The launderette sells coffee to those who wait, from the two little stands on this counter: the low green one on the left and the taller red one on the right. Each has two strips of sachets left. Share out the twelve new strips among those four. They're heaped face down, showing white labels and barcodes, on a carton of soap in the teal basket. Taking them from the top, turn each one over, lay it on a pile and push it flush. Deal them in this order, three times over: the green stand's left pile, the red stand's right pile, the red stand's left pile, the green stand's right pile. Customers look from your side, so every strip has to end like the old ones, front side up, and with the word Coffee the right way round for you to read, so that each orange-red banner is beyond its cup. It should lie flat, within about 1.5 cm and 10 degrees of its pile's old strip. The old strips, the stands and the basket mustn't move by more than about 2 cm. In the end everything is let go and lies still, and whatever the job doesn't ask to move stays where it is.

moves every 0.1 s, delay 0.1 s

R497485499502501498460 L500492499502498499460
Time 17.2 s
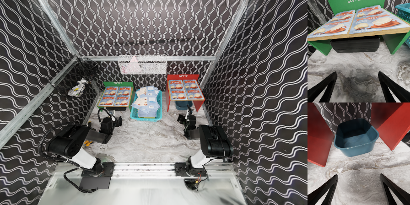C551 R570689366510547588597513482093 L415688362488543590599513507093

R493470497504501497460 L501485498503496498460
R494469498504501497460 L500485498503496498460
R493458500506502495480 L502476499505495497480
R493457500504504494490 L502473500505493497489
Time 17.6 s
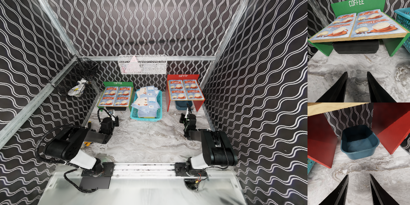C551 R567681365510543590598512483040 L415685361487541590599512509040

R490444502505505493500 L504467501506492496500
R490432506507505493500 L505461504507492496500
R491431505506506492500 L504460505507491495500
R492436503504507492500 L504461504506491496500
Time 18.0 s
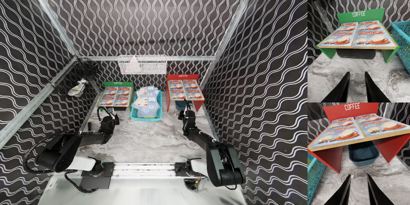C551 R563667366512537592598509483035 L417678361485537592599509513034

R491439501503507491500 L506461503506491496500
R490436501503508491500 L507459504506491496500
R496455500502507492500 L503470502504492497500
R502473498500506494500 L499481501502493498500
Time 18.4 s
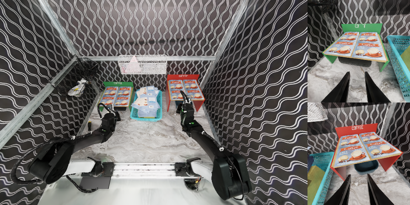C551 R556644368517529594598504481035 L421665363480530593598503520034

R508492496499505496500 L495492499500495499500
R506494496499504497500 L497495499500497499500
R504489498501502498500 L498492501
R503488499502502498500 L499490501502498499500
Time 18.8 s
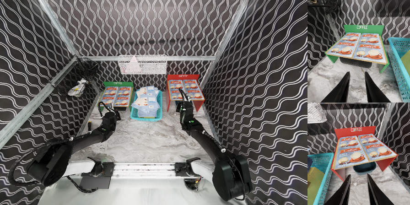C551 R557643368521531593597500478035 L421664363477531592597503523034

R502486500503501499500 L499490501502498499500
R501487501504501500500 L500491501
R500491501 L501495501
R499496501
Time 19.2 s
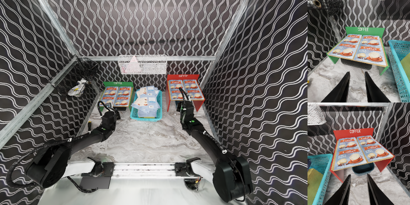C551 R558641367523530593597499476035 L420661363476529592597502525034

R499498501
R499498501
R499498501
R499498501
R499498501
hold
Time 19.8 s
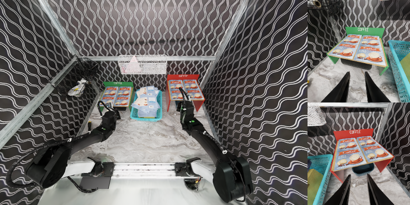C551 R558640367523529593597500476035 L421661363476530592597502525034

hold
hold
hold
hold
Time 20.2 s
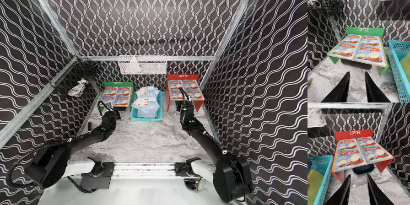C551 R558640367523529593597500476035 L421661364476530592597501525034

hold
L503492496498502500532
L506482493497505500532
L511464491495507500517
L515452491494508500500
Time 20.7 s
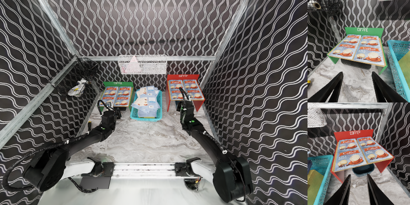C551 R558640367523529593597500476035 L421658363477530592597502524065

L521447492491509501500
L524452490487510503500
L532463489483511504500
L538472487482512505500
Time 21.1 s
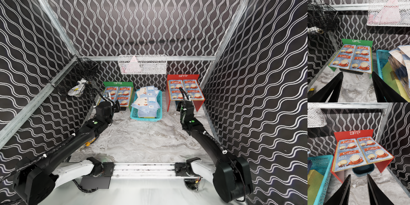C551 R558640367523529593597500476035 L429633363485530594599500515065

L542492489482511506500
L542511492482510506500
L540522494482508507500
L524521496487504505500
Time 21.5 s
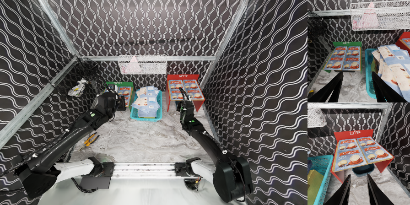C551 R558640367523529593597500476035 L442622361496538593600502503065

L524512496491503504500
L527508497493502503500
L538504499493503503500
L526506500495502502500
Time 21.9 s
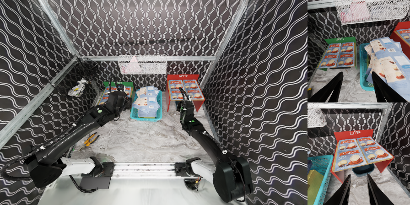C551 R558640367523529593597500476035 L455624361502548588600506495065

L523510499495501503500
L525510498495500503500
L537507499495501503500
L542509499495502503500
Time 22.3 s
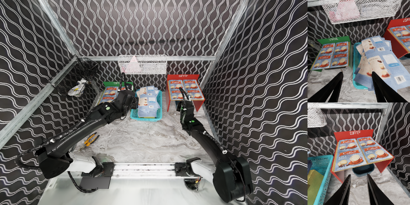C551 R558640367523529593597500476035 L467624360505551586599506491065

L539512499495501504500
L534513499495501504500
L522511500496500504500
L517511500497499503500
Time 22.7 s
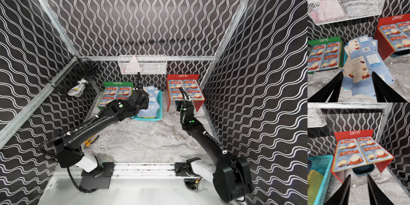C551 R558640367523529593597500476035 L482625360509554584599507485065

L514509500497498503500
L516509501498499503500
L515510501498499504500
L510511501497499504500
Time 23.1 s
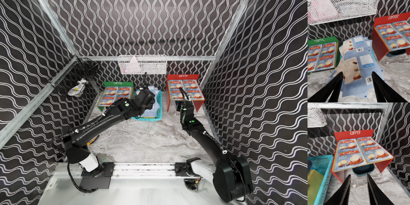C551 R558640367523529593597500476035 L488625360509555583599507484065

L507510501498499504500
L505509501498499503500
L505510501498499503500
L507509501498499503500
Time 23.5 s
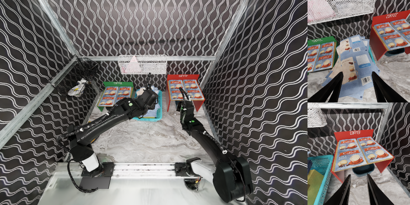C551 R557640367523529593597500476035 L492626360510556583598507484065

L508510501498499504500
L505510501498499504500
L501510501498498504500
L497510501499498503500
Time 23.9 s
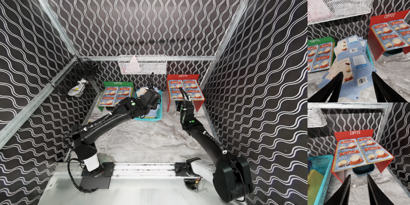C551 R557640367523529593597500476035 L495626360510556582598507483065

L497509502499498503500
L497509502499499503500
L497509502499499503500
L497509501499499503500
L498509501499499503500
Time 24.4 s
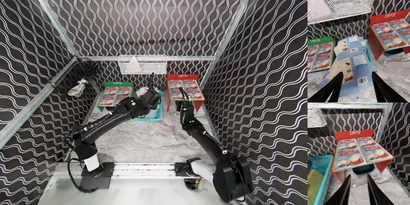C551 R557640367523529593597500476035 L495626360509556582598508483065

L498509501499499503500
L499508501
L499506500
L499502500
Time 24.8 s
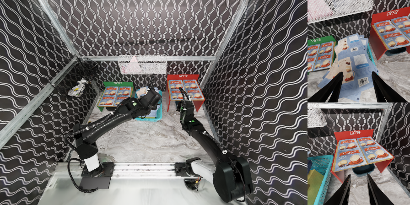C551 R557640367523529593597500476035 L494628360507557582598510484065

hold
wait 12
L508501508
L516503515
L523507522
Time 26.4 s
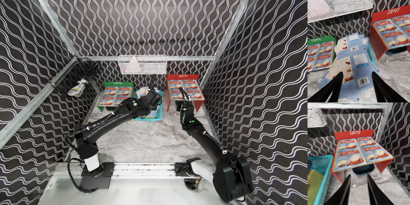C551 R557640367523529593597500476035 L495629361507557582598510484065

L526513524
L520523520
L515528517
L505524510
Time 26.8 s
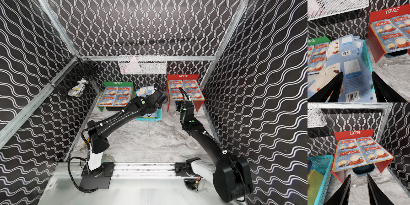C551 R557640367523529593597500476035 L503634367506557582598511485065

L500519506
L495513502
L492499500502501496500
L487492494501507496500
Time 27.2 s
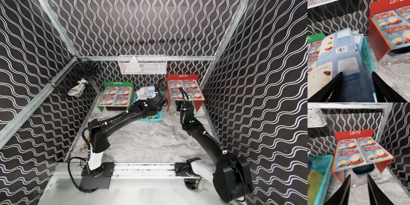C551 R557640367523529593597500476035 L502642368505558581598512485065

L484490489500513498500
L481490483499520499500
L482491481499524498500
L483493478500527498500
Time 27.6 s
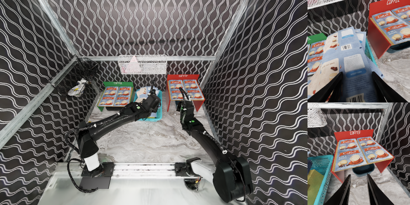C551 R557640367523529593597500476035 L495642364513558580596511476065

L484494476501529498500
L490495483501523498500
L494496491501517498500
L499483495501511498500
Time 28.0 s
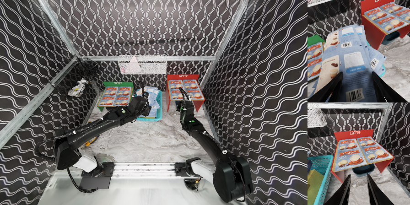C551 R557640367523529593597500476035 L487641358529559575590510457065

L498471495501508498500
L488464488508506503500
L480458482516505506500
L474462475522504510500
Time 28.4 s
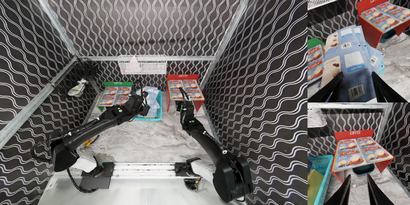C551 R557640367523529593597500476035 L486640357532560573587511453065

L472472473525503513500
L477482474525502515500
L478487477526501516500
L479486480525500517500
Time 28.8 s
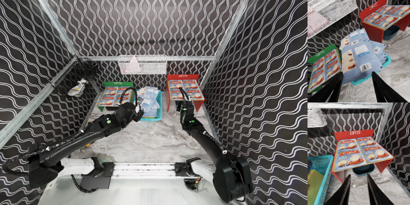C551 R557640367523529593597500476035 L475634347527547584582534454065

L480483483525500517500
L483481487525501517500
L485483489524501518500
L489485492522502519500
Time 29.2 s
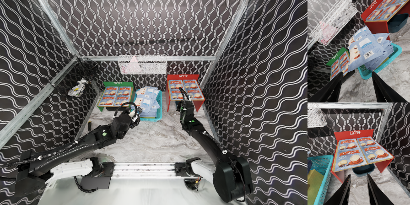C551 R557640367523529593597500476035 L469635340521534592571560462065

L492484494521503519500
L495485498520504519500
L496487499519505520500
L498489501518506521500
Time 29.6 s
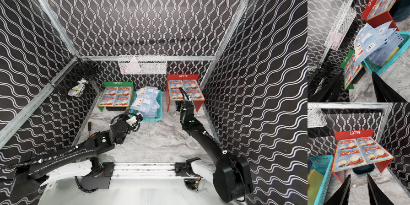C551 R557640367523529593597500476035 L465636338517523596553580472065

L498491502517506521500
L498492503517506521500
L498492504517505521500
L499492508517505521500
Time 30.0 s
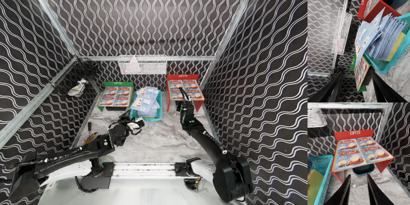C551 R557640367523529593597500476035 L464639338517516597529594480065

L501493510517505521500
L505494517515505518500
L508493519512505514500
L510489519511505509500
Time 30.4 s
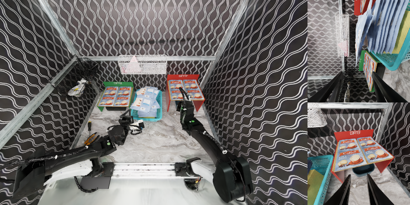C551 R557640367523529593597500476035 L462642342515509599505599490065

L511487516509506504500
L510486513507506500500
L510486511506505498500
L510485510506505497500
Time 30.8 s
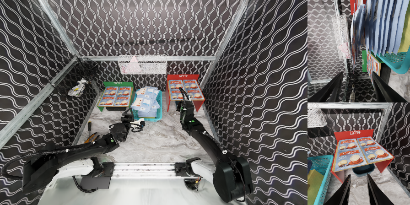C551 R557640367523529593597500476035 L462644347515507599496600494065

L510485510506505497500
L509484511506504496500
L509483511506504496500
L510483509505504495500
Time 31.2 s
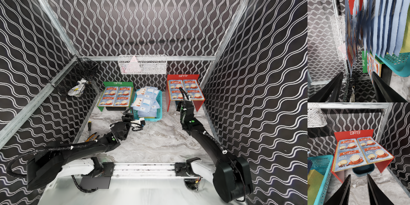C551 R557640367523529593597500476035 L462646350515507599494600494065

L509482506505504495500
L509482504505504495500
L508482503505504495500
L508483503505504496500
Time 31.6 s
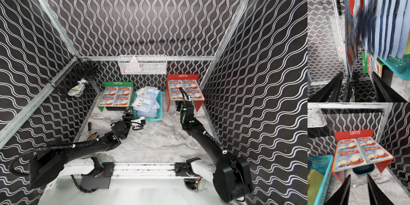C551 R557640367523529593597500476035 L463645351515506599495600495065

L508483503504504496500
L506486503504503496500
L504491501503502498500
L502497500
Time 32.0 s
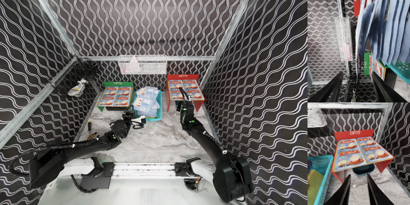C551 R557640367523529593597500476035 L464642352518502598498600498065

hold
hold
hold
hold
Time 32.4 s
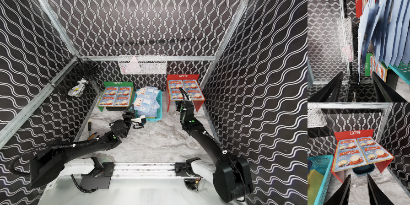C551 R557640367523529593597500476035 L465641352519501598498600500065

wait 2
L498501503
L497501505
L496501508
L497500509
L499499507
L501497504
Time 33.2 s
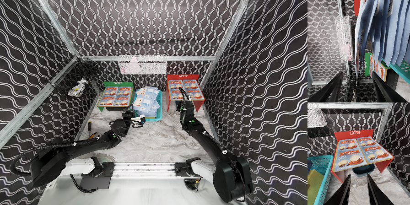C551 R557640367523529593597500476035 L463642354518502598497600499065

L502497501
L501496501
L501496501
L500497501
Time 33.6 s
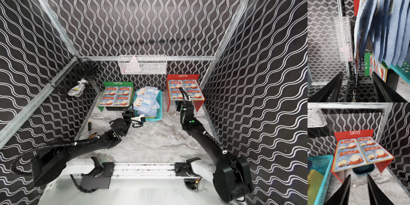C551 R557640367523529593597500476035 L463642354518502598497600499065

L500497501
hold
hold
hold
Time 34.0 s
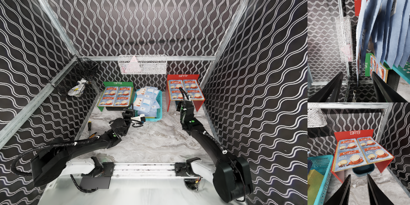C551 R557640367523529593597500476035 L463642355519501598498600499065

hold
hold
L500500500499500500460
L500500500499500500460
L500500500499500500460
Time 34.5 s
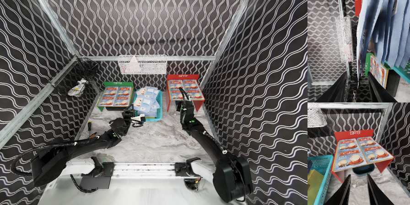C551 R557640367523529593597500476035 L464641355519501598498600499037

L500501499499500500473
L499501499500500499484
L499500499500500499495
hold
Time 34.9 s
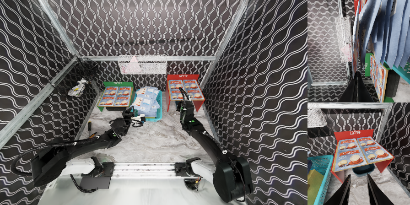C551 R557640367523529593597500476035 L464642355519502598497600499003

hold
hold
L499496499499500495497
L499492499498500490497
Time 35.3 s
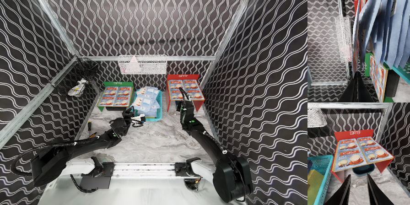C551 R557640367523529593597500476035 L464642355519502598498600499004

L493479503498497484497
L487467506497493480497
L489469506495493460497
L492477503493495442497
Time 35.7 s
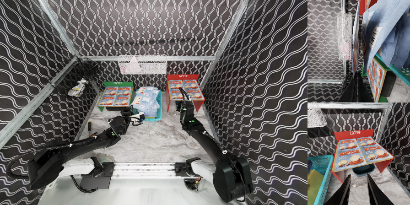C551 R557640367523529593597500476035 L462637356517503599512599495003

L495492501490497429497
L496499501488498423497
L497496501488498418497
L497495501489497416497
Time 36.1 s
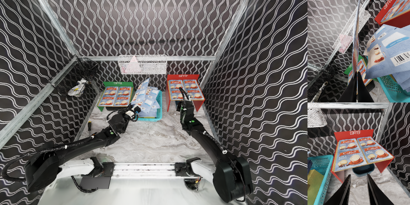C551 R557640367523529593597500476035 L461635356515503599569571487004

L486501503491497430497
L475507505494496445497
L465515507496497457497
L464520505498498463497
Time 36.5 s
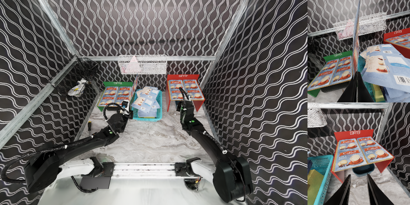C551 R557640367523529593597500476035 L456637358511504599598514488004

L467518505500500466497
L470515505502501467497
L472512506503501467497
L473513507503501468497
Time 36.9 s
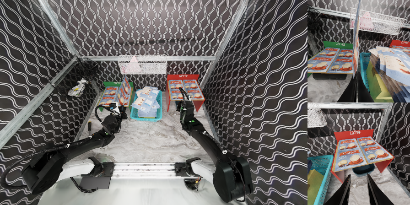C551 R557640367523529593597500476035 L442646360507505600598481494004

L475514508502502469497
L475514509502502470497
L477512509503502470497
L478511508503502470497
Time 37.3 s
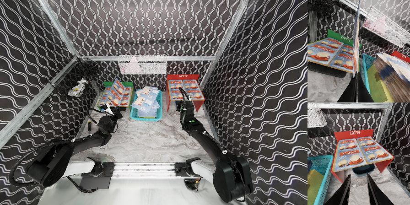C551 R557640367523529593597500476035 L431652364504505600588453499004

L479509507504502470497
L478507507504502470497
L477505507505501471497
L477504507505501471497
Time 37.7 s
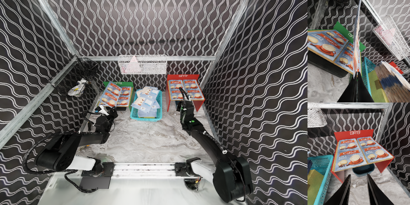C551 R557640367523529593597500476035 L421658367502504600570429502004

L478503507505501472497
L479502508504501472497
L480501510505501472497
L482500513505501472497
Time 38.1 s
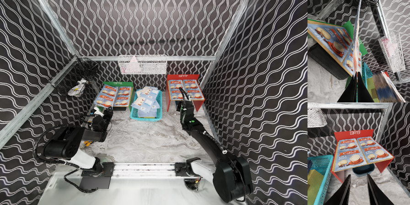C551 R557640367523529593597500476035 L411662370500504600546412504004

L485500517506501472497
L487499520507501472497
L493501522506501476497
L497502521505502481497
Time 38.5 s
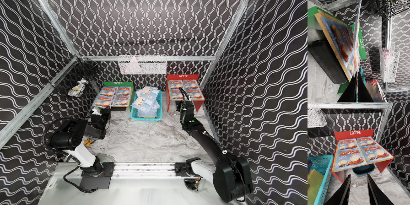C551 R557640367523529593597500476035 L406666374498504600522403504003

L500501519505502485497
L501501515504501489497
L500500513504501493497
L500499510504500497497
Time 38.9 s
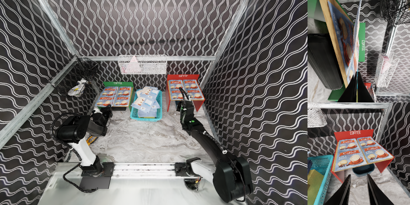C551 R557640367523529593597500476035 L405669381499504600502400504003

L501499510504500500497
L500499509504500501497
L500500509503500501497
L500500509503500502497
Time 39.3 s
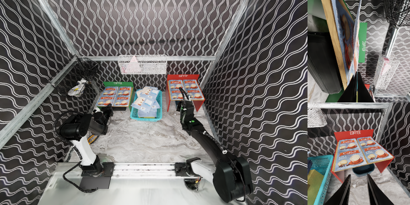C551 R557640367523529593597500476035 L404670384500503600498400503003

L501499507503500502497
L501499504503500502497
L501499502503500502497
L501498501503500502497
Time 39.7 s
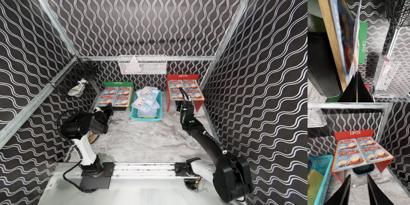C551 R557640367523529593597500476035 L404671386500503600498400503004

L501498501503500503497
L501498501502500503497
L501498501502500503497
L501497501502500502497
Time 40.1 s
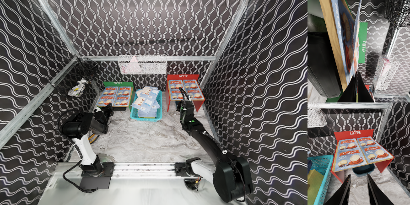C551 R557640367523529593597500476035 L404671386500502600498400502003

L501498501
hold
hold
hold
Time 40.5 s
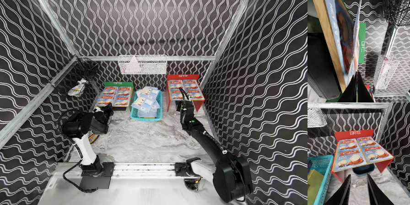C551 R557640367523529593597500476035 L404670386500500600499400500003

hold
hold
R486496497496496499516 L500509500492500500531
R472491493493492499516 L500518500485500500531
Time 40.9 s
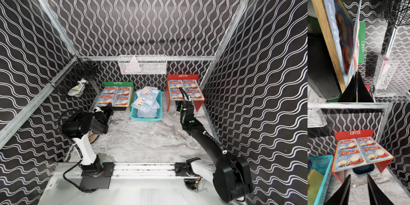C551 R557640367523529593597500477038 L404670386500500600500400500008

R462482492492490499509 L500519500479500500522
R462475493492491499500 L500527498472500500500
R474480493493494500500 L500527497474500500500
R475486495492496499500 L500525495473500499500
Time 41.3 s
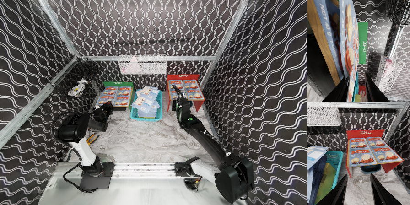C551 R544634366511534593599498489050 L404669387500510600501400510033

R473492496490496498500 L500523493472500499500
R472493497491496498500 L501522492473500499500
R470493498492497498500 L501521488472501501500
R469495498493498498500 L501520485472501502500
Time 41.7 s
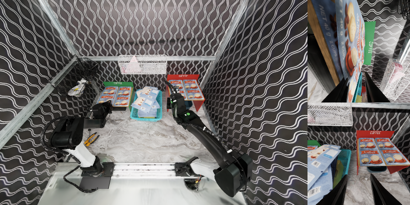C551 R533629365504541591600496498050 L404669389500526596501404526033

R471497499494498498500 L502519483473501502500
R470499498494498498500 L502515475475503506500
R469499498495499498500 L503511467477505509500
R471497499496499499500 L503508465480505510500
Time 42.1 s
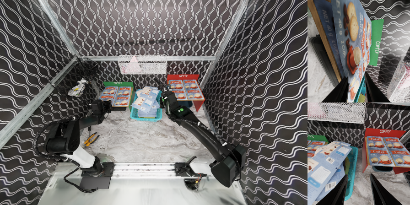C551 R521629365498547588600494505050 L404669387500543590506410543033

R469498500496499499500 L503500462484507512500
R469499500496500498500 L503494460488508515500
R471498500497500499500 L504494461491508514500
R469500499497500498500 L503498461492509515500
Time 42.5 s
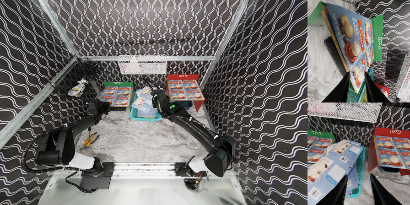C551 R508628365494551586599493511050 L405663379500549587520415548033

R469501499497500498500 L502507461491509516500
R472499500 L502514465490508515500
R470501500498501499500 L501512465492508515500
R472502501498501498500 L501510465493508515500
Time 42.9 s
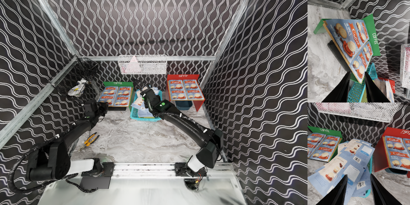C551 R495629364491554584598492516050 L405658372500548588537418545033

R472501502498501498500 L501510465493508514500
R483501501499502498500 L500512473493505510500
R488501501499503499500 L500514477492504508500
R491500501500504499500 L500517478492504507500
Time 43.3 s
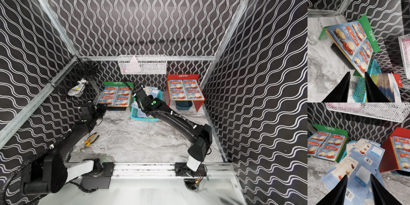C551 R485630364489556582598491519050 L406655367500546589549423540033

R489498502500503499500 L500516477492503507500
R489501502 L501514478493503506500
R492501502500503499500 L501513480493503504500
R495501502500503499500 L500515481492502504500
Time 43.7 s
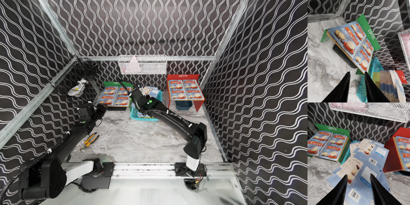C551 R480630364489557581598491520050 L406653364500546589557427538033

R495500502500503499500 L500517481492502503500
R495499502501503499500 L500517481492501503500
R494499502501503499500 L500516481493501503500
R497500501501503499500 L500517483493501502500
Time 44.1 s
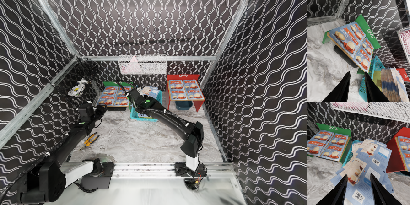C551 R477630364489558581598491520050 L406652363500546589561430537033

R499500502501503499500 L500518485492500501500
R502500502501503499500 L500519486492500500500
R503499503501503499500 L500519486492500499500
R503499503501503499500 L500518487493500499500
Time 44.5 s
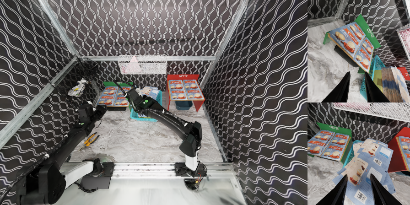C551 R476631364489558581598491520050 L406653362500547589563431536033

R503499503501503499500 L500515489494500499500
R502499502 L499511492495499499500
R502500501 L499505496
L499502498
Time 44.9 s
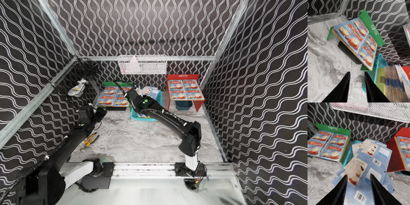C551 R476631365491557581598490518050 L406656359500551586562433540033

hold
hold
L499498501
L499498501
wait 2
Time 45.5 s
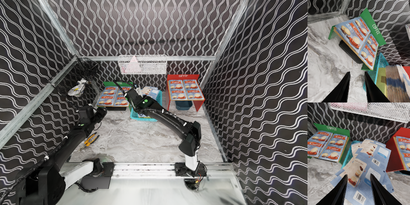C551 R477631365492557582598490517050 L406657358500553585562433541033

hold
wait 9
R492502508
R484504517
R478511523
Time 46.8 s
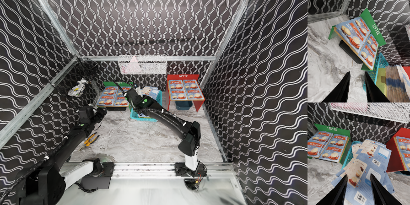C551 R475630366491557582598491517050 L406657358500553585562433541033

R479518524
R486527519
R489530515
R498525508
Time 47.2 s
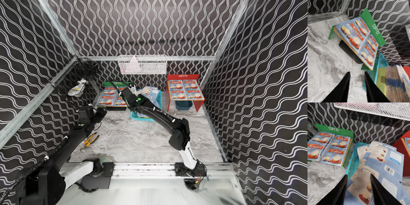C551 R468636372492557582598490517050 L406657358500552585562433541033

R504521504
R509515500
R513502498
R516493493501496502500
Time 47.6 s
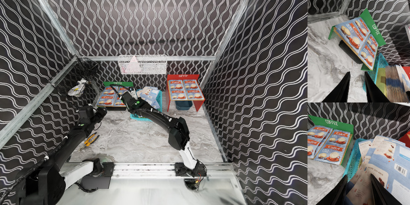C551 R467644372493558581598488518050 L406657358500552585562433541033

R519493490500492501500
R520493488499488500500
R520494487499484500500
R520495487500482501500
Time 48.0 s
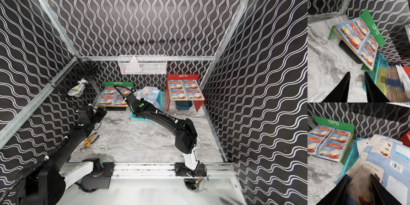C551 R471644369487558581597490523050 L406657358500552585562433541033

R519495485501481501500
R516496490501485501500
R512498494501489501500
R510486496501493501500
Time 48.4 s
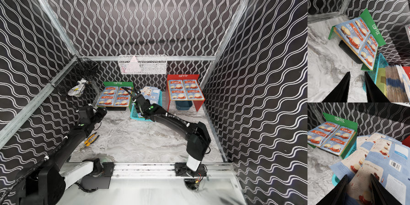C551 R478643365476558578593490536050 L406657358500552585562433541033

R511473495501495500500
R518467484507499495500
R523461474514502492500
R522468478514503493500
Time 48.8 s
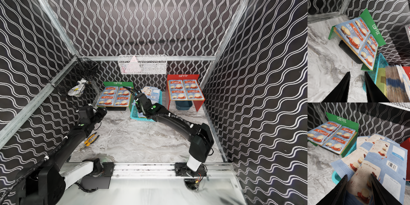C551 R480639363475557578591487539050 L406657358500552585562433541033

R521479472515504489500
R522488471517507486500
R520495477513506487500
R521492474515507486500
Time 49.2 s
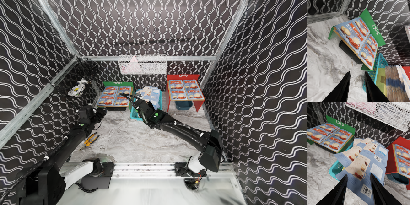C551 R484634354481550585590475535050 L406657358500552585562433541033

R524488474517508486500
R528492469519509481500
R525492467519508479500
R524492475518508478500
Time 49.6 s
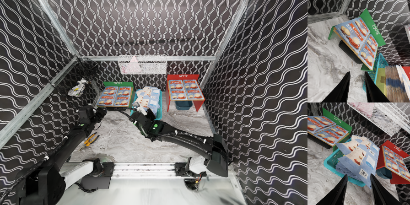C551 R487636342492539592584453528050 L406657358500552585562433541033

R524492480517508477500
R521492487515506476500
R518491491514504475500
R515492496512502475500
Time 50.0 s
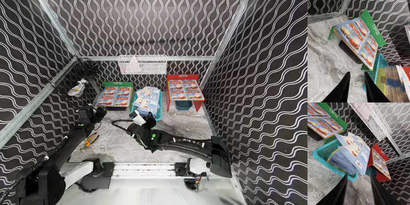C551 R490637335502526596569430517050 L406657358500552585562433541033

R513492499511500475500
R513494501510499475500
R512496502509498475500
R512497503508499475500
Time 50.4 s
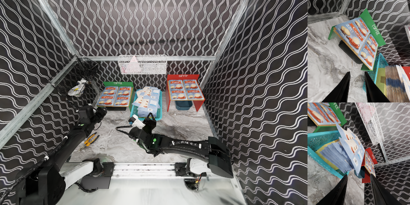C551 R492638335506517598550414512050 L406657358500552585562433541033

R512497504508499476500
R513497506508499476500
R514499508507500475500
R513499516506501478500
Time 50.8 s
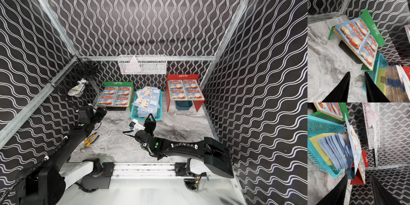C551 R495641335506508599521402507050 L406657358500552585562433541033

R510500521505501483500
R507500521504500487500
R505500518503498492500
R503500515502497495500
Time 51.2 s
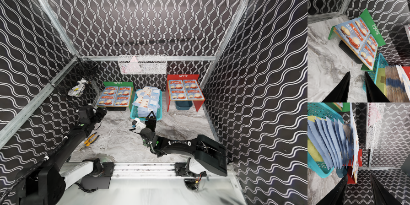C551 R497642340510503599503400503050 L406657358500552585562433541033

R503502513502497497500
R503504512501497498500
R503505511501497498500
R503505510501497499500
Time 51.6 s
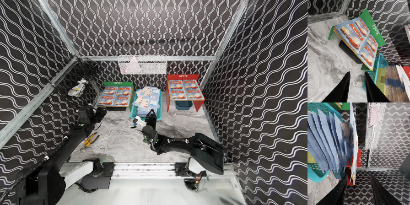C551 R498642344510502599500400501050 L406657358500552585562433541033

R503505510501497499500
R503505508501497499500
R503504505
R503503503
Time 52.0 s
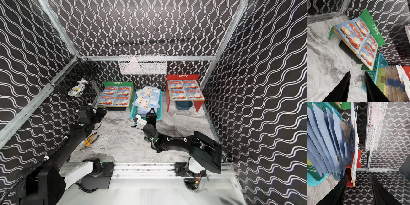C551 R498643347510501600500400501050 L406657358500552585562433541033

R503503502
R503503502
R503504502
R503503502
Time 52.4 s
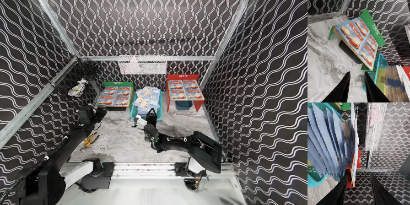C551 R499643347509501600499400501050 L406657358500552585562433541033

hold
hold
hold
hold
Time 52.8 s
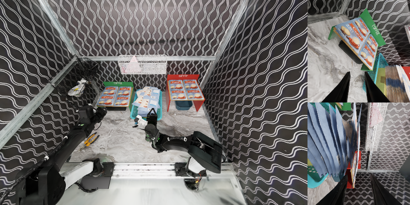C551 R499643347507500600499400500050 L406657358500552585562433541033

hold
hold
R501500500499501500460
R501499500499501500460
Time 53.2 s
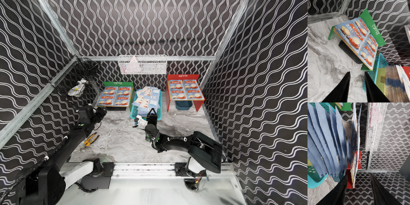C551 R499643347507500600499400500050 L406657358500552585562433541033

R501499500500501500469
R500498500500501500489
R500498500
R500498500
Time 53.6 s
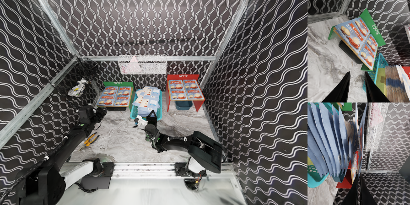C551 R499644347507501600498400501003 L406657358500552585562433541033

R499497500
R499497500
R500493500501500506498
R500488500501500511498
R505476503502501517498
R510464506502501522498
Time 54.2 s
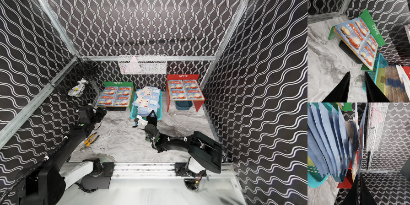C551 R499644347507502600501400502003 L406657358500552585562433541033

R516449508503502525498
R519442509504502526498
R511459506505500542498
R504480503506498557498
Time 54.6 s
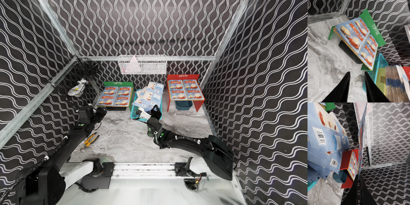C551 R505629350512500599525403497003 L406657358500552585562433541033

R497498501507497569498
R496501501508497577498
R497499501509498583498
R497498501509498585498
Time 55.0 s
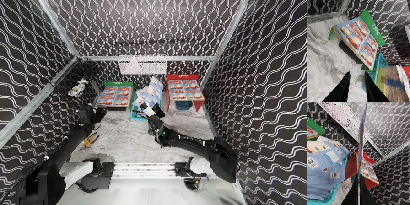C551 R506627350511501599577436492003 L406657358500552585562433541033

R511501504508499570498
R526505507507499554498
R529506506505499536498
R532507505505498530498
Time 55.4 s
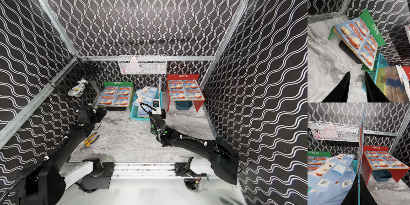C551 R511629352512502599599494488003 L406657358500552585562433541033

R530505506506496529498
R527505506505496524498
R528504507505496525498
R528504508506495526498
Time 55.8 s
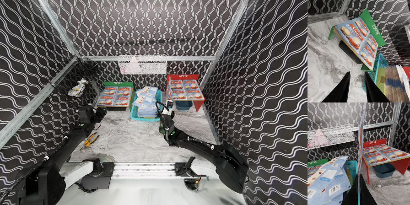C551 R523632355514503599597517486003 L406657358500552585562433541033

R524504506506495522498
R526504507506495523498
R526503508507494525498
R521500507506495522498
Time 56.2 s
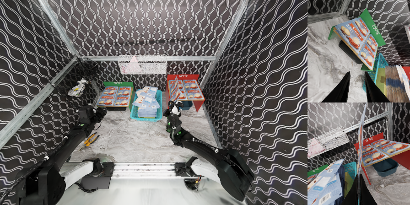C551 R534636357514503599592537486003 L406657358500552585562433541033

R523499508507495524498
R523498510508494526498
R517499507507494521498
R520498507507495522498
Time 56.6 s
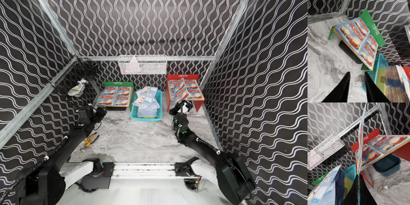C551 R546639361515504599582556486003 L406657358500552585562433541033

R521496509508494525498
R516494507508494520498
R521496508508495521498
R521497510508494523498
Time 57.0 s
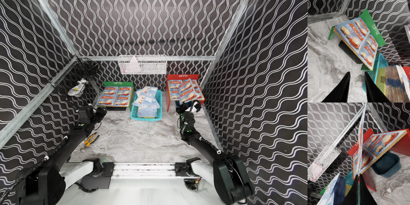C551 R555640364515503599568572487003 L406657358500552585562433541033

R515498508507494518498
R519498509507494520498
R521496511508493523498
R527496516509494526498
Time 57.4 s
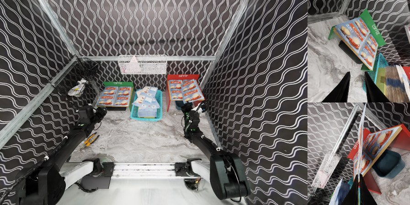C551 R564642367514503599553584490003 L406657358500552585562433541033

R529495518509495528498
R520489523511494529498
R517487526512494529498
R510491527511495525498
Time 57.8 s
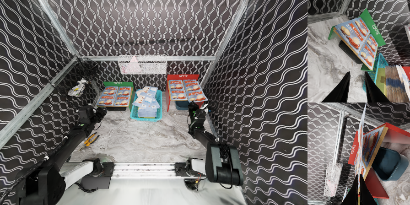C551 R576646372513505599527596492003 L406657358500552585562433541033

R504493525510496521498
R499493522508496516498
R498491518507497512498
R498492515506497507498
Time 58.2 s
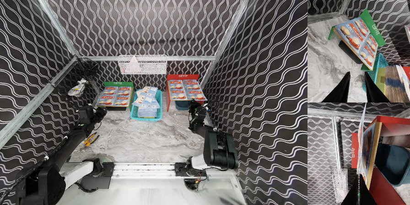C551 R579648379512504599505600495003 L406657358500552585562433541033

R498492513506498504498
R498493512506498501498
R498493511505498500498
R497494511504498500498
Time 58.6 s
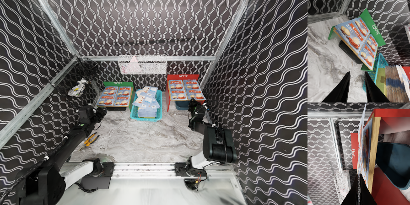C551 R579649383511503599500600497003 L406657358500552585562433541033

R497495511504498500498
R496496510504498499498
R497496507504499499498
R497495505503499499498
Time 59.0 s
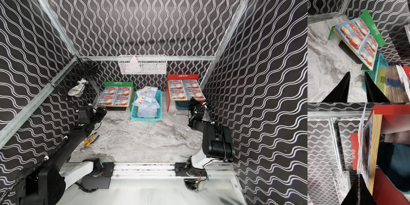C551 R579650385511502599499600498003 L406657358500552585562433541034

R497494504503499499498
R497494504503499499498
R497494504503498499498
R497494504503498499498
R497494503503498499498
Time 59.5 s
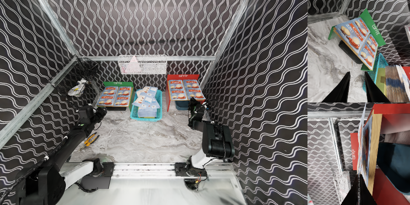C551 R579650385511502599499600498003 L406657358500552585562433541034

R497494502
R497494501
R498494501
R498494500
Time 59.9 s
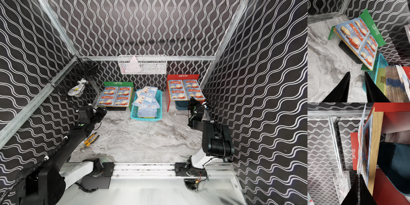C551 R579650386510501599499600499003 L406657358500552585562433541034

R499495500
R499497500
hold
hold
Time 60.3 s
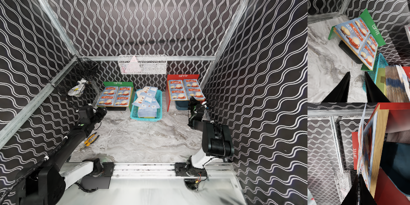C551 R579649386510500600499600501003 L406657358500552585562433541034

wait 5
R501508499492501500532
R501517500485501501532
R500518499478501502521
R500524498471500503500
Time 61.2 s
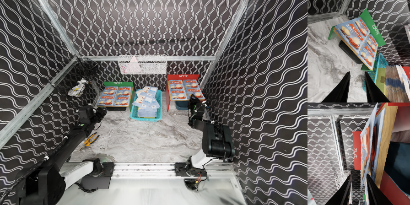C551 R578647387509502600499600498033 L406657358500552585562433541034

R500523496468500503500
R501523494466501503500
R500526488463500502500
R499530482461499500500
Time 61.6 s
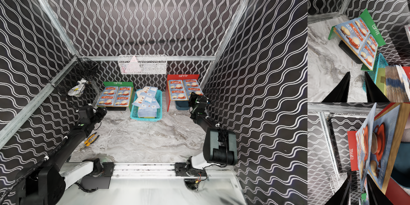C551 R578644389509521597498598479034 L406657358500552585562433541034

R497528470463497495500
R495525459466495490500
R492516447473492485500
R492505442479490481500
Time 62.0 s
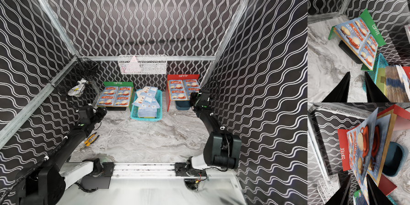C551 R577643385507543590505590456034 L406657358500552585562433541034

R482501454484488479500
R472504468485488479500
R473516480485490484500
R474516485486491484500
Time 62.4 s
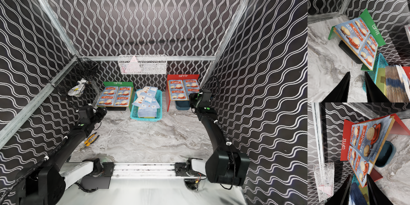C551 R571636376505546589525585455034 L406657358500552585562433541034

R475511485488493483500
R477507486489494485500
R474504487491493484500
R476505487491494482500
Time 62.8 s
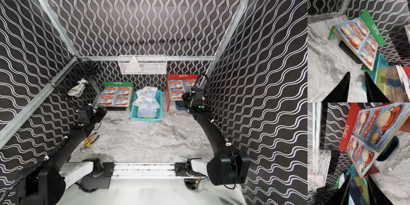C551 R557634375499549587545578456034 L406657358500552585562433541034

R478508488491495483500
R476509489490494482500
R476512491490494481500
R479516492490495482500
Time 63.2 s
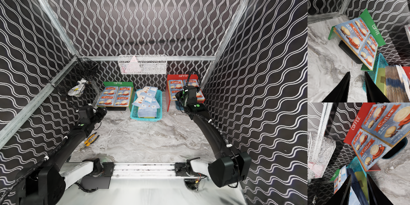C551 R545628374497548587560571463034 L406657358500552585562433541034

R477519491490494481500
R476519491490494480500
R479518492491495481500
R476518493492494481500
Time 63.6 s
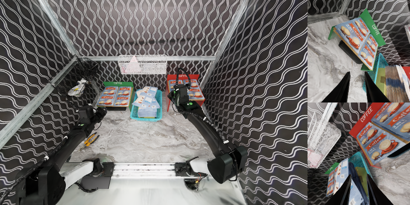C551 R532627373494550586573561470034 L406657358500552585562433541034

R476520493492494479500
R479520494492495480500
R477521494493494479500
R477521493493494478500
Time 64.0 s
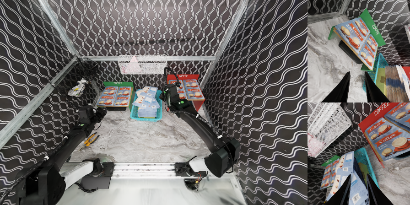C551 R521627373491551586582552478034 L406657358500552585562433541034

R480520493493495480500
R477520494494494479500
R476521494494494478500
R479521495494495479500
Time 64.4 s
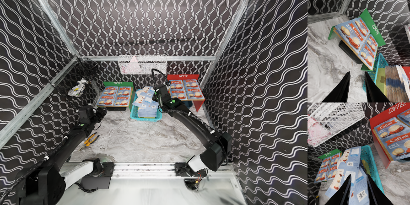C551 R509627372489551585591540487034 L406657358500552585562433541034

R477522494494494478500
R477523494495493476500
R481522495495494478500
R478523495495493477500
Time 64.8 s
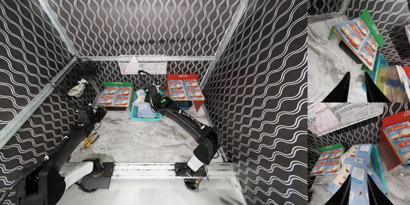C551 R495628372487552585597526499034 L406657358500552585562433541034

R480524496495494477500
R480523496496494477500
R492523495495497481500
R497523496495498482500
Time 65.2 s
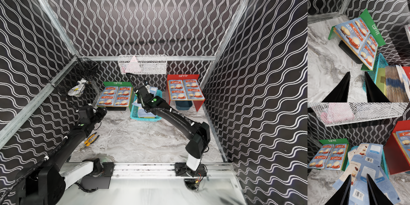C551 R483629371485552584599512510034 L406657358500552585562433541034

R500522497496499484500
R497521497496499484500
R496523496495499485500
R498523497495500486500
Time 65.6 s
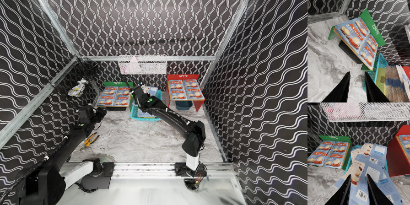C551 R478629371485552584599505515034 L406657358500552585562433541034

R502523497495501486500
R504522497495501487500
R504522497495501487500
R503522497495501487500
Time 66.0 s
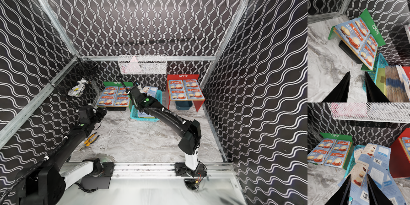C551 R474630371485553584598500518034 L406657358500552585562433541034

R505522497495501488500
R508522497495502489500
R511522496495502490500
R511521497495503491500
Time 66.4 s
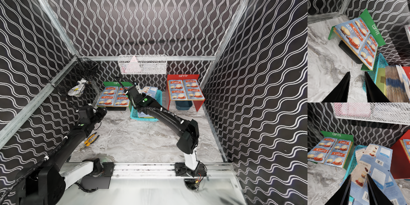C551 R472630371485553583598497519034 L406657358500552585562433541034

R511521497495503491500
R511521497495503491500
R510520497496503492500
R508517498496502494500
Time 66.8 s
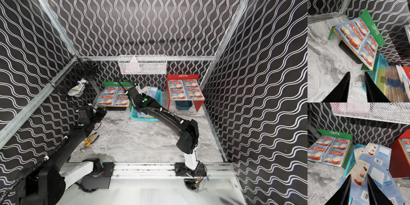C551 R474632371488554583598494518034 L406657358500552585562433541034

R505512498497501496500
R503509498498501497500
R502507499
R501505500
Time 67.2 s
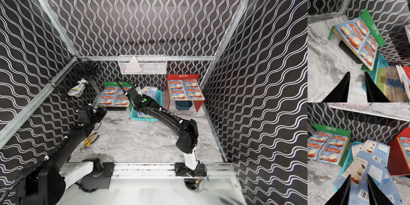C551 R475634370491557582598490517034 L406657358500552585562433541034

R500502500
hold
hold
hold
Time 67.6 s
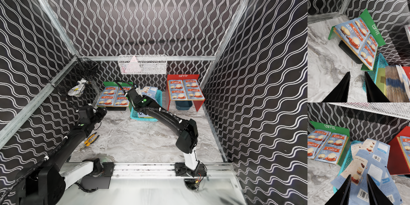C551 R476636370492558581598489517034 L406657358500552585562433541034

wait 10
R492501508500500501517
R486502516500500501517
R480504523500500501509
R480506525
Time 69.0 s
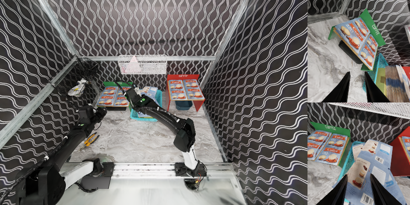C551 R472637373492557582598490517050 L406657358500552585562433541034

R486513520
R490519515
R499517508
R504512505
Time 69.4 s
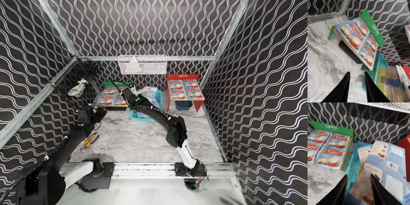C551 R466642378492558581598489517050 L406657358500552585562433541034

R509507501
R513500498
R519492493500493501500
R523490488499487500500
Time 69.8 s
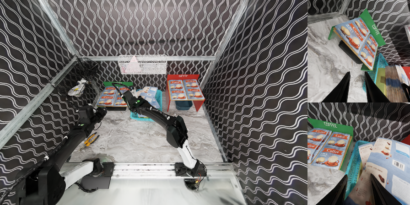C551 R466646378491556582598491517050 L406657358500552585562433541034

R527490484499480499500
R527491483499476499500
R527494481499473498500
R526495478500471498500
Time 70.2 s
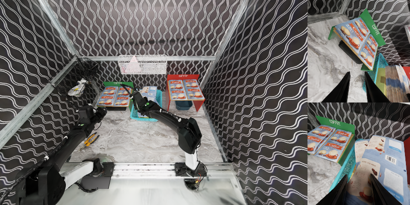C551 R474645373481557580595492529050 L406657358500552585562433541034

R525496476500469499500
R524497474500468499500
R517499482500474499500
R512500489500481498500
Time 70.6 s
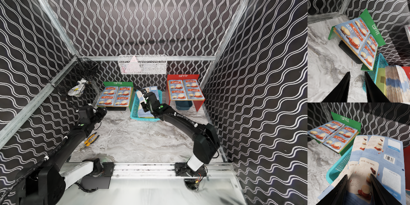C551 R486645367461557572585492552050 L406657358500552585562433541034

R506487491500487498500
R507475490500491499500
R518467484507497496500
R527461480515503494500
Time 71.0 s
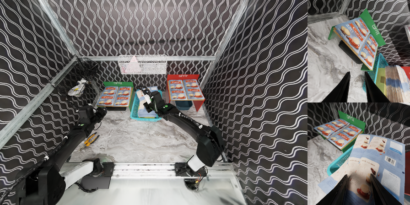C551 R488644366455558568579491560050 L406657358500552585562433541034

R533464473521506491500
R534472471524509488500
R530481471524509486500
R530485474525511485500
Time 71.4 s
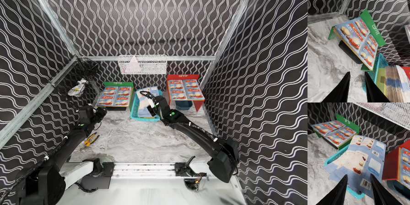C551 R497638356463550579581475554050 L406657358500552585562433541034

R529486477525511483500
R528483479525511482500
R526481483524510481500
R525481486523509480500
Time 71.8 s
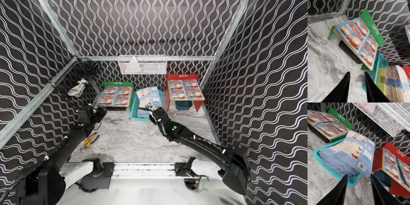C551 R503639347477538590577450541050 L406657358500552585562433541034

R521483490521506478500
R517484493520504477500
R513486497518501476500
R509486499517499476500
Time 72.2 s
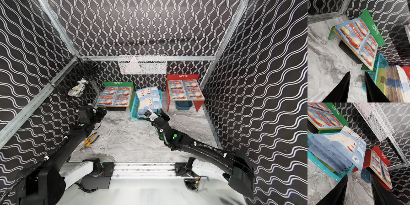C551 R508640343488526596563427527050 L406657358500552585562433541034

R508488501516497476500
R507489502516496476500
R507492503515496475500
R507492505515497475500
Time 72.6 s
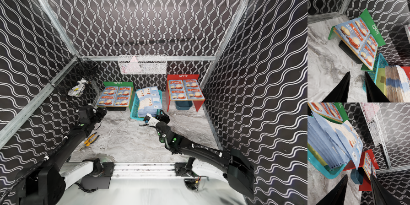C551 R510642342490517598540411519050 L406657358500552585562433541034

R506493508514497475500
R506496510514498474500
R502495517512497478500
R498493521511497482500
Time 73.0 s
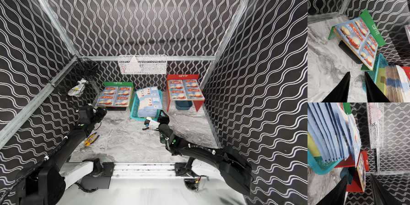C551 R513645345493509599515402510050 L406657358500552585562433541034

R496489521509496488500
R495488517508496493500
R495486514507496497500
R496487513506496499500
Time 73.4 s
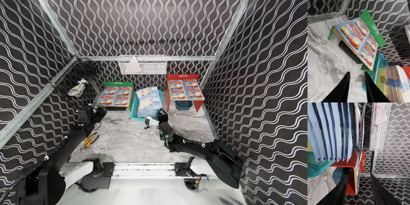C551 R513648350494506600500400506050 L406657358500552585562433541034

R496487513505496500500
R496486512505497501500
R495486512504497501500
R494486513504497501500
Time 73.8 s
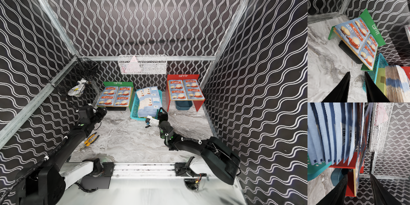C551 R514649353493505600498400505050 L406657358500552585562433541034

R495484511505497502500
R495484508505497502500
R495484506504497502500
R496484505504497502500
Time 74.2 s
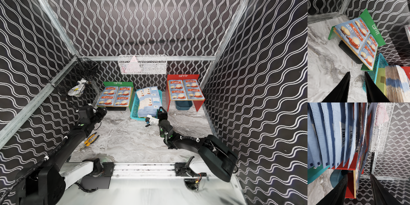C551 R513649355493505600497400505050 L406657358500552585562433541034

R496484505504498502500
R497485505504498502500
R497486504503498501500
R498491502
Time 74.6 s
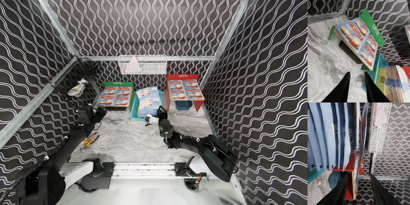C551 R513647356492503600499400503050 L406657358500552585562433541034

R499496500
R500498499
hold
hold
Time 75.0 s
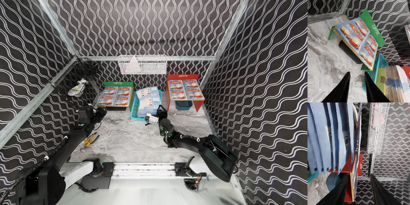C551 R512646356490502599498400502050 L406657358500552585562433541034

hold
hold
hold
R500502500
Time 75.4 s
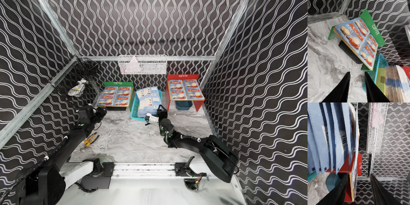C551 R512645356490501600499400501050 L406657358500552585562433541034

R500502500
R500502500
R500502500
hold
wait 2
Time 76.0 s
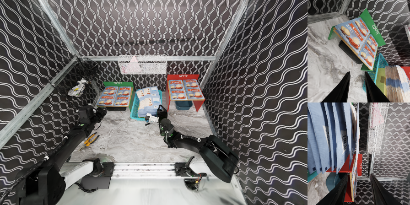C551 R512645356490502599499400501050 L406657358500552585562433541034

hold
R496501502500495501500
R493501504500492501500
R493500504500492501500
R496501504500491501500
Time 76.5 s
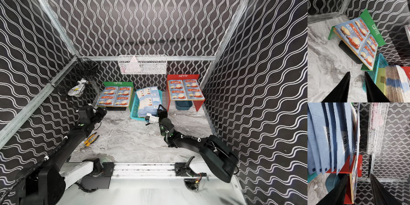C551 R512645357487502599498400502050 L406657358500552585562433541034

R499500505500491501500
R503501505500491501500
R503501503500490501500
R500502500500492500500
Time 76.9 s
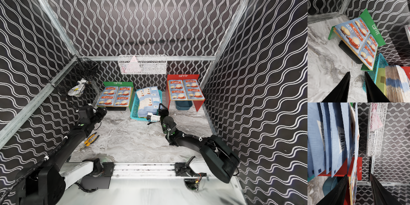C551 R513645360481501598499400501050 L406657358500552585562433541034

R498506497499494500500
R497508496499496499500
R499508496499497499500
R499508496499497499500
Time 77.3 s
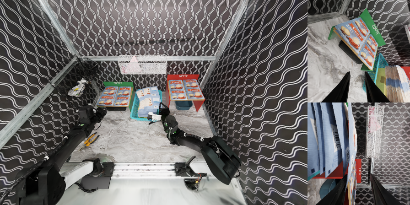C551 R513644360477500597500400500050 L406657358500552585562433541034

R499508496
R500506497
hold
R502499500
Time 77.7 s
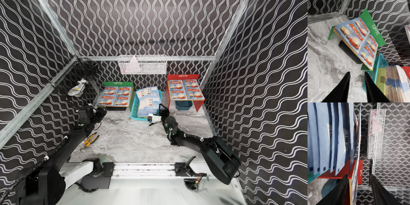C551 R512646359474502597498400502050 L406657358500552585562433541034

R501497501
R501497501
R501498501
hold
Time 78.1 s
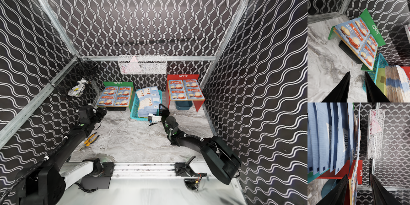C551 R512646359474501597499400501050 L406657358500552585562433541034

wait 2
R501501499
R501501497
R501501497
R500500498
R500499498
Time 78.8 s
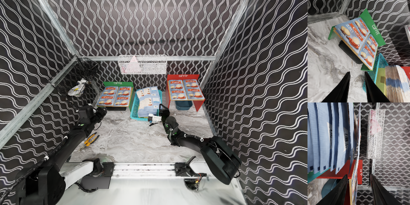C551 R512646359474501597499400501050 L406657358500552585562433541034

R500499498
hold
hold
hold
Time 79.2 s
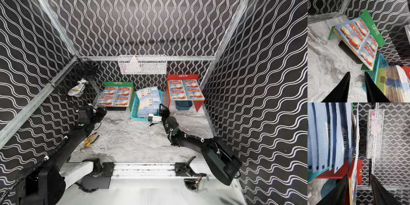C551 R513645359474501597499400500050 L406657358500552585562433541034

hold
R500501500499501500460
R500501500499501500460
R500501500499501500469
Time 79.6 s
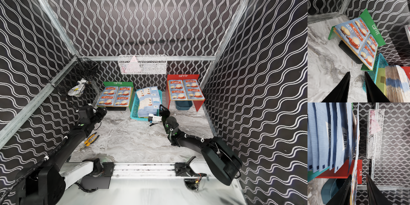C551 R513645359474501597499400501021 L406657358500552585562433541034

R500500500499500500490
R499500500499500500495
hold
hold
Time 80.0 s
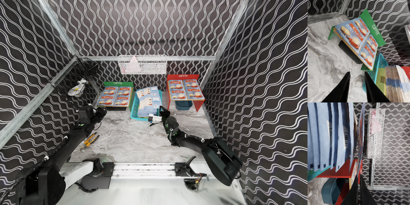C551 R513646358475501597499400501003 L406657358500552585562433541034

hold
R499496501499500505498
R499492501498500510498
R507483505497504516498
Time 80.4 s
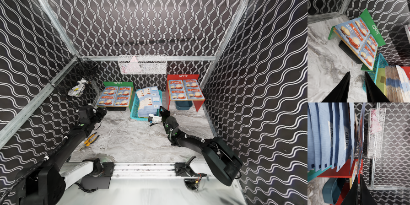C551 R513646358475502597500400502003 L406657358500552585562433541034

R514473508496507520498
R518456511497510523498
R519442512498512526498
R515453510496510543498
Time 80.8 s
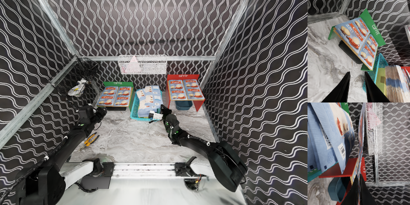C551 R515640359480504598515401507003 L406657358500552585562433541034

R511473506493506560498
R507495504489503572498
R505501504488502578498
R504496504490502583498
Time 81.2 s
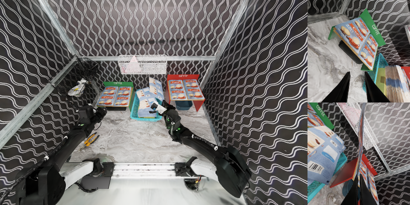C551 R518632361485503599563423512003 L406657358500552585562433541034

R504492504491502586498
R503491504491503588498
R503491504491502588498
R503490504491502588498
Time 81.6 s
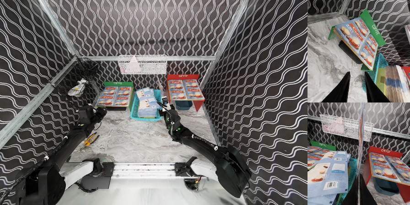C551 R518632361485505599598491515003 L406657358500552585562433541034

R503490504492502588498
R517492508495504572498
R531495513498505556498
R528495511500504536498
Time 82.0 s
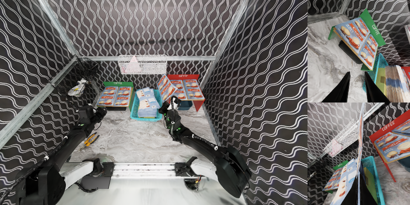C551 R521633362487505599578562507003 L406657358500552585562433541034

R527498511502503530498
R525497511504502528498
R524499514505503529498
R524501517506505529498
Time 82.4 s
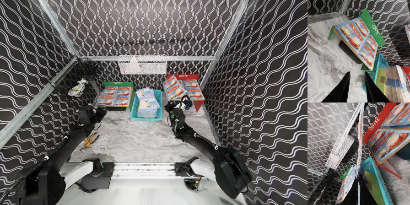C551 R530634365493505600559581500003 L406657358500552585562433541034

R516505517507507528498
R513508516507509527498
R511509517508510527498
R513507518509512527498
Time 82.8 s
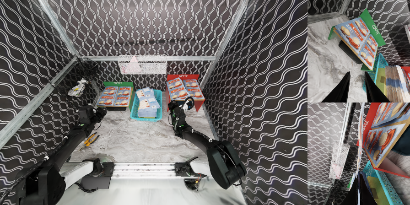C551 R537639371502504600534594495003 L406657358500552585562433541034

R509507521509510525498
R505503522509507522498
R502496522510505519498
R502492520509503516498
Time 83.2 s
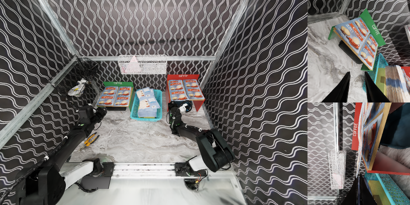C551 R538648376511505599513599494003 L406657358500552585562433541034

R503492517508502511498
R504493515507502507498
R504493515506501505498
R503494514506501503498
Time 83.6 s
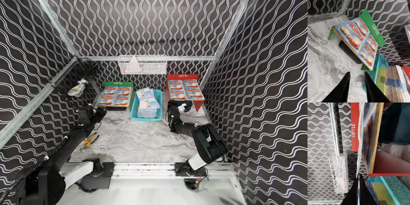C551 R537649380512504599503600496003 L406657358500552585562433541034

R503495514505501502498
R502496514505500502498
R501495512504500502498
R502495510504500501498
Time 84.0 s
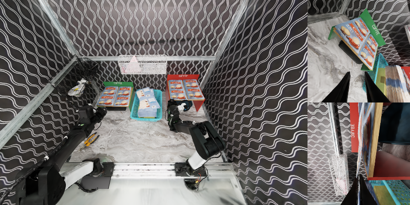C551 R538650382513503599502600497003 L406657358500552585562433541034

R501494508504499501498
R502494507504499500498
R502494506504499500498
R502494506503500500498
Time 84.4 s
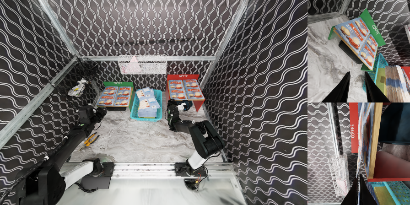C551 R538650383513502599501600498003 L406657358500552585562433541034

R500494505503499500498
R499493503
R499495502
R499498501
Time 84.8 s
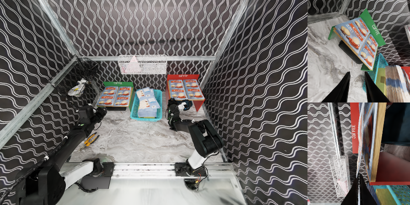C551 R539649385514500599500600500003 L406657358500552585562433541034

hold
hold
hold
hold
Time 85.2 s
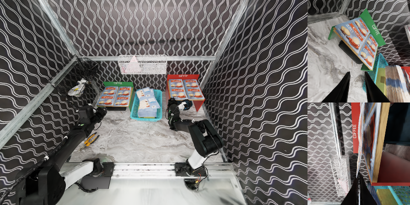C551 R538648385513499599500600501003 L406657358500552585562433541034

R500508500493501501532 L512491499500504505516
R500515500487501502532 L524482498500507509516
R501518499486501502521 L524479498500507510509
R502521496481500502500 L525471499500507512500
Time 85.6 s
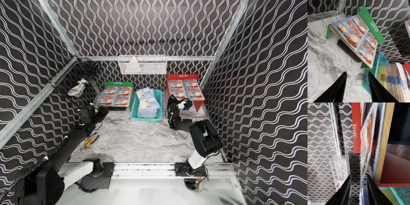C551 R538647386513501599500600499033 L410655358502553585566435538049

R503521495478500502500 L524471499500506513500
R503521495476500502500 L527473499499506514500
R503520494476501502500 L529476500498506514500
R504519492476501503500 L528480500497505515500
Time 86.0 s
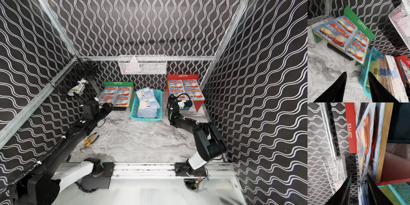C551 R538647387513512598498599488034 L420646359505550586575441530049

R505518491475501503500 L529482501496505515500
R506518489479501502500 L519490500496503512500
R505517486480501501500 L520493500496502513500
R505516484479501500500 L525495500497503514500
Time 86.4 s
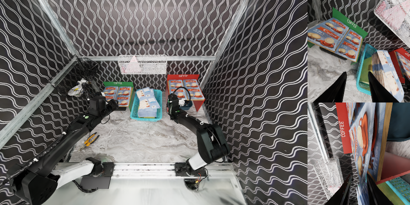C551 R537648388511529595496596471034 L431637360507551586584450523049

R505515483477500499500 L535493502497506516500
R505515483480500499500 L524494502498504513500
R505512477482499496500 L523496502499503513500
R504508471483498494500 L527500501499504514500
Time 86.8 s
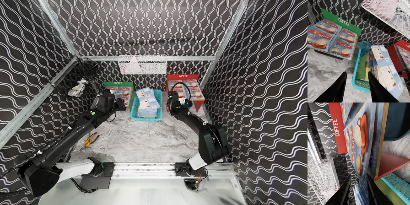C551 R537648387510542590498591458034 L443634361508553584590460517049

R503505467482497491500 L537500501499506515500
R503505471485497492500 L528501501499504512500
R500500468488496489500 L525501501500503513500
R497498464489494487500 L527500501500504514500
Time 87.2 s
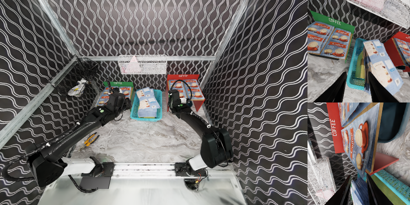C551 R538646382510550586503586450034 L454634362509555583595470510049

R495493459491492484500 L537500502500506515500
R500494467493495486500 L527501501500504512500
R507497470494495485500 L525504500500503513500
R512503472494495483500 L527504500500504514500
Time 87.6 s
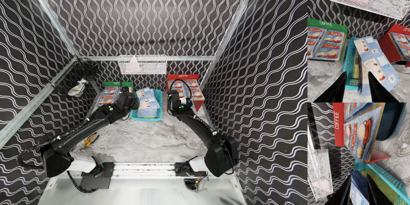C551 R534642375506551586516584448034 L466634362509555583598480502049

R513505470494493482500 L538503501500506515500
R511508473494495485500 L528504500500504512500
R512512471494494484500 L525506499500504512500
R511515470493493483500 L526506499500504513500
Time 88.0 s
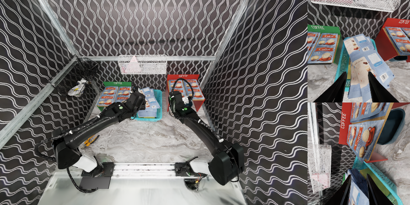C551 R536637371506549587529582451034 L478635363510556582599489495049

R512517467493492482500 L534504501501505514500
R510514472494494485500 L529506499500504512500
R509514475494494486500 L522508498500503512500
R508517477494495487500 L515507499500502511500
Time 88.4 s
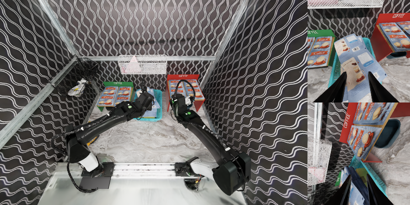C551 R538636365505548588542579455034 L489635363511556582599498489049

R508519477493495488500 L516505500501502510500
R507518478493496490500 L516506499500502509500
R506516480494497491500 L513507499500502509500
R505518482493497492500 L510506499500501508500
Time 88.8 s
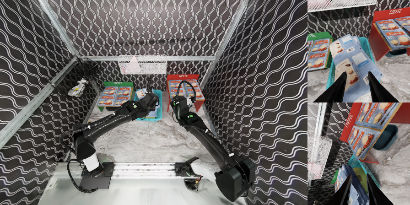C551 R540636362505547588550575457034 L494636364511556582599503485049

R505519482493497492500 L507506499500500508500
R505519483493498493500 L507506498500500507500
R505519483493498494500 L508506498500500507500
R505519483493498494500 L508507498500501507500
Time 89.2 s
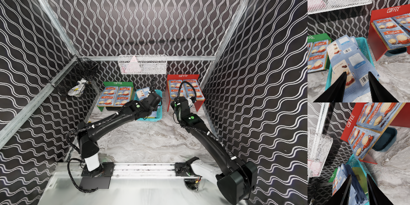C551 R540635360505546589555573459034 L497636364510557582598507483049

R505519484493498495500 L506507499500500506500
R504520485493499495500 L502506498500500505500
R504520487493500496500 L500505499500499505500
R504520488493500496500 L500505499500499504500
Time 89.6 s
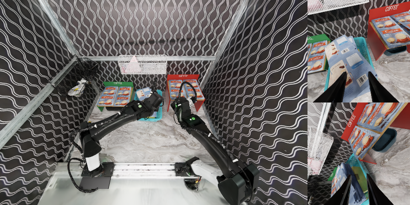C551 R541635359504546589557572460034 L499637364510557582598508482049

R504520488493500497500 L500505498500499504500
R504520488493501497500 L500505499500499504500
R503517489494501497500 L500505499500499504500
R502510493496501498500 L500503499
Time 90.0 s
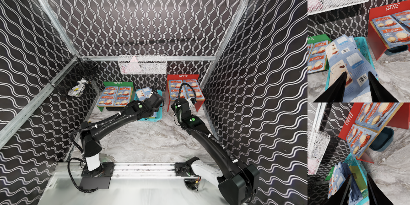C551 R541638358505549587559569458034 L499637363509557582598510482049

R502505496
R503501499
R503499500
R502499500
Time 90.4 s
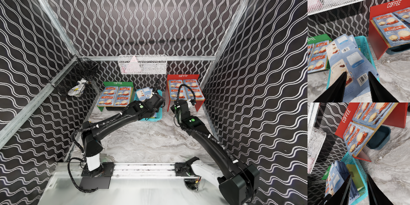C551 R541640356505552586560567456034 L499638363507557582598513483049

hold
hold
hold
hold
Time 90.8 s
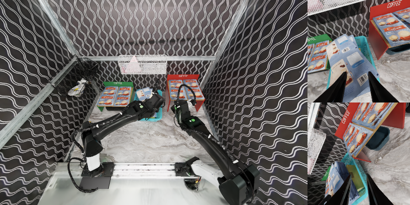C551 R542640356506551586559567456034 L499638363507557582598513483049

hold
L507501508
L514503516
L520507522
L519514524
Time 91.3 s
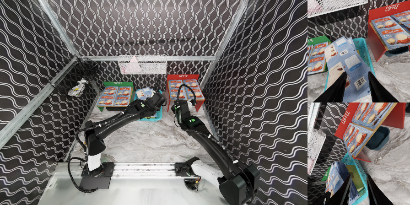C551 R542640356506551586559567455034 L503637366508556583598511483049

L514524519
L510529517
L501526510
L497519506
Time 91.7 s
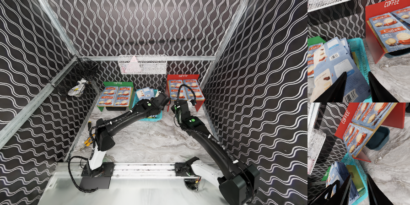C551 R542640356506551586559567455034 L508643371507557582597514483049

L492513501
L488506498
L485495493500505496500
L481493489499510497500
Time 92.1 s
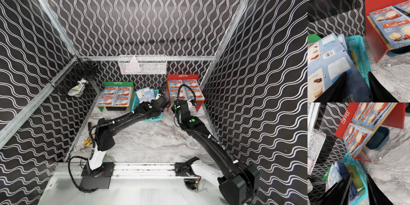C551 R542640356506551586559567455034 L508649371507557582597514482049

L479493486498515498500
L480494486498518498500
L480495484499521498500
L480496483500523498500
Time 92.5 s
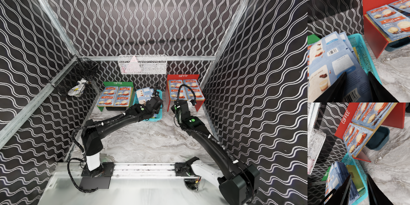C551 R542640356506551586559567455034 L501648366517558580595513471049

L480496481500524498500
L481497480500525498500
L486499486500519498500
L490500491500514498500
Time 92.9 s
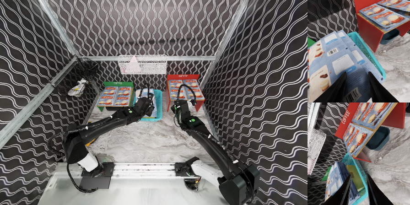C551 R542640356506551586559567456034 L494647362530558575588513455049

L493487494500509498500
L491474493500506498500
L483468488506500501500
L477462484513495503500
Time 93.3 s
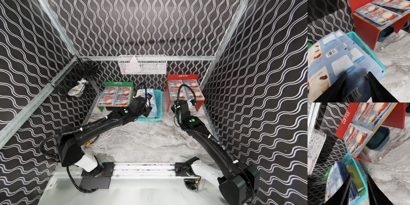C551 R542640356506551586559567456034 L491647360537559572584513446049

L473467479518491506500
L472478474520489510500
L473490474520487512500
L472494477520486514500
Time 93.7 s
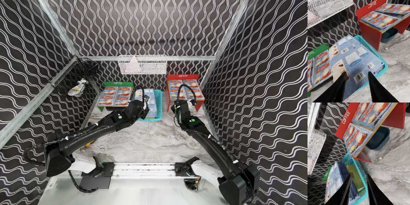C551 R542640356506551586559567456034 L485639353528550582585528454049

L472493479520486514500
L472490480520486515500
L474488482519487515500
L475489484518488517500
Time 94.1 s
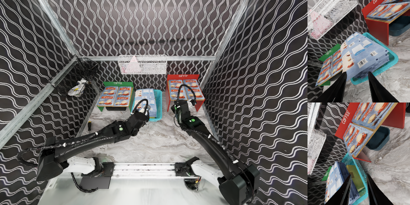C551 R542640356506551586559567456034 L480640344512539591580550468049

L477491487517490518500
L478492489515492520500
L482492493514495520500
L485491496513498521500
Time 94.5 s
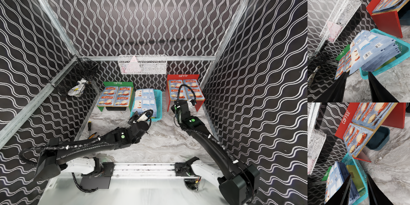C551 R542640356506551586559567456034 L476641340498527596568571482049

L487493499511500521500
L489494500510502521500
L490495501509503521500
L490498501509503521500
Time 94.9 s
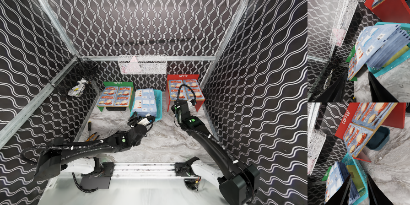C551 R542640356506551586559567456034 L474642339494517598547587488049

L490499502509503522500
L490500504508503522500
L491502507508502522500
L491504509507501523500
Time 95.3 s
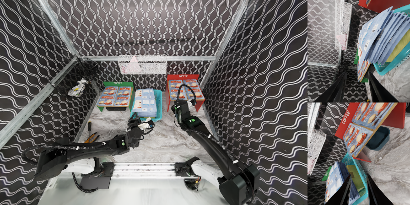C551 R542640356506551586559567456034 L472644339494509599523597492049

L493505516506501519500
L495502519505502514500
L496499521505503508500
L498499517504504504500
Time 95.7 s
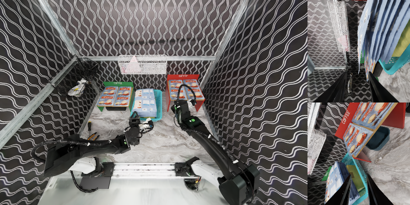C551 R542640356506551586559567456034 L469647344491504599502600496049

L499500514503504501500
L500501511502504500500
L500501510502504499500
L500500510502504498500
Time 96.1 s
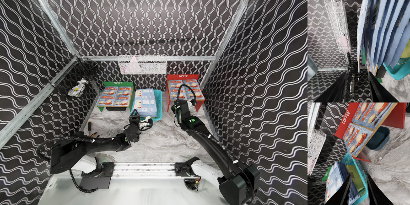C551 R542640356506551586559567456034 L468648348491502600497600497049

L500499510502504498500
L500499510502503498500
L500498507502503497500
L501497505502503497500
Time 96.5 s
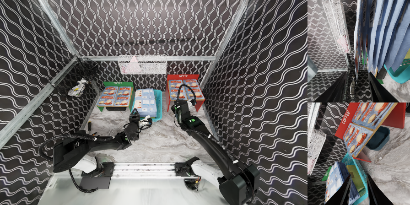C551 R542640356506551586559567456034 L468649351491502600495600497049

L502495503502503496500
L502494503502503496500
L501494503502503496500
L501495503502503496500
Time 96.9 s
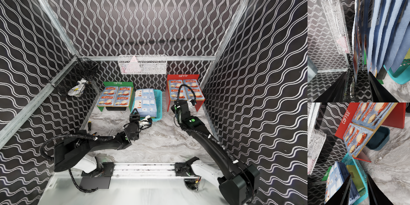C551 R542640356506551586559567456034 L468649351492502600495600497049

L501495502502503496500
L501496501502502497500
L500498500
hold
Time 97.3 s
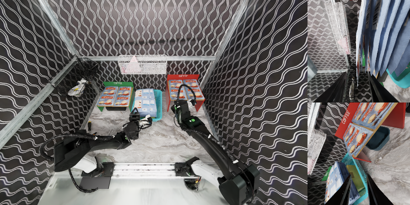C551 R542640356506551586559567456034 L468648352494501600497600499049

L498501499
L498502499
L498503499
L498503499
L498502499
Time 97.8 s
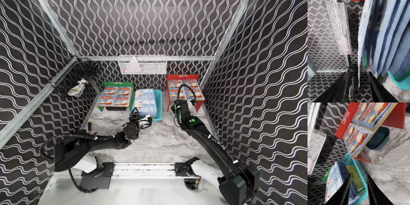C551 R542640356506551586559567456034 L469648352495500600498600500049

hold
hold
hold
L499500500499500500460
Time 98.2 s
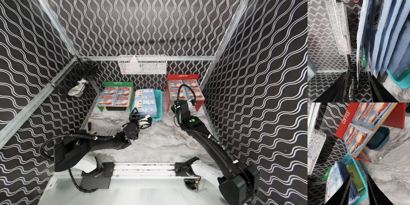C551 R542640356506551586559567456034 L468648352495500600498600499049

L499500500499499500460
L499500500500499500469
L500498500500500500490
L500498500500500500495
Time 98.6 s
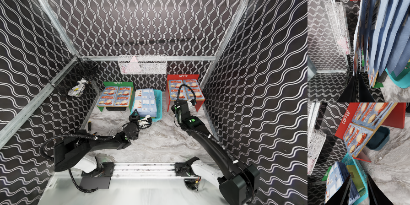C551 R542640356506551586559567456034 L468649352494501600498600499004

hold
hold
hold
L500494500501500495497
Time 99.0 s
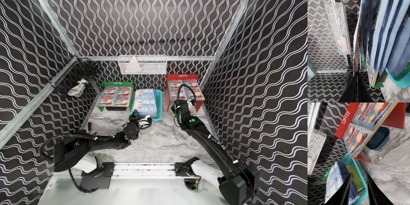C551 R542640356506551586559567456034 L468648352494501600498600499003

L501490500501500490497
L495473503501502484497
L490456506501504479497
L492459507503503458497
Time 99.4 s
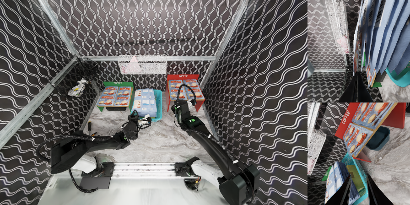C551 R542640356506551586559567456034 L466646352494503600503600497003

L500471505504503439497
L508493503503503428498
L509503502501503423497
L507501502502502418497
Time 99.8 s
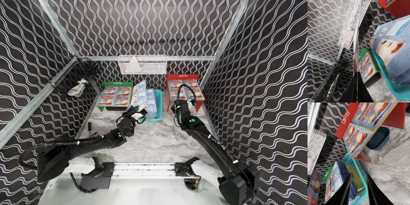C551 R542640356506551586559567456034 L463637353495501600555584501003

L507499502503502415498
L507497502503501414498
L507497502503501413497
L494500507503501428498
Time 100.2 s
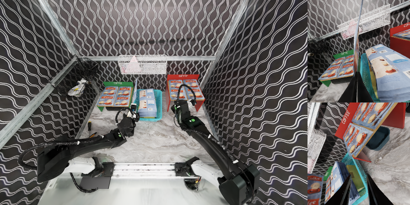C551 R542640356506551586559567456034 L464638353496502600598520504003

L482503512503501443497
L471507515503501456497
L467508514503502462497
L472506513505504464497
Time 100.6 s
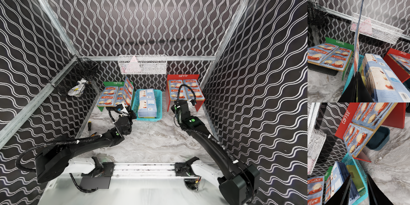C551 R542640356506551586559567456034 L455641357493504600594466508003

L476505514506505466498
L482506515506505467497
L486507515506505467498
L492509516506505468497
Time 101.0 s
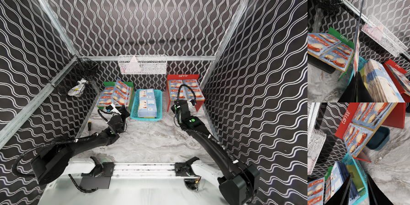C551 R542640356506551586559567456034 L444645361493503600578438508003

L495515516505505469497
L498517516505505469497
L499516516506505469497
L500516516506504468497
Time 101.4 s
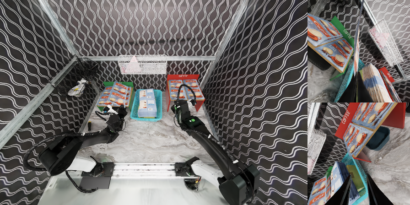C551 R542640356506551586559567456034 L440652367494504600557418506003

L500516516507504468497
L500518518507504468497
L500519521507503469497
L502515523507503472498
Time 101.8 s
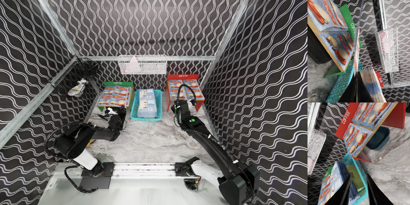C551 R542640356506551586559567456034 L437662372495505600531405506003

L505506524508503476498
L506498523509503480498
L506496519508502484497
L505496513506502489498
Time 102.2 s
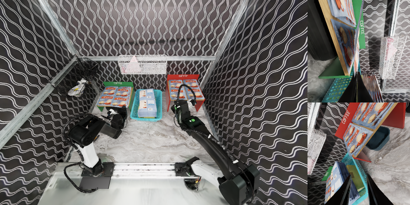C551 R542640356506551586559567456034 L437669378496504600510401505003

L504497511505502493497
L503498511504502496497
L502499513504501498497
L503500512504501499497
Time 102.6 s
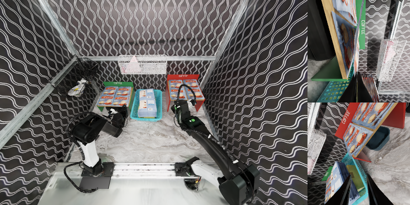C551 R542640356506551586559567456034 L437669381496503600502400503003

L503501511504501499497
L503501511504502499498
L503500510504502499498
L503497508504501500497
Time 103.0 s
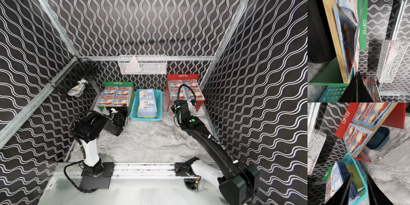C551 R542640356506551586559567456034 L437671383496503600501400503003

L504496505504501500498
L504496504503501500497
L503497504503501500498
L503497504503501500498
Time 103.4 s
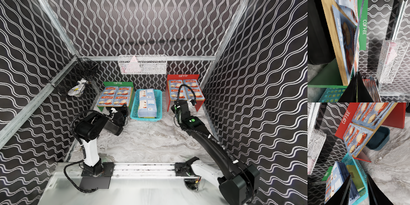C551 R542640356506551586559567456034 L437671384496503600501400503003

L503498503503501500498
L502498501
L501498500
L501498500
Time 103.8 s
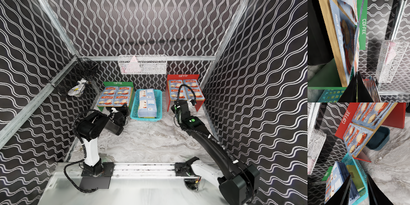C551 R542640356506551586559567456034 L437671385497501600500400501003

hold
hold
hold
hold
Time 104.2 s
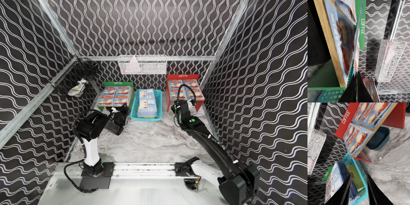C551 R542640356506551586559567456034 L438670385497500600500400500003

hold
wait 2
L500509500492500500531
L500517500485500500531
L500518500478500500521
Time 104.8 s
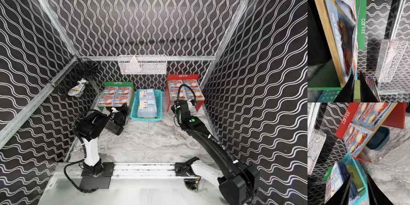C551 R542640356506551586559567456034 L438670385497500600500400500022

L498524498471500501500
L498523496467501501500
L496522494465500500500
L495520490465500502500
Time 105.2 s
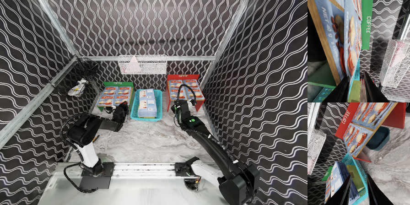C551 R542640356506551586559567456034 L439669387498518598500402518032

L494519485465500504500
L494514473468503509500
L494510462471505514500
L494500451478507519500
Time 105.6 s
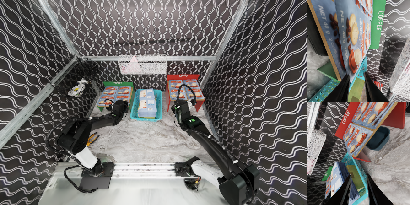C551 R542640356506551586559567456034 L439669386500542591505409542032

L496491446485510523500
L498481451489512525500
L495478456491513527500
L492478463491513528500
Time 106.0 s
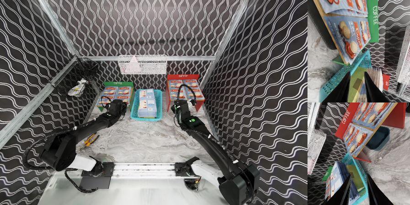C551 R542640356506551586559567456034 L441659375503549587525415547032

L493473469491513528500
L496467473493514528500
L498466474494514528500
L498474474494514528500
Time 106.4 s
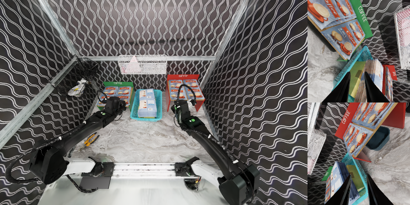C551 R542640356506551586559567456034 L442647369505551586550424543032

L498480475494514528500
L499488477494513528500
L500491478495513528500
L505496480496514528500
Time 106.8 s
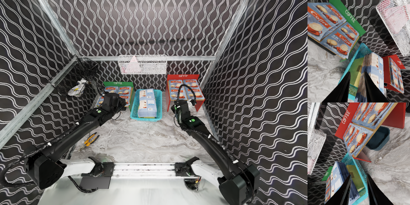C551 R542640356506551586559567456034 L445638366507553585572438533032

L508499481497514528500
L515501482498513527500
L520503483498513527500
L527506485498512526500
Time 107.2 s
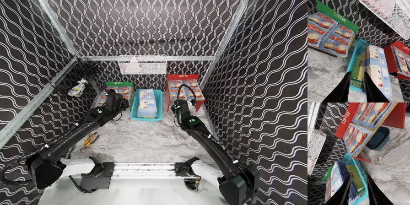C551 R542640356506551586559567456034 L451635362509554584586454521032

L529509487498511526500
L520510489498507522500
L520509490499505520500
L521508491500505520500
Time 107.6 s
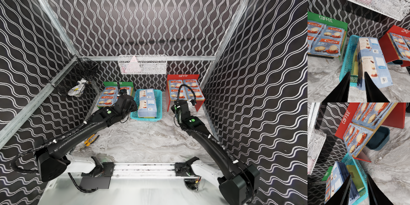C551 R542640356506551586559567456034 L465636359512555582597474503032

L526507491500505519500
L529508491500506519500
L528509492500505519500
L526508493500504519500
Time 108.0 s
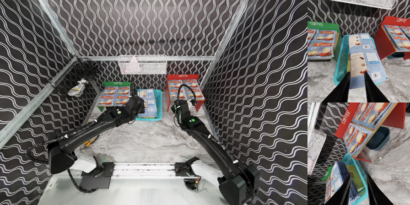C551 R542640356506551586559567456034 L479637358513555582599487493032

L514508494499502516500
L508507494499501514500
L504507494499500513500
L506506494500500512500
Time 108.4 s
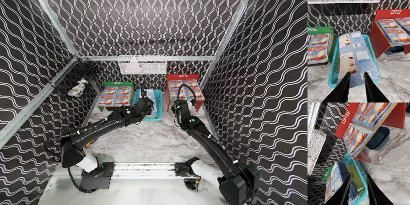C551 R542640356506551586559567456034 L488638357513556582599497486032

L506508494499500512500
L502509494499499511500
L499508495499499510500
L498507495499499509500
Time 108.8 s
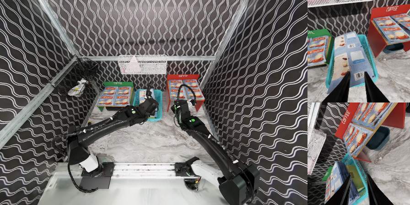C551 R542640356506551586559567456034 L494638356513556582598503483032

L498506495499499509500
L499506496500499509500
L499507495499499509500
L496507495499498508500
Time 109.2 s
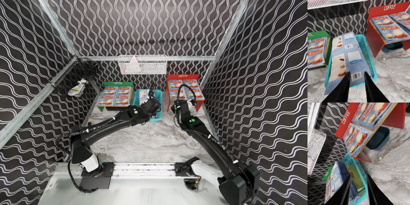C551 R542640356506551586559567456034 L497638356513556582598505481032

L493506496499497508500
L490505496499497507500
L490505496499497507500
L490506496499497506500
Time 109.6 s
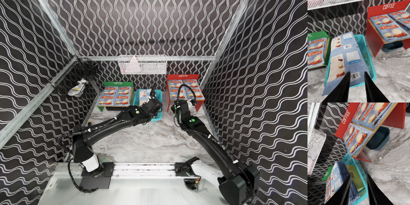C551 R542640356506551586559567456034 L498638356512556582598507480032

L490506496499497506500
L491505496499498505500
L494504497499498504500
L496503498
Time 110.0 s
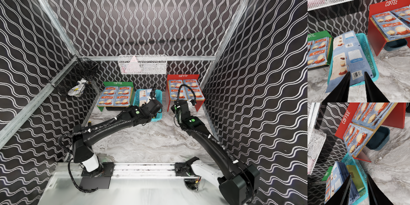C551 R542640356506551586559567456034 L496639355509557582598511482032

L498502499
hold
hold
hold
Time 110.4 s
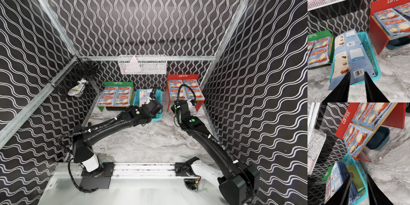C551 R542640356506551586559567456034 L495640355507558581598513483032

L508501508500500499517
L516502516500500499517
L521505522500500499509
L521508524
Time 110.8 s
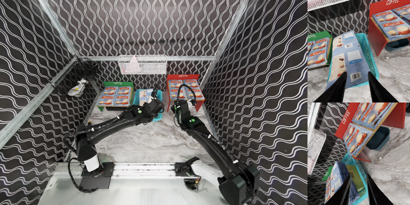C551 R542640356506551586559567456034 L498640357507557582598512483049

L515517519
L510524516
L502522509
L497519505
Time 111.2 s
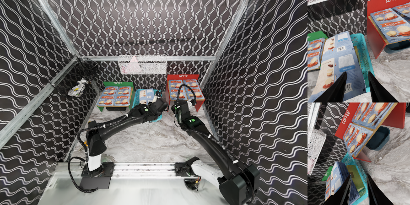C551 R542640356506551586559567456034 L504645362506557582598512484049

L491515502
L488507500
L485496499501506498500
L481494497500509498500
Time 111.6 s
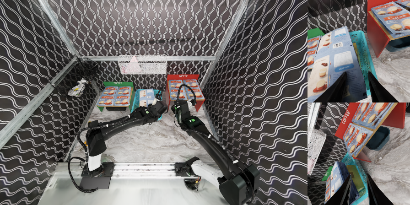C551 R542640356506551586559567456034 L504650362506557582598513483049

L478494495499514499500
L478495494499517500500
L479495492499519499500
L479496491500521500500
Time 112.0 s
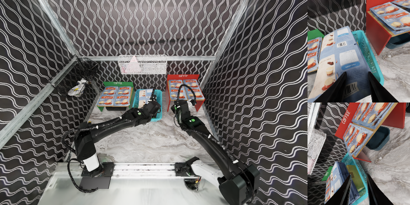C551 R542640356506551586559567456034 L496650361515557581596512474049

L483497493500517499500
L488498495500513499500
L492485496500509499500
L491472494500506499500
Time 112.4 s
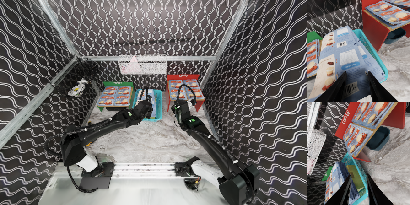C551 R542640356506551586559567456034 L491650360524558578592512462049

L483465489507505504500
L476460484515504508500
L471465479521503511500
L470476476523501515500
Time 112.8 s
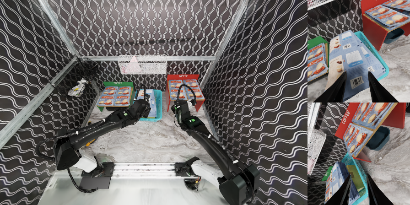C551 R542640356506551586559567456034 L486643357524555580590519460049

L474486477523501517500
L475488480523500518500
L475488483523500518500
L476485484523499518500
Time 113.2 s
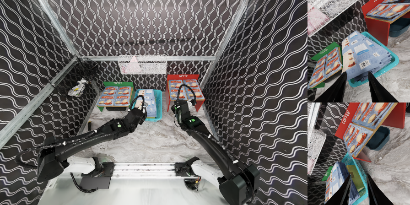C551 R542640356506551586559567456034 L478643348517543589582543463049

L480484487522500519500
L482485489521500519500
L485486493519501520500
L486487495518502521500
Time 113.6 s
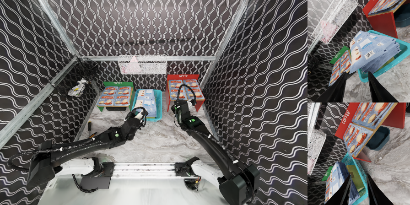C551 R542640356506551586559567456034 L473643343510530595569567472049

L489488498517504521500
L491490499516505521500
L492492500515505522500
L493493501514505522500
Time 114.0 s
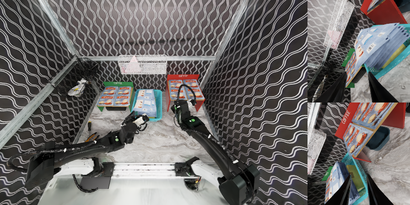C551 R542640356506551586559567456034 L470644342507521598551583478049

L493496503514505522500
L493500505513504523500
L493503508513504524500
L494502509512504525500
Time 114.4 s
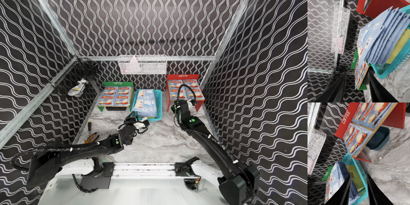C551 R542640356506551586559567456034 L468647343507512599525596487049

L498499515511504520500
L502496519510504514500
L503495519508504509500
L504493516507505505500
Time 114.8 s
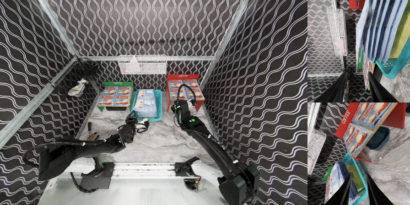C551 R542640356506551586559567456034 L466651348504507600502600493049

L504489513506505501500
L505488512506505499500
L505488512505505498500
L505489511505504497500
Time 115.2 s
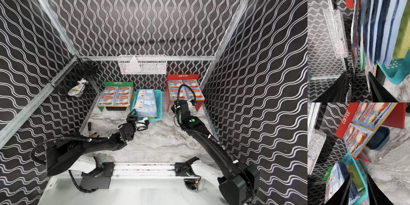C551 R542640356506551586559567456034 L466652352505506600496600495049

L504490511505504497500
L504490510504504497500
L504490508504504497500
L504488505504504497500
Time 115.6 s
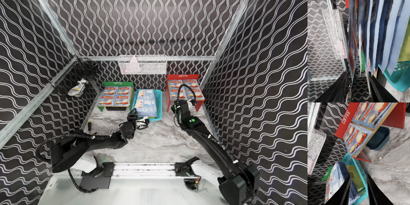C551 R542640356506551586559567456034 L466653355505505600496600495049

L504489503504504497500
L503490502504504497500
L503490502503503497500
L502491502503503497500
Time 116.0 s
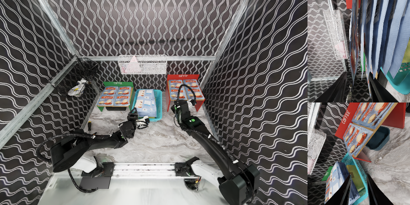C551 R542640356506551586559567456034 L466652355506504600496600496049

L502492501503503498500
L502493501502502498500
L501495500
L500498499
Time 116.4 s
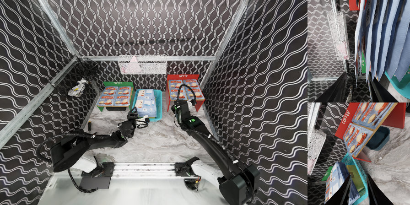C551 R542640356506551586559567456034 L467651356509502600498600498049

L499498499
L499498500
L499498500
L499498499
L499498500
L499498500
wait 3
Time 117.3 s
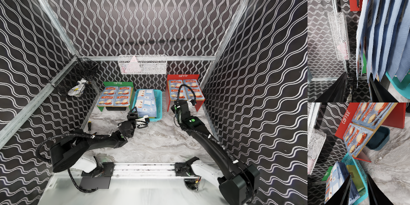C551 R542640356506551586559567456034 L467650356509502600498600499049

hold
hold
L500501500500500500460
L500501500500500500460
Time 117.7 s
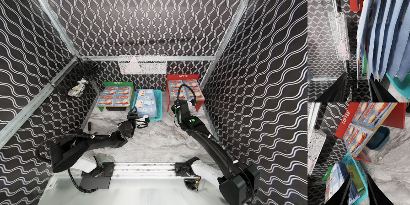C551 R542640356506551586559567456034 L467650356509501600498600499039

L500501500500500500470
L500501500500500500491
L500501500500500500494
hold
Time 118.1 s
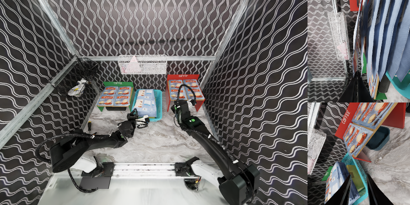C551 R542640356506551586559567456034 L467650356509502600498600499003

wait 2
L500496500500500495497
L500492500499500490497
L493476503499496484497
L487459506499493480497
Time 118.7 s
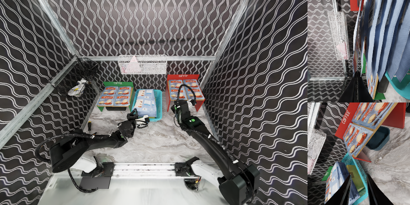C551 R542640356506551586559567456034 L467650356509503600502600497004

L488462505499493460497
L491476503498495442497
L496496500496498429497
L499506500494500423497
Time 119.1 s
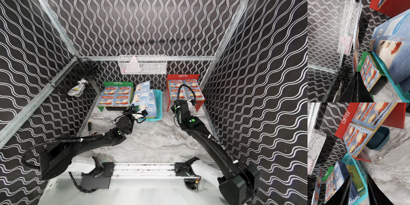C551 R542640356506551586559567456034 L465638357504499600533595499003

L499503500495499419497
L499501500496499416497
L486504502498499430497
L474508505499499445497
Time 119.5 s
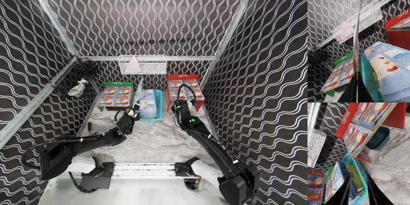C551 R542640356506551586559567456034 L464640357504502600592540496004

L464514506500499457497
L463515505501500463497
L467512504502502465497
L468509504503504466497
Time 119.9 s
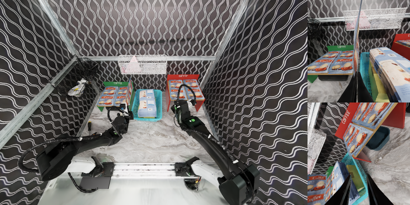C551 R542640356506551586559567456034 L451647360498504600600499502004

L469508504504504466497
L471507505505504467497
L474506505505505468497
L476508506504505469497
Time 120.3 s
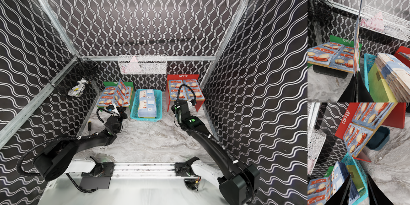C551 R542640356506551586559567456034 L437651363496504600594468505004

L477511507503505470497
L478513507503505470497
L479512507503505470497
L478509506503505470497
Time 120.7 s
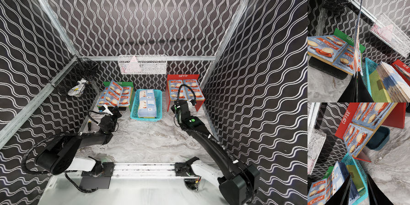C551 R542640356506551586559567456034 L426655366495503600580441505004

L478506506504505470497
L478505506504505471497
L480506506504505471497
L481506507504506471497
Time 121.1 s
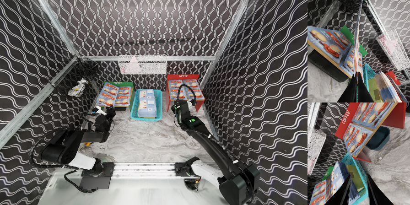C551 R542640356506551586559567456034 L415658369495502600559420505004

L482504508504506471497
L483502511505505471497
L487499515506505472497
L490498519507505472497
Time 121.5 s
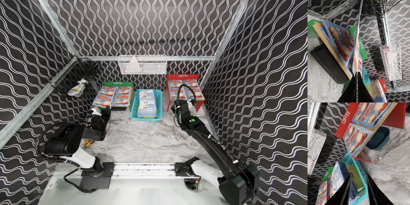C551 R542640356506551586559567456034 L406663372495504600533406505003

L496500521506505475497
L500502521505504480497
L504502519504504484497
L504501515504503488497
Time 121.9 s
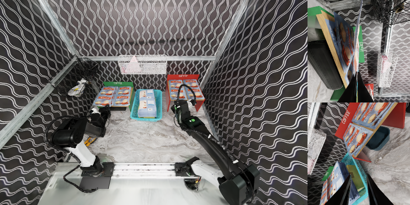C551 R542640356506551586559567456034 L403666379496503600509400503003

L503500512503502493497
L503500510503502497497
L503500509503502499497
L503501509503502500497
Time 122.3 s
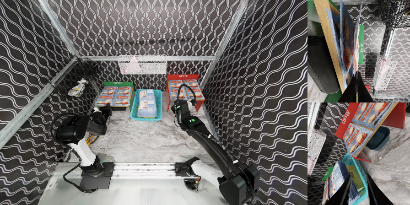C551 R542640356506551586559567456034 L403667382497503600500400503003

L503501509503501501497
L503500509503501501497
L503499507503501501497
L503498504503501501497
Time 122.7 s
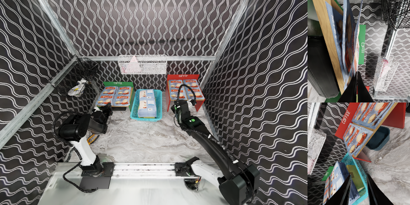C551 R542640356506551586559567456034 L403668385497503600499400503003

L503498502503501502497
L503498501503501502497
L503498501502501502497
L503498501502501502497
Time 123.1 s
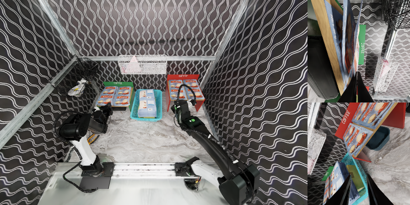C551 R542640356506551586559567456034 L403669385497502600498400502003

L503497501502501502497
L502498501
L502498500
L501499500
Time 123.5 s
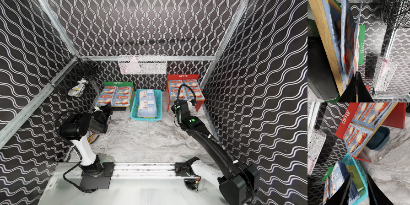C551 R542640356506551586559567456034 L403668386497501600499400501003

hold
hold
hold
hold
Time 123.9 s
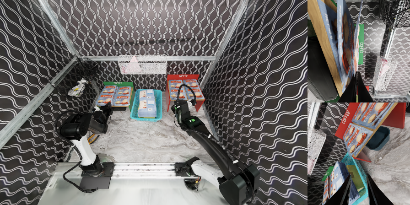C551 R542640356506551586559567456034 L403668386498500600500400500003

hold
R498499499499494494516 L500510500492500500531
R496498497498488488516 L500518500485500499531
R493496496497483483509 L500520500478500499521
R493494494497481480500 L500528498470500499500
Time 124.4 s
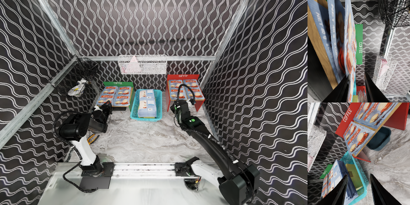C551 R541640356504552586565563459049 L403666387498501600501400501033

R491492494498480478500 L500525496466500499500
R490489495499479478500 L500524494464500499500
R486489496500479478500 L501522489464500501500
R483490496500478478500 L501522483463501503500
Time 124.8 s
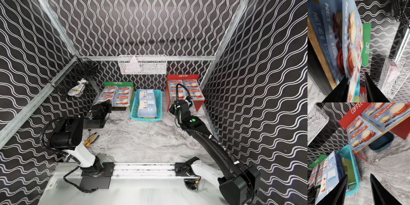C551 R539640355499554584583547470050 L403666389499523597501403523033

R474492497500478478500 L502519471466503508500
R466494498500479477500 L503515461469505512500
R458497499500481479500 L503508454476507515500
R458499500500485481500 L503501454483508516500
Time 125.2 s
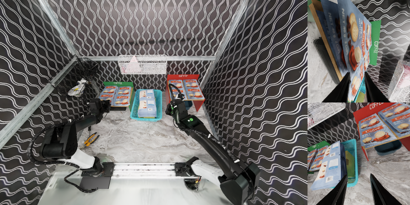C551 R529639354491555583595529491050 L403665384499545589509411545033

R462499501501489483500 L504498456487509516500
R464497502502492485500 L503502460490509515500
R464497502502494486500 L503509462490508515500
R463497502502494487500 L502513464490508515500
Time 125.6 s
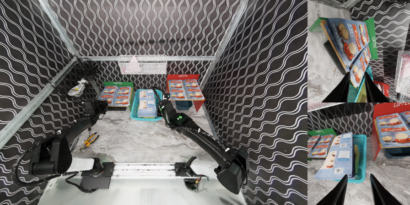C551 R513640353486557581599514508050 L404657376499548588527415546033

R476497503502497490500 L501515471490506511500
R476498502502498491500 L501512471492506511500
R474499502502498491500 L501511470493506512500
R465499502502496490500 L501511467493507513500
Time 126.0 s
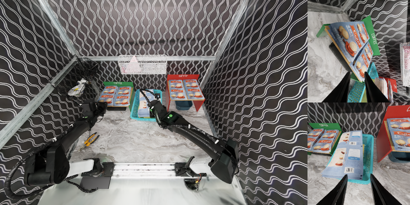C551 R503641353485557581599506514050 L404656371499548587539419545033

R474500502502497492500 L500510472494505510500
R480500502502499492500 L499511475493504509500
R484498503502500493500 L499514477493504508500
R482497503502499494500 L500514477492504507500
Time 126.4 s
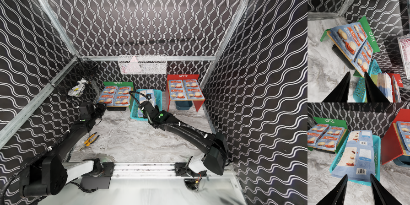C551 R491642353484558580598498520050 L405653366499547588551424541033

R485499502502499495500 L500514478493503506500
R490500502501500495500 L499514480493502505500
R492499502501500495500 L499516482493501504500
R492498503501501496500 L499517483492501503500
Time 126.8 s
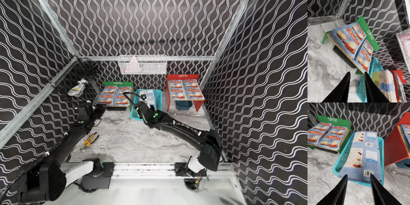C551 R485642353484558580597495523050 L405651363500546589558428538033

R493499502501500496500 L498516483492501502500
R493500501501500496500 L498515483493501502500
R493500501501500496500 L498514483493500502500
R495499502501501496500 L498515484493500502500
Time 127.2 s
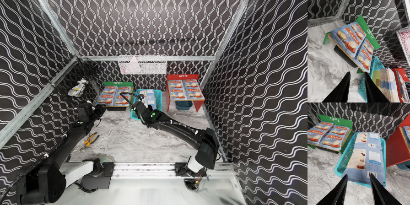C551 R482642353483558580597494525050 L405651362500547588561430537033

R498499502501501497500 L498517485493499501500
R501499502501502497500 L498518486493499500500
R502499502501502497500 L498518486493499500500
R502499502501502497500 L498517487493499500500
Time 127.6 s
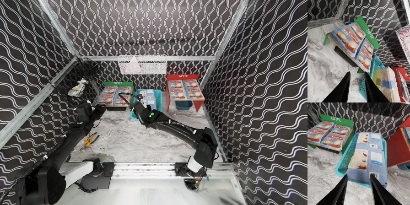C551 R481642353484558580597493525050 L405650362500547588562431536033

R502499502 L498516487493498500500
L498514489494498499500
L498511493495499499500
L498507496497499499500
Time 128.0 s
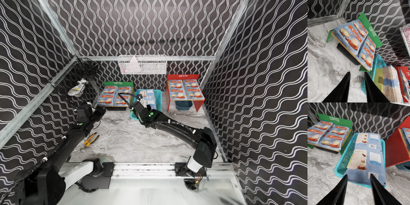C551 R482642353486557581597491524050 L406653359500550586562432539033

L499503498
hold
hold
hold
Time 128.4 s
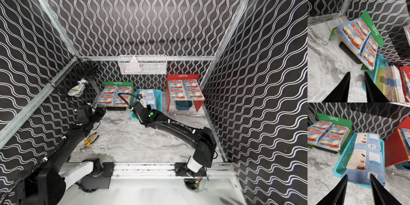C551 R482642353487557581597490523050 L405655358500552585562433541033

L500498501
L500498501
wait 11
R492501507
R484501515
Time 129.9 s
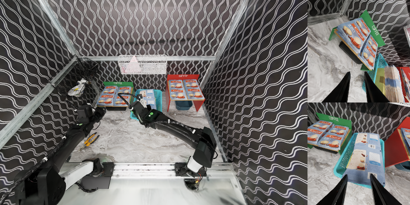C551 R482641353487557581597490523050 L405655358500552585561433542033

R479505521
R480509523
R486519519
R490524515
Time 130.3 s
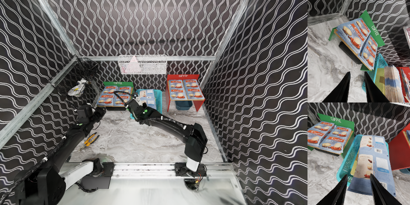C551 R474644359487557581596489524050 L405655358500552585561433541033

R499522510
R505519506
R511516503
R514510501
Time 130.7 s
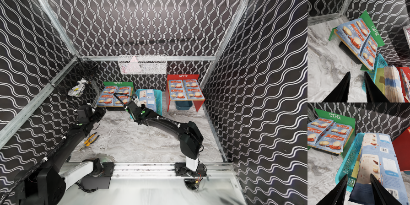C551 R473650360487558581596488524050 L405655358500552585561433541033

R518500501500494504500
R524494499500488504500
R530493497499482503500
R530494495500478502500
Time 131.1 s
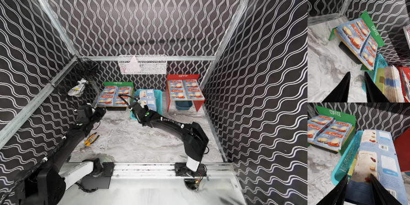C551 R478652360482558580595489529050 L405655358500552585561433541033

R522497496500481502500
R516500497501486502500
R510488496500491502500
R511476495500494501500
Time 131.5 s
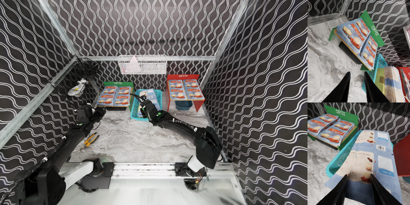C551 R485651360470558576590490543050 L405655358500552585561433541033

R519469491507495497500
R525464489515495494500
R530469484520494490500
R533481483522495487500
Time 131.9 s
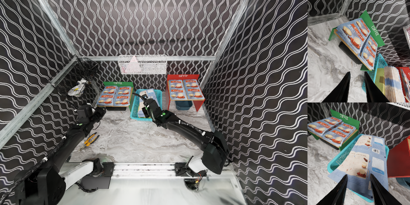C551 R490644357468554578587483547050 L405655358500552585561433541033

R532490485523496484500
R529493485524497484500
R525492486524496483500
R523490488525497484500
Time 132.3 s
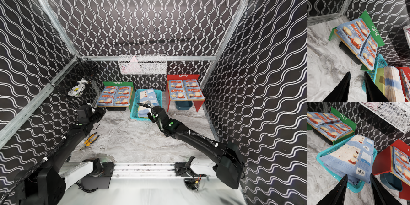C551 R500644351472544586579460546050 L405655358500552585561433541033

R521488491524497483500
R519489492524497483500
R516489494523496482500
R514490496522496481500
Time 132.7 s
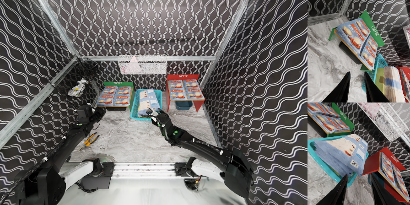C551 R506644347475531592566436540050 L405655358500552585561433541033

R510491498521495480500
R509492499520495480500
R508495500519496480500
R509496502519496479500
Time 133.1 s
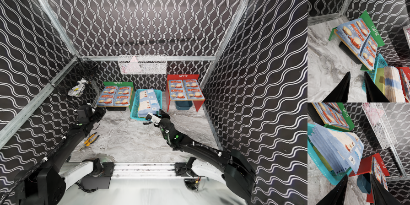C551 R508646346475522594549419532050 L405655358500552585561433541033

R508498504519497479500
R509502506518497478500
R508504508517497478500
R507501509517497478500
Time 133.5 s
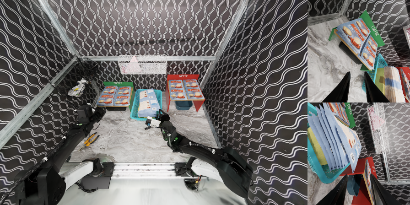C551 R510649348476513596524405519050 L405655358500552585561433541033

R503499514516497482500
R500498517514497486500
R499497517511497491500
R498493514509497496500
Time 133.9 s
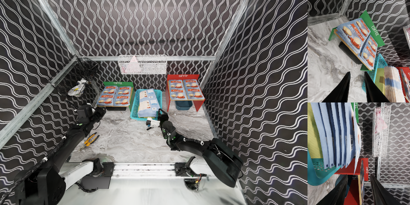C551 R511653353478509597502400510050 L405655358500552585561433541033

R497489512508497500500
R497486511508497502500
R498487510507497503500
R499489509506497503500
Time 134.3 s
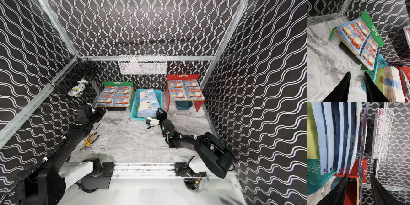C551 R510654357477507597497400506050 L405655358500552585561433541033

R498490509505497503500
R498491510504498503500
R499491507504498503500
R500490504504498503500
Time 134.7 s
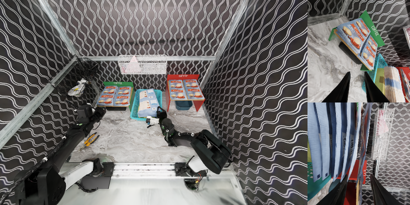C551 R510655359477506597496400505050 L405655358500552585561433541033

R501490502504498503500
R501491502503498503500
R501491501503498503500
R501491501503498503500
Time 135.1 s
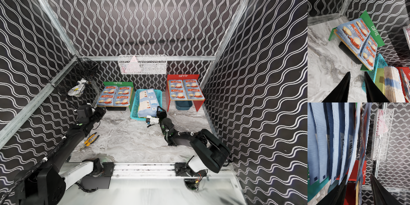C551 R509654360476505597496400504050 L405655358500552585561433541033

R501492501503499503500
R500494500502499502500
R500496500
hold
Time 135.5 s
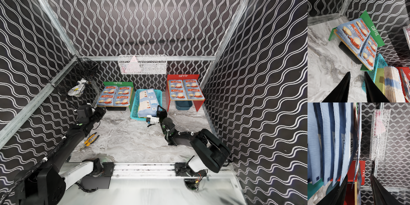C551 R509653360475502597498400502050 L405655358500552585561433541033

hold
hold
R501499499500500501460
R501500499500500501460
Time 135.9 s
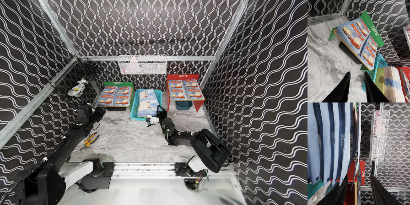C551 R509653360475502597498400502050 L405655358500552585561433541033

R501500499500500501470
R501499499500500501490
R501500499500500501494
hold
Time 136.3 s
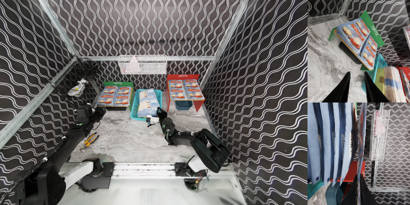C551 R509653360475502597498400502005 L405655358500552585561433541033

hold
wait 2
R501496499499500505497
R501493499498501510497
R508486503497504515497
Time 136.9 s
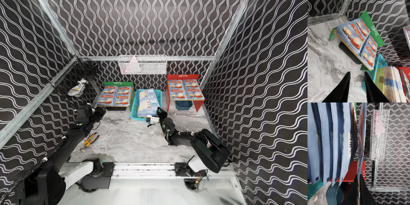C551 R509652360475502597501400502004 L405655358500552585561433541033

R515482507496507518498
R518471510495510521498
R518460512495512522498
R511467510493510540498
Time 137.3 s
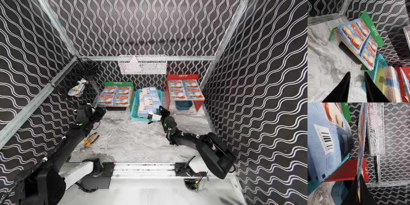C551 R513646361479501598518402505004 L405655358500552585561433541033

R507483507490507556498
R504502505486504568498
R502508504485502575498
R501503503487502580497
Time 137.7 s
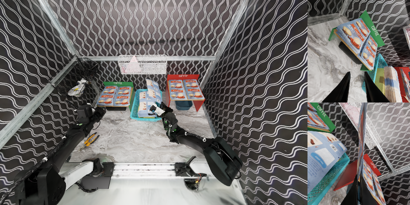C551 R515639363484500599565425511004 L405655358500552585561433541033

R501500503488502582497
R514498505491503568497
R527497506493503554497
R538497507495503542498
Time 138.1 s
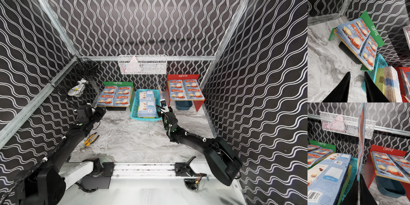C551 R518639364486501599598488514004 L405655358500552585561433541033

R539498505496501536498
R535501505496499532497
R532503506495498530497
R530505506495497529497
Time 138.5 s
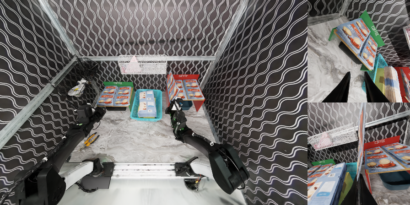C551 R534636366493498600596527507004 L405655358500552585561433541033

R529505506496497528497
R528506506496497528497
R527506507496497528497
R526505507497497528497
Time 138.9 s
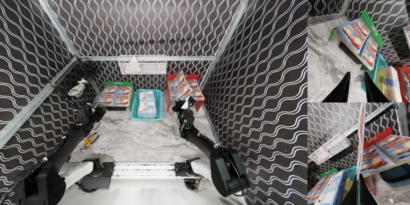C551 R547636369496498600584554504004 L405655358500552585561433541033

R525504507497497528497
R525504508498497528497
R525504508498497528497
R525505510499498528497
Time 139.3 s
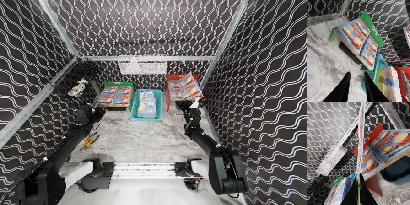C551 R559637370499498600565576502004 L405655358500552585561433541033

R524504511500498528497
R523502513501498528497
R523497515503499528497
R519493518505499528497
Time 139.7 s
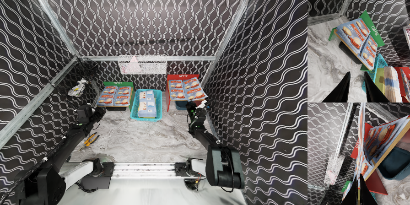C551 R569642372501503600540592497004 L405655358500552585561433541033

R516491520506499528497
R509494524506498525497
R505496525505498520497
R501496524505498515497
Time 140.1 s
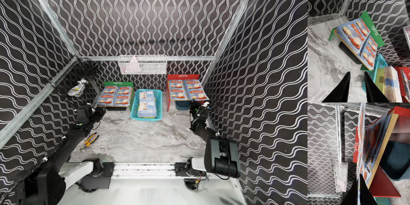C551 R575644377502503600512599497004 L405655358500552585561433541033

R500493519505499510497
R500492516505499505497
R499491515505500502497
R499493516504500500497
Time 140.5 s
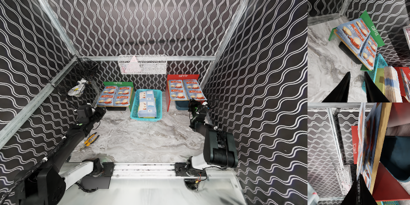C551 R575647381501503600499600497004 L405655358500552585561433541033

R499495515504500499497
R499496515503500498497
R498498515503500497497
R498498514503499497497
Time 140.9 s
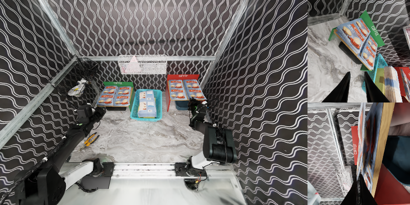C551 R576647384501502600497600498004 L405655358500552585561433541033

R497497511502499497497
R497497509502500497497
R497496507502500498497
R497496507502500498498
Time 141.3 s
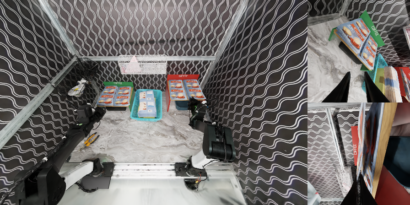C551 R576647385501501600497600499004 L405655358500552585561433541033

R497496507502500497497
R497496507502499497497
R497496506502500497497
R498496504501500497498
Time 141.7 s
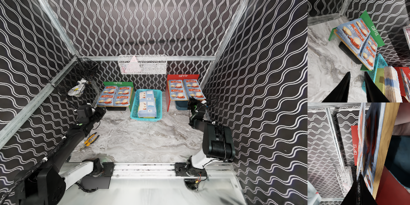C551 R576647386501501600497600499004 L405655358500552585561433541033

R499497502
R501497501
hold
hold
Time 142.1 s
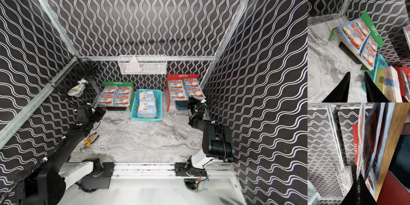C551 R575646387500500600499600500004 L405655358500552585561433541033

hold
hold
hold
hold
R500509500493500501531
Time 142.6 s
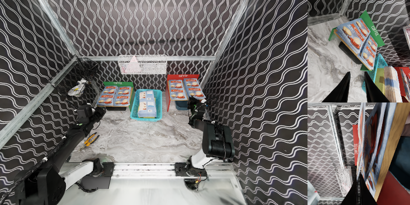C551 R575646387501500600500600500004 L405655358500552585561433541033

R500517500486500501531
R500519499478500501521
R499524497471500501500
R499523495467500502500
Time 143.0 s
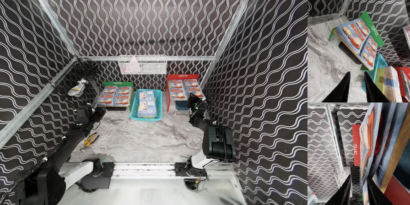C551 R575645389501506600500600494033 L405655358500552585561433541033

R498522493466500502500
R497523488464500500500
R496527482463499499500
R495525470465497494500
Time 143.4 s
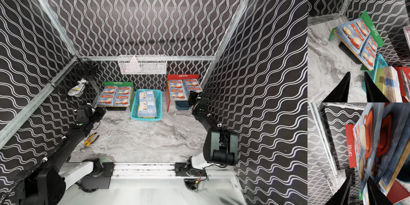C551 R576642391501528596501596472033 L405655358500552585561433541033

R495521458468494489500
R494512447476491484500
R493501442483489481500
R483498449488486479500
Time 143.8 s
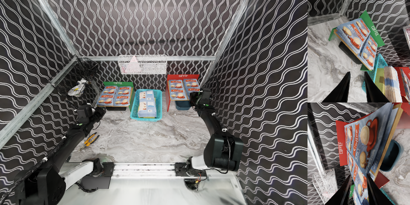C551 R575641383501547588515587453033 L405655358500552585561433541033

R473506458488485479500
R464520465487484479500
R461528468486484479500
R462528468487486479500
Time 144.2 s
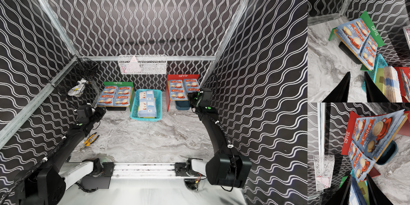C551 R565633374497547588541581459033 L405655358500552585561433541033

R464525468489487478500
R478524474490492484500
R480525475491493484500
R477525476491492482500
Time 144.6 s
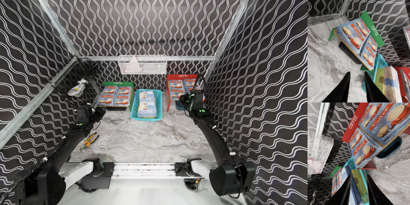C551 R552632368492548587561571466033 L405655358500552585561433541033

R480526478491493485500
R477524478491492484500
R477524478492492482500
R480523480492494485500
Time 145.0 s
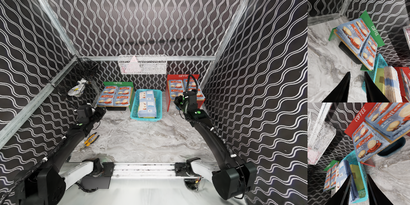C551 R542633365490549586574562473033 L405655358500552585561433541033

R477522480492493484500
R477521481493493482500
R480520483493494484500
R476520485494493483500
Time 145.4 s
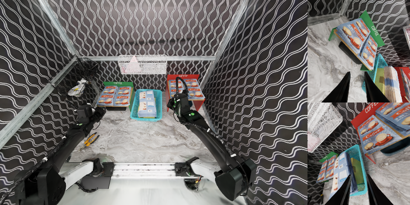C551 R530634361487551585584551482033 L405655358500552585561433541033

R475518487495494482500
R476517488495494483500
R474517488496493482500
R476518488496494481500
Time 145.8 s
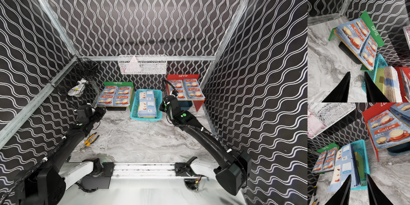C551 R518635358485552584592539492033 L405655358500552585561433541033

R477518488496494482500
R474518489496493481500
R474519489497493480500
R475518490497494481500
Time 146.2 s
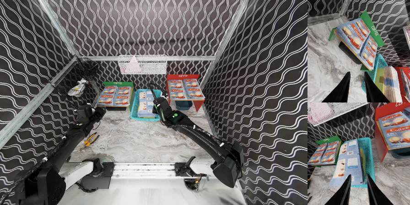C551 R506636356483553583596526503033 L405655358500552585561433541033

R474520489497493481500
R476520491498494480500
R476519491498494481500
R488518493497497484500
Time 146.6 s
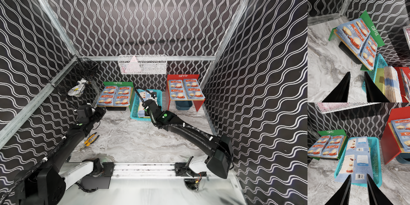C551 R493638354482553583598513514033 L405655358500552585561433541033

R493517494497498486500
R496516494497498487500
R493516494497498487500
R493519493497498488500
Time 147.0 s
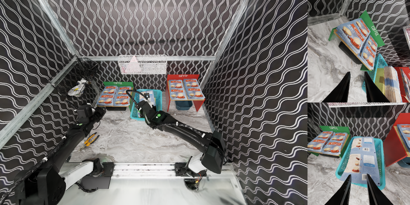C551 R487638353482553583598504519033 L405655358500552585561433541033

R496519494496499488500
R499518494496499489500
R500515495497500490500
R501516495497500490500
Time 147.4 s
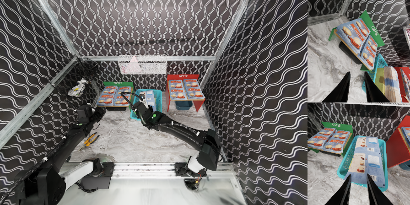C551 R482640353482553582597499522033 L405655358500552585561433541033

R501517495496500490500
R501517495496500491500
R505517495496500492500
R507516495496501492500
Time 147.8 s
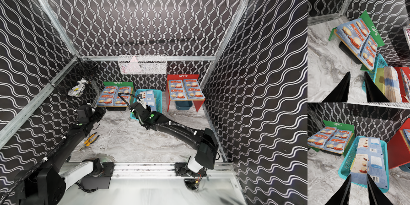C551 R479640352481553583597496524033 L405655358500552585561433541033

R508516495496502493500
R508516495496502493500
R508516495496502493500
R509516495495502493500
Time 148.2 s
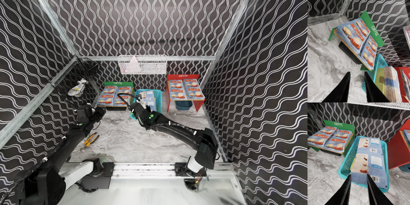C551 R479640352482553583597495525033 L405655358500552585561433541033

R508515496496502494500
R506510497497501496500
R504505498
R502503499
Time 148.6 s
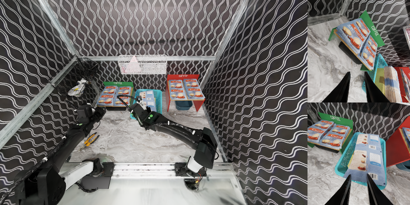C551 R481643351485557581596490524033 L405655358500552585561433541033

R501502499
hold
hold
R493502508500500500517
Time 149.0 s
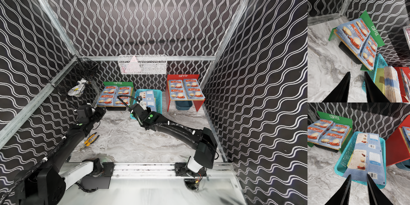C551 R481644351486557581597490524033 L405655358500552585561433541033

R485502516500500500517
R479504523500500500509
R478505526
R483513521
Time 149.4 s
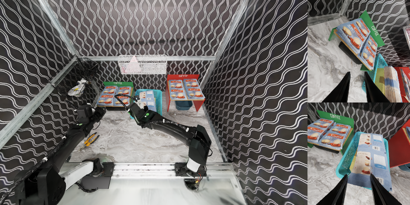C551 R477645354486558581597489524050 L405655358500552585561433541033

R488520519
R495518513
R501514508501499503500
R507510504
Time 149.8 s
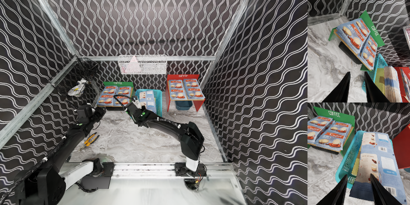C551 R473652358488558581597489523050 L405655358500552585561433541033

R510505503
R514496502501492503500
R521493500500485502500
R527493498500479501500
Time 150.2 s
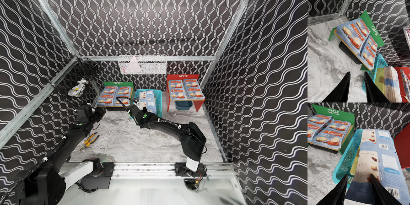C551 R476654358485557581596490525050 L405655358500552585561433541033

R527494496500474500500
R519496497501478501500
R512498498501483501500
R505484498501488501500
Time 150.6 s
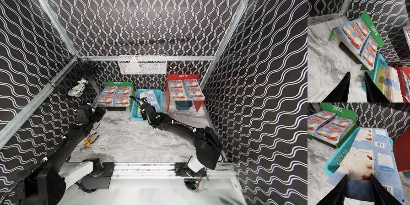C551 R487654358473559576591490539050 L405654358500552585561433541033

R505471496501492501500
R514465492508492497500
R520459490516492494500
R526465487522492490500
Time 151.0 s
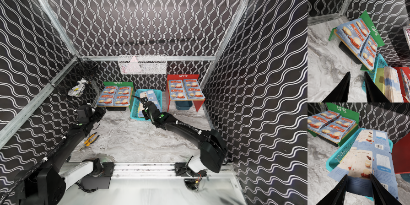C551 R488652357470559575589489545050 L405654358500552585561433541033

R529477486524493487500
R527486487525494484500
R524487487526494483500
R521485489526494483500
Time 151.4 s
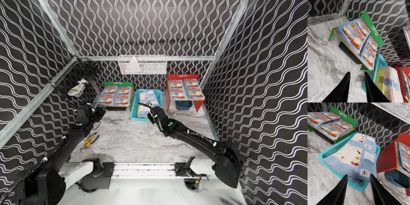C551 R499647350472547583582467546050 L405654358500552585561433541033

R519482490526494483500
R517481493526494483500
R514483494525494482500
R511484496524494481500
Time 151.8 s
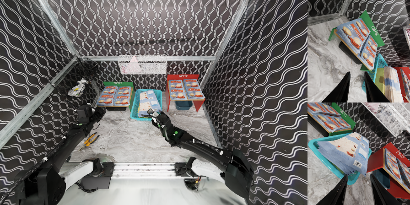C551 R506648346475535590571443542050 L405654358500552585561433541033

R508484497524494480500
R506485499523493480500
R504486501522493480500
R503487503522494479500
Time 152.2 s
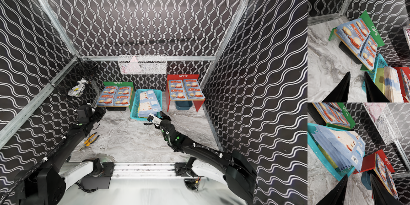C551 R510649344476525594553422534050 L405654358500552585561433541033

R503489504521494479500
R504493506520495478500
R505496507520496477500
R504495509520495477500
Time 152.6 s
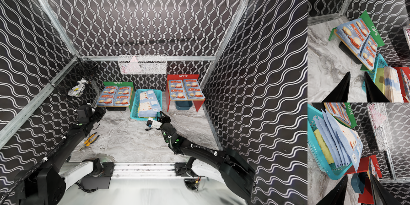C551 R511651345476516596531408524050 L405654358500552585561433541033

R502494510520495477500
R498492516518495481500
R495490519516495486500
R494488519514495491500
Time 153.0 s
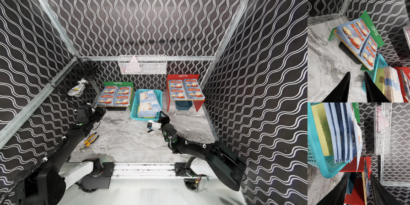C551 R513656349478511597507401513050 L405654358500552585561433541033

R493484516512495496500
R492480515511495499500
R491479513510496501500
R493481512509496502500
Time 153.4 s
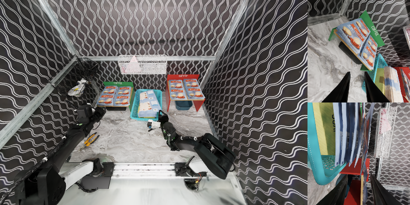C551 R512658354477509597498400508050 L405654358500552585561433541033

R494484511507496502500
R495485511507496502500
R494485512507497502500
R494485509506497502500
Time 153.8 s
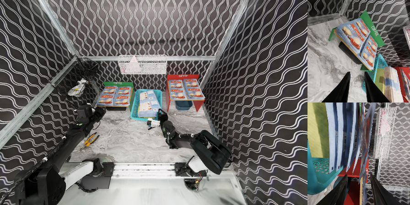C551 R511658357477507597498400507050 L405654358500552585561433541033

R495485506506497502500
R497483504506497502500
R497484504506497502500
R497485504505497502500
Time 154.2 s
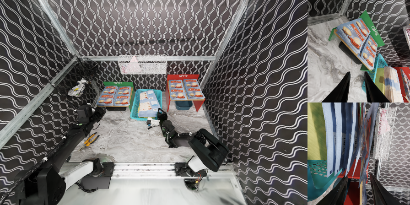C551 R511658358477506597498400506050 L405654358500552585561433541033

R497485504505497502500
R497487503505497501500
R498491501503498501500
R498495500
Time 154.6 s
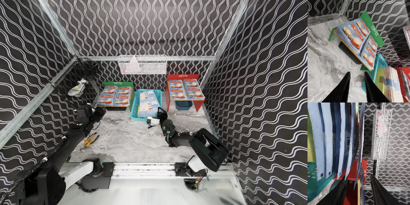C551 R510656359475503597499400503050 L405654358500552585561433541033

R499498500
hold
hold
hold
R501500500500500500460
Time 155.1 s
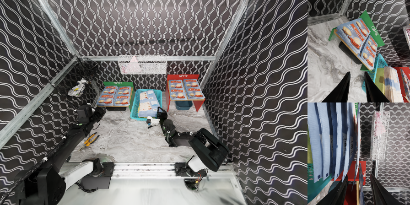C551 R510655359474502596499400502050 L405654358500552585561433541033

R501500500500500500460
R501500500500500500470
R501500500500500500490
R501500500500500500495
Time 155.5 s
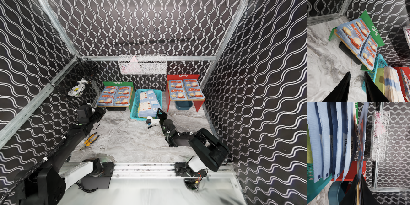C551 R510655359474502596499400502005 L405654358500552585561433541033

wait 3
R500496499499500505498
R500493499498500510498
R507485503496504516498
R515476506496507521498
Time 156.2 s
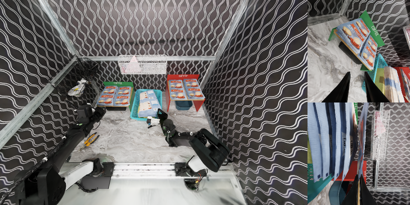C551 R510655359474502596502400503003 L405654358500552585561433541033

R518460509496510524498
R520449510496512525498
R514463507492510542498
R510484504488506558498
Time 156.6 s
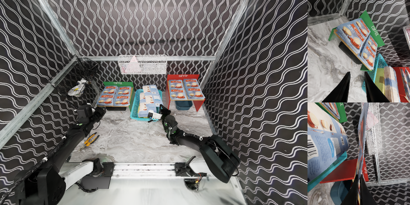C551 R514641361480499598524403504004 L405654358500552585561433541033

R506506502484503570498
R504512502483502577498
R504506502485502582498
R503503501486502585498
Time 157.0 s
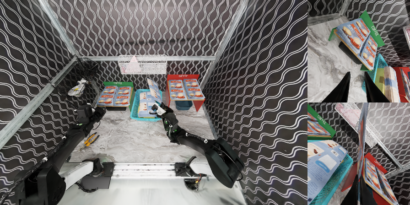C551 R515639362483501598576437514004 L405654358500552585561433541033

R503502501487502586498
R503501501487502586498
R503502501487502586498
R503502501486502586498
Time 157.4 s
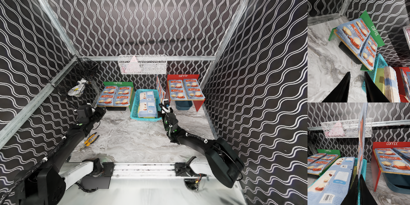C551 R515639362483501599598513517004 L405654358500552585561433541033

R517500505490503569498
R532498508493503552497
R535498508495503534498
R535497507497501528498
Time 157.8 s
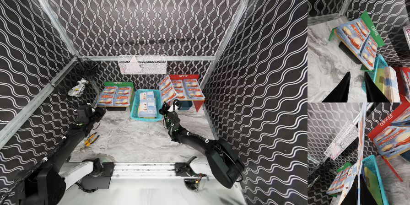C551 R523638364488500599571570509004 L405654358500552585561433541033

R531500507497499525497
R522506506497498519497
R518507507496498520497
R513505509497498522498
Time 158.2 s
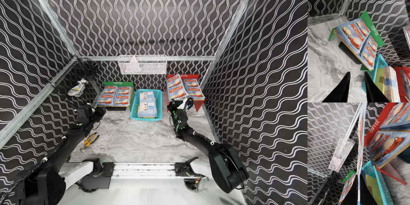C551 R535636368493498600552585505004 L405654358500552585561433541033

R512506512498500524497
R514506515498503526497
R509507519500503527497
R506501521503503528497
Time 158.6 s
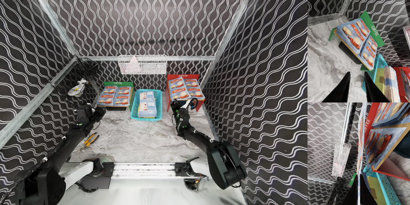C551 R540640371495502600533595500004 L405654358500552585561433541033

R503499524504503526498
R500498523504502522498
R499497521505501518498
R499496516505501514498
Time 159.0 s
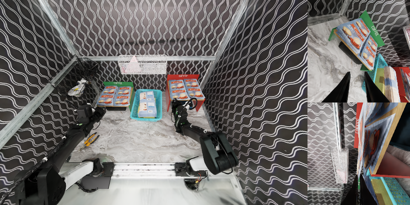C551 R541645378498503600511599497004 L405654358500552585561433541033

R499496514505500510498
R499495512504500506498
R499494512504500504498
R499494511504500503498
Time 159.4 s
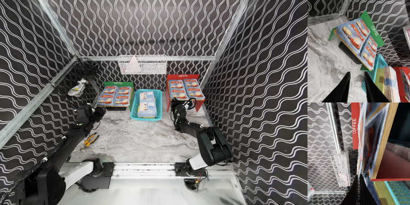C551 R541647381498503600503600497004 L405654358500552585561433541033

R498496511504500502498
R499497510504500502498
R499497508504500502498
R499495506503500502498
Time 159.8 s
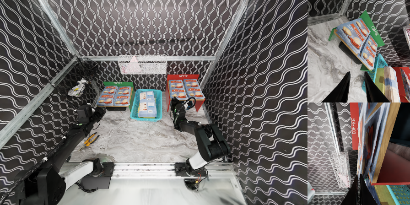C551 R541648384499502600501600498004 L405654358500552585561433541033

R499494505503500501498
R499494504
R499495504
R499496503
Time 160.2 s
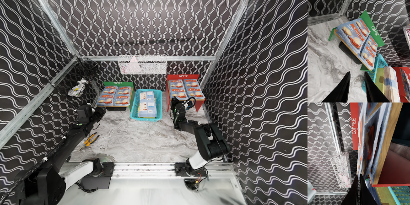C551 R541647385499501600500600499004 L405654358500552585561433541033

R499496503
R499496503
R499496502
R500497501
hold
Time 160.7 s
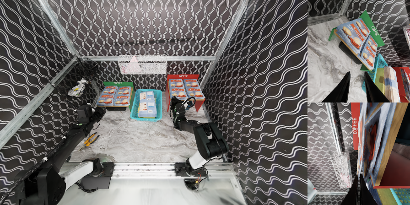C551 R541646386499500600500600500004 L405654358500552585561433541033

hold
hold
hold
hold
R500509500493500500532 L514495497500504506517
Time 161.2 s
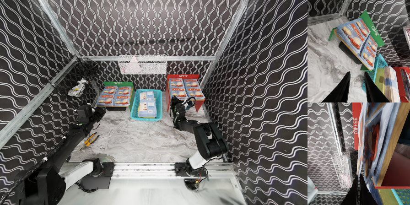C551 R541646386499499600500600501004 L405654358500552585561433541033

R500517500486500500532 L527489494499509512517
R500518499485500500521 L526489494499508512509
R501523497479500499500 L526483494500508514500
R501523496476500499500 L526482495500507515500
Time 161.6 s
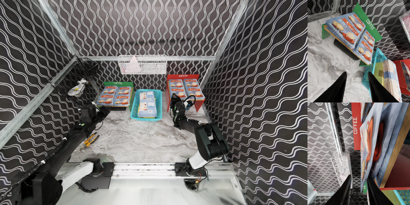C551 R541645387499501600499600499034 L413653357504553585569437536049

R501523496476500499500 L526484495499506515500
R502522494475500499500 L528483496499506515500
R502520492474500499500 L528485497499505516500
R503519491474500499500 L530488498498506516500
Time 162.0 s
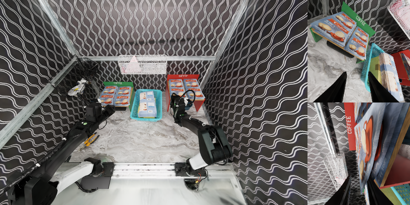C551 R540645388498518598500598482034 L425646356506552585580447526049

R503518488474500498500 L532494499497506517500
R503518484474499496500 L532498499497505517500
R504517482474499495500 L533499498498505517500
R504513475477498492500 L534500498499505517500
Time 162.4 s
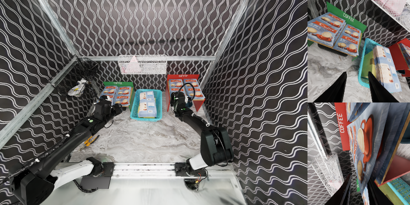C551 R540645389497535594501594465034 L439643356509553584589459517049

R503510468479496490500 L534500499499505517500
R503508464481495488500 L534501500500504517500
R501500460485493485500 L534501500500504516500
R501494458489491483500 L534502499500505516500
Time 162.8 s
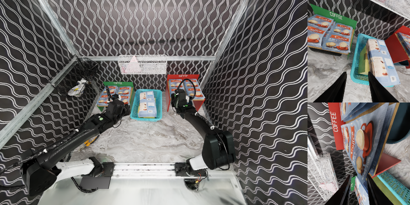C551 R541645385497547588507588453034 L452642356510555583595470509049

R499494457491490481500 L533502499500505516500
R501497459493490480500 L534503499501505516500
R505503463493491480500 L535504499501505516500
R510510466493492479500 L534505499500505516500
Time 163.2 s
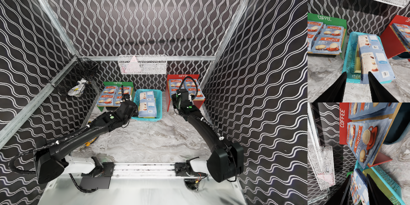C551 R540637375495548587524585454034 L467642355511556582599484498049

R512517465493493479500 L535505499500505515500
R513521463493493478500 L535506499501505515500
R513520465493493479500 L532507499501504515500
R510518472493495484500 L520507499501502512500
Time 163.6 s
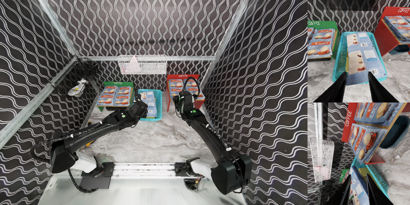C551 R542635368495547588540581458034 L481643355511556582599495490049

R509518476494496485500 L515506500500501511500
R509521477493497487500 L512505500500501510500
R509522477493498487500 L515505500501501509500
R509519479493498488500 L514507499500501509500
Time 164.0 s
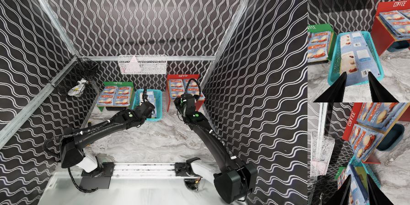C551 R543634364495546588549578462034 L488644355511557582599501486049

R508518481493499489500 L510508498500501509500
R507520482493499490500 L508507500500500508500
R507522482492499491500 L506506499500500507500
R507522482492499491500 L506506500500500507500
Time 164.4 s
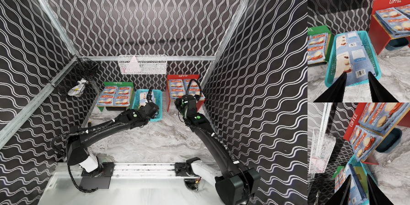C551 R544633362496545589556575464034 L493644355511557582598506483049

R507520483493500492500 L506507499500500507500
R507521483493500492500 L506507499500500507500
R507521485492500493500 L504507499500500506500
R506521486492501494500 L501506499500499505500
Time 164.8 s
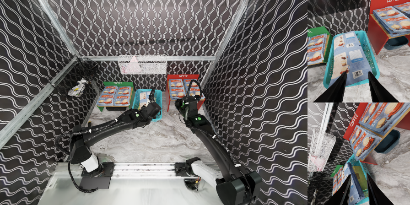C551 R545633360496545589559573466034 L496645355511557581598508482049

R505521487492501495500 L498505500501499505500
R505520488493501495500 L498505500501499504500
R505520488493501495500 L499505500501499504500
R505520488493501495500 L499505500500498504500
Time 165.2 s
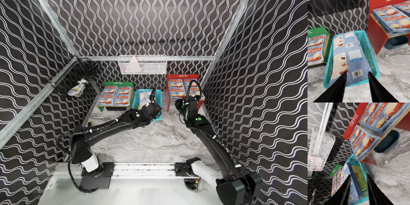C551 R545633360496545589559573466034 L496645355510557581598509481049

R505518489493501496500 L499505500500499503500
R503513493495501497500 L499504500
R501507496497500498500 L499502499
R500504498
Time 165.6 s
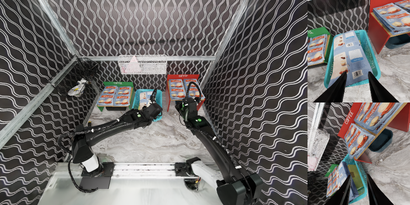C551 R546637357499550586562568461034 L496646355508557582598511482049

hold
hold
hold
hold
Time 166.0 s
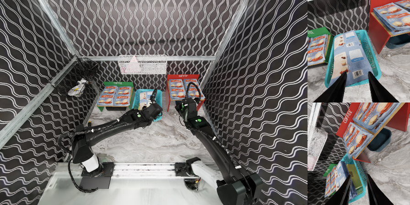C551 R547638357499552586562567460034 L496646355508557582598512482049

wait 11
L507502508
L514503516
L520505523
L523505526
L517512523
L513519520
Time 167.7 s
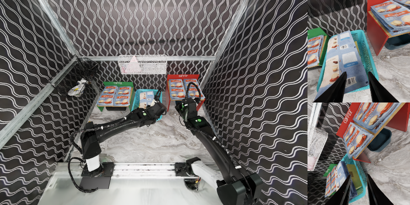C551 R546638357499551586562567460034 L502649359507558581597513482049

L505518513
L500513508
L494508504
L490502503
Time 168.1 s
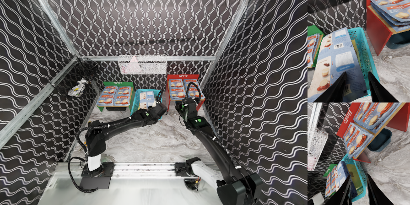C551 R546638357499551586562568460034 L503656361507558581597514482049

L487495501501503497500
L482493499500507498500
L479492497499512499500
L478493497499515499500
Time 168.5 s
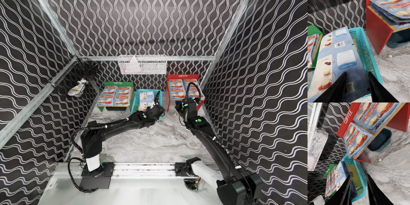C551 R546638357499551586562568460034 L500657361511557582597513478049

L479494496499518499500
L480494495500519499500
L484495497500515498500
L488496499501510498500
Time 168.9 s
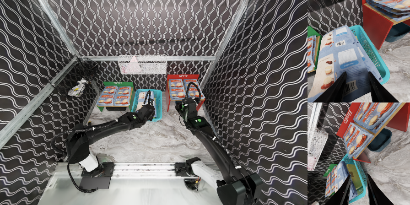C551 R546638357499551586562568460034 L492657359522558578593513465049

L492483499501507498500
L492469498501504498500
L484463493507503503500
L478457489515502506500
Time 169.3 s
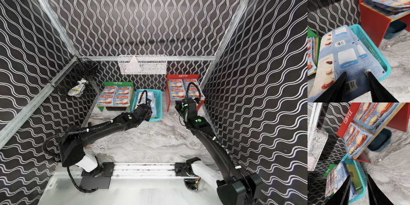C551 R546638357499551586562568460034 L489656357526559576590514459049

L474461484521501510500
L472470481523500513500
L476479481524499516500
L476482483524499516500
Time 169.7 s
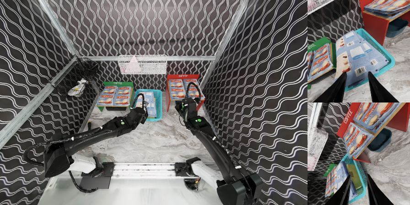C551 R546638357499551586562568461034 L481649351521550584586531459049

L477481486524498517500
L478479488524498516500
L481477491523498517500
L483478493522499517500
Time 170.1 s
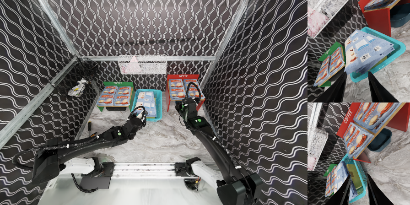C551 R546638357499551586562568461034 L475651344514540591577554464049

L486479496521500518500
L489480498520501518500
L492481501518503519500
L494482503517503519500
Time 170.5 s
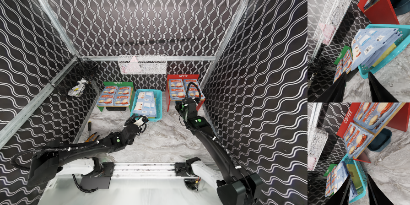C551 R546638357499551586562568461034 L470652341509526596557578474049

L495485504516504519500
L495489505515504520500
L495494506514503521500
L495497508514503522500
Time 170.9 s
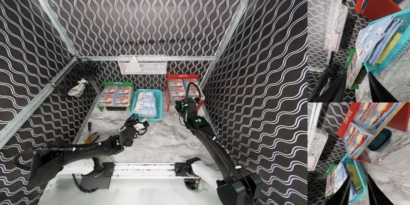C551 R546638357499551586562568461034 L469652341509517598539590481049

L495496511514502522500
L496495512514502521500
L500492518513503516500
L502490522511503511500
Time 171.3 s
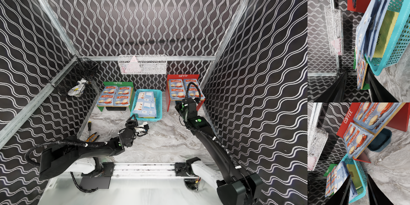C551 R546638357499551586562568461034 L466657343507511599512599489049

L504489522509503507500
L506487519508503502500
L508485517507503499500
L507483516506503496500
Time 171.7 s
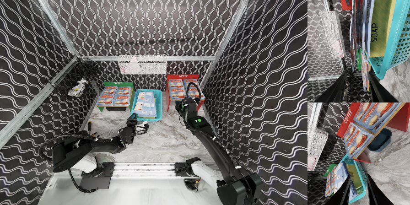C551 R546638357499551586562568461034 L465660349506507600495600493049

L506483515506503495500
L506485514505503495500
L506488514505503496500
L506488514505503496500
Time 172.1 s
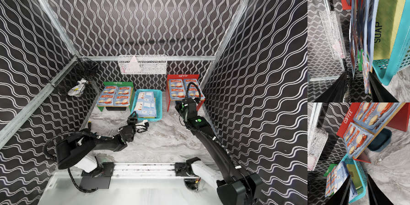C551 R546638357499551586562568461034 L465660352507506600494600495049

L506487512505502496500
L506486509504502495500
L506485507504502494500
L505485506504502494500
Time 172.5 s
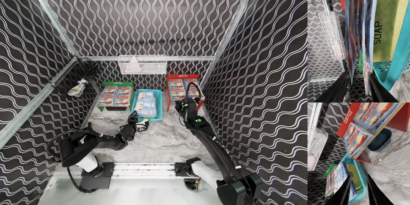C551 R546638357499551586562568461034 L466660354507505600493600495049

L504486506504502495500
L504486506504502495500
L503488504504502495500
L503492502503502497500
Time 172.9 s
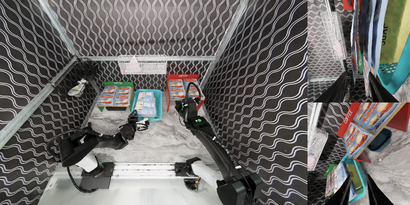C551 R546638357499551586562568461034 L466659355507504600495600497049

L502496501
hold
hold
hold
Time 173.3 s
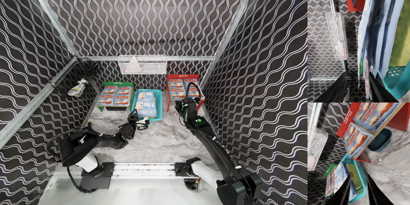C551 R546638357499551586562568461034 L467656355509501600498600499049

hold
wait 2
L499501500499499500460
L499501500499499500460
L499501500499499500470
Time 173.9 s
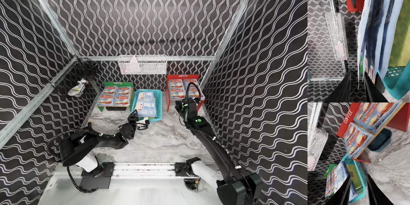C551 R546638357499551586562568461034 L467656355510501600498600499020

L499500500500499500490
L500500500500500499495
hold
hold
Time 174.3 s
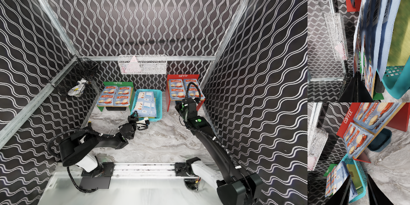C551 R546638357499551586562568461034 L467657355510501600497600499003

hold
L500495500499500494497
L500491500499500489497
L493473503499496484497
L486455505499493480497
L487458504499493460497
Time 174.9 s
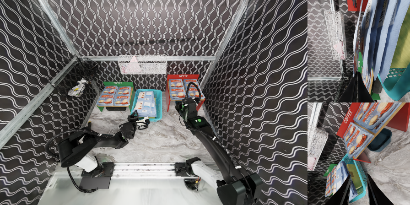C551 R546638357499551586562568461034 L467655356509503600505600496003

L489471502498494441497
L494493500496497429497
L496503499495499424497
L496499499496499419497
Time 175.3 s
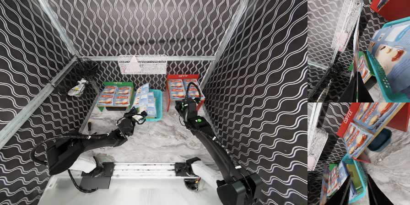C551 R546638357499551586562568461034 L465646357504501600547588497003

L497497499497499416497
L497496499497499414497
L497495499497499414497
L497495499498499414497
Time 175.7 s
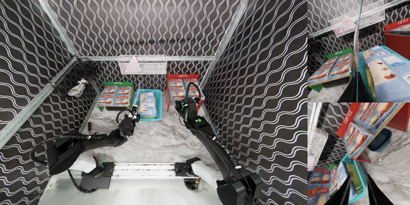C551 R546638357499551586562568461034 L465647357504503600598519495003

L497495499498499414497
L483497503499499431497
L469500508500499448497
L466501508501499466497
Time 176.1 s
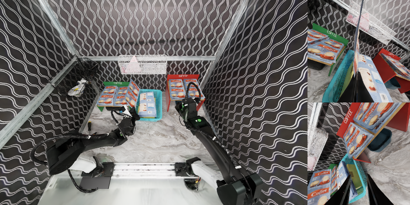C551 R546638357499551586562568461034 L462647358503503600585447499003

L466501507502501472497
L470498508503503474497
L478496505503504480497
L479498507504503479497
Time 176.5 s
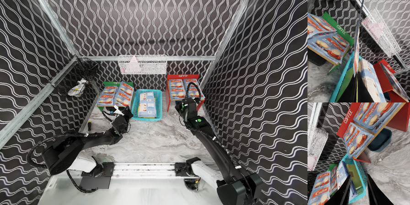C551 R546638357499551586562568461034 L449651363498504600567426504003

L483499508504504478497
L484504512505504475497
L484511515503502475497
L491517514503502474497
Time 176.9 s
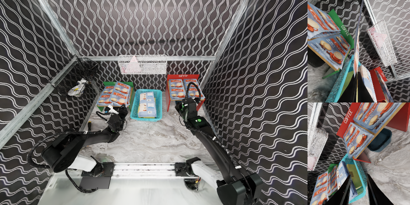C551 R546638357499551586562568461034 L442652368497502600549413503003

L494516514504503474497
L496514517505502473497
L497511520506501473497
L500500515507501479497
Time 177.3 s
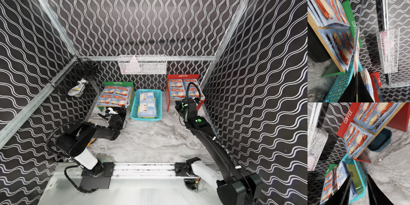C551 R546638357499551586562568461034 L438661372497505600530405506003

L503495515508502482497
L503494514507502485497
L502498516506502487497
L502501514504502490497
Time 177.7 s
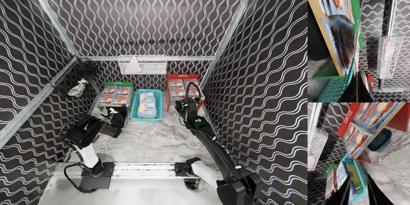C551 R546638357499551586562568461034 L438666379496503600509400503003

L502499508503502493497
L502496507504502496497
L502495507504502498497
L501496508503501499497
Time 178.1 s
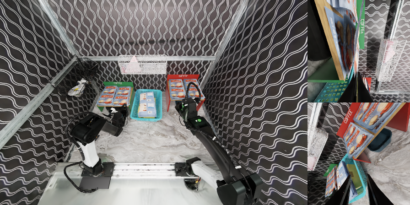C551 R546638357499551586562568461034 L438668382497503600502400503003

L500497508503501500497
L501497507503501500497
L501499507
L501498504
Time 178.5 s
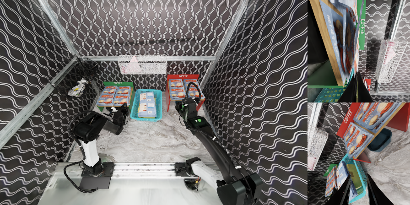C551 R546638357499551586562568461034 L438669385497502600501400502003

L501496502503502501497
L501495501503502501497
L501495500503501501497
L502495500
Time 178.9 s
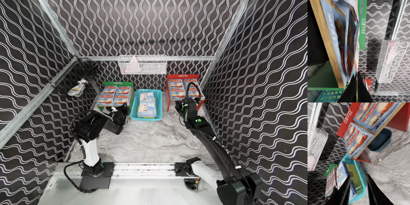C551 R546638357499551586562568461034 L438669386497502600500400502003

L502495500
L502495500
L502495500
L501497500
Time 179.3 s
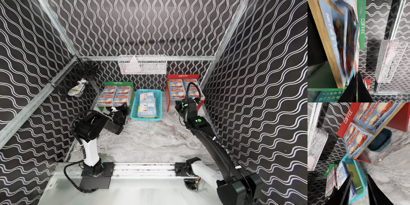C551 R546638357499551586562568461034 L438669386497501600500400501003

L501498500
hold
hold
hold
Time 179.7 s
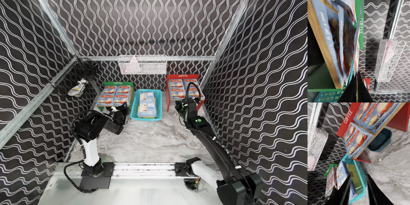C551 R546638357499551586562568461034 L438668386498500600501400500003

L500509500492500500531
L500517499485500500531
L500518499478500499521
L498524498470500500500
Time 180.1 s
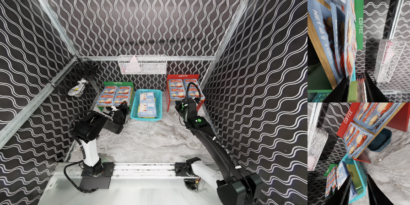C551 R546638357499551586562568461034 L438667386498500600501400500033

L498523497467500500500
L496522495465500500500
L494521489465500502500
L493520484464500504500
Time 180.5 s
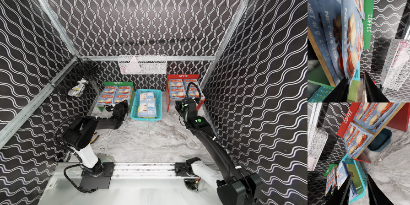C551 R546638357499551586562568461034 L439666388500524597500403524033

L494516472467503510500
L494512462470505514500
L494503450477507519500
L496494445484510523500
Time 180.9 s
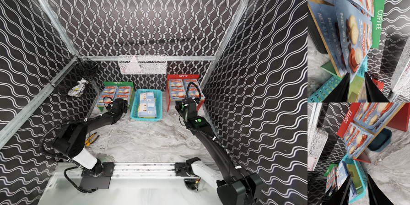C551 R546638357499551586562568461034 L439665384500546589508412546033

L498487451489512525500
L496489457491513527500
L492495464490512528500
L492496467490513529500
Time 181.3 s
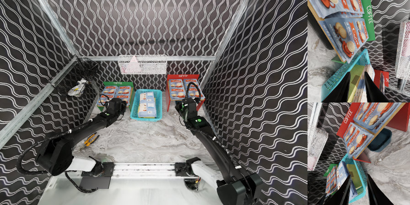C551 R546638357499551586562568461034 L441655374504549587531417546033

L495491470492513528500
L498483473494514528500
L499482475496514527500
L499486476496514527500
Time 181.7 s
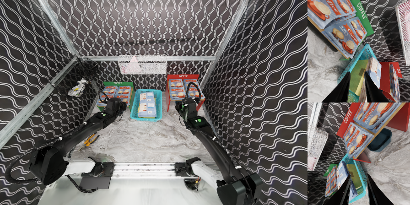C551 R546638357499551586562568461034 L443649368505553585556428541033

L499493477496513528500
L500497478496513528500
L504500480496513528500
L507501481497513527500
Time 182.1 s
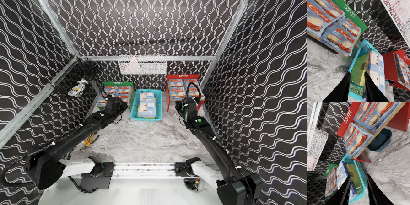C551 R546638357499551586562568461034 L446645364507554584577443530033

L514501481498513527500
L520503482499513527500
L526505484499512526500
L529509487498510526500
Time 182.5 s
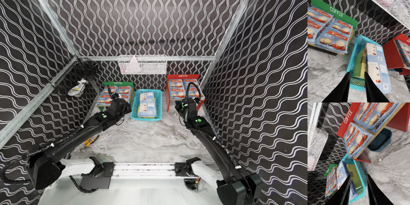C551 R546638357499551586562568461034 L456643360511554584591461513033

L519511490497506522500
L519511490498505521500
L520510490499505520500
L524509490499505520500
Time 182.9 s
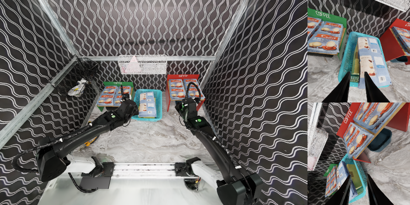C551 R546638357499551586562568461034 L468644358512555583597477501033

L528511490499505520500
L527511492499505520500
L525511492499504519500
L512510493499502516500
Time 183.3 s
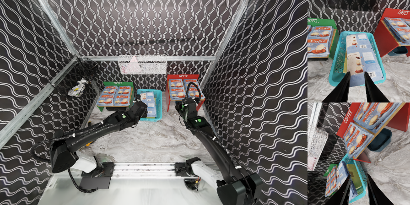C551 R546638357499551586562568461034 L482645356513555582599490490033

L507510494499501515500
L504509494499500514500
L507508495499500513500
L506510494499500512500
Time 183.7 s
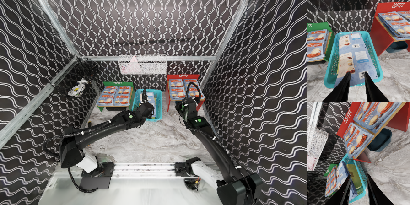C551 R546638357499551586562568461034 L489645355513556582599499485033

L502511494499499511500
L498510495499499511500
L497509496499498510500
L497508496499498510500
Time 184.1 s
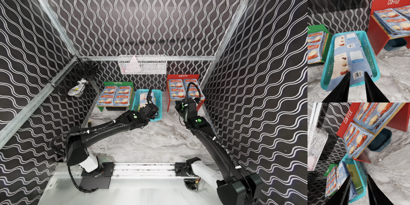C551 R546638357499551586562568461034 L494646355513556582598503482033

L498508495499498509500
L498509495499499510500
L495509495499498509500
L492508496499498508500
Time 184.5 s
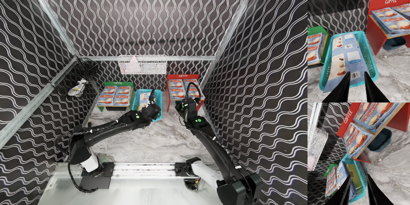C551 R546638357499551586562568461034 L497646355513556582598506481033

L490508496498497508500
L489507496498497507500
L489507496498497507500
L489508496499497507500
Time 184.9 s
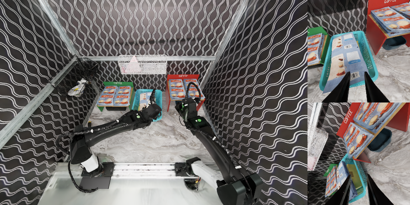C551 R546638357499551586562568461034 L497646355512556582598507480033

L491507496499497506500
L494506497499498504500
L496505498499499503500
L498503500
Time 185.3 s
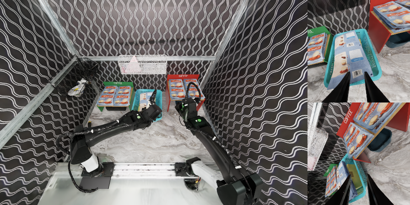C551 R546638357499551586562568461034 L495648354508557582598512482033

hold
hold
hold
hold
L508501508500500499517
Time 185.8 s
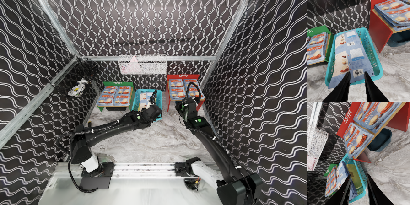C551 R546638357499551586562568461034 L495648354507557582598513482033

L515502516500500499517
L520504523500500499509
L521506525
L515515521
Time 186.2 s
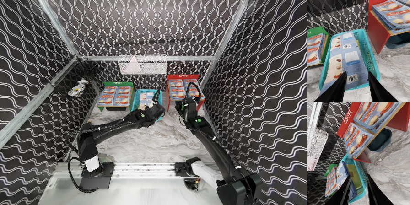C551 R546638357499551586562568461034 L500650358507557582598513483049

L511523517
L504522509
L500517504
L493512501
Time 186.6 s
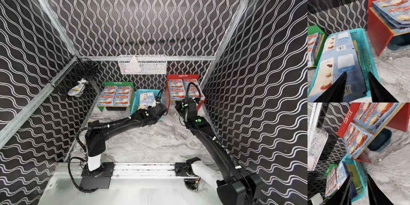C551 R546638357499551586562568461034 L503656362506557582598513484049

L490507500
L486498498500508498500
L480493495500513498500
L474492492499519499500
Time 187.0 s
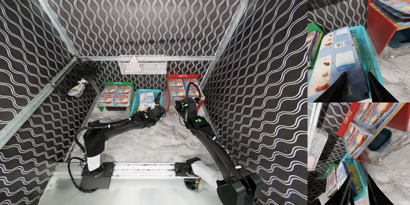C551 R546638357499551586562568461034 L501659361508557582597513481049

L473493491499523499500
L479496493499520499500
L485498495500515499500
L491486495501510499500
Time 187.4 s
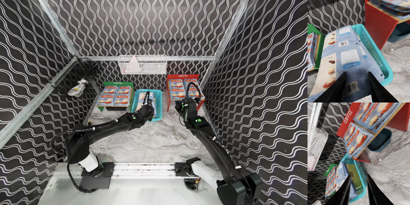C551 R546638357499551586562568461034 L491658359520558579594512467049

L492473493501508499500
L484466488507506504500
L478462485514505508500
L473468480519504512500
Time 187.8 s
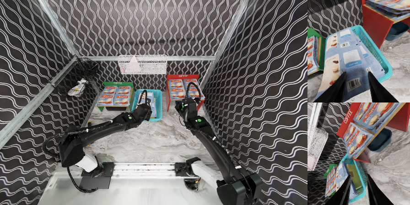C551 R546638357499551586562568461034 L488654358523557579591515462049

L472478477522503516500
L475485476522502518500
L476486478523501518500
L477485483523501518500
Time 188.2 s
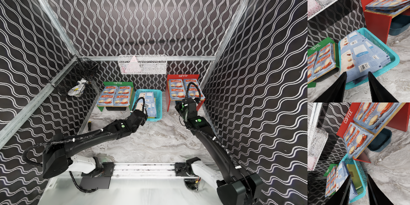C551 R546638357499551586562568461034 L480651350518548586586534462049

L478484485523501518500
L481483488522501519500
L483483489521501519500
L486483493520502519500
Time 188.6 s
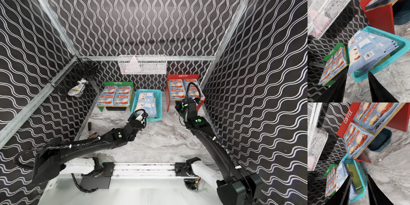C551 R546638357499551586562568461034 L473652343511534594573562469049

L488484495518503520500
L490486498517504520500
L493487499516505521500
L494491500515506521500
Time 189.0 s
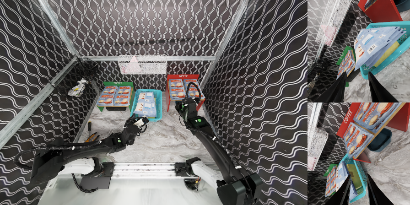C551 R546638357499551586562568461034 L470653342507522597554581477049

L494494501514506522500
L495499503514505523500
L495502505513504524500
L495501508513504524500
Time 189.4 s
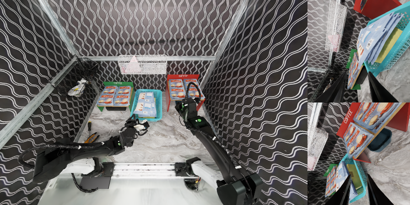C551 R546638357499551586562568461034 L468655342508514599531594484049

L494499509513504523500
L498496515512504519500
L501495518510504514500
L504493519509504509500
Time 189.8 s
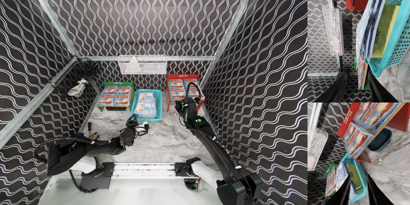C551 R546638357499551586562568461034 L466659346505508600506599491049

L505490517508505504500
L507487515507505500500
L506485513506505498500
L506486511505505497500
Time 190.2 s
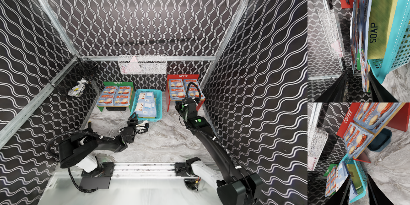C551 R546638357499551586562568461034 L465661351505506600496600494049

L506489510505505498500
L505492510504504498500
L505493510504504498500
L505490508504504498500
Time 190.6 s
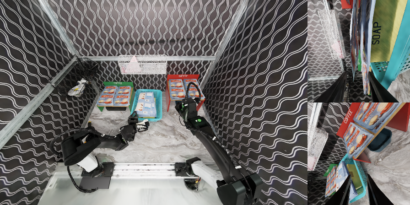C551 R546638357499551586562568461034 L466661354506505600496600495049

L505489505504504497500
L505488502504504497500
L504489502503504497500
L504490502503503497500
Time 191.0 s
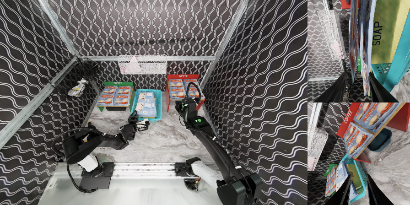C551 R546638357499551586562568461034 L466661355506504600495600496049

L504490502503503497500
L503490501503503497500
L502492501503502498500
L500495500
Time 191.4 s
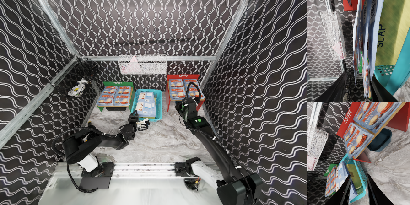C551 R546638357499551586562568461034 L467660355508503600497600497049

L500497500
hold
hold
hold
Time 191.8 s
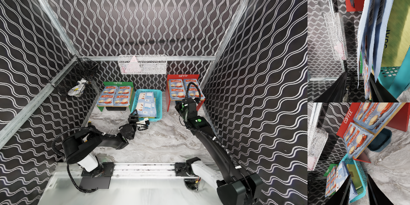C551 R546638357499551586562568461034 L467659355509501600498600499049

hold
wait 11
L499501499499500500460
L500501499499500500460
L500501499499500500470
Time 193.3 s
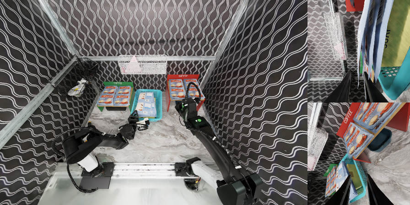C551 R546638357499551586562568461034 L467659355509501600498600499020

L500500499500500500490
L500500499500500499494
hold
hold
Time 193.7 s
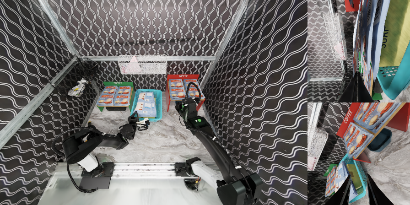C551 R546638357499551586562568461034 L467659355509501600498600499003

hold
L500495500499500495497
L500491500499500490497
L494475503499497484497
L488460506499493480497
L489463507499493460497
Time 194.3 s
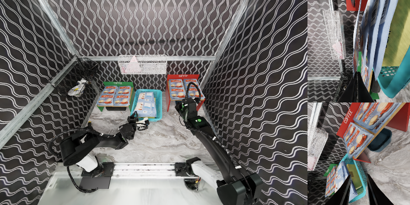C551 R546638357499551586562568461034 L466658355509504600505600496003

L493471507499494441497
L497487504497497427497
L499494503496498421497
L500491503497498416497
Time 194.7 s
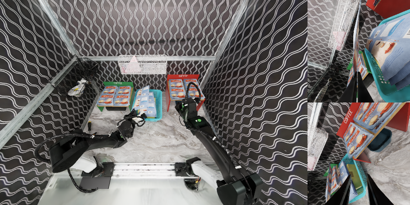C551 R546638357499551586562568461034 L464651356505503600545589495003

L500488503499497413497
L499486503499497412497
L500486503499497412497
L485488506500497428497
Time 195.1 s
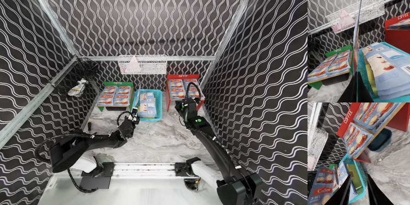C551 R546638357499551586562568461034 L464653356505505600598521494003

L471491509501498444497
L469492508502498462497
L468494507503500469497
L471493507504502472497
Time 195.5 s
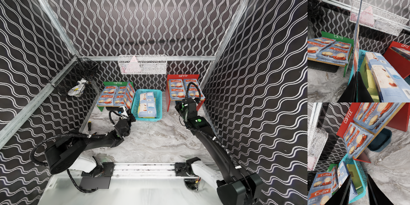C551 R546638357499551586562568461034 L454654359500506600595470502003

L476493506505503477497
L473492507505502476497
L473491508506503475497
L477490507506504478497
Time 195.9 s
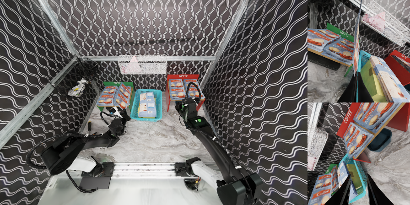C551 R546638357499551586562568461034 L443657361498506600586449505003

L474490509506503477497
L474490510507504475497
L481489508507504480497
L478491509507504478497
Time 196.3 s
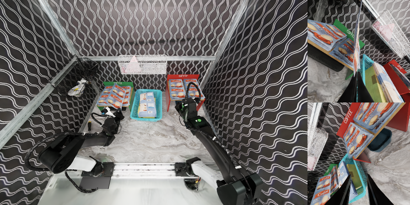C551 R546638357499551586562568461034 L433658363498506600575434506003

L477494511506505477497
L483496509505504482497
L479496510505503480497
L478495511506504478497
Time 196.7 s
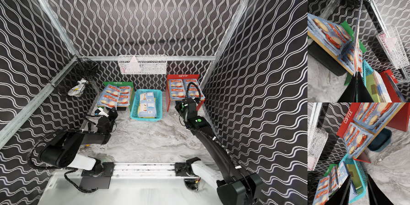C551 R546638357499551586562568461034 L421659367496504600557418506003

L483493509505504483497
L478492511506503481497
L479489514507504478497
L477492521507505475497
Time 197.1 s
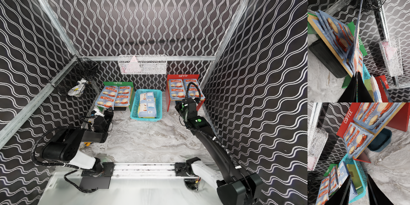C551 R546638357499551586562568461034 L413662368495505600542409506003

L476491525508503473497
L490485520509504481497
L498488520508504484497
L501491521507504487497
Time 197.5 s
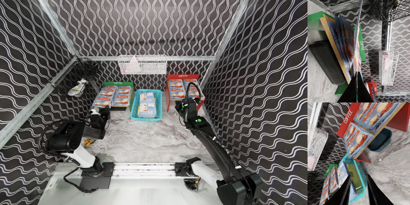C551 R546638357499551586562568461034 L404665374496505600515401506003

L500493524506503488497
L498493521506502490497
L499494517505502494497
L499494514505501497497
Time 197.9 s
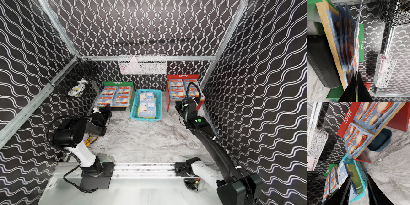C551 R546638357499551586562568461034 L404666379498504600502400504003

L500494514504501499497
L500495513504501500497
L500497513503501501497
L500498513503501501497
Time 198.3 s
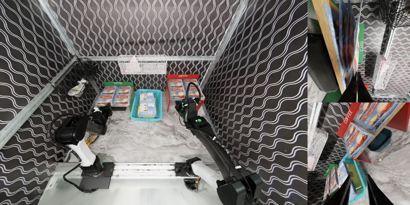C551 R546638357499551586562568461034 L404666382498503600499400503003

L500498511503501501497
L500497508503501501497
L501497506
L501497505
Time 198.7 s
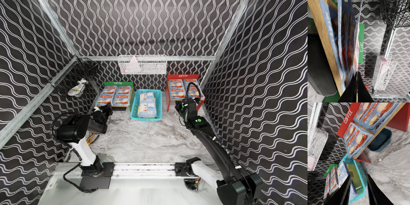C551 R546638357499551586562568461034 L404667384498502600499400502003

L501496505
L501496505
L501496504
L501496503
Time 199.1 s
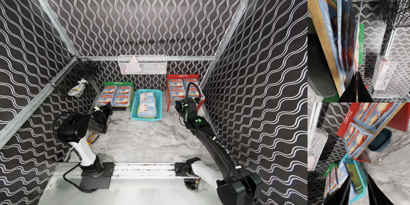C551 R546638357499551586562568461034 L404667385498502600498400502003

L500496502
L500496501
L500496500
L499496500
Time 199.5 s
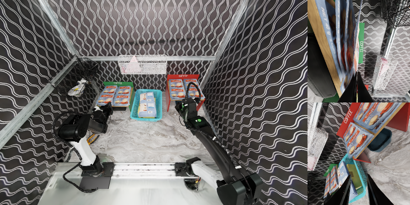C551 R546638357499551586562568461034 L404667385499502600499400502003

L499496500
L499497500
L499498500
L499498500
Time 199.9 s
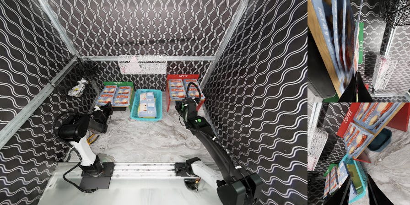C551 R546638357499551586562568461034 L404666385500501600500400501003

hold
hold
hold
R497498497500495494516 L500508500493500500531
R495496495499490488516 L500517500485500500531
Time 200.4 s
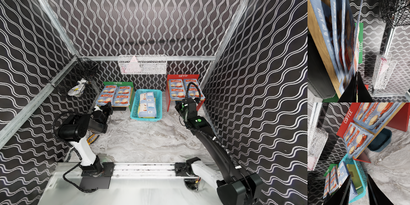C551 R546638357499551586563567461038 L404666385499500600500400500008

R491495493499485482509 L500518500478500500521
R487494493498482478500 L500528498470499499500
R482492494499481477500 L500526496466499499500
R480490495500480477500 L500524494464500499500
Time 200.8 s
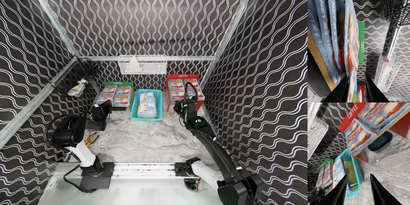C551 R544638355496553585576556468050 L404664387499511599500401511033

R477494496500480476500 L501523489463500501500
R475497498499481475500 L502524483463501503500
R468501499500483475500 L502524472465503508500
R463504501500484476500 L504522462468505511500
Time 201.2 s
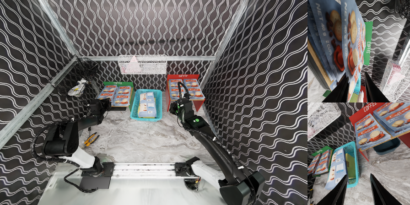C551 R535636354489553584591539487050 L404662389500534594503406534033

R473504501500489481500 L504520462475505510500
R474503502501492484500 L504511462482506511500
R472503502502494485500 L503506462486507513500
R463504502503493485500 L504501460489508515500
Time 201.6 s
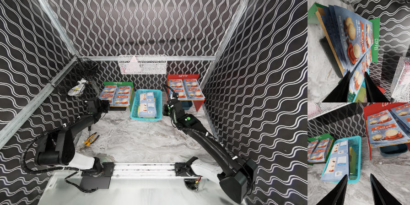C551 R523639353486556581597522501050 L404661381500549587514414548033

R474503503502496489500 L503505466490506511500
R476502505503497490500 L503512468490506511500
R472499505504497491500 L502518469489506512500
R462501505505495491500 L502517467490507513500
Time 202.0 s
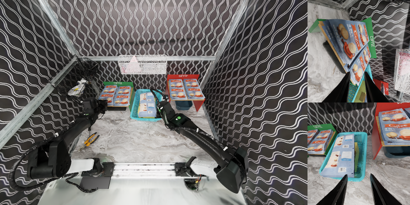C551 R513643352486559580599511509050 L405654375500548588528416546033

R471501505504497493500 L502515471491506510500
R473502506504498493500 L502512472493506511500
R470500506505498494500 L502514471492506512500
R462501505505496494500 L501515468492507512500
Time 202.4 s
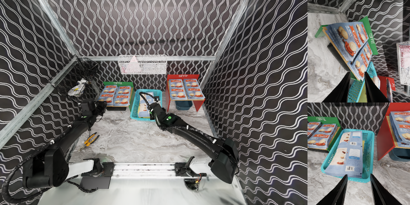C551 R503646352486560579599503515050 L405652371500547588539419544033

R470502505504497495500 L501515472492505510500
R476501506504499495500 L501515475492505509500
R479498506504500496500 L501517477491504508500
R479498505504499496500 L501518477491504507500
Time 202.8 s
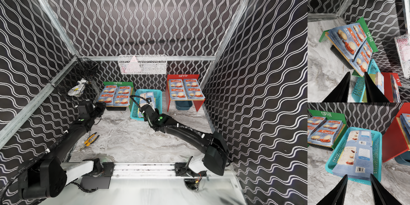C551 R492649352485559579598497521050 L405649366500546589552424540033

R481500504503499497500 L500518478492503506500
R485500504503500497500 L500519480492503505500
R487499505503500498500 L500520482491502504500
R488498505503500498500 L500520483491502503500
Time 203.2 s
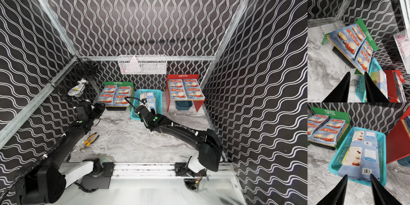C551 R487650351485559579597494523050 L405648363499546589558428537033

R489498505503500498500 L500520483491501502500
R489498504503501498500 L500519483492501502500
R489499504503500498500 L501518483492501502500
R491499504502501498500 L501520484492501501500
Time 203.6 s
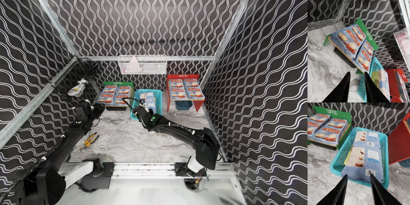C551 R484651352484559579597492525050 L405647362499546589561430537033

R494498504 L501521486492501500500
R496497504 L501522487491500500500
R498498503 L502522487491500499500
R499499503 L502521487492500499500
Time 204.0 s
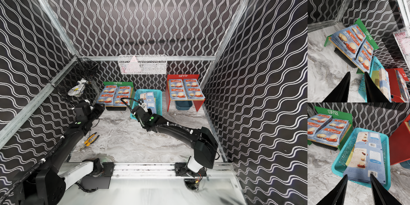C551 R482651352484558580597492525050 L405647361499546589562431537033

R499499503 L502519489493500499500
R499500502 L501513493495500499500
L501506497
L501502499
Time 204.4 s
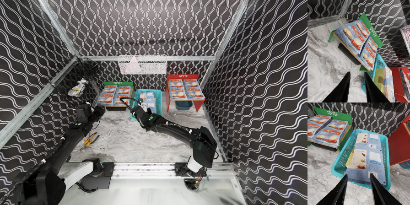C551 R482650353485557581597491524050 L405652358499551586562433541033

hold
hold
hold
R493501507
R485502516
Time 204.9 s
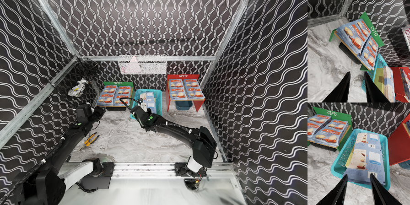C551 R482650353486557581597490523050 L405653358499552585562433541033

R480505522
R481509524
R486518519
R490525517
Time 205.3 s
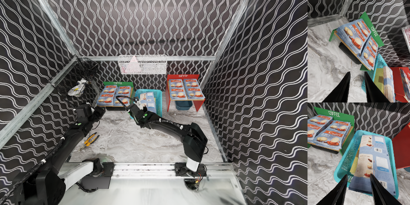C551 R474652358486557581597490524050 L405653358499552585561433542033

R498523511
R503518507
R509513503
R512509501
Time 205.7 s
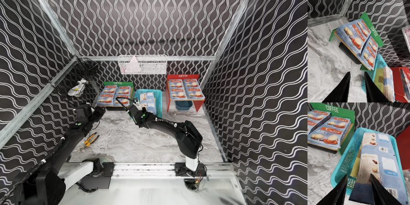C551 R473659360488558581597488523050 L405653358499552585561433542033

R516501500501492503500
R520494498501486504500
R527493496500480503500
R527494496500476502500
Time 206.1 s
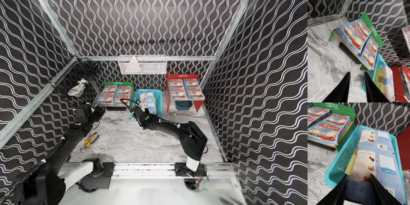C551 R478661360483558580595489529050 L405653358499552585561433542033

R520497496500480502500
R513498497501485503500
R507485495501490503500
R507473494501493503500
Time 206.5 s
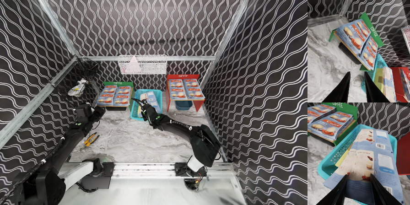C551 R486661360472559576590489542050 L405652358499552586561433541033

R515466491508493498500
R521463489515493494500
R527471485520492490500
R531482483522494487500
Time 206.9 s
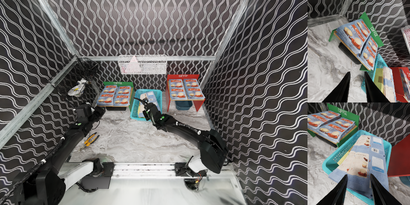C551 R490652357469554579587483546050 L405652358499552586561433541033

R530490484523494485500
R527491485524495484500
R523489486525495484500
R520488487525495484500
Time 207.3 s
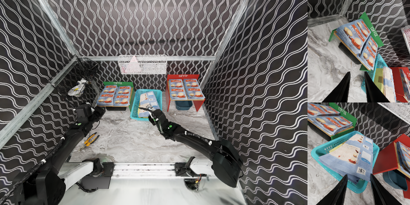C551 R500652352473545585581463546050 L405652358499552586561433541033

R518487490525495483500
R516487492524495482500
R513487494523494482500
R511487495522494482500
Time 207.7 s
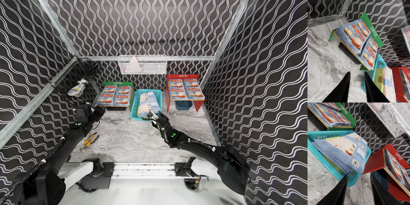C551 R507654347476532592566436539050 L405652358499552586561433541033

R508489497522494481500
R507490499521494480500
R506493500520494480500
R506497502519495479500
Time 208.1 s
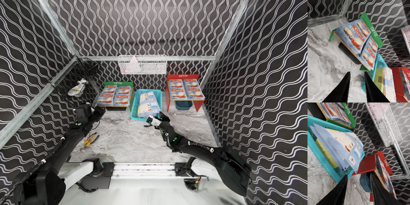C551 R509654346476521595548417530050 L405652358499552586561433541033

R506501503518495478500
R507501505518496477500
R507499507519496478500
R505498507519495478500
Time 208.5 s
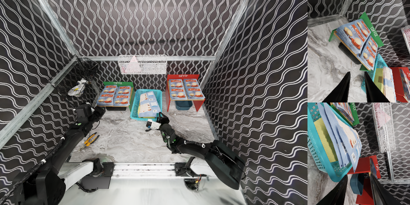C551 R510658348477514596524405520050 L405652358499552586561433541033

R502497513517495482500
R499495516515495487500
R497493516513495492500
R494488514511495497500
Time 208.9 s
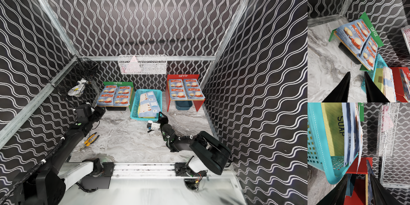C551 R512663353479510597502401511050 L405652358499552586561433541033

R493482513510495501500
R494482511509496502500
R496487509507496502500
R497491508505496502500
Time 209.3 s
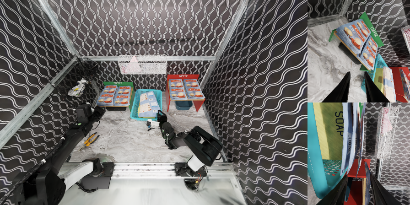C551 R511663357478506597498400506050 L405652358499552586561433541033

R497492508505496502500
R497492508505497502500
R497492505504497502500
R498491503504497502500
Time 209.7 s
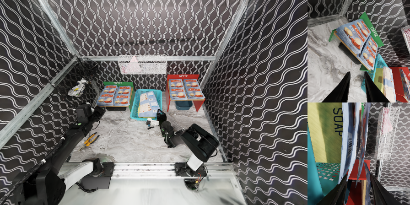C551 R510664360478505597497400505050 L405652358499552586561433541033

R499490501504497502500
R500490500504497502500
R500491500504497502500
R500491500504497502500
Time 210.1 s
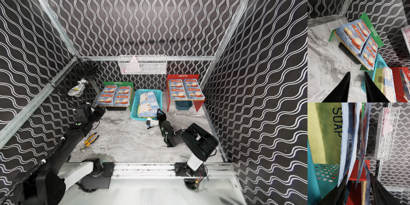C551 R510663360477505597497400504050 L405652358499552586561433541033

R500493500503497502500
R499496499502498501500
R499499498
R500501498
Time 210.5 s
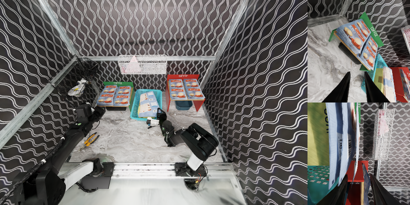C551 R510661361475501597499400501050 L405652358499552586561433541033

R501503498
R501503498
R501504498
R501503499
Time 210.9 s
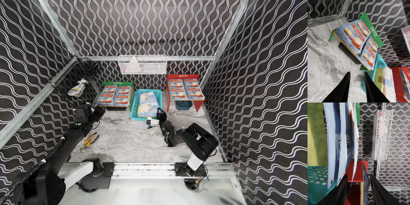C551 R509661361475500597499400500050 L405652358499552586561433541033

R501502499
hold
hold
hold
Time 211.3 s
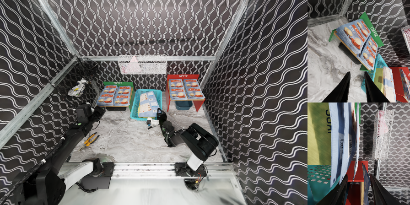C551 R510661360475501597499400501050 L405652358499552586561433541033

hold
R500500500499500500460
R500500500499500500460
R500500500499500500470
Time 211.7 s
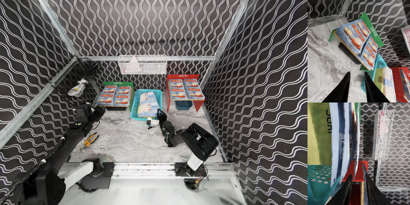C551 R510661360475501597499400501021 L405652358499552586561433541033

R500499500500500501490
R500498500500500501495
R500498500
R500498500
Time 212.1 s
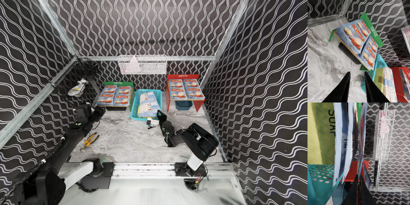C551 R510662360475502597498400502003 L405652358499552586561433541033

hold
R500496501499500506498
R499493501498500511498
R507483504497503516498
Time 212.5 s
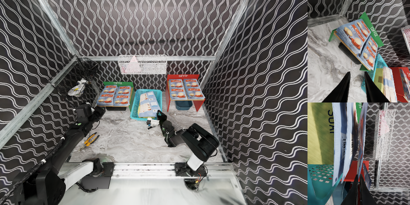C551 R510662360475503597500400503003 L405652358499552586561433541033

R514474508497507520498
R519462511497510523498
R522454514498513525498
R521443515498514526498
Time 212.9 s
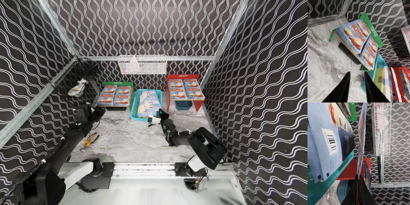C551 R513655361479503598516401507003 L405652358499552586561433541033

R520437514498514525498
R515456511495511542498
R510478507493507558498
R507499505491504571498
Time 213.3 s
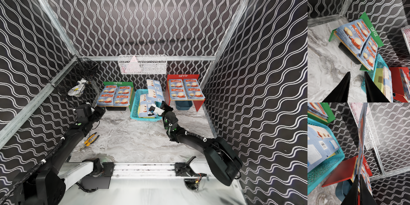C551 R517637364488499599547412505003 L405652358499552586561433541033

R505504505491503577498
R504497505493503583498
R503494505495503586498
R516491506497504572498
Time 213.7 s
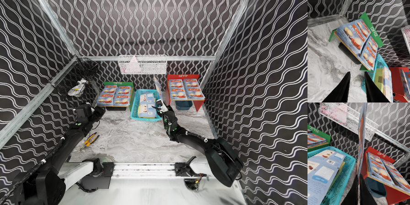C551 R518639364490504599592463511003 L405652358499552586561433541033

R528489508499504556498
R538488508500503544498
R539488506501501537498
R536490505502499533498
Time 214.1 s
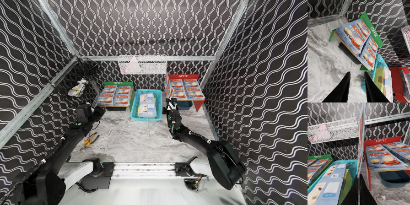C551 R529638366496503600598518504003 L405652358499552586561433541033

R533492505501497531498
R531495506501496530498
R530494506501496529498
R528493506502496529498
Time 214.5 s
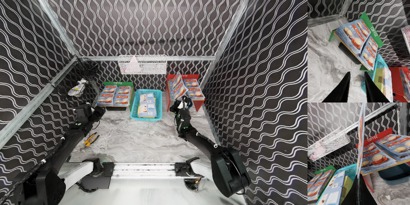C551 R543637368498502600589546500003 L405652358499552586561433541033

R527493506502496529498
R526494506502496529498
R526493506502496528498
R525494506503496528498
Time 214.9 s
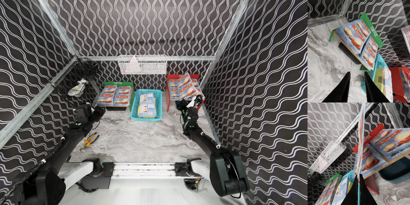C551 R555637370499502600572570499003 L405652358499552586561433541033

R525494507503496528498
R525494509504496528498
R525494510504496528498
R524491512506497527498
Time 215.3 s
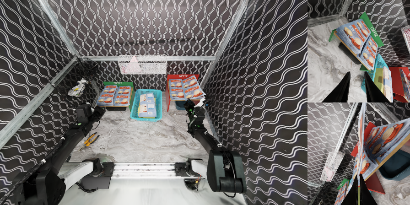C551 R566639372500505600549587496003 L405652358499552586561433541033

R522486513508497527498
R519483516509497526498
R516480518510498526498
R511484522509498522498
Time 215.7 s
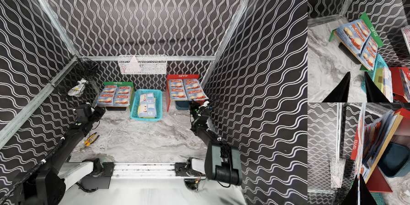C551 R574643374499506600523597494003 L405652358499552586561433541033

R507488523508499518498
R504490523507499514498
R503490519506499509498
R503491516506500505498
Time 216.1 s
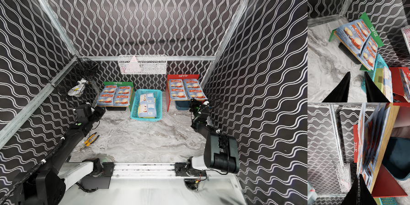C551 R576644380498504600503600496003 L405652358499552586561433541033

R502491515505500502498
R501493514505500500498
R501494514504500500498
R501495514504500499498
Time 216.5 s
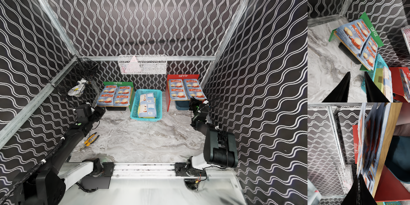C551 R576645382498503600499600497003 L405652358499552586561433541033

R501496515504500499498
R500496513503499499498
R499496510503499499498
R499495507
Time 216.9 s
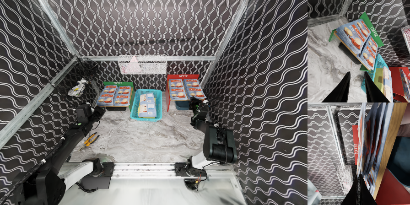C551 R577645385498502600498600498003 L405652358499552586561433541033

R499495507
R499495507
R499495507
R499495505
R499495503
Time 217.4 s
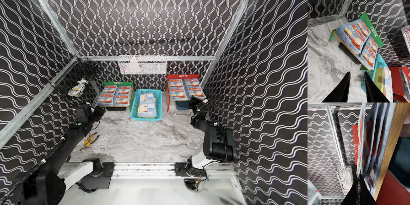C551 R577645386498501600498600499003 L405652358499552586561433541033

R499495502
R499495501
R499495501
R499495500
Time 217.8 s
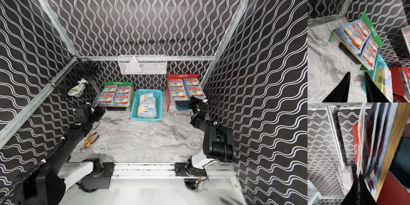C551 R577645386498501600498600499003 L405652358499552586561433541033

R500495500
R500496500
R501496500
R500497500
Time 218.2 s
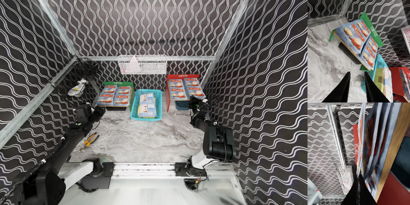C551 R577645387498500600498600500003 L405652358499552586561433541033

hold
hold
hold
hold
R500508499493500499532
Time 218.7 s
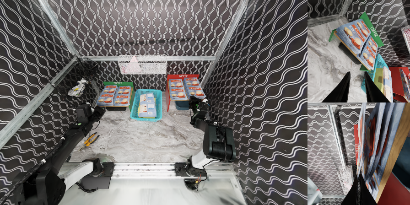C551 R577644387498500600499600500003 L405652358499552586561433541033

R500516499486500499532
R500517499478500500521
R499524498471500501500
R498524496467500501500
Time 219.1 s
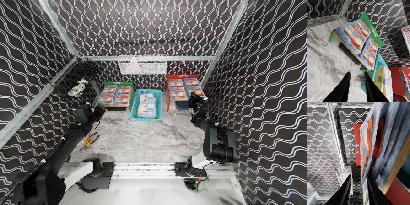C551 R577642388498505600501600495034 L405652358499552586561433541033

R498524493465501501500
R498526488463501500500
R499528482462501498500
R498527469465498493500
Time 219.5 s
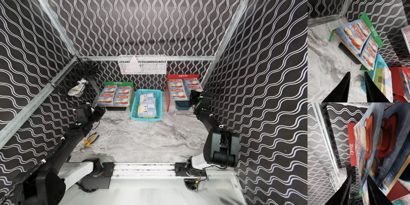C551 R576639390497527596503596473034 L405652358499552586561433541033

R498524458468496488500
R497516446474493483500
R497504441481491480500
R486501450487488479500
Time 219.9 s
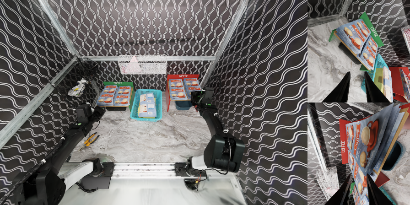C551 R575638383497546589517588455034 L405652358499552586561433541033

R476505461489487479500
R466516470488486479500
R461523473487486478500
R463523473488488478500
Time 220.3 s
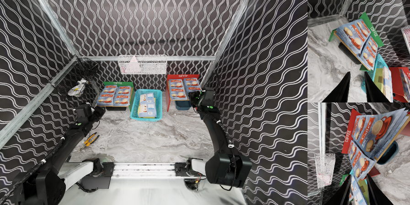C551 R565631374493547588542581460034 L405652358499552586561433541033

R465521473490489478500
R481523477490494483500
R482525478490495483500
R479527479490495482500
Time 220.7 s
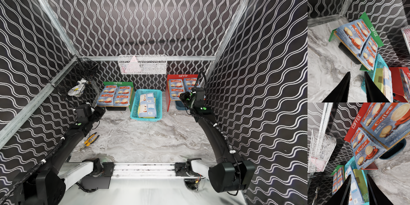C551 R551630370489548587562572469034 L405652358499552586561433541033

R481527480491496484500
R479525480492494483500
R479524480492495481500
R484524482492496483500
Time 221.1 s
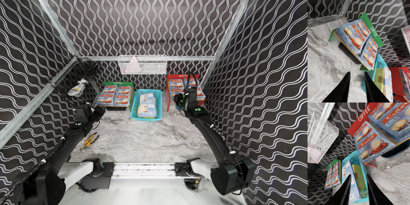C551 R541630368487549586574562476034 L405652358499552586561433541033

R479525482492495482500
R480524485493495481500
R482524487493496482500
R478526488493495482500
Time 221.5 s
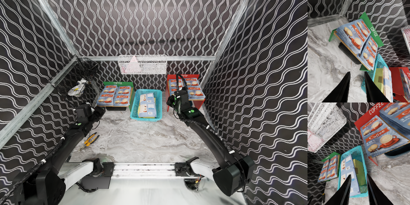C551 R529631364485550585585551485034 L405652358499552586561433541033

R478525489494496481500
R479523490495496482500
R478524490495495481500
R478525491496495480500
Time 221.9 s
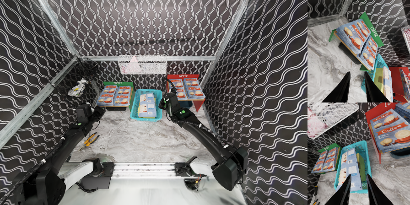C551 R517634362483552584592539495034 L405652358499552586561433541033

R479523492497496481500
R476525492497495481500
R476525493498495481500
R477524494499495481500
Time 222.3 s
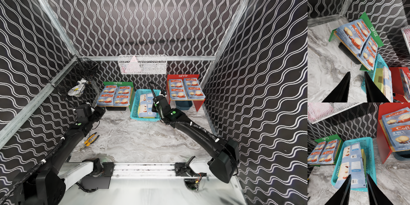C551 R507638360482554582596527503034 L405652358499552586561433541033

R475525494500495481500
R475525495500495481500
R476524496501495482500
R488519498500498486500
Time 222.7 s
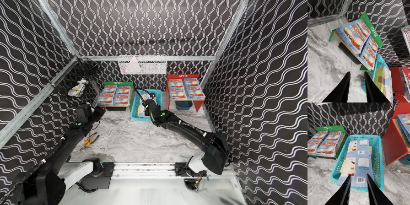C551 R492644358481555581598510516034 L405652358499552586561433541033

R493518498500499488500
R495516499500500489500
R493517498500500489500
R494519497499500489500
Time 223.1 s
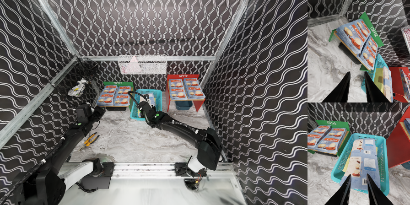C551 R486646357481555581598502521034 L405652358499552586561433541033

R498518497498501490500
R501516498498501491500
R502515498498501491500
R502516498498501491500
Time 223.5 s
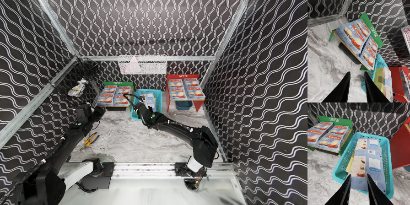C551 R482648357481555581597498524034 L405652358499552586561433541033

R501517498498501491500
R502517497498501492500
R504515498498502493500
R507513498498503494500
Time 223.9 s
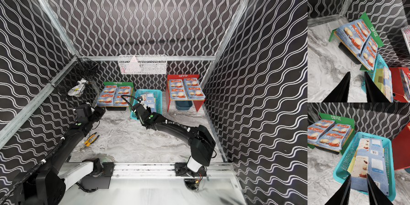C551 R479650357480555581596494527034 L405652358499552586561433541033

R509513499498504494500
R509513498498504494500
R509513498497503494500
R509513498497503494500
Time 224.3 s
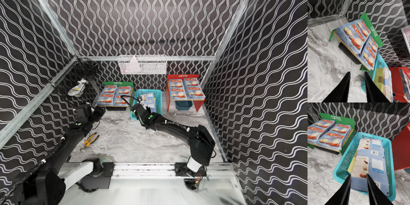C551 R479650357481555582596494527034 L405652358499552586561433541033

R509512498497503495500
R508510498497502496500
R506507498498502497500
R504505498
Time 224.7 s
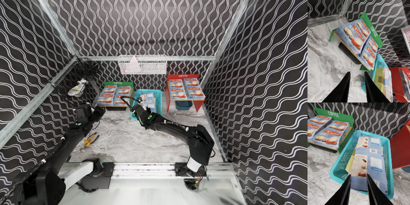C551 R480652357484556581596490525034 L405652358499552586561433541033

R503503499
R501502500
hold
hold
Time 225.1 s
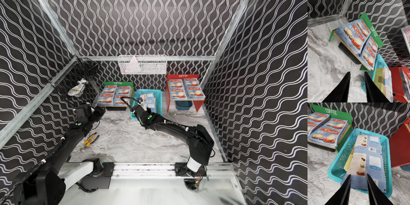C551 R481653356486557581596489524034 L405652358499552586561433541033

hold
R492501508500500500513
R485502516500499500513
R479504523500499500507
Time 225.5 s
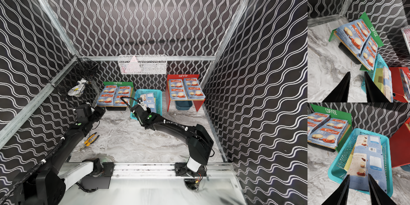C551 R480653357486557581596489524043 L405652358499552586561433541033

R479505525
R483513521
R488521517
R496520510
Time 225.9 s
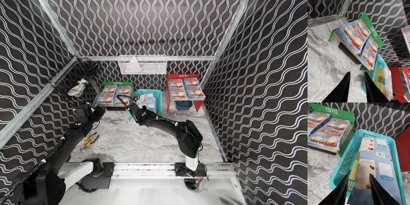C551 R473657363487558580597488523046 L405652358499552586561433541033

R501515506
R507509502501498502500
R510506501
R514497500501492502500
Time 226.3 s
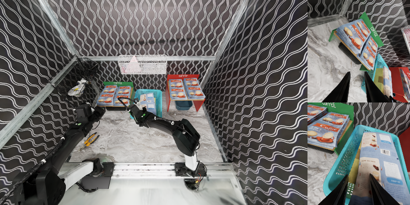C551 R473663364488558580597488523046 L405652358499552586561433541033

R521494498500486502500
R529493496500480501500
R531495494499476500500
R522497495500479500500
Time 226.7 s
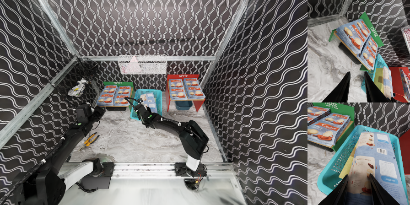C551 R481663364479558579594490532046 L405652358499552586561433541033

R514499496501484500500
R507486495502488501500
R507473493501492501500
R516466488508492497500
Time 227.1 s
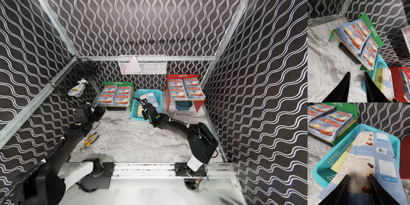C551 R486663363471558576590490542046 L405652358499552586561433541033

R523462484515492493500
R529468479521492489500
R531477479523493486500
R530484480525494484500
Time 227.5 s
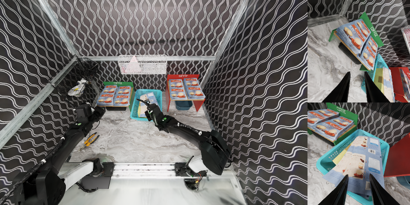C551 R494655358470552580586479546046 L405652358499552586561433541033

R527486480526494483500
R523485481526493483500
R522483484526494483500
R518481488526494482500
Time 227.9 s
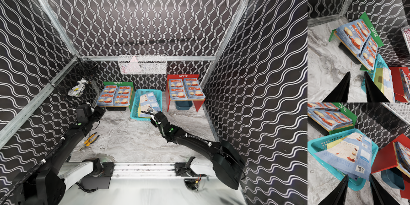C551 R504656350474542587577455545046 L405652358499552586561433541033

R516482489526494481500
R512484492525494480500
R510484495524494480500
R507484498523494480500
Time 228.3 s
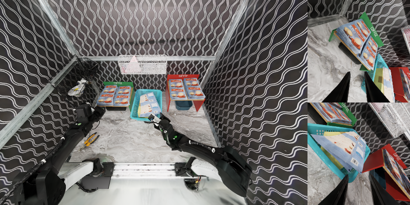C551 R509657346476531592564434539046 L405652358499552586561433541033

R505485499522494480500
R504488501521494479500
R505493503520494477500
R505497504519495477500
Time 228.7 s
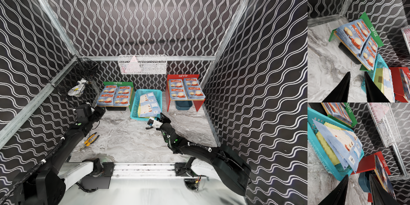C551 R511657346476519595543414528046 L405652358499552586561433541033

R505497505519495477500
R504496507519495477500
R503494508520495477500
R500493513518495481500
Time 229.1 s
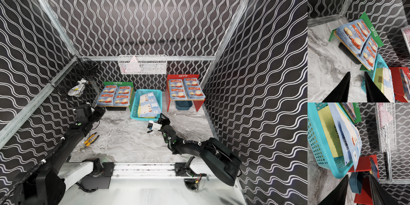C551 R513662348478514597518403518046 L405652358499552586561433541033

R496493516516495486500
R495490516514495491500
R493485515512495495500
R492479514511495499500
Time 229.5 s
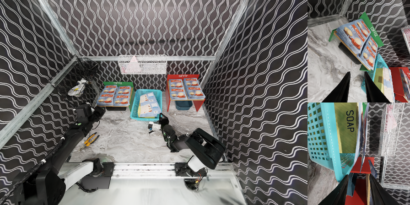C551 R514667353479511597500401511046 L405652358499552586561433541033

R493479512510495501500
R494485510508496501500
R495489509506496501500
R495489509506496501500
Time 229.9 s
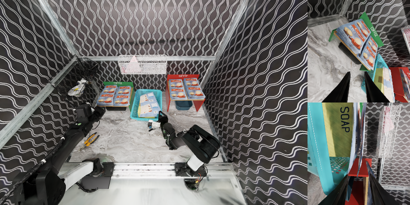C551 R512666357478507597499400507046 L405652358499552586561433541033

R495488509506496501500
R496489507506497501500
R496490504505497500500
R497490502504497500500
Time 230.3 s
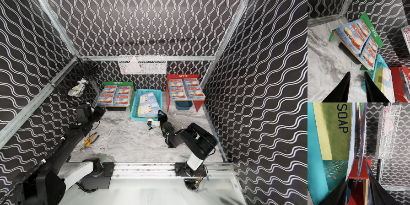C551 R512665360477505597499400505046 L405652358499552586561433541033

R498491501504497500500
R498491501504497500500
R498491501504497500500
R498492501503497501500
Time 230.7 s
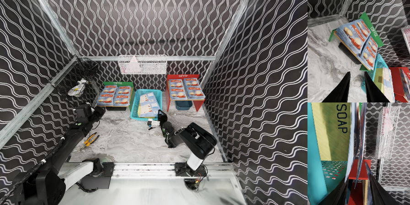C551 R511665360476504597498400504046 L405652358499552586561433541033

R498493500503498501500
R499495500
R499497500
R500499500
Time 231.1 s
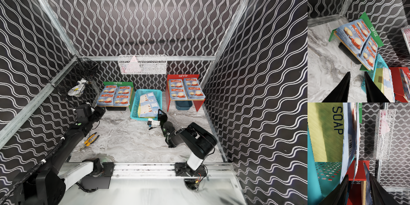C551 R511663360474501597499400501046 L405652358499552586561433541033

hold
hold
hold
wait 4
R501501500499500500460
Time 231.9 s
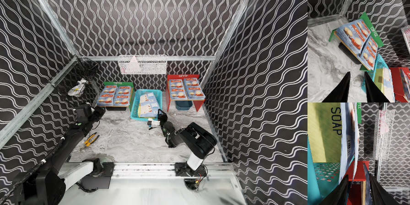C551 R511663360474501597499400501046 L405652358499552586561433541033

R501501500499500500460
R501501500499500500475
R500500500499500500494
hold
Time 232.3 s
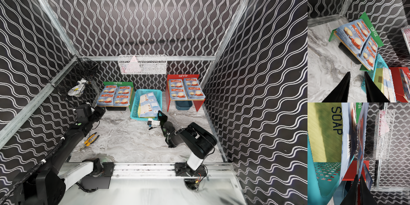C551 R511663360474501597499400501004 L405652358499552586561433541033

hold
hold
hold
R500495500499500505498
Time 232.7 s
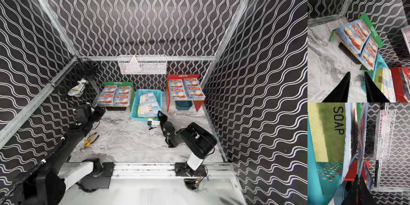C551 R511664360474502597498400502003 L405652358499552586561433541033

R500491500498500510498
R508482503497504516498
R515473507497507520498
R520460510497510523498
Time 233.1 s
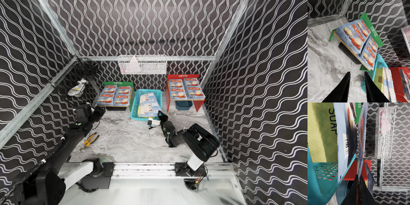C551 R512662360475504597506400506003 L405652358499552586561433541033

R521452511498512525498
R520443510498513525498
R519439509497513525498
R514460506493510541498
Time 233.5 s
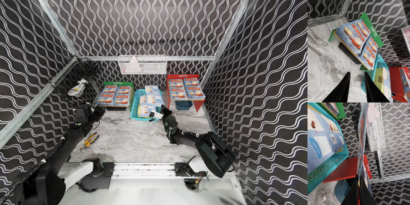C551 R517645363484500599529404504003 L405652358499552586561433541033

R510483504491506557498
R506505502489503569498
R504511502489502576498
R503504501492502582498
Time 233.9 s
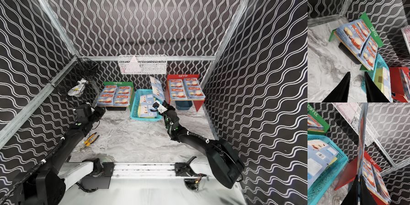C551 R519637364489501599566425508003 L405652358499552586561433541033

R502499501494503585498
R502497501495503587498
R502497501495503587498
R501496501495503587498
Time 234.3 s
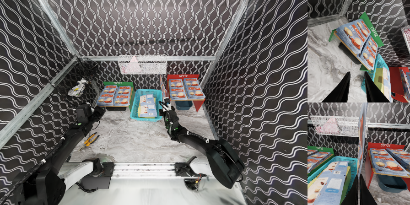C551 R520638364490504599599504510003 L405652358499552586561433541033

R501496501495503587498
R516494505497503570498
R530492509499502552498
R533491509501502534498
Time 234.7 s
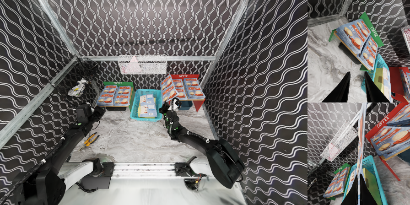C551 R523638366492503600570572503003 L405652358499552586561433541033

R530491508502500529498
R525494509502497527498
R519499511501496527498
R516499513501498527498
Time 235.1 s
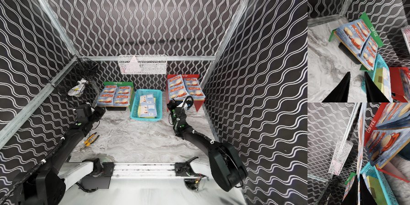C551 R536635370497501600545590500003 L405652358499552586561433541033

R506502514502497527498
R502505518503498527498
R500505523504498525498
R498499523506499522498
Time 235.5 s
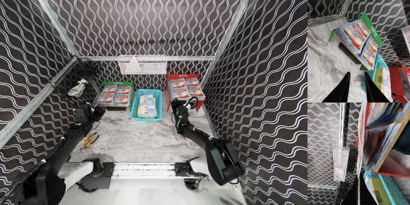C551 R541641374498505600521598495003 L405652358499552586561433541033

R496492521507499518498
R496491517507499514498
R496492514507498509498
R497493512506499505498
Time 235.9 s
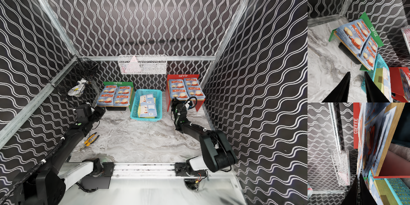C551 R541644380498505600504600495003 L405652358499552586561433541033

R497493511506499503498
R497494511505499502498
R498495511505499501498
R498496511505499501498
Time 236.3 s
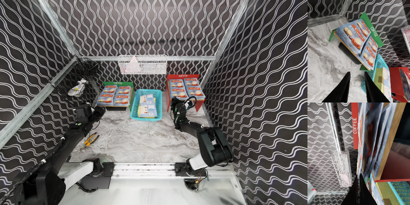C551 R541645383498503600500600497003 L405652358499552586561433541033

R498497509504499500498
R497496507504499500498
R497495504504499500498
R497495503503499500498
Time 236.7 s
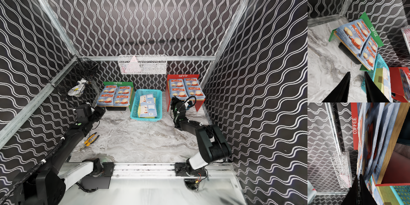C551 R541645385498502600500600498003 L405652358499552586561433541033

R497495503503499500498
R497495503503499500498
R497495503503499500498
R498495502503499500498
R499495501
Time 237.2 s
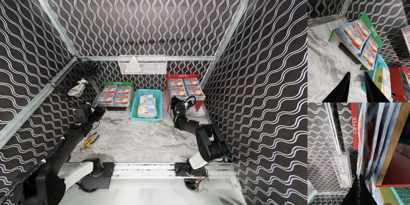C551 R541645386497502600500600498003 L405652358499552586561433541033

R499495500
R500495500
R500497500
hold
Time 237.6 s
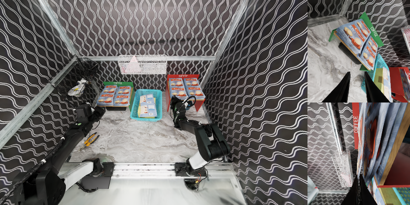C551 R540644386497500600499600500003 L405652358499552586561433541033

hold
hold
hold
R501508500493500499532 L504497494501504507513
R501516500486500499532 L508495489503508514513
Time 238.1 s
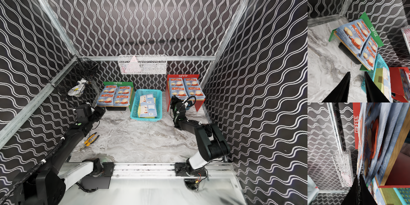C551 R540644386497499600499600501008 L405652358499552586562433541036

R501518500478500498521 L514494484504512520507
R502524498471500498500 L518496482504513523500
R502523496467500499500 L520499484503513525500
R503522493465500499500 L521501485503512526500
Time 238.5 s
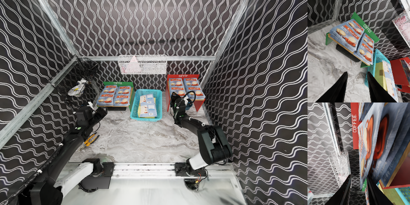C551 R540642388497511599501599489034 L411649354503547588576442528045

R505524487464500498500 L523503486503511527500
R505527481463500496500 L524502487503510527500
R505526469465498491500 L525501489504508527500
R505521459468495486500 L525500490505507527500
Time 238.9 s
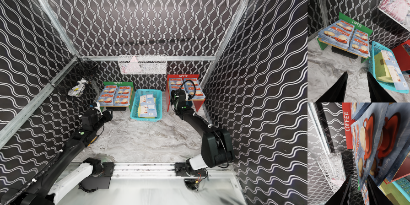C551 R539640389496534594504594466034 L422648349506544590591461512045

R504513449476492482500 L528502491505506527500
R503503445483490479500 L529500493506505526500
R501503453488491482500 L520499497506502520500
R502508462490492483500 L520501498505500519500
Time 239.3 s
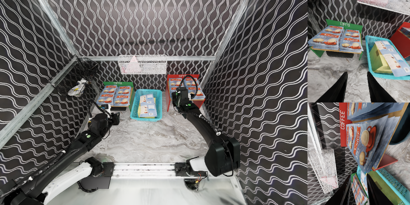C551 R540636379495547588519587454034 L435649346509542590599485497045

R507516470490494484500 L523502498506500518500
R510520473490496484500 L530502497506501518500
R511520472491496485500 L532500498506501517500
R511521470492496485500 L532497500507500515500
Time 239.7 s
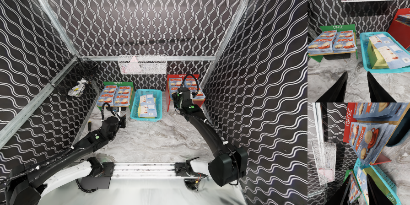C551 R540633374494548588531584456034 L445651344508541591600501491045

R511522470493496485500 L535493501508500514500
R510522475492498487500 L524488503508499509500
R510522476492498487500 L525489502508499509500
R510522475493497487500 L528491502507499510500
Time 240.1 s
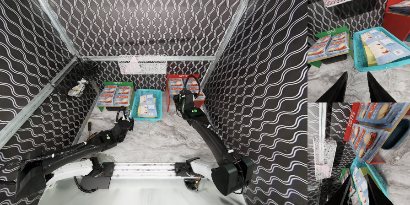C551 R542631368495547588543581460034 L458655342507539592597519485045

R510523472493496487500 L536494501506501511500
R509522475493497489500 L528495501505500509500
R508521479493498489500 L521495501505499508500
R508523481492499490500 L518494501505498506500
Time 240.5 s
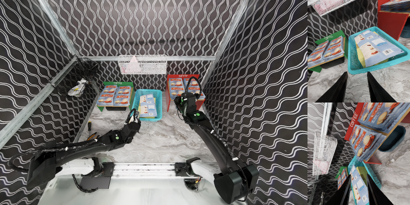C551 R543630364495545589551578464034 L468655342507537593594530481045

R508525481491499490500 L520495501505499506500
R508524481491499491500 L517496501504499505500
R507523483492500492500 L513496502504499504500
R507524484492500493500 L511495502503498503500
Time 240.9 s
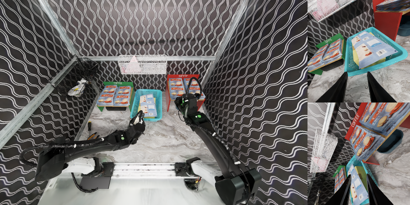C551 R544630362495545589557575466034 L474656341506535593591536481045

R507525484491501494500 L510496502503498503500
R506525485491501494500 L510496501503499503500
R507524485491501495500 L509498501503499503500
R507524485492501494500 L509498501503499503500
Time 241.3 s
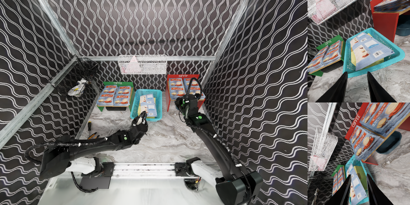C551 R544630361496545589559573466034 L477656341506534594590539480045

R506524485492501495500 L508497501502499502500
R506524486491501496500 L505495501502498501500
R505524488491502496500 L503495501502498501500
R505524489491502496500 L501496501
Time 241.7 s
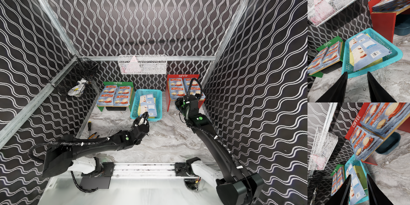C551 R545630360496545589561572467034 L479656341506533594589541480045

R505524489492502497500 L501498501
R505523489492502497500 L501498501
R504521490492501497500
R503514493495501498500
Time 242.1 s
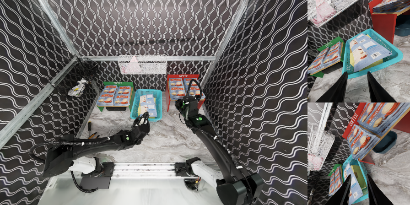C551 R545633358497548588562570464034 L480656341505533594589541481045

R501507496497501499500
R501504498
R500500499
hold
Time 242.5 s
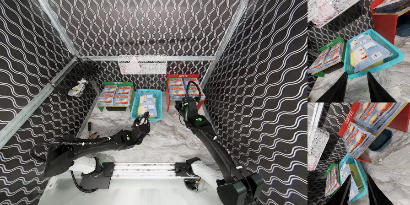C551 R546636357499552586563567461034 L480655342504532595589542482045

hold
hold
hold
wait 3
L500501501502501508500
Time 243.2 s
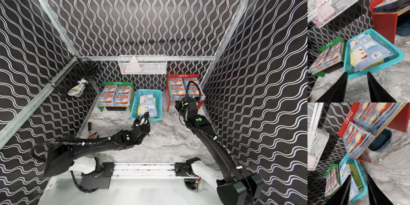C551 R546636357499552586563567460034 L480655342504532595589542482045

L499502501504502516500
L499503501505502522500
L499503501506502525500
L497504501507502526500
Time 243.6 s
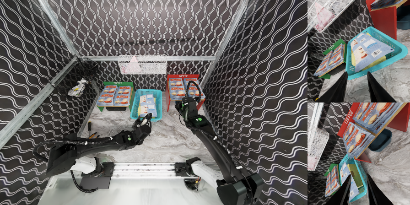C551 R546636357499552586562567460034 L480657342501530595581556481045

L497505501507501527500
L495506501507501528500
L494509500506500529500
L493510500505500529500
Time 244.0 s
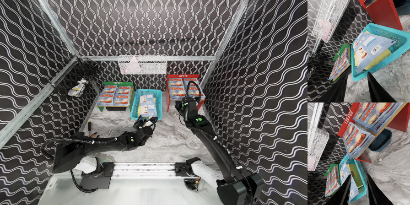C551 R546636357499552586562567460034 L481658342496524597562577483045

L494509499505500529500
L494507499505500529500
L494507499504499529500
L494505500504499528500
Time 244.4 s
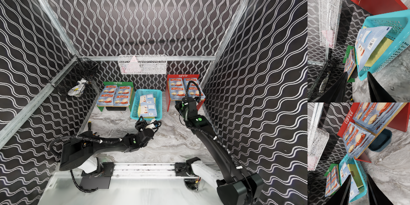C551 R546636357499552586562567460034 L481661342491519598536592486045

L494504500504499528500
L494503508503500524500
L495502514503500519500
L496500515502500513500
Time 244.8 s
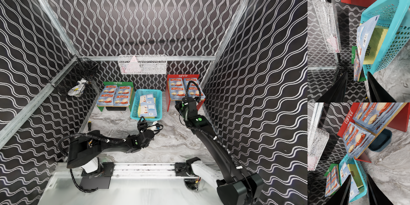C551 R546636357499552586562567460034 L481662343488513598510599488045

L493501516502500508500
L493501515501501504500
L495502514
L495504512
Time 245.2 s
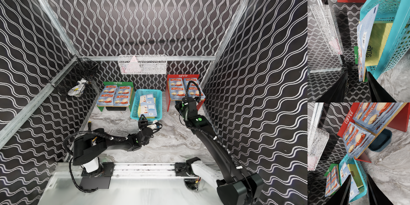C551 R546636357499552586562567460034 L480662347485510598500599490045

L496506511
L496506510501502500500
L496507511
L496506509
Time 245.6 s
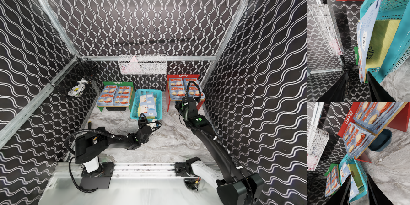C551 R546636357499552586562567460034 L479663350485510598498599490045

L496504506
L497503503
L498503502
L497503502
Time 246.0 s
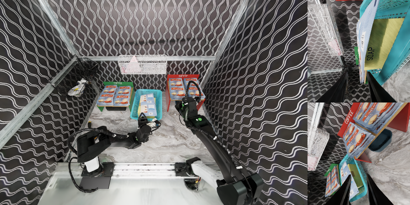C551 R546636357499552586562567460034 L479663351485509598497600490045

L497503502
L497503502
L498503501
hold
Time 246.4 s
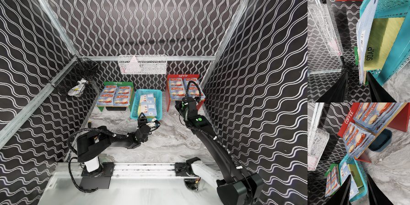C551 R546636357499552586562567460034 L478664352486509599498600491045

hold
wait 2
L498501502
L496501505
L494501507
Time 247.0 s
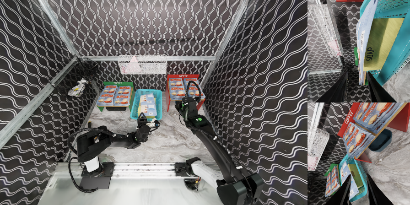C551 R546636357499552586562567460034 L478664352487509599499600491045

L496500506
L499500503
hold
hold
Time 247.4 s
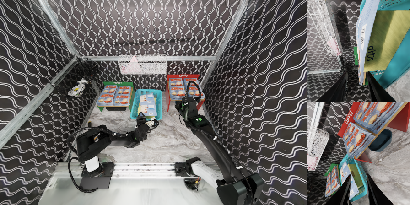C551 R546636357499551586562567460034 L476664354486509599500600491045

hold
hold
L500500500500500500460
L500500500500500500460
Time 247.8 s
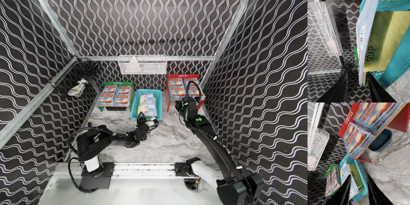C551 R546636357499551586562567460034 L477664354487509599499600490035

L500499500500500500475
L500499500500500500494
hold
hold
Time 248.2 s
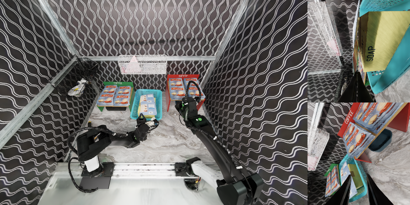C551 R546636357499551586562567460034 L477664354487509599499600490003

hold
L500486500505500496497
L500473500511500491497
L494471503511503485497
L489473506509506479497
L489480505508505459497
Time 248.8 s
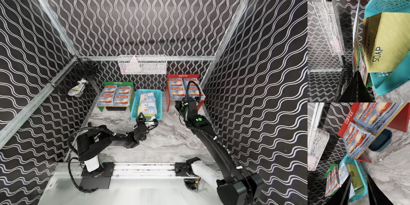C551 R546636357499551586562567460034 L476661354489505599503600495003

L494477503509503438497
L502475500511501420497
L503478499511500413497
L502480499511499409497
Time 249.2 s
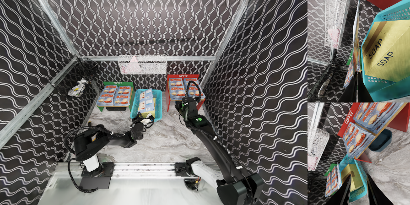C551 R546636357499551586562567460034 L473661356491505600548588500003

L501480499510499408497
L501481499510499407497
L501482499510499407497
L500482499510499407497
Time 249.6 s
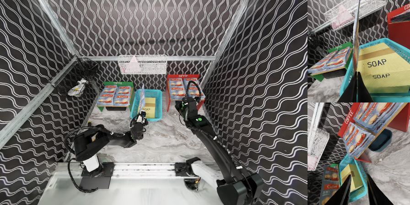C551 R546636357499551586562567460034 L473660356492505600596526507003

L500482499510499407497
L486483503508499427497
L471483507507500446497
L465483508505500464497
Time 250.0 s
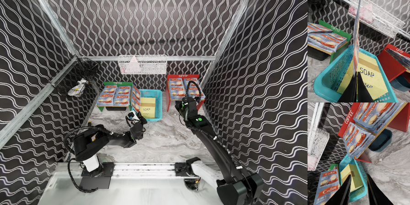C551 R546636357499551586562567460034 L472660356493504600587452508003

L462482510506501471497
L466483510506503474497
L468486510506504477497
L468487513506505475497
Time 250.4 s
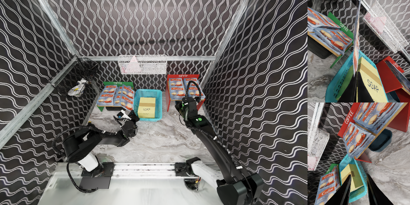C551 R546636357499551586562567460034 L457659360490504599572431510003

L470486515507506473497
L481485511506506478497
L489485512507506476497
L494484514507507474497
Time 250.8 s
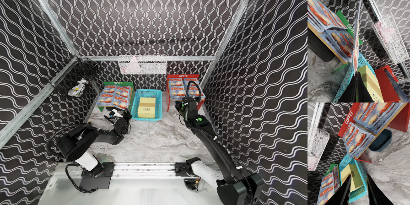C551 R546636357499551586562568460034 L446661365490505599558419510003

L494486518507507471497
L491490521507507471497
L495494524506507470497
L500495527507508470497
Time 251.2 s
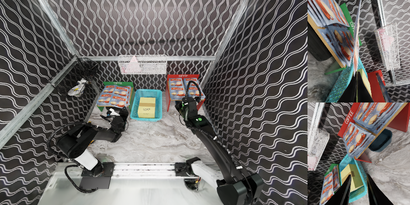C551 R546636357499551586562568460034 L441662370495504600536407506003

L503493528507506472497
L505492526507505476497
L505490522506504480497
L504491518505503484497
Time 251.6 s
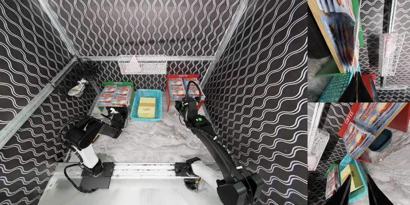C551 R546636357499551586562568460034 L440666378499504600513401504003

L503491512505502489497
L503492511504502493497
L502492510504501496497
L502493512504501497497
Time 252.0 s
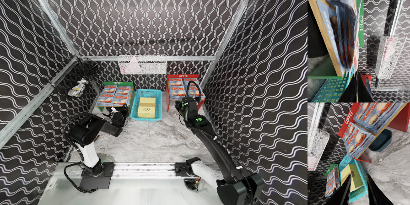C551 R546636357499551586562568460034 L440667381500503600504400503003

L501494512504501498497
L501495512503501498497
L500495511503501498497
L501494509503501498497
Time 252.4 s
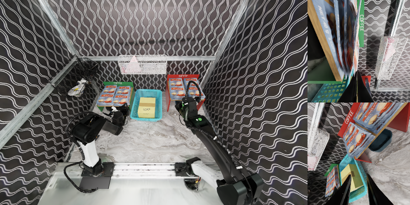C551 R546636357499551586562568460034 L440667384501502600502400502003

L501494506
L502494504
L502494504
L502494504
L502493504
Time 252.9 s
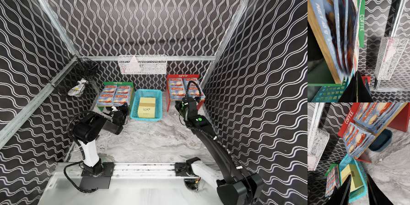C551 R546636357499551586562568460034 L440667385501502600501400502003

L501493503
L501493502
L500494501
L500495501
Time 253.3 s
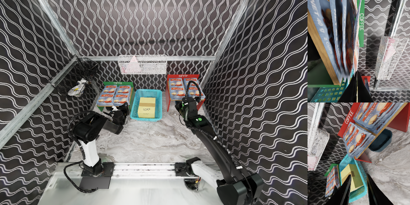C551 R546636357499551586562568460034 L440667385502501600501400501003

L500496500
L499496500
L499497500
L499497500
L500498500
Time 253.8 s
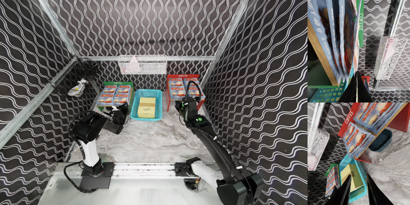C551 R546636357499551586562568460034 L440666386502501600501400501003

hold
hold
hold
hold
L500508500492500501531
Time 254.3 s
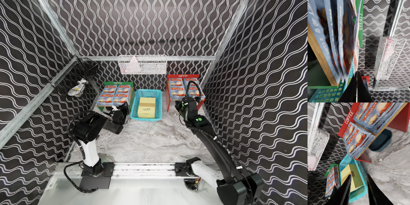C551 R546636357499551586562568460034 L440666386502500600500400500003

L500516500485500501531
L499517500478500501521
L498525498471500502500
L498524497467500502500
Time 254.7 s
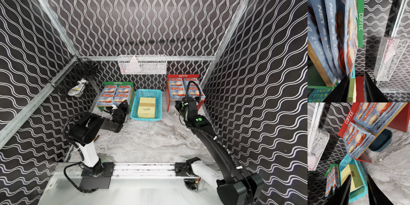C551 R546636357499551586562568460034 L440664387502506600500400506033

L497522495466500503500
L497521490465501505500
L495521484464501507500
L495518472467504512500
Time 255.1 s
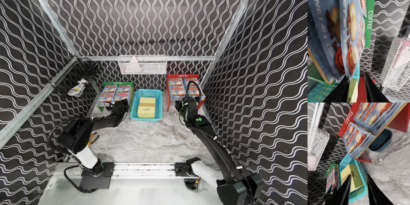C551 R546636357499551586562568460034 L441663389502530596501404530033

L495514461470506516500
L496506450477509521500
L499497445484511524500
L500493448490513526500
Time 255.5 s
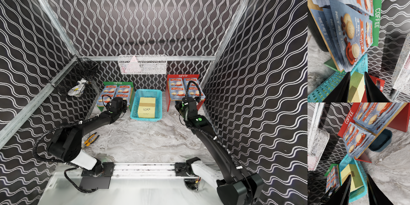C551 R546636357499551586562568460034 L440661382503548588513413547033

L497497451492512528500
L492508456492510528500
L490514460492508527500
L490515465493507524500
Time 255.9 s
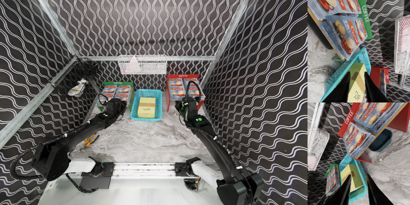C551 R546636357499551586562568460034 L442652371505547588535417543033

L491516473493504518500
L492511471495505520500
L494507466496507523500
L494508469495506520500
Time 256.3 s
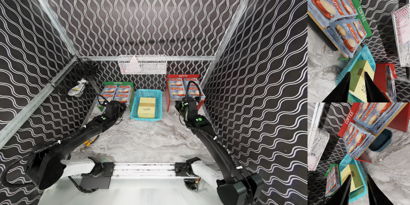C551 R546636357499551586562568460034 L442651366504548588548422540033

L492510478495503515500
L490517486493500511500
L491521488493499509500
L492520489493499508500
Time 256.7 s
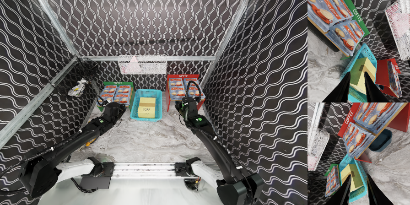C551 R546636357499551586562568460034 L443648361504546589558427535033

L492519489493499507500
L494517490494499506500
L496511493496499504500
L498505496
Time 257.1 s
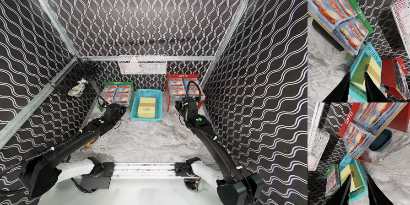C551 R546636357499551586562568460034 L441652359501551586562432539033

L498500498
hold
hold
hold
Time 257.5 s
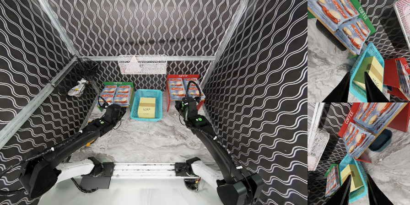C551 R546636357499551586562568460034 L441653358500552585563434541033

hold
hold
hold
hold
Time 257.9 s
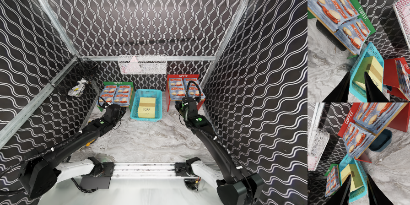C551 R546636357499551586562568460034 L441652358500552586563434541033

hold
hold
hold
hold
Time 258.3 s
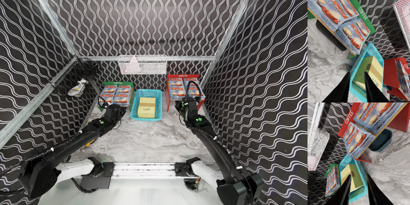C551 R546636357499551586562568460034 L441652358500552586563434541033

hold
hold
hold
hold
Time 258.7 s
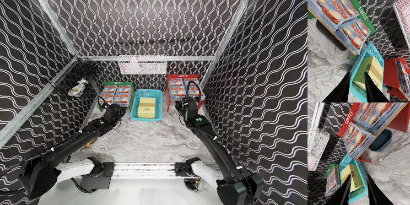C551 R546636357499551586562568460034 L441652358500552586563434541033

done
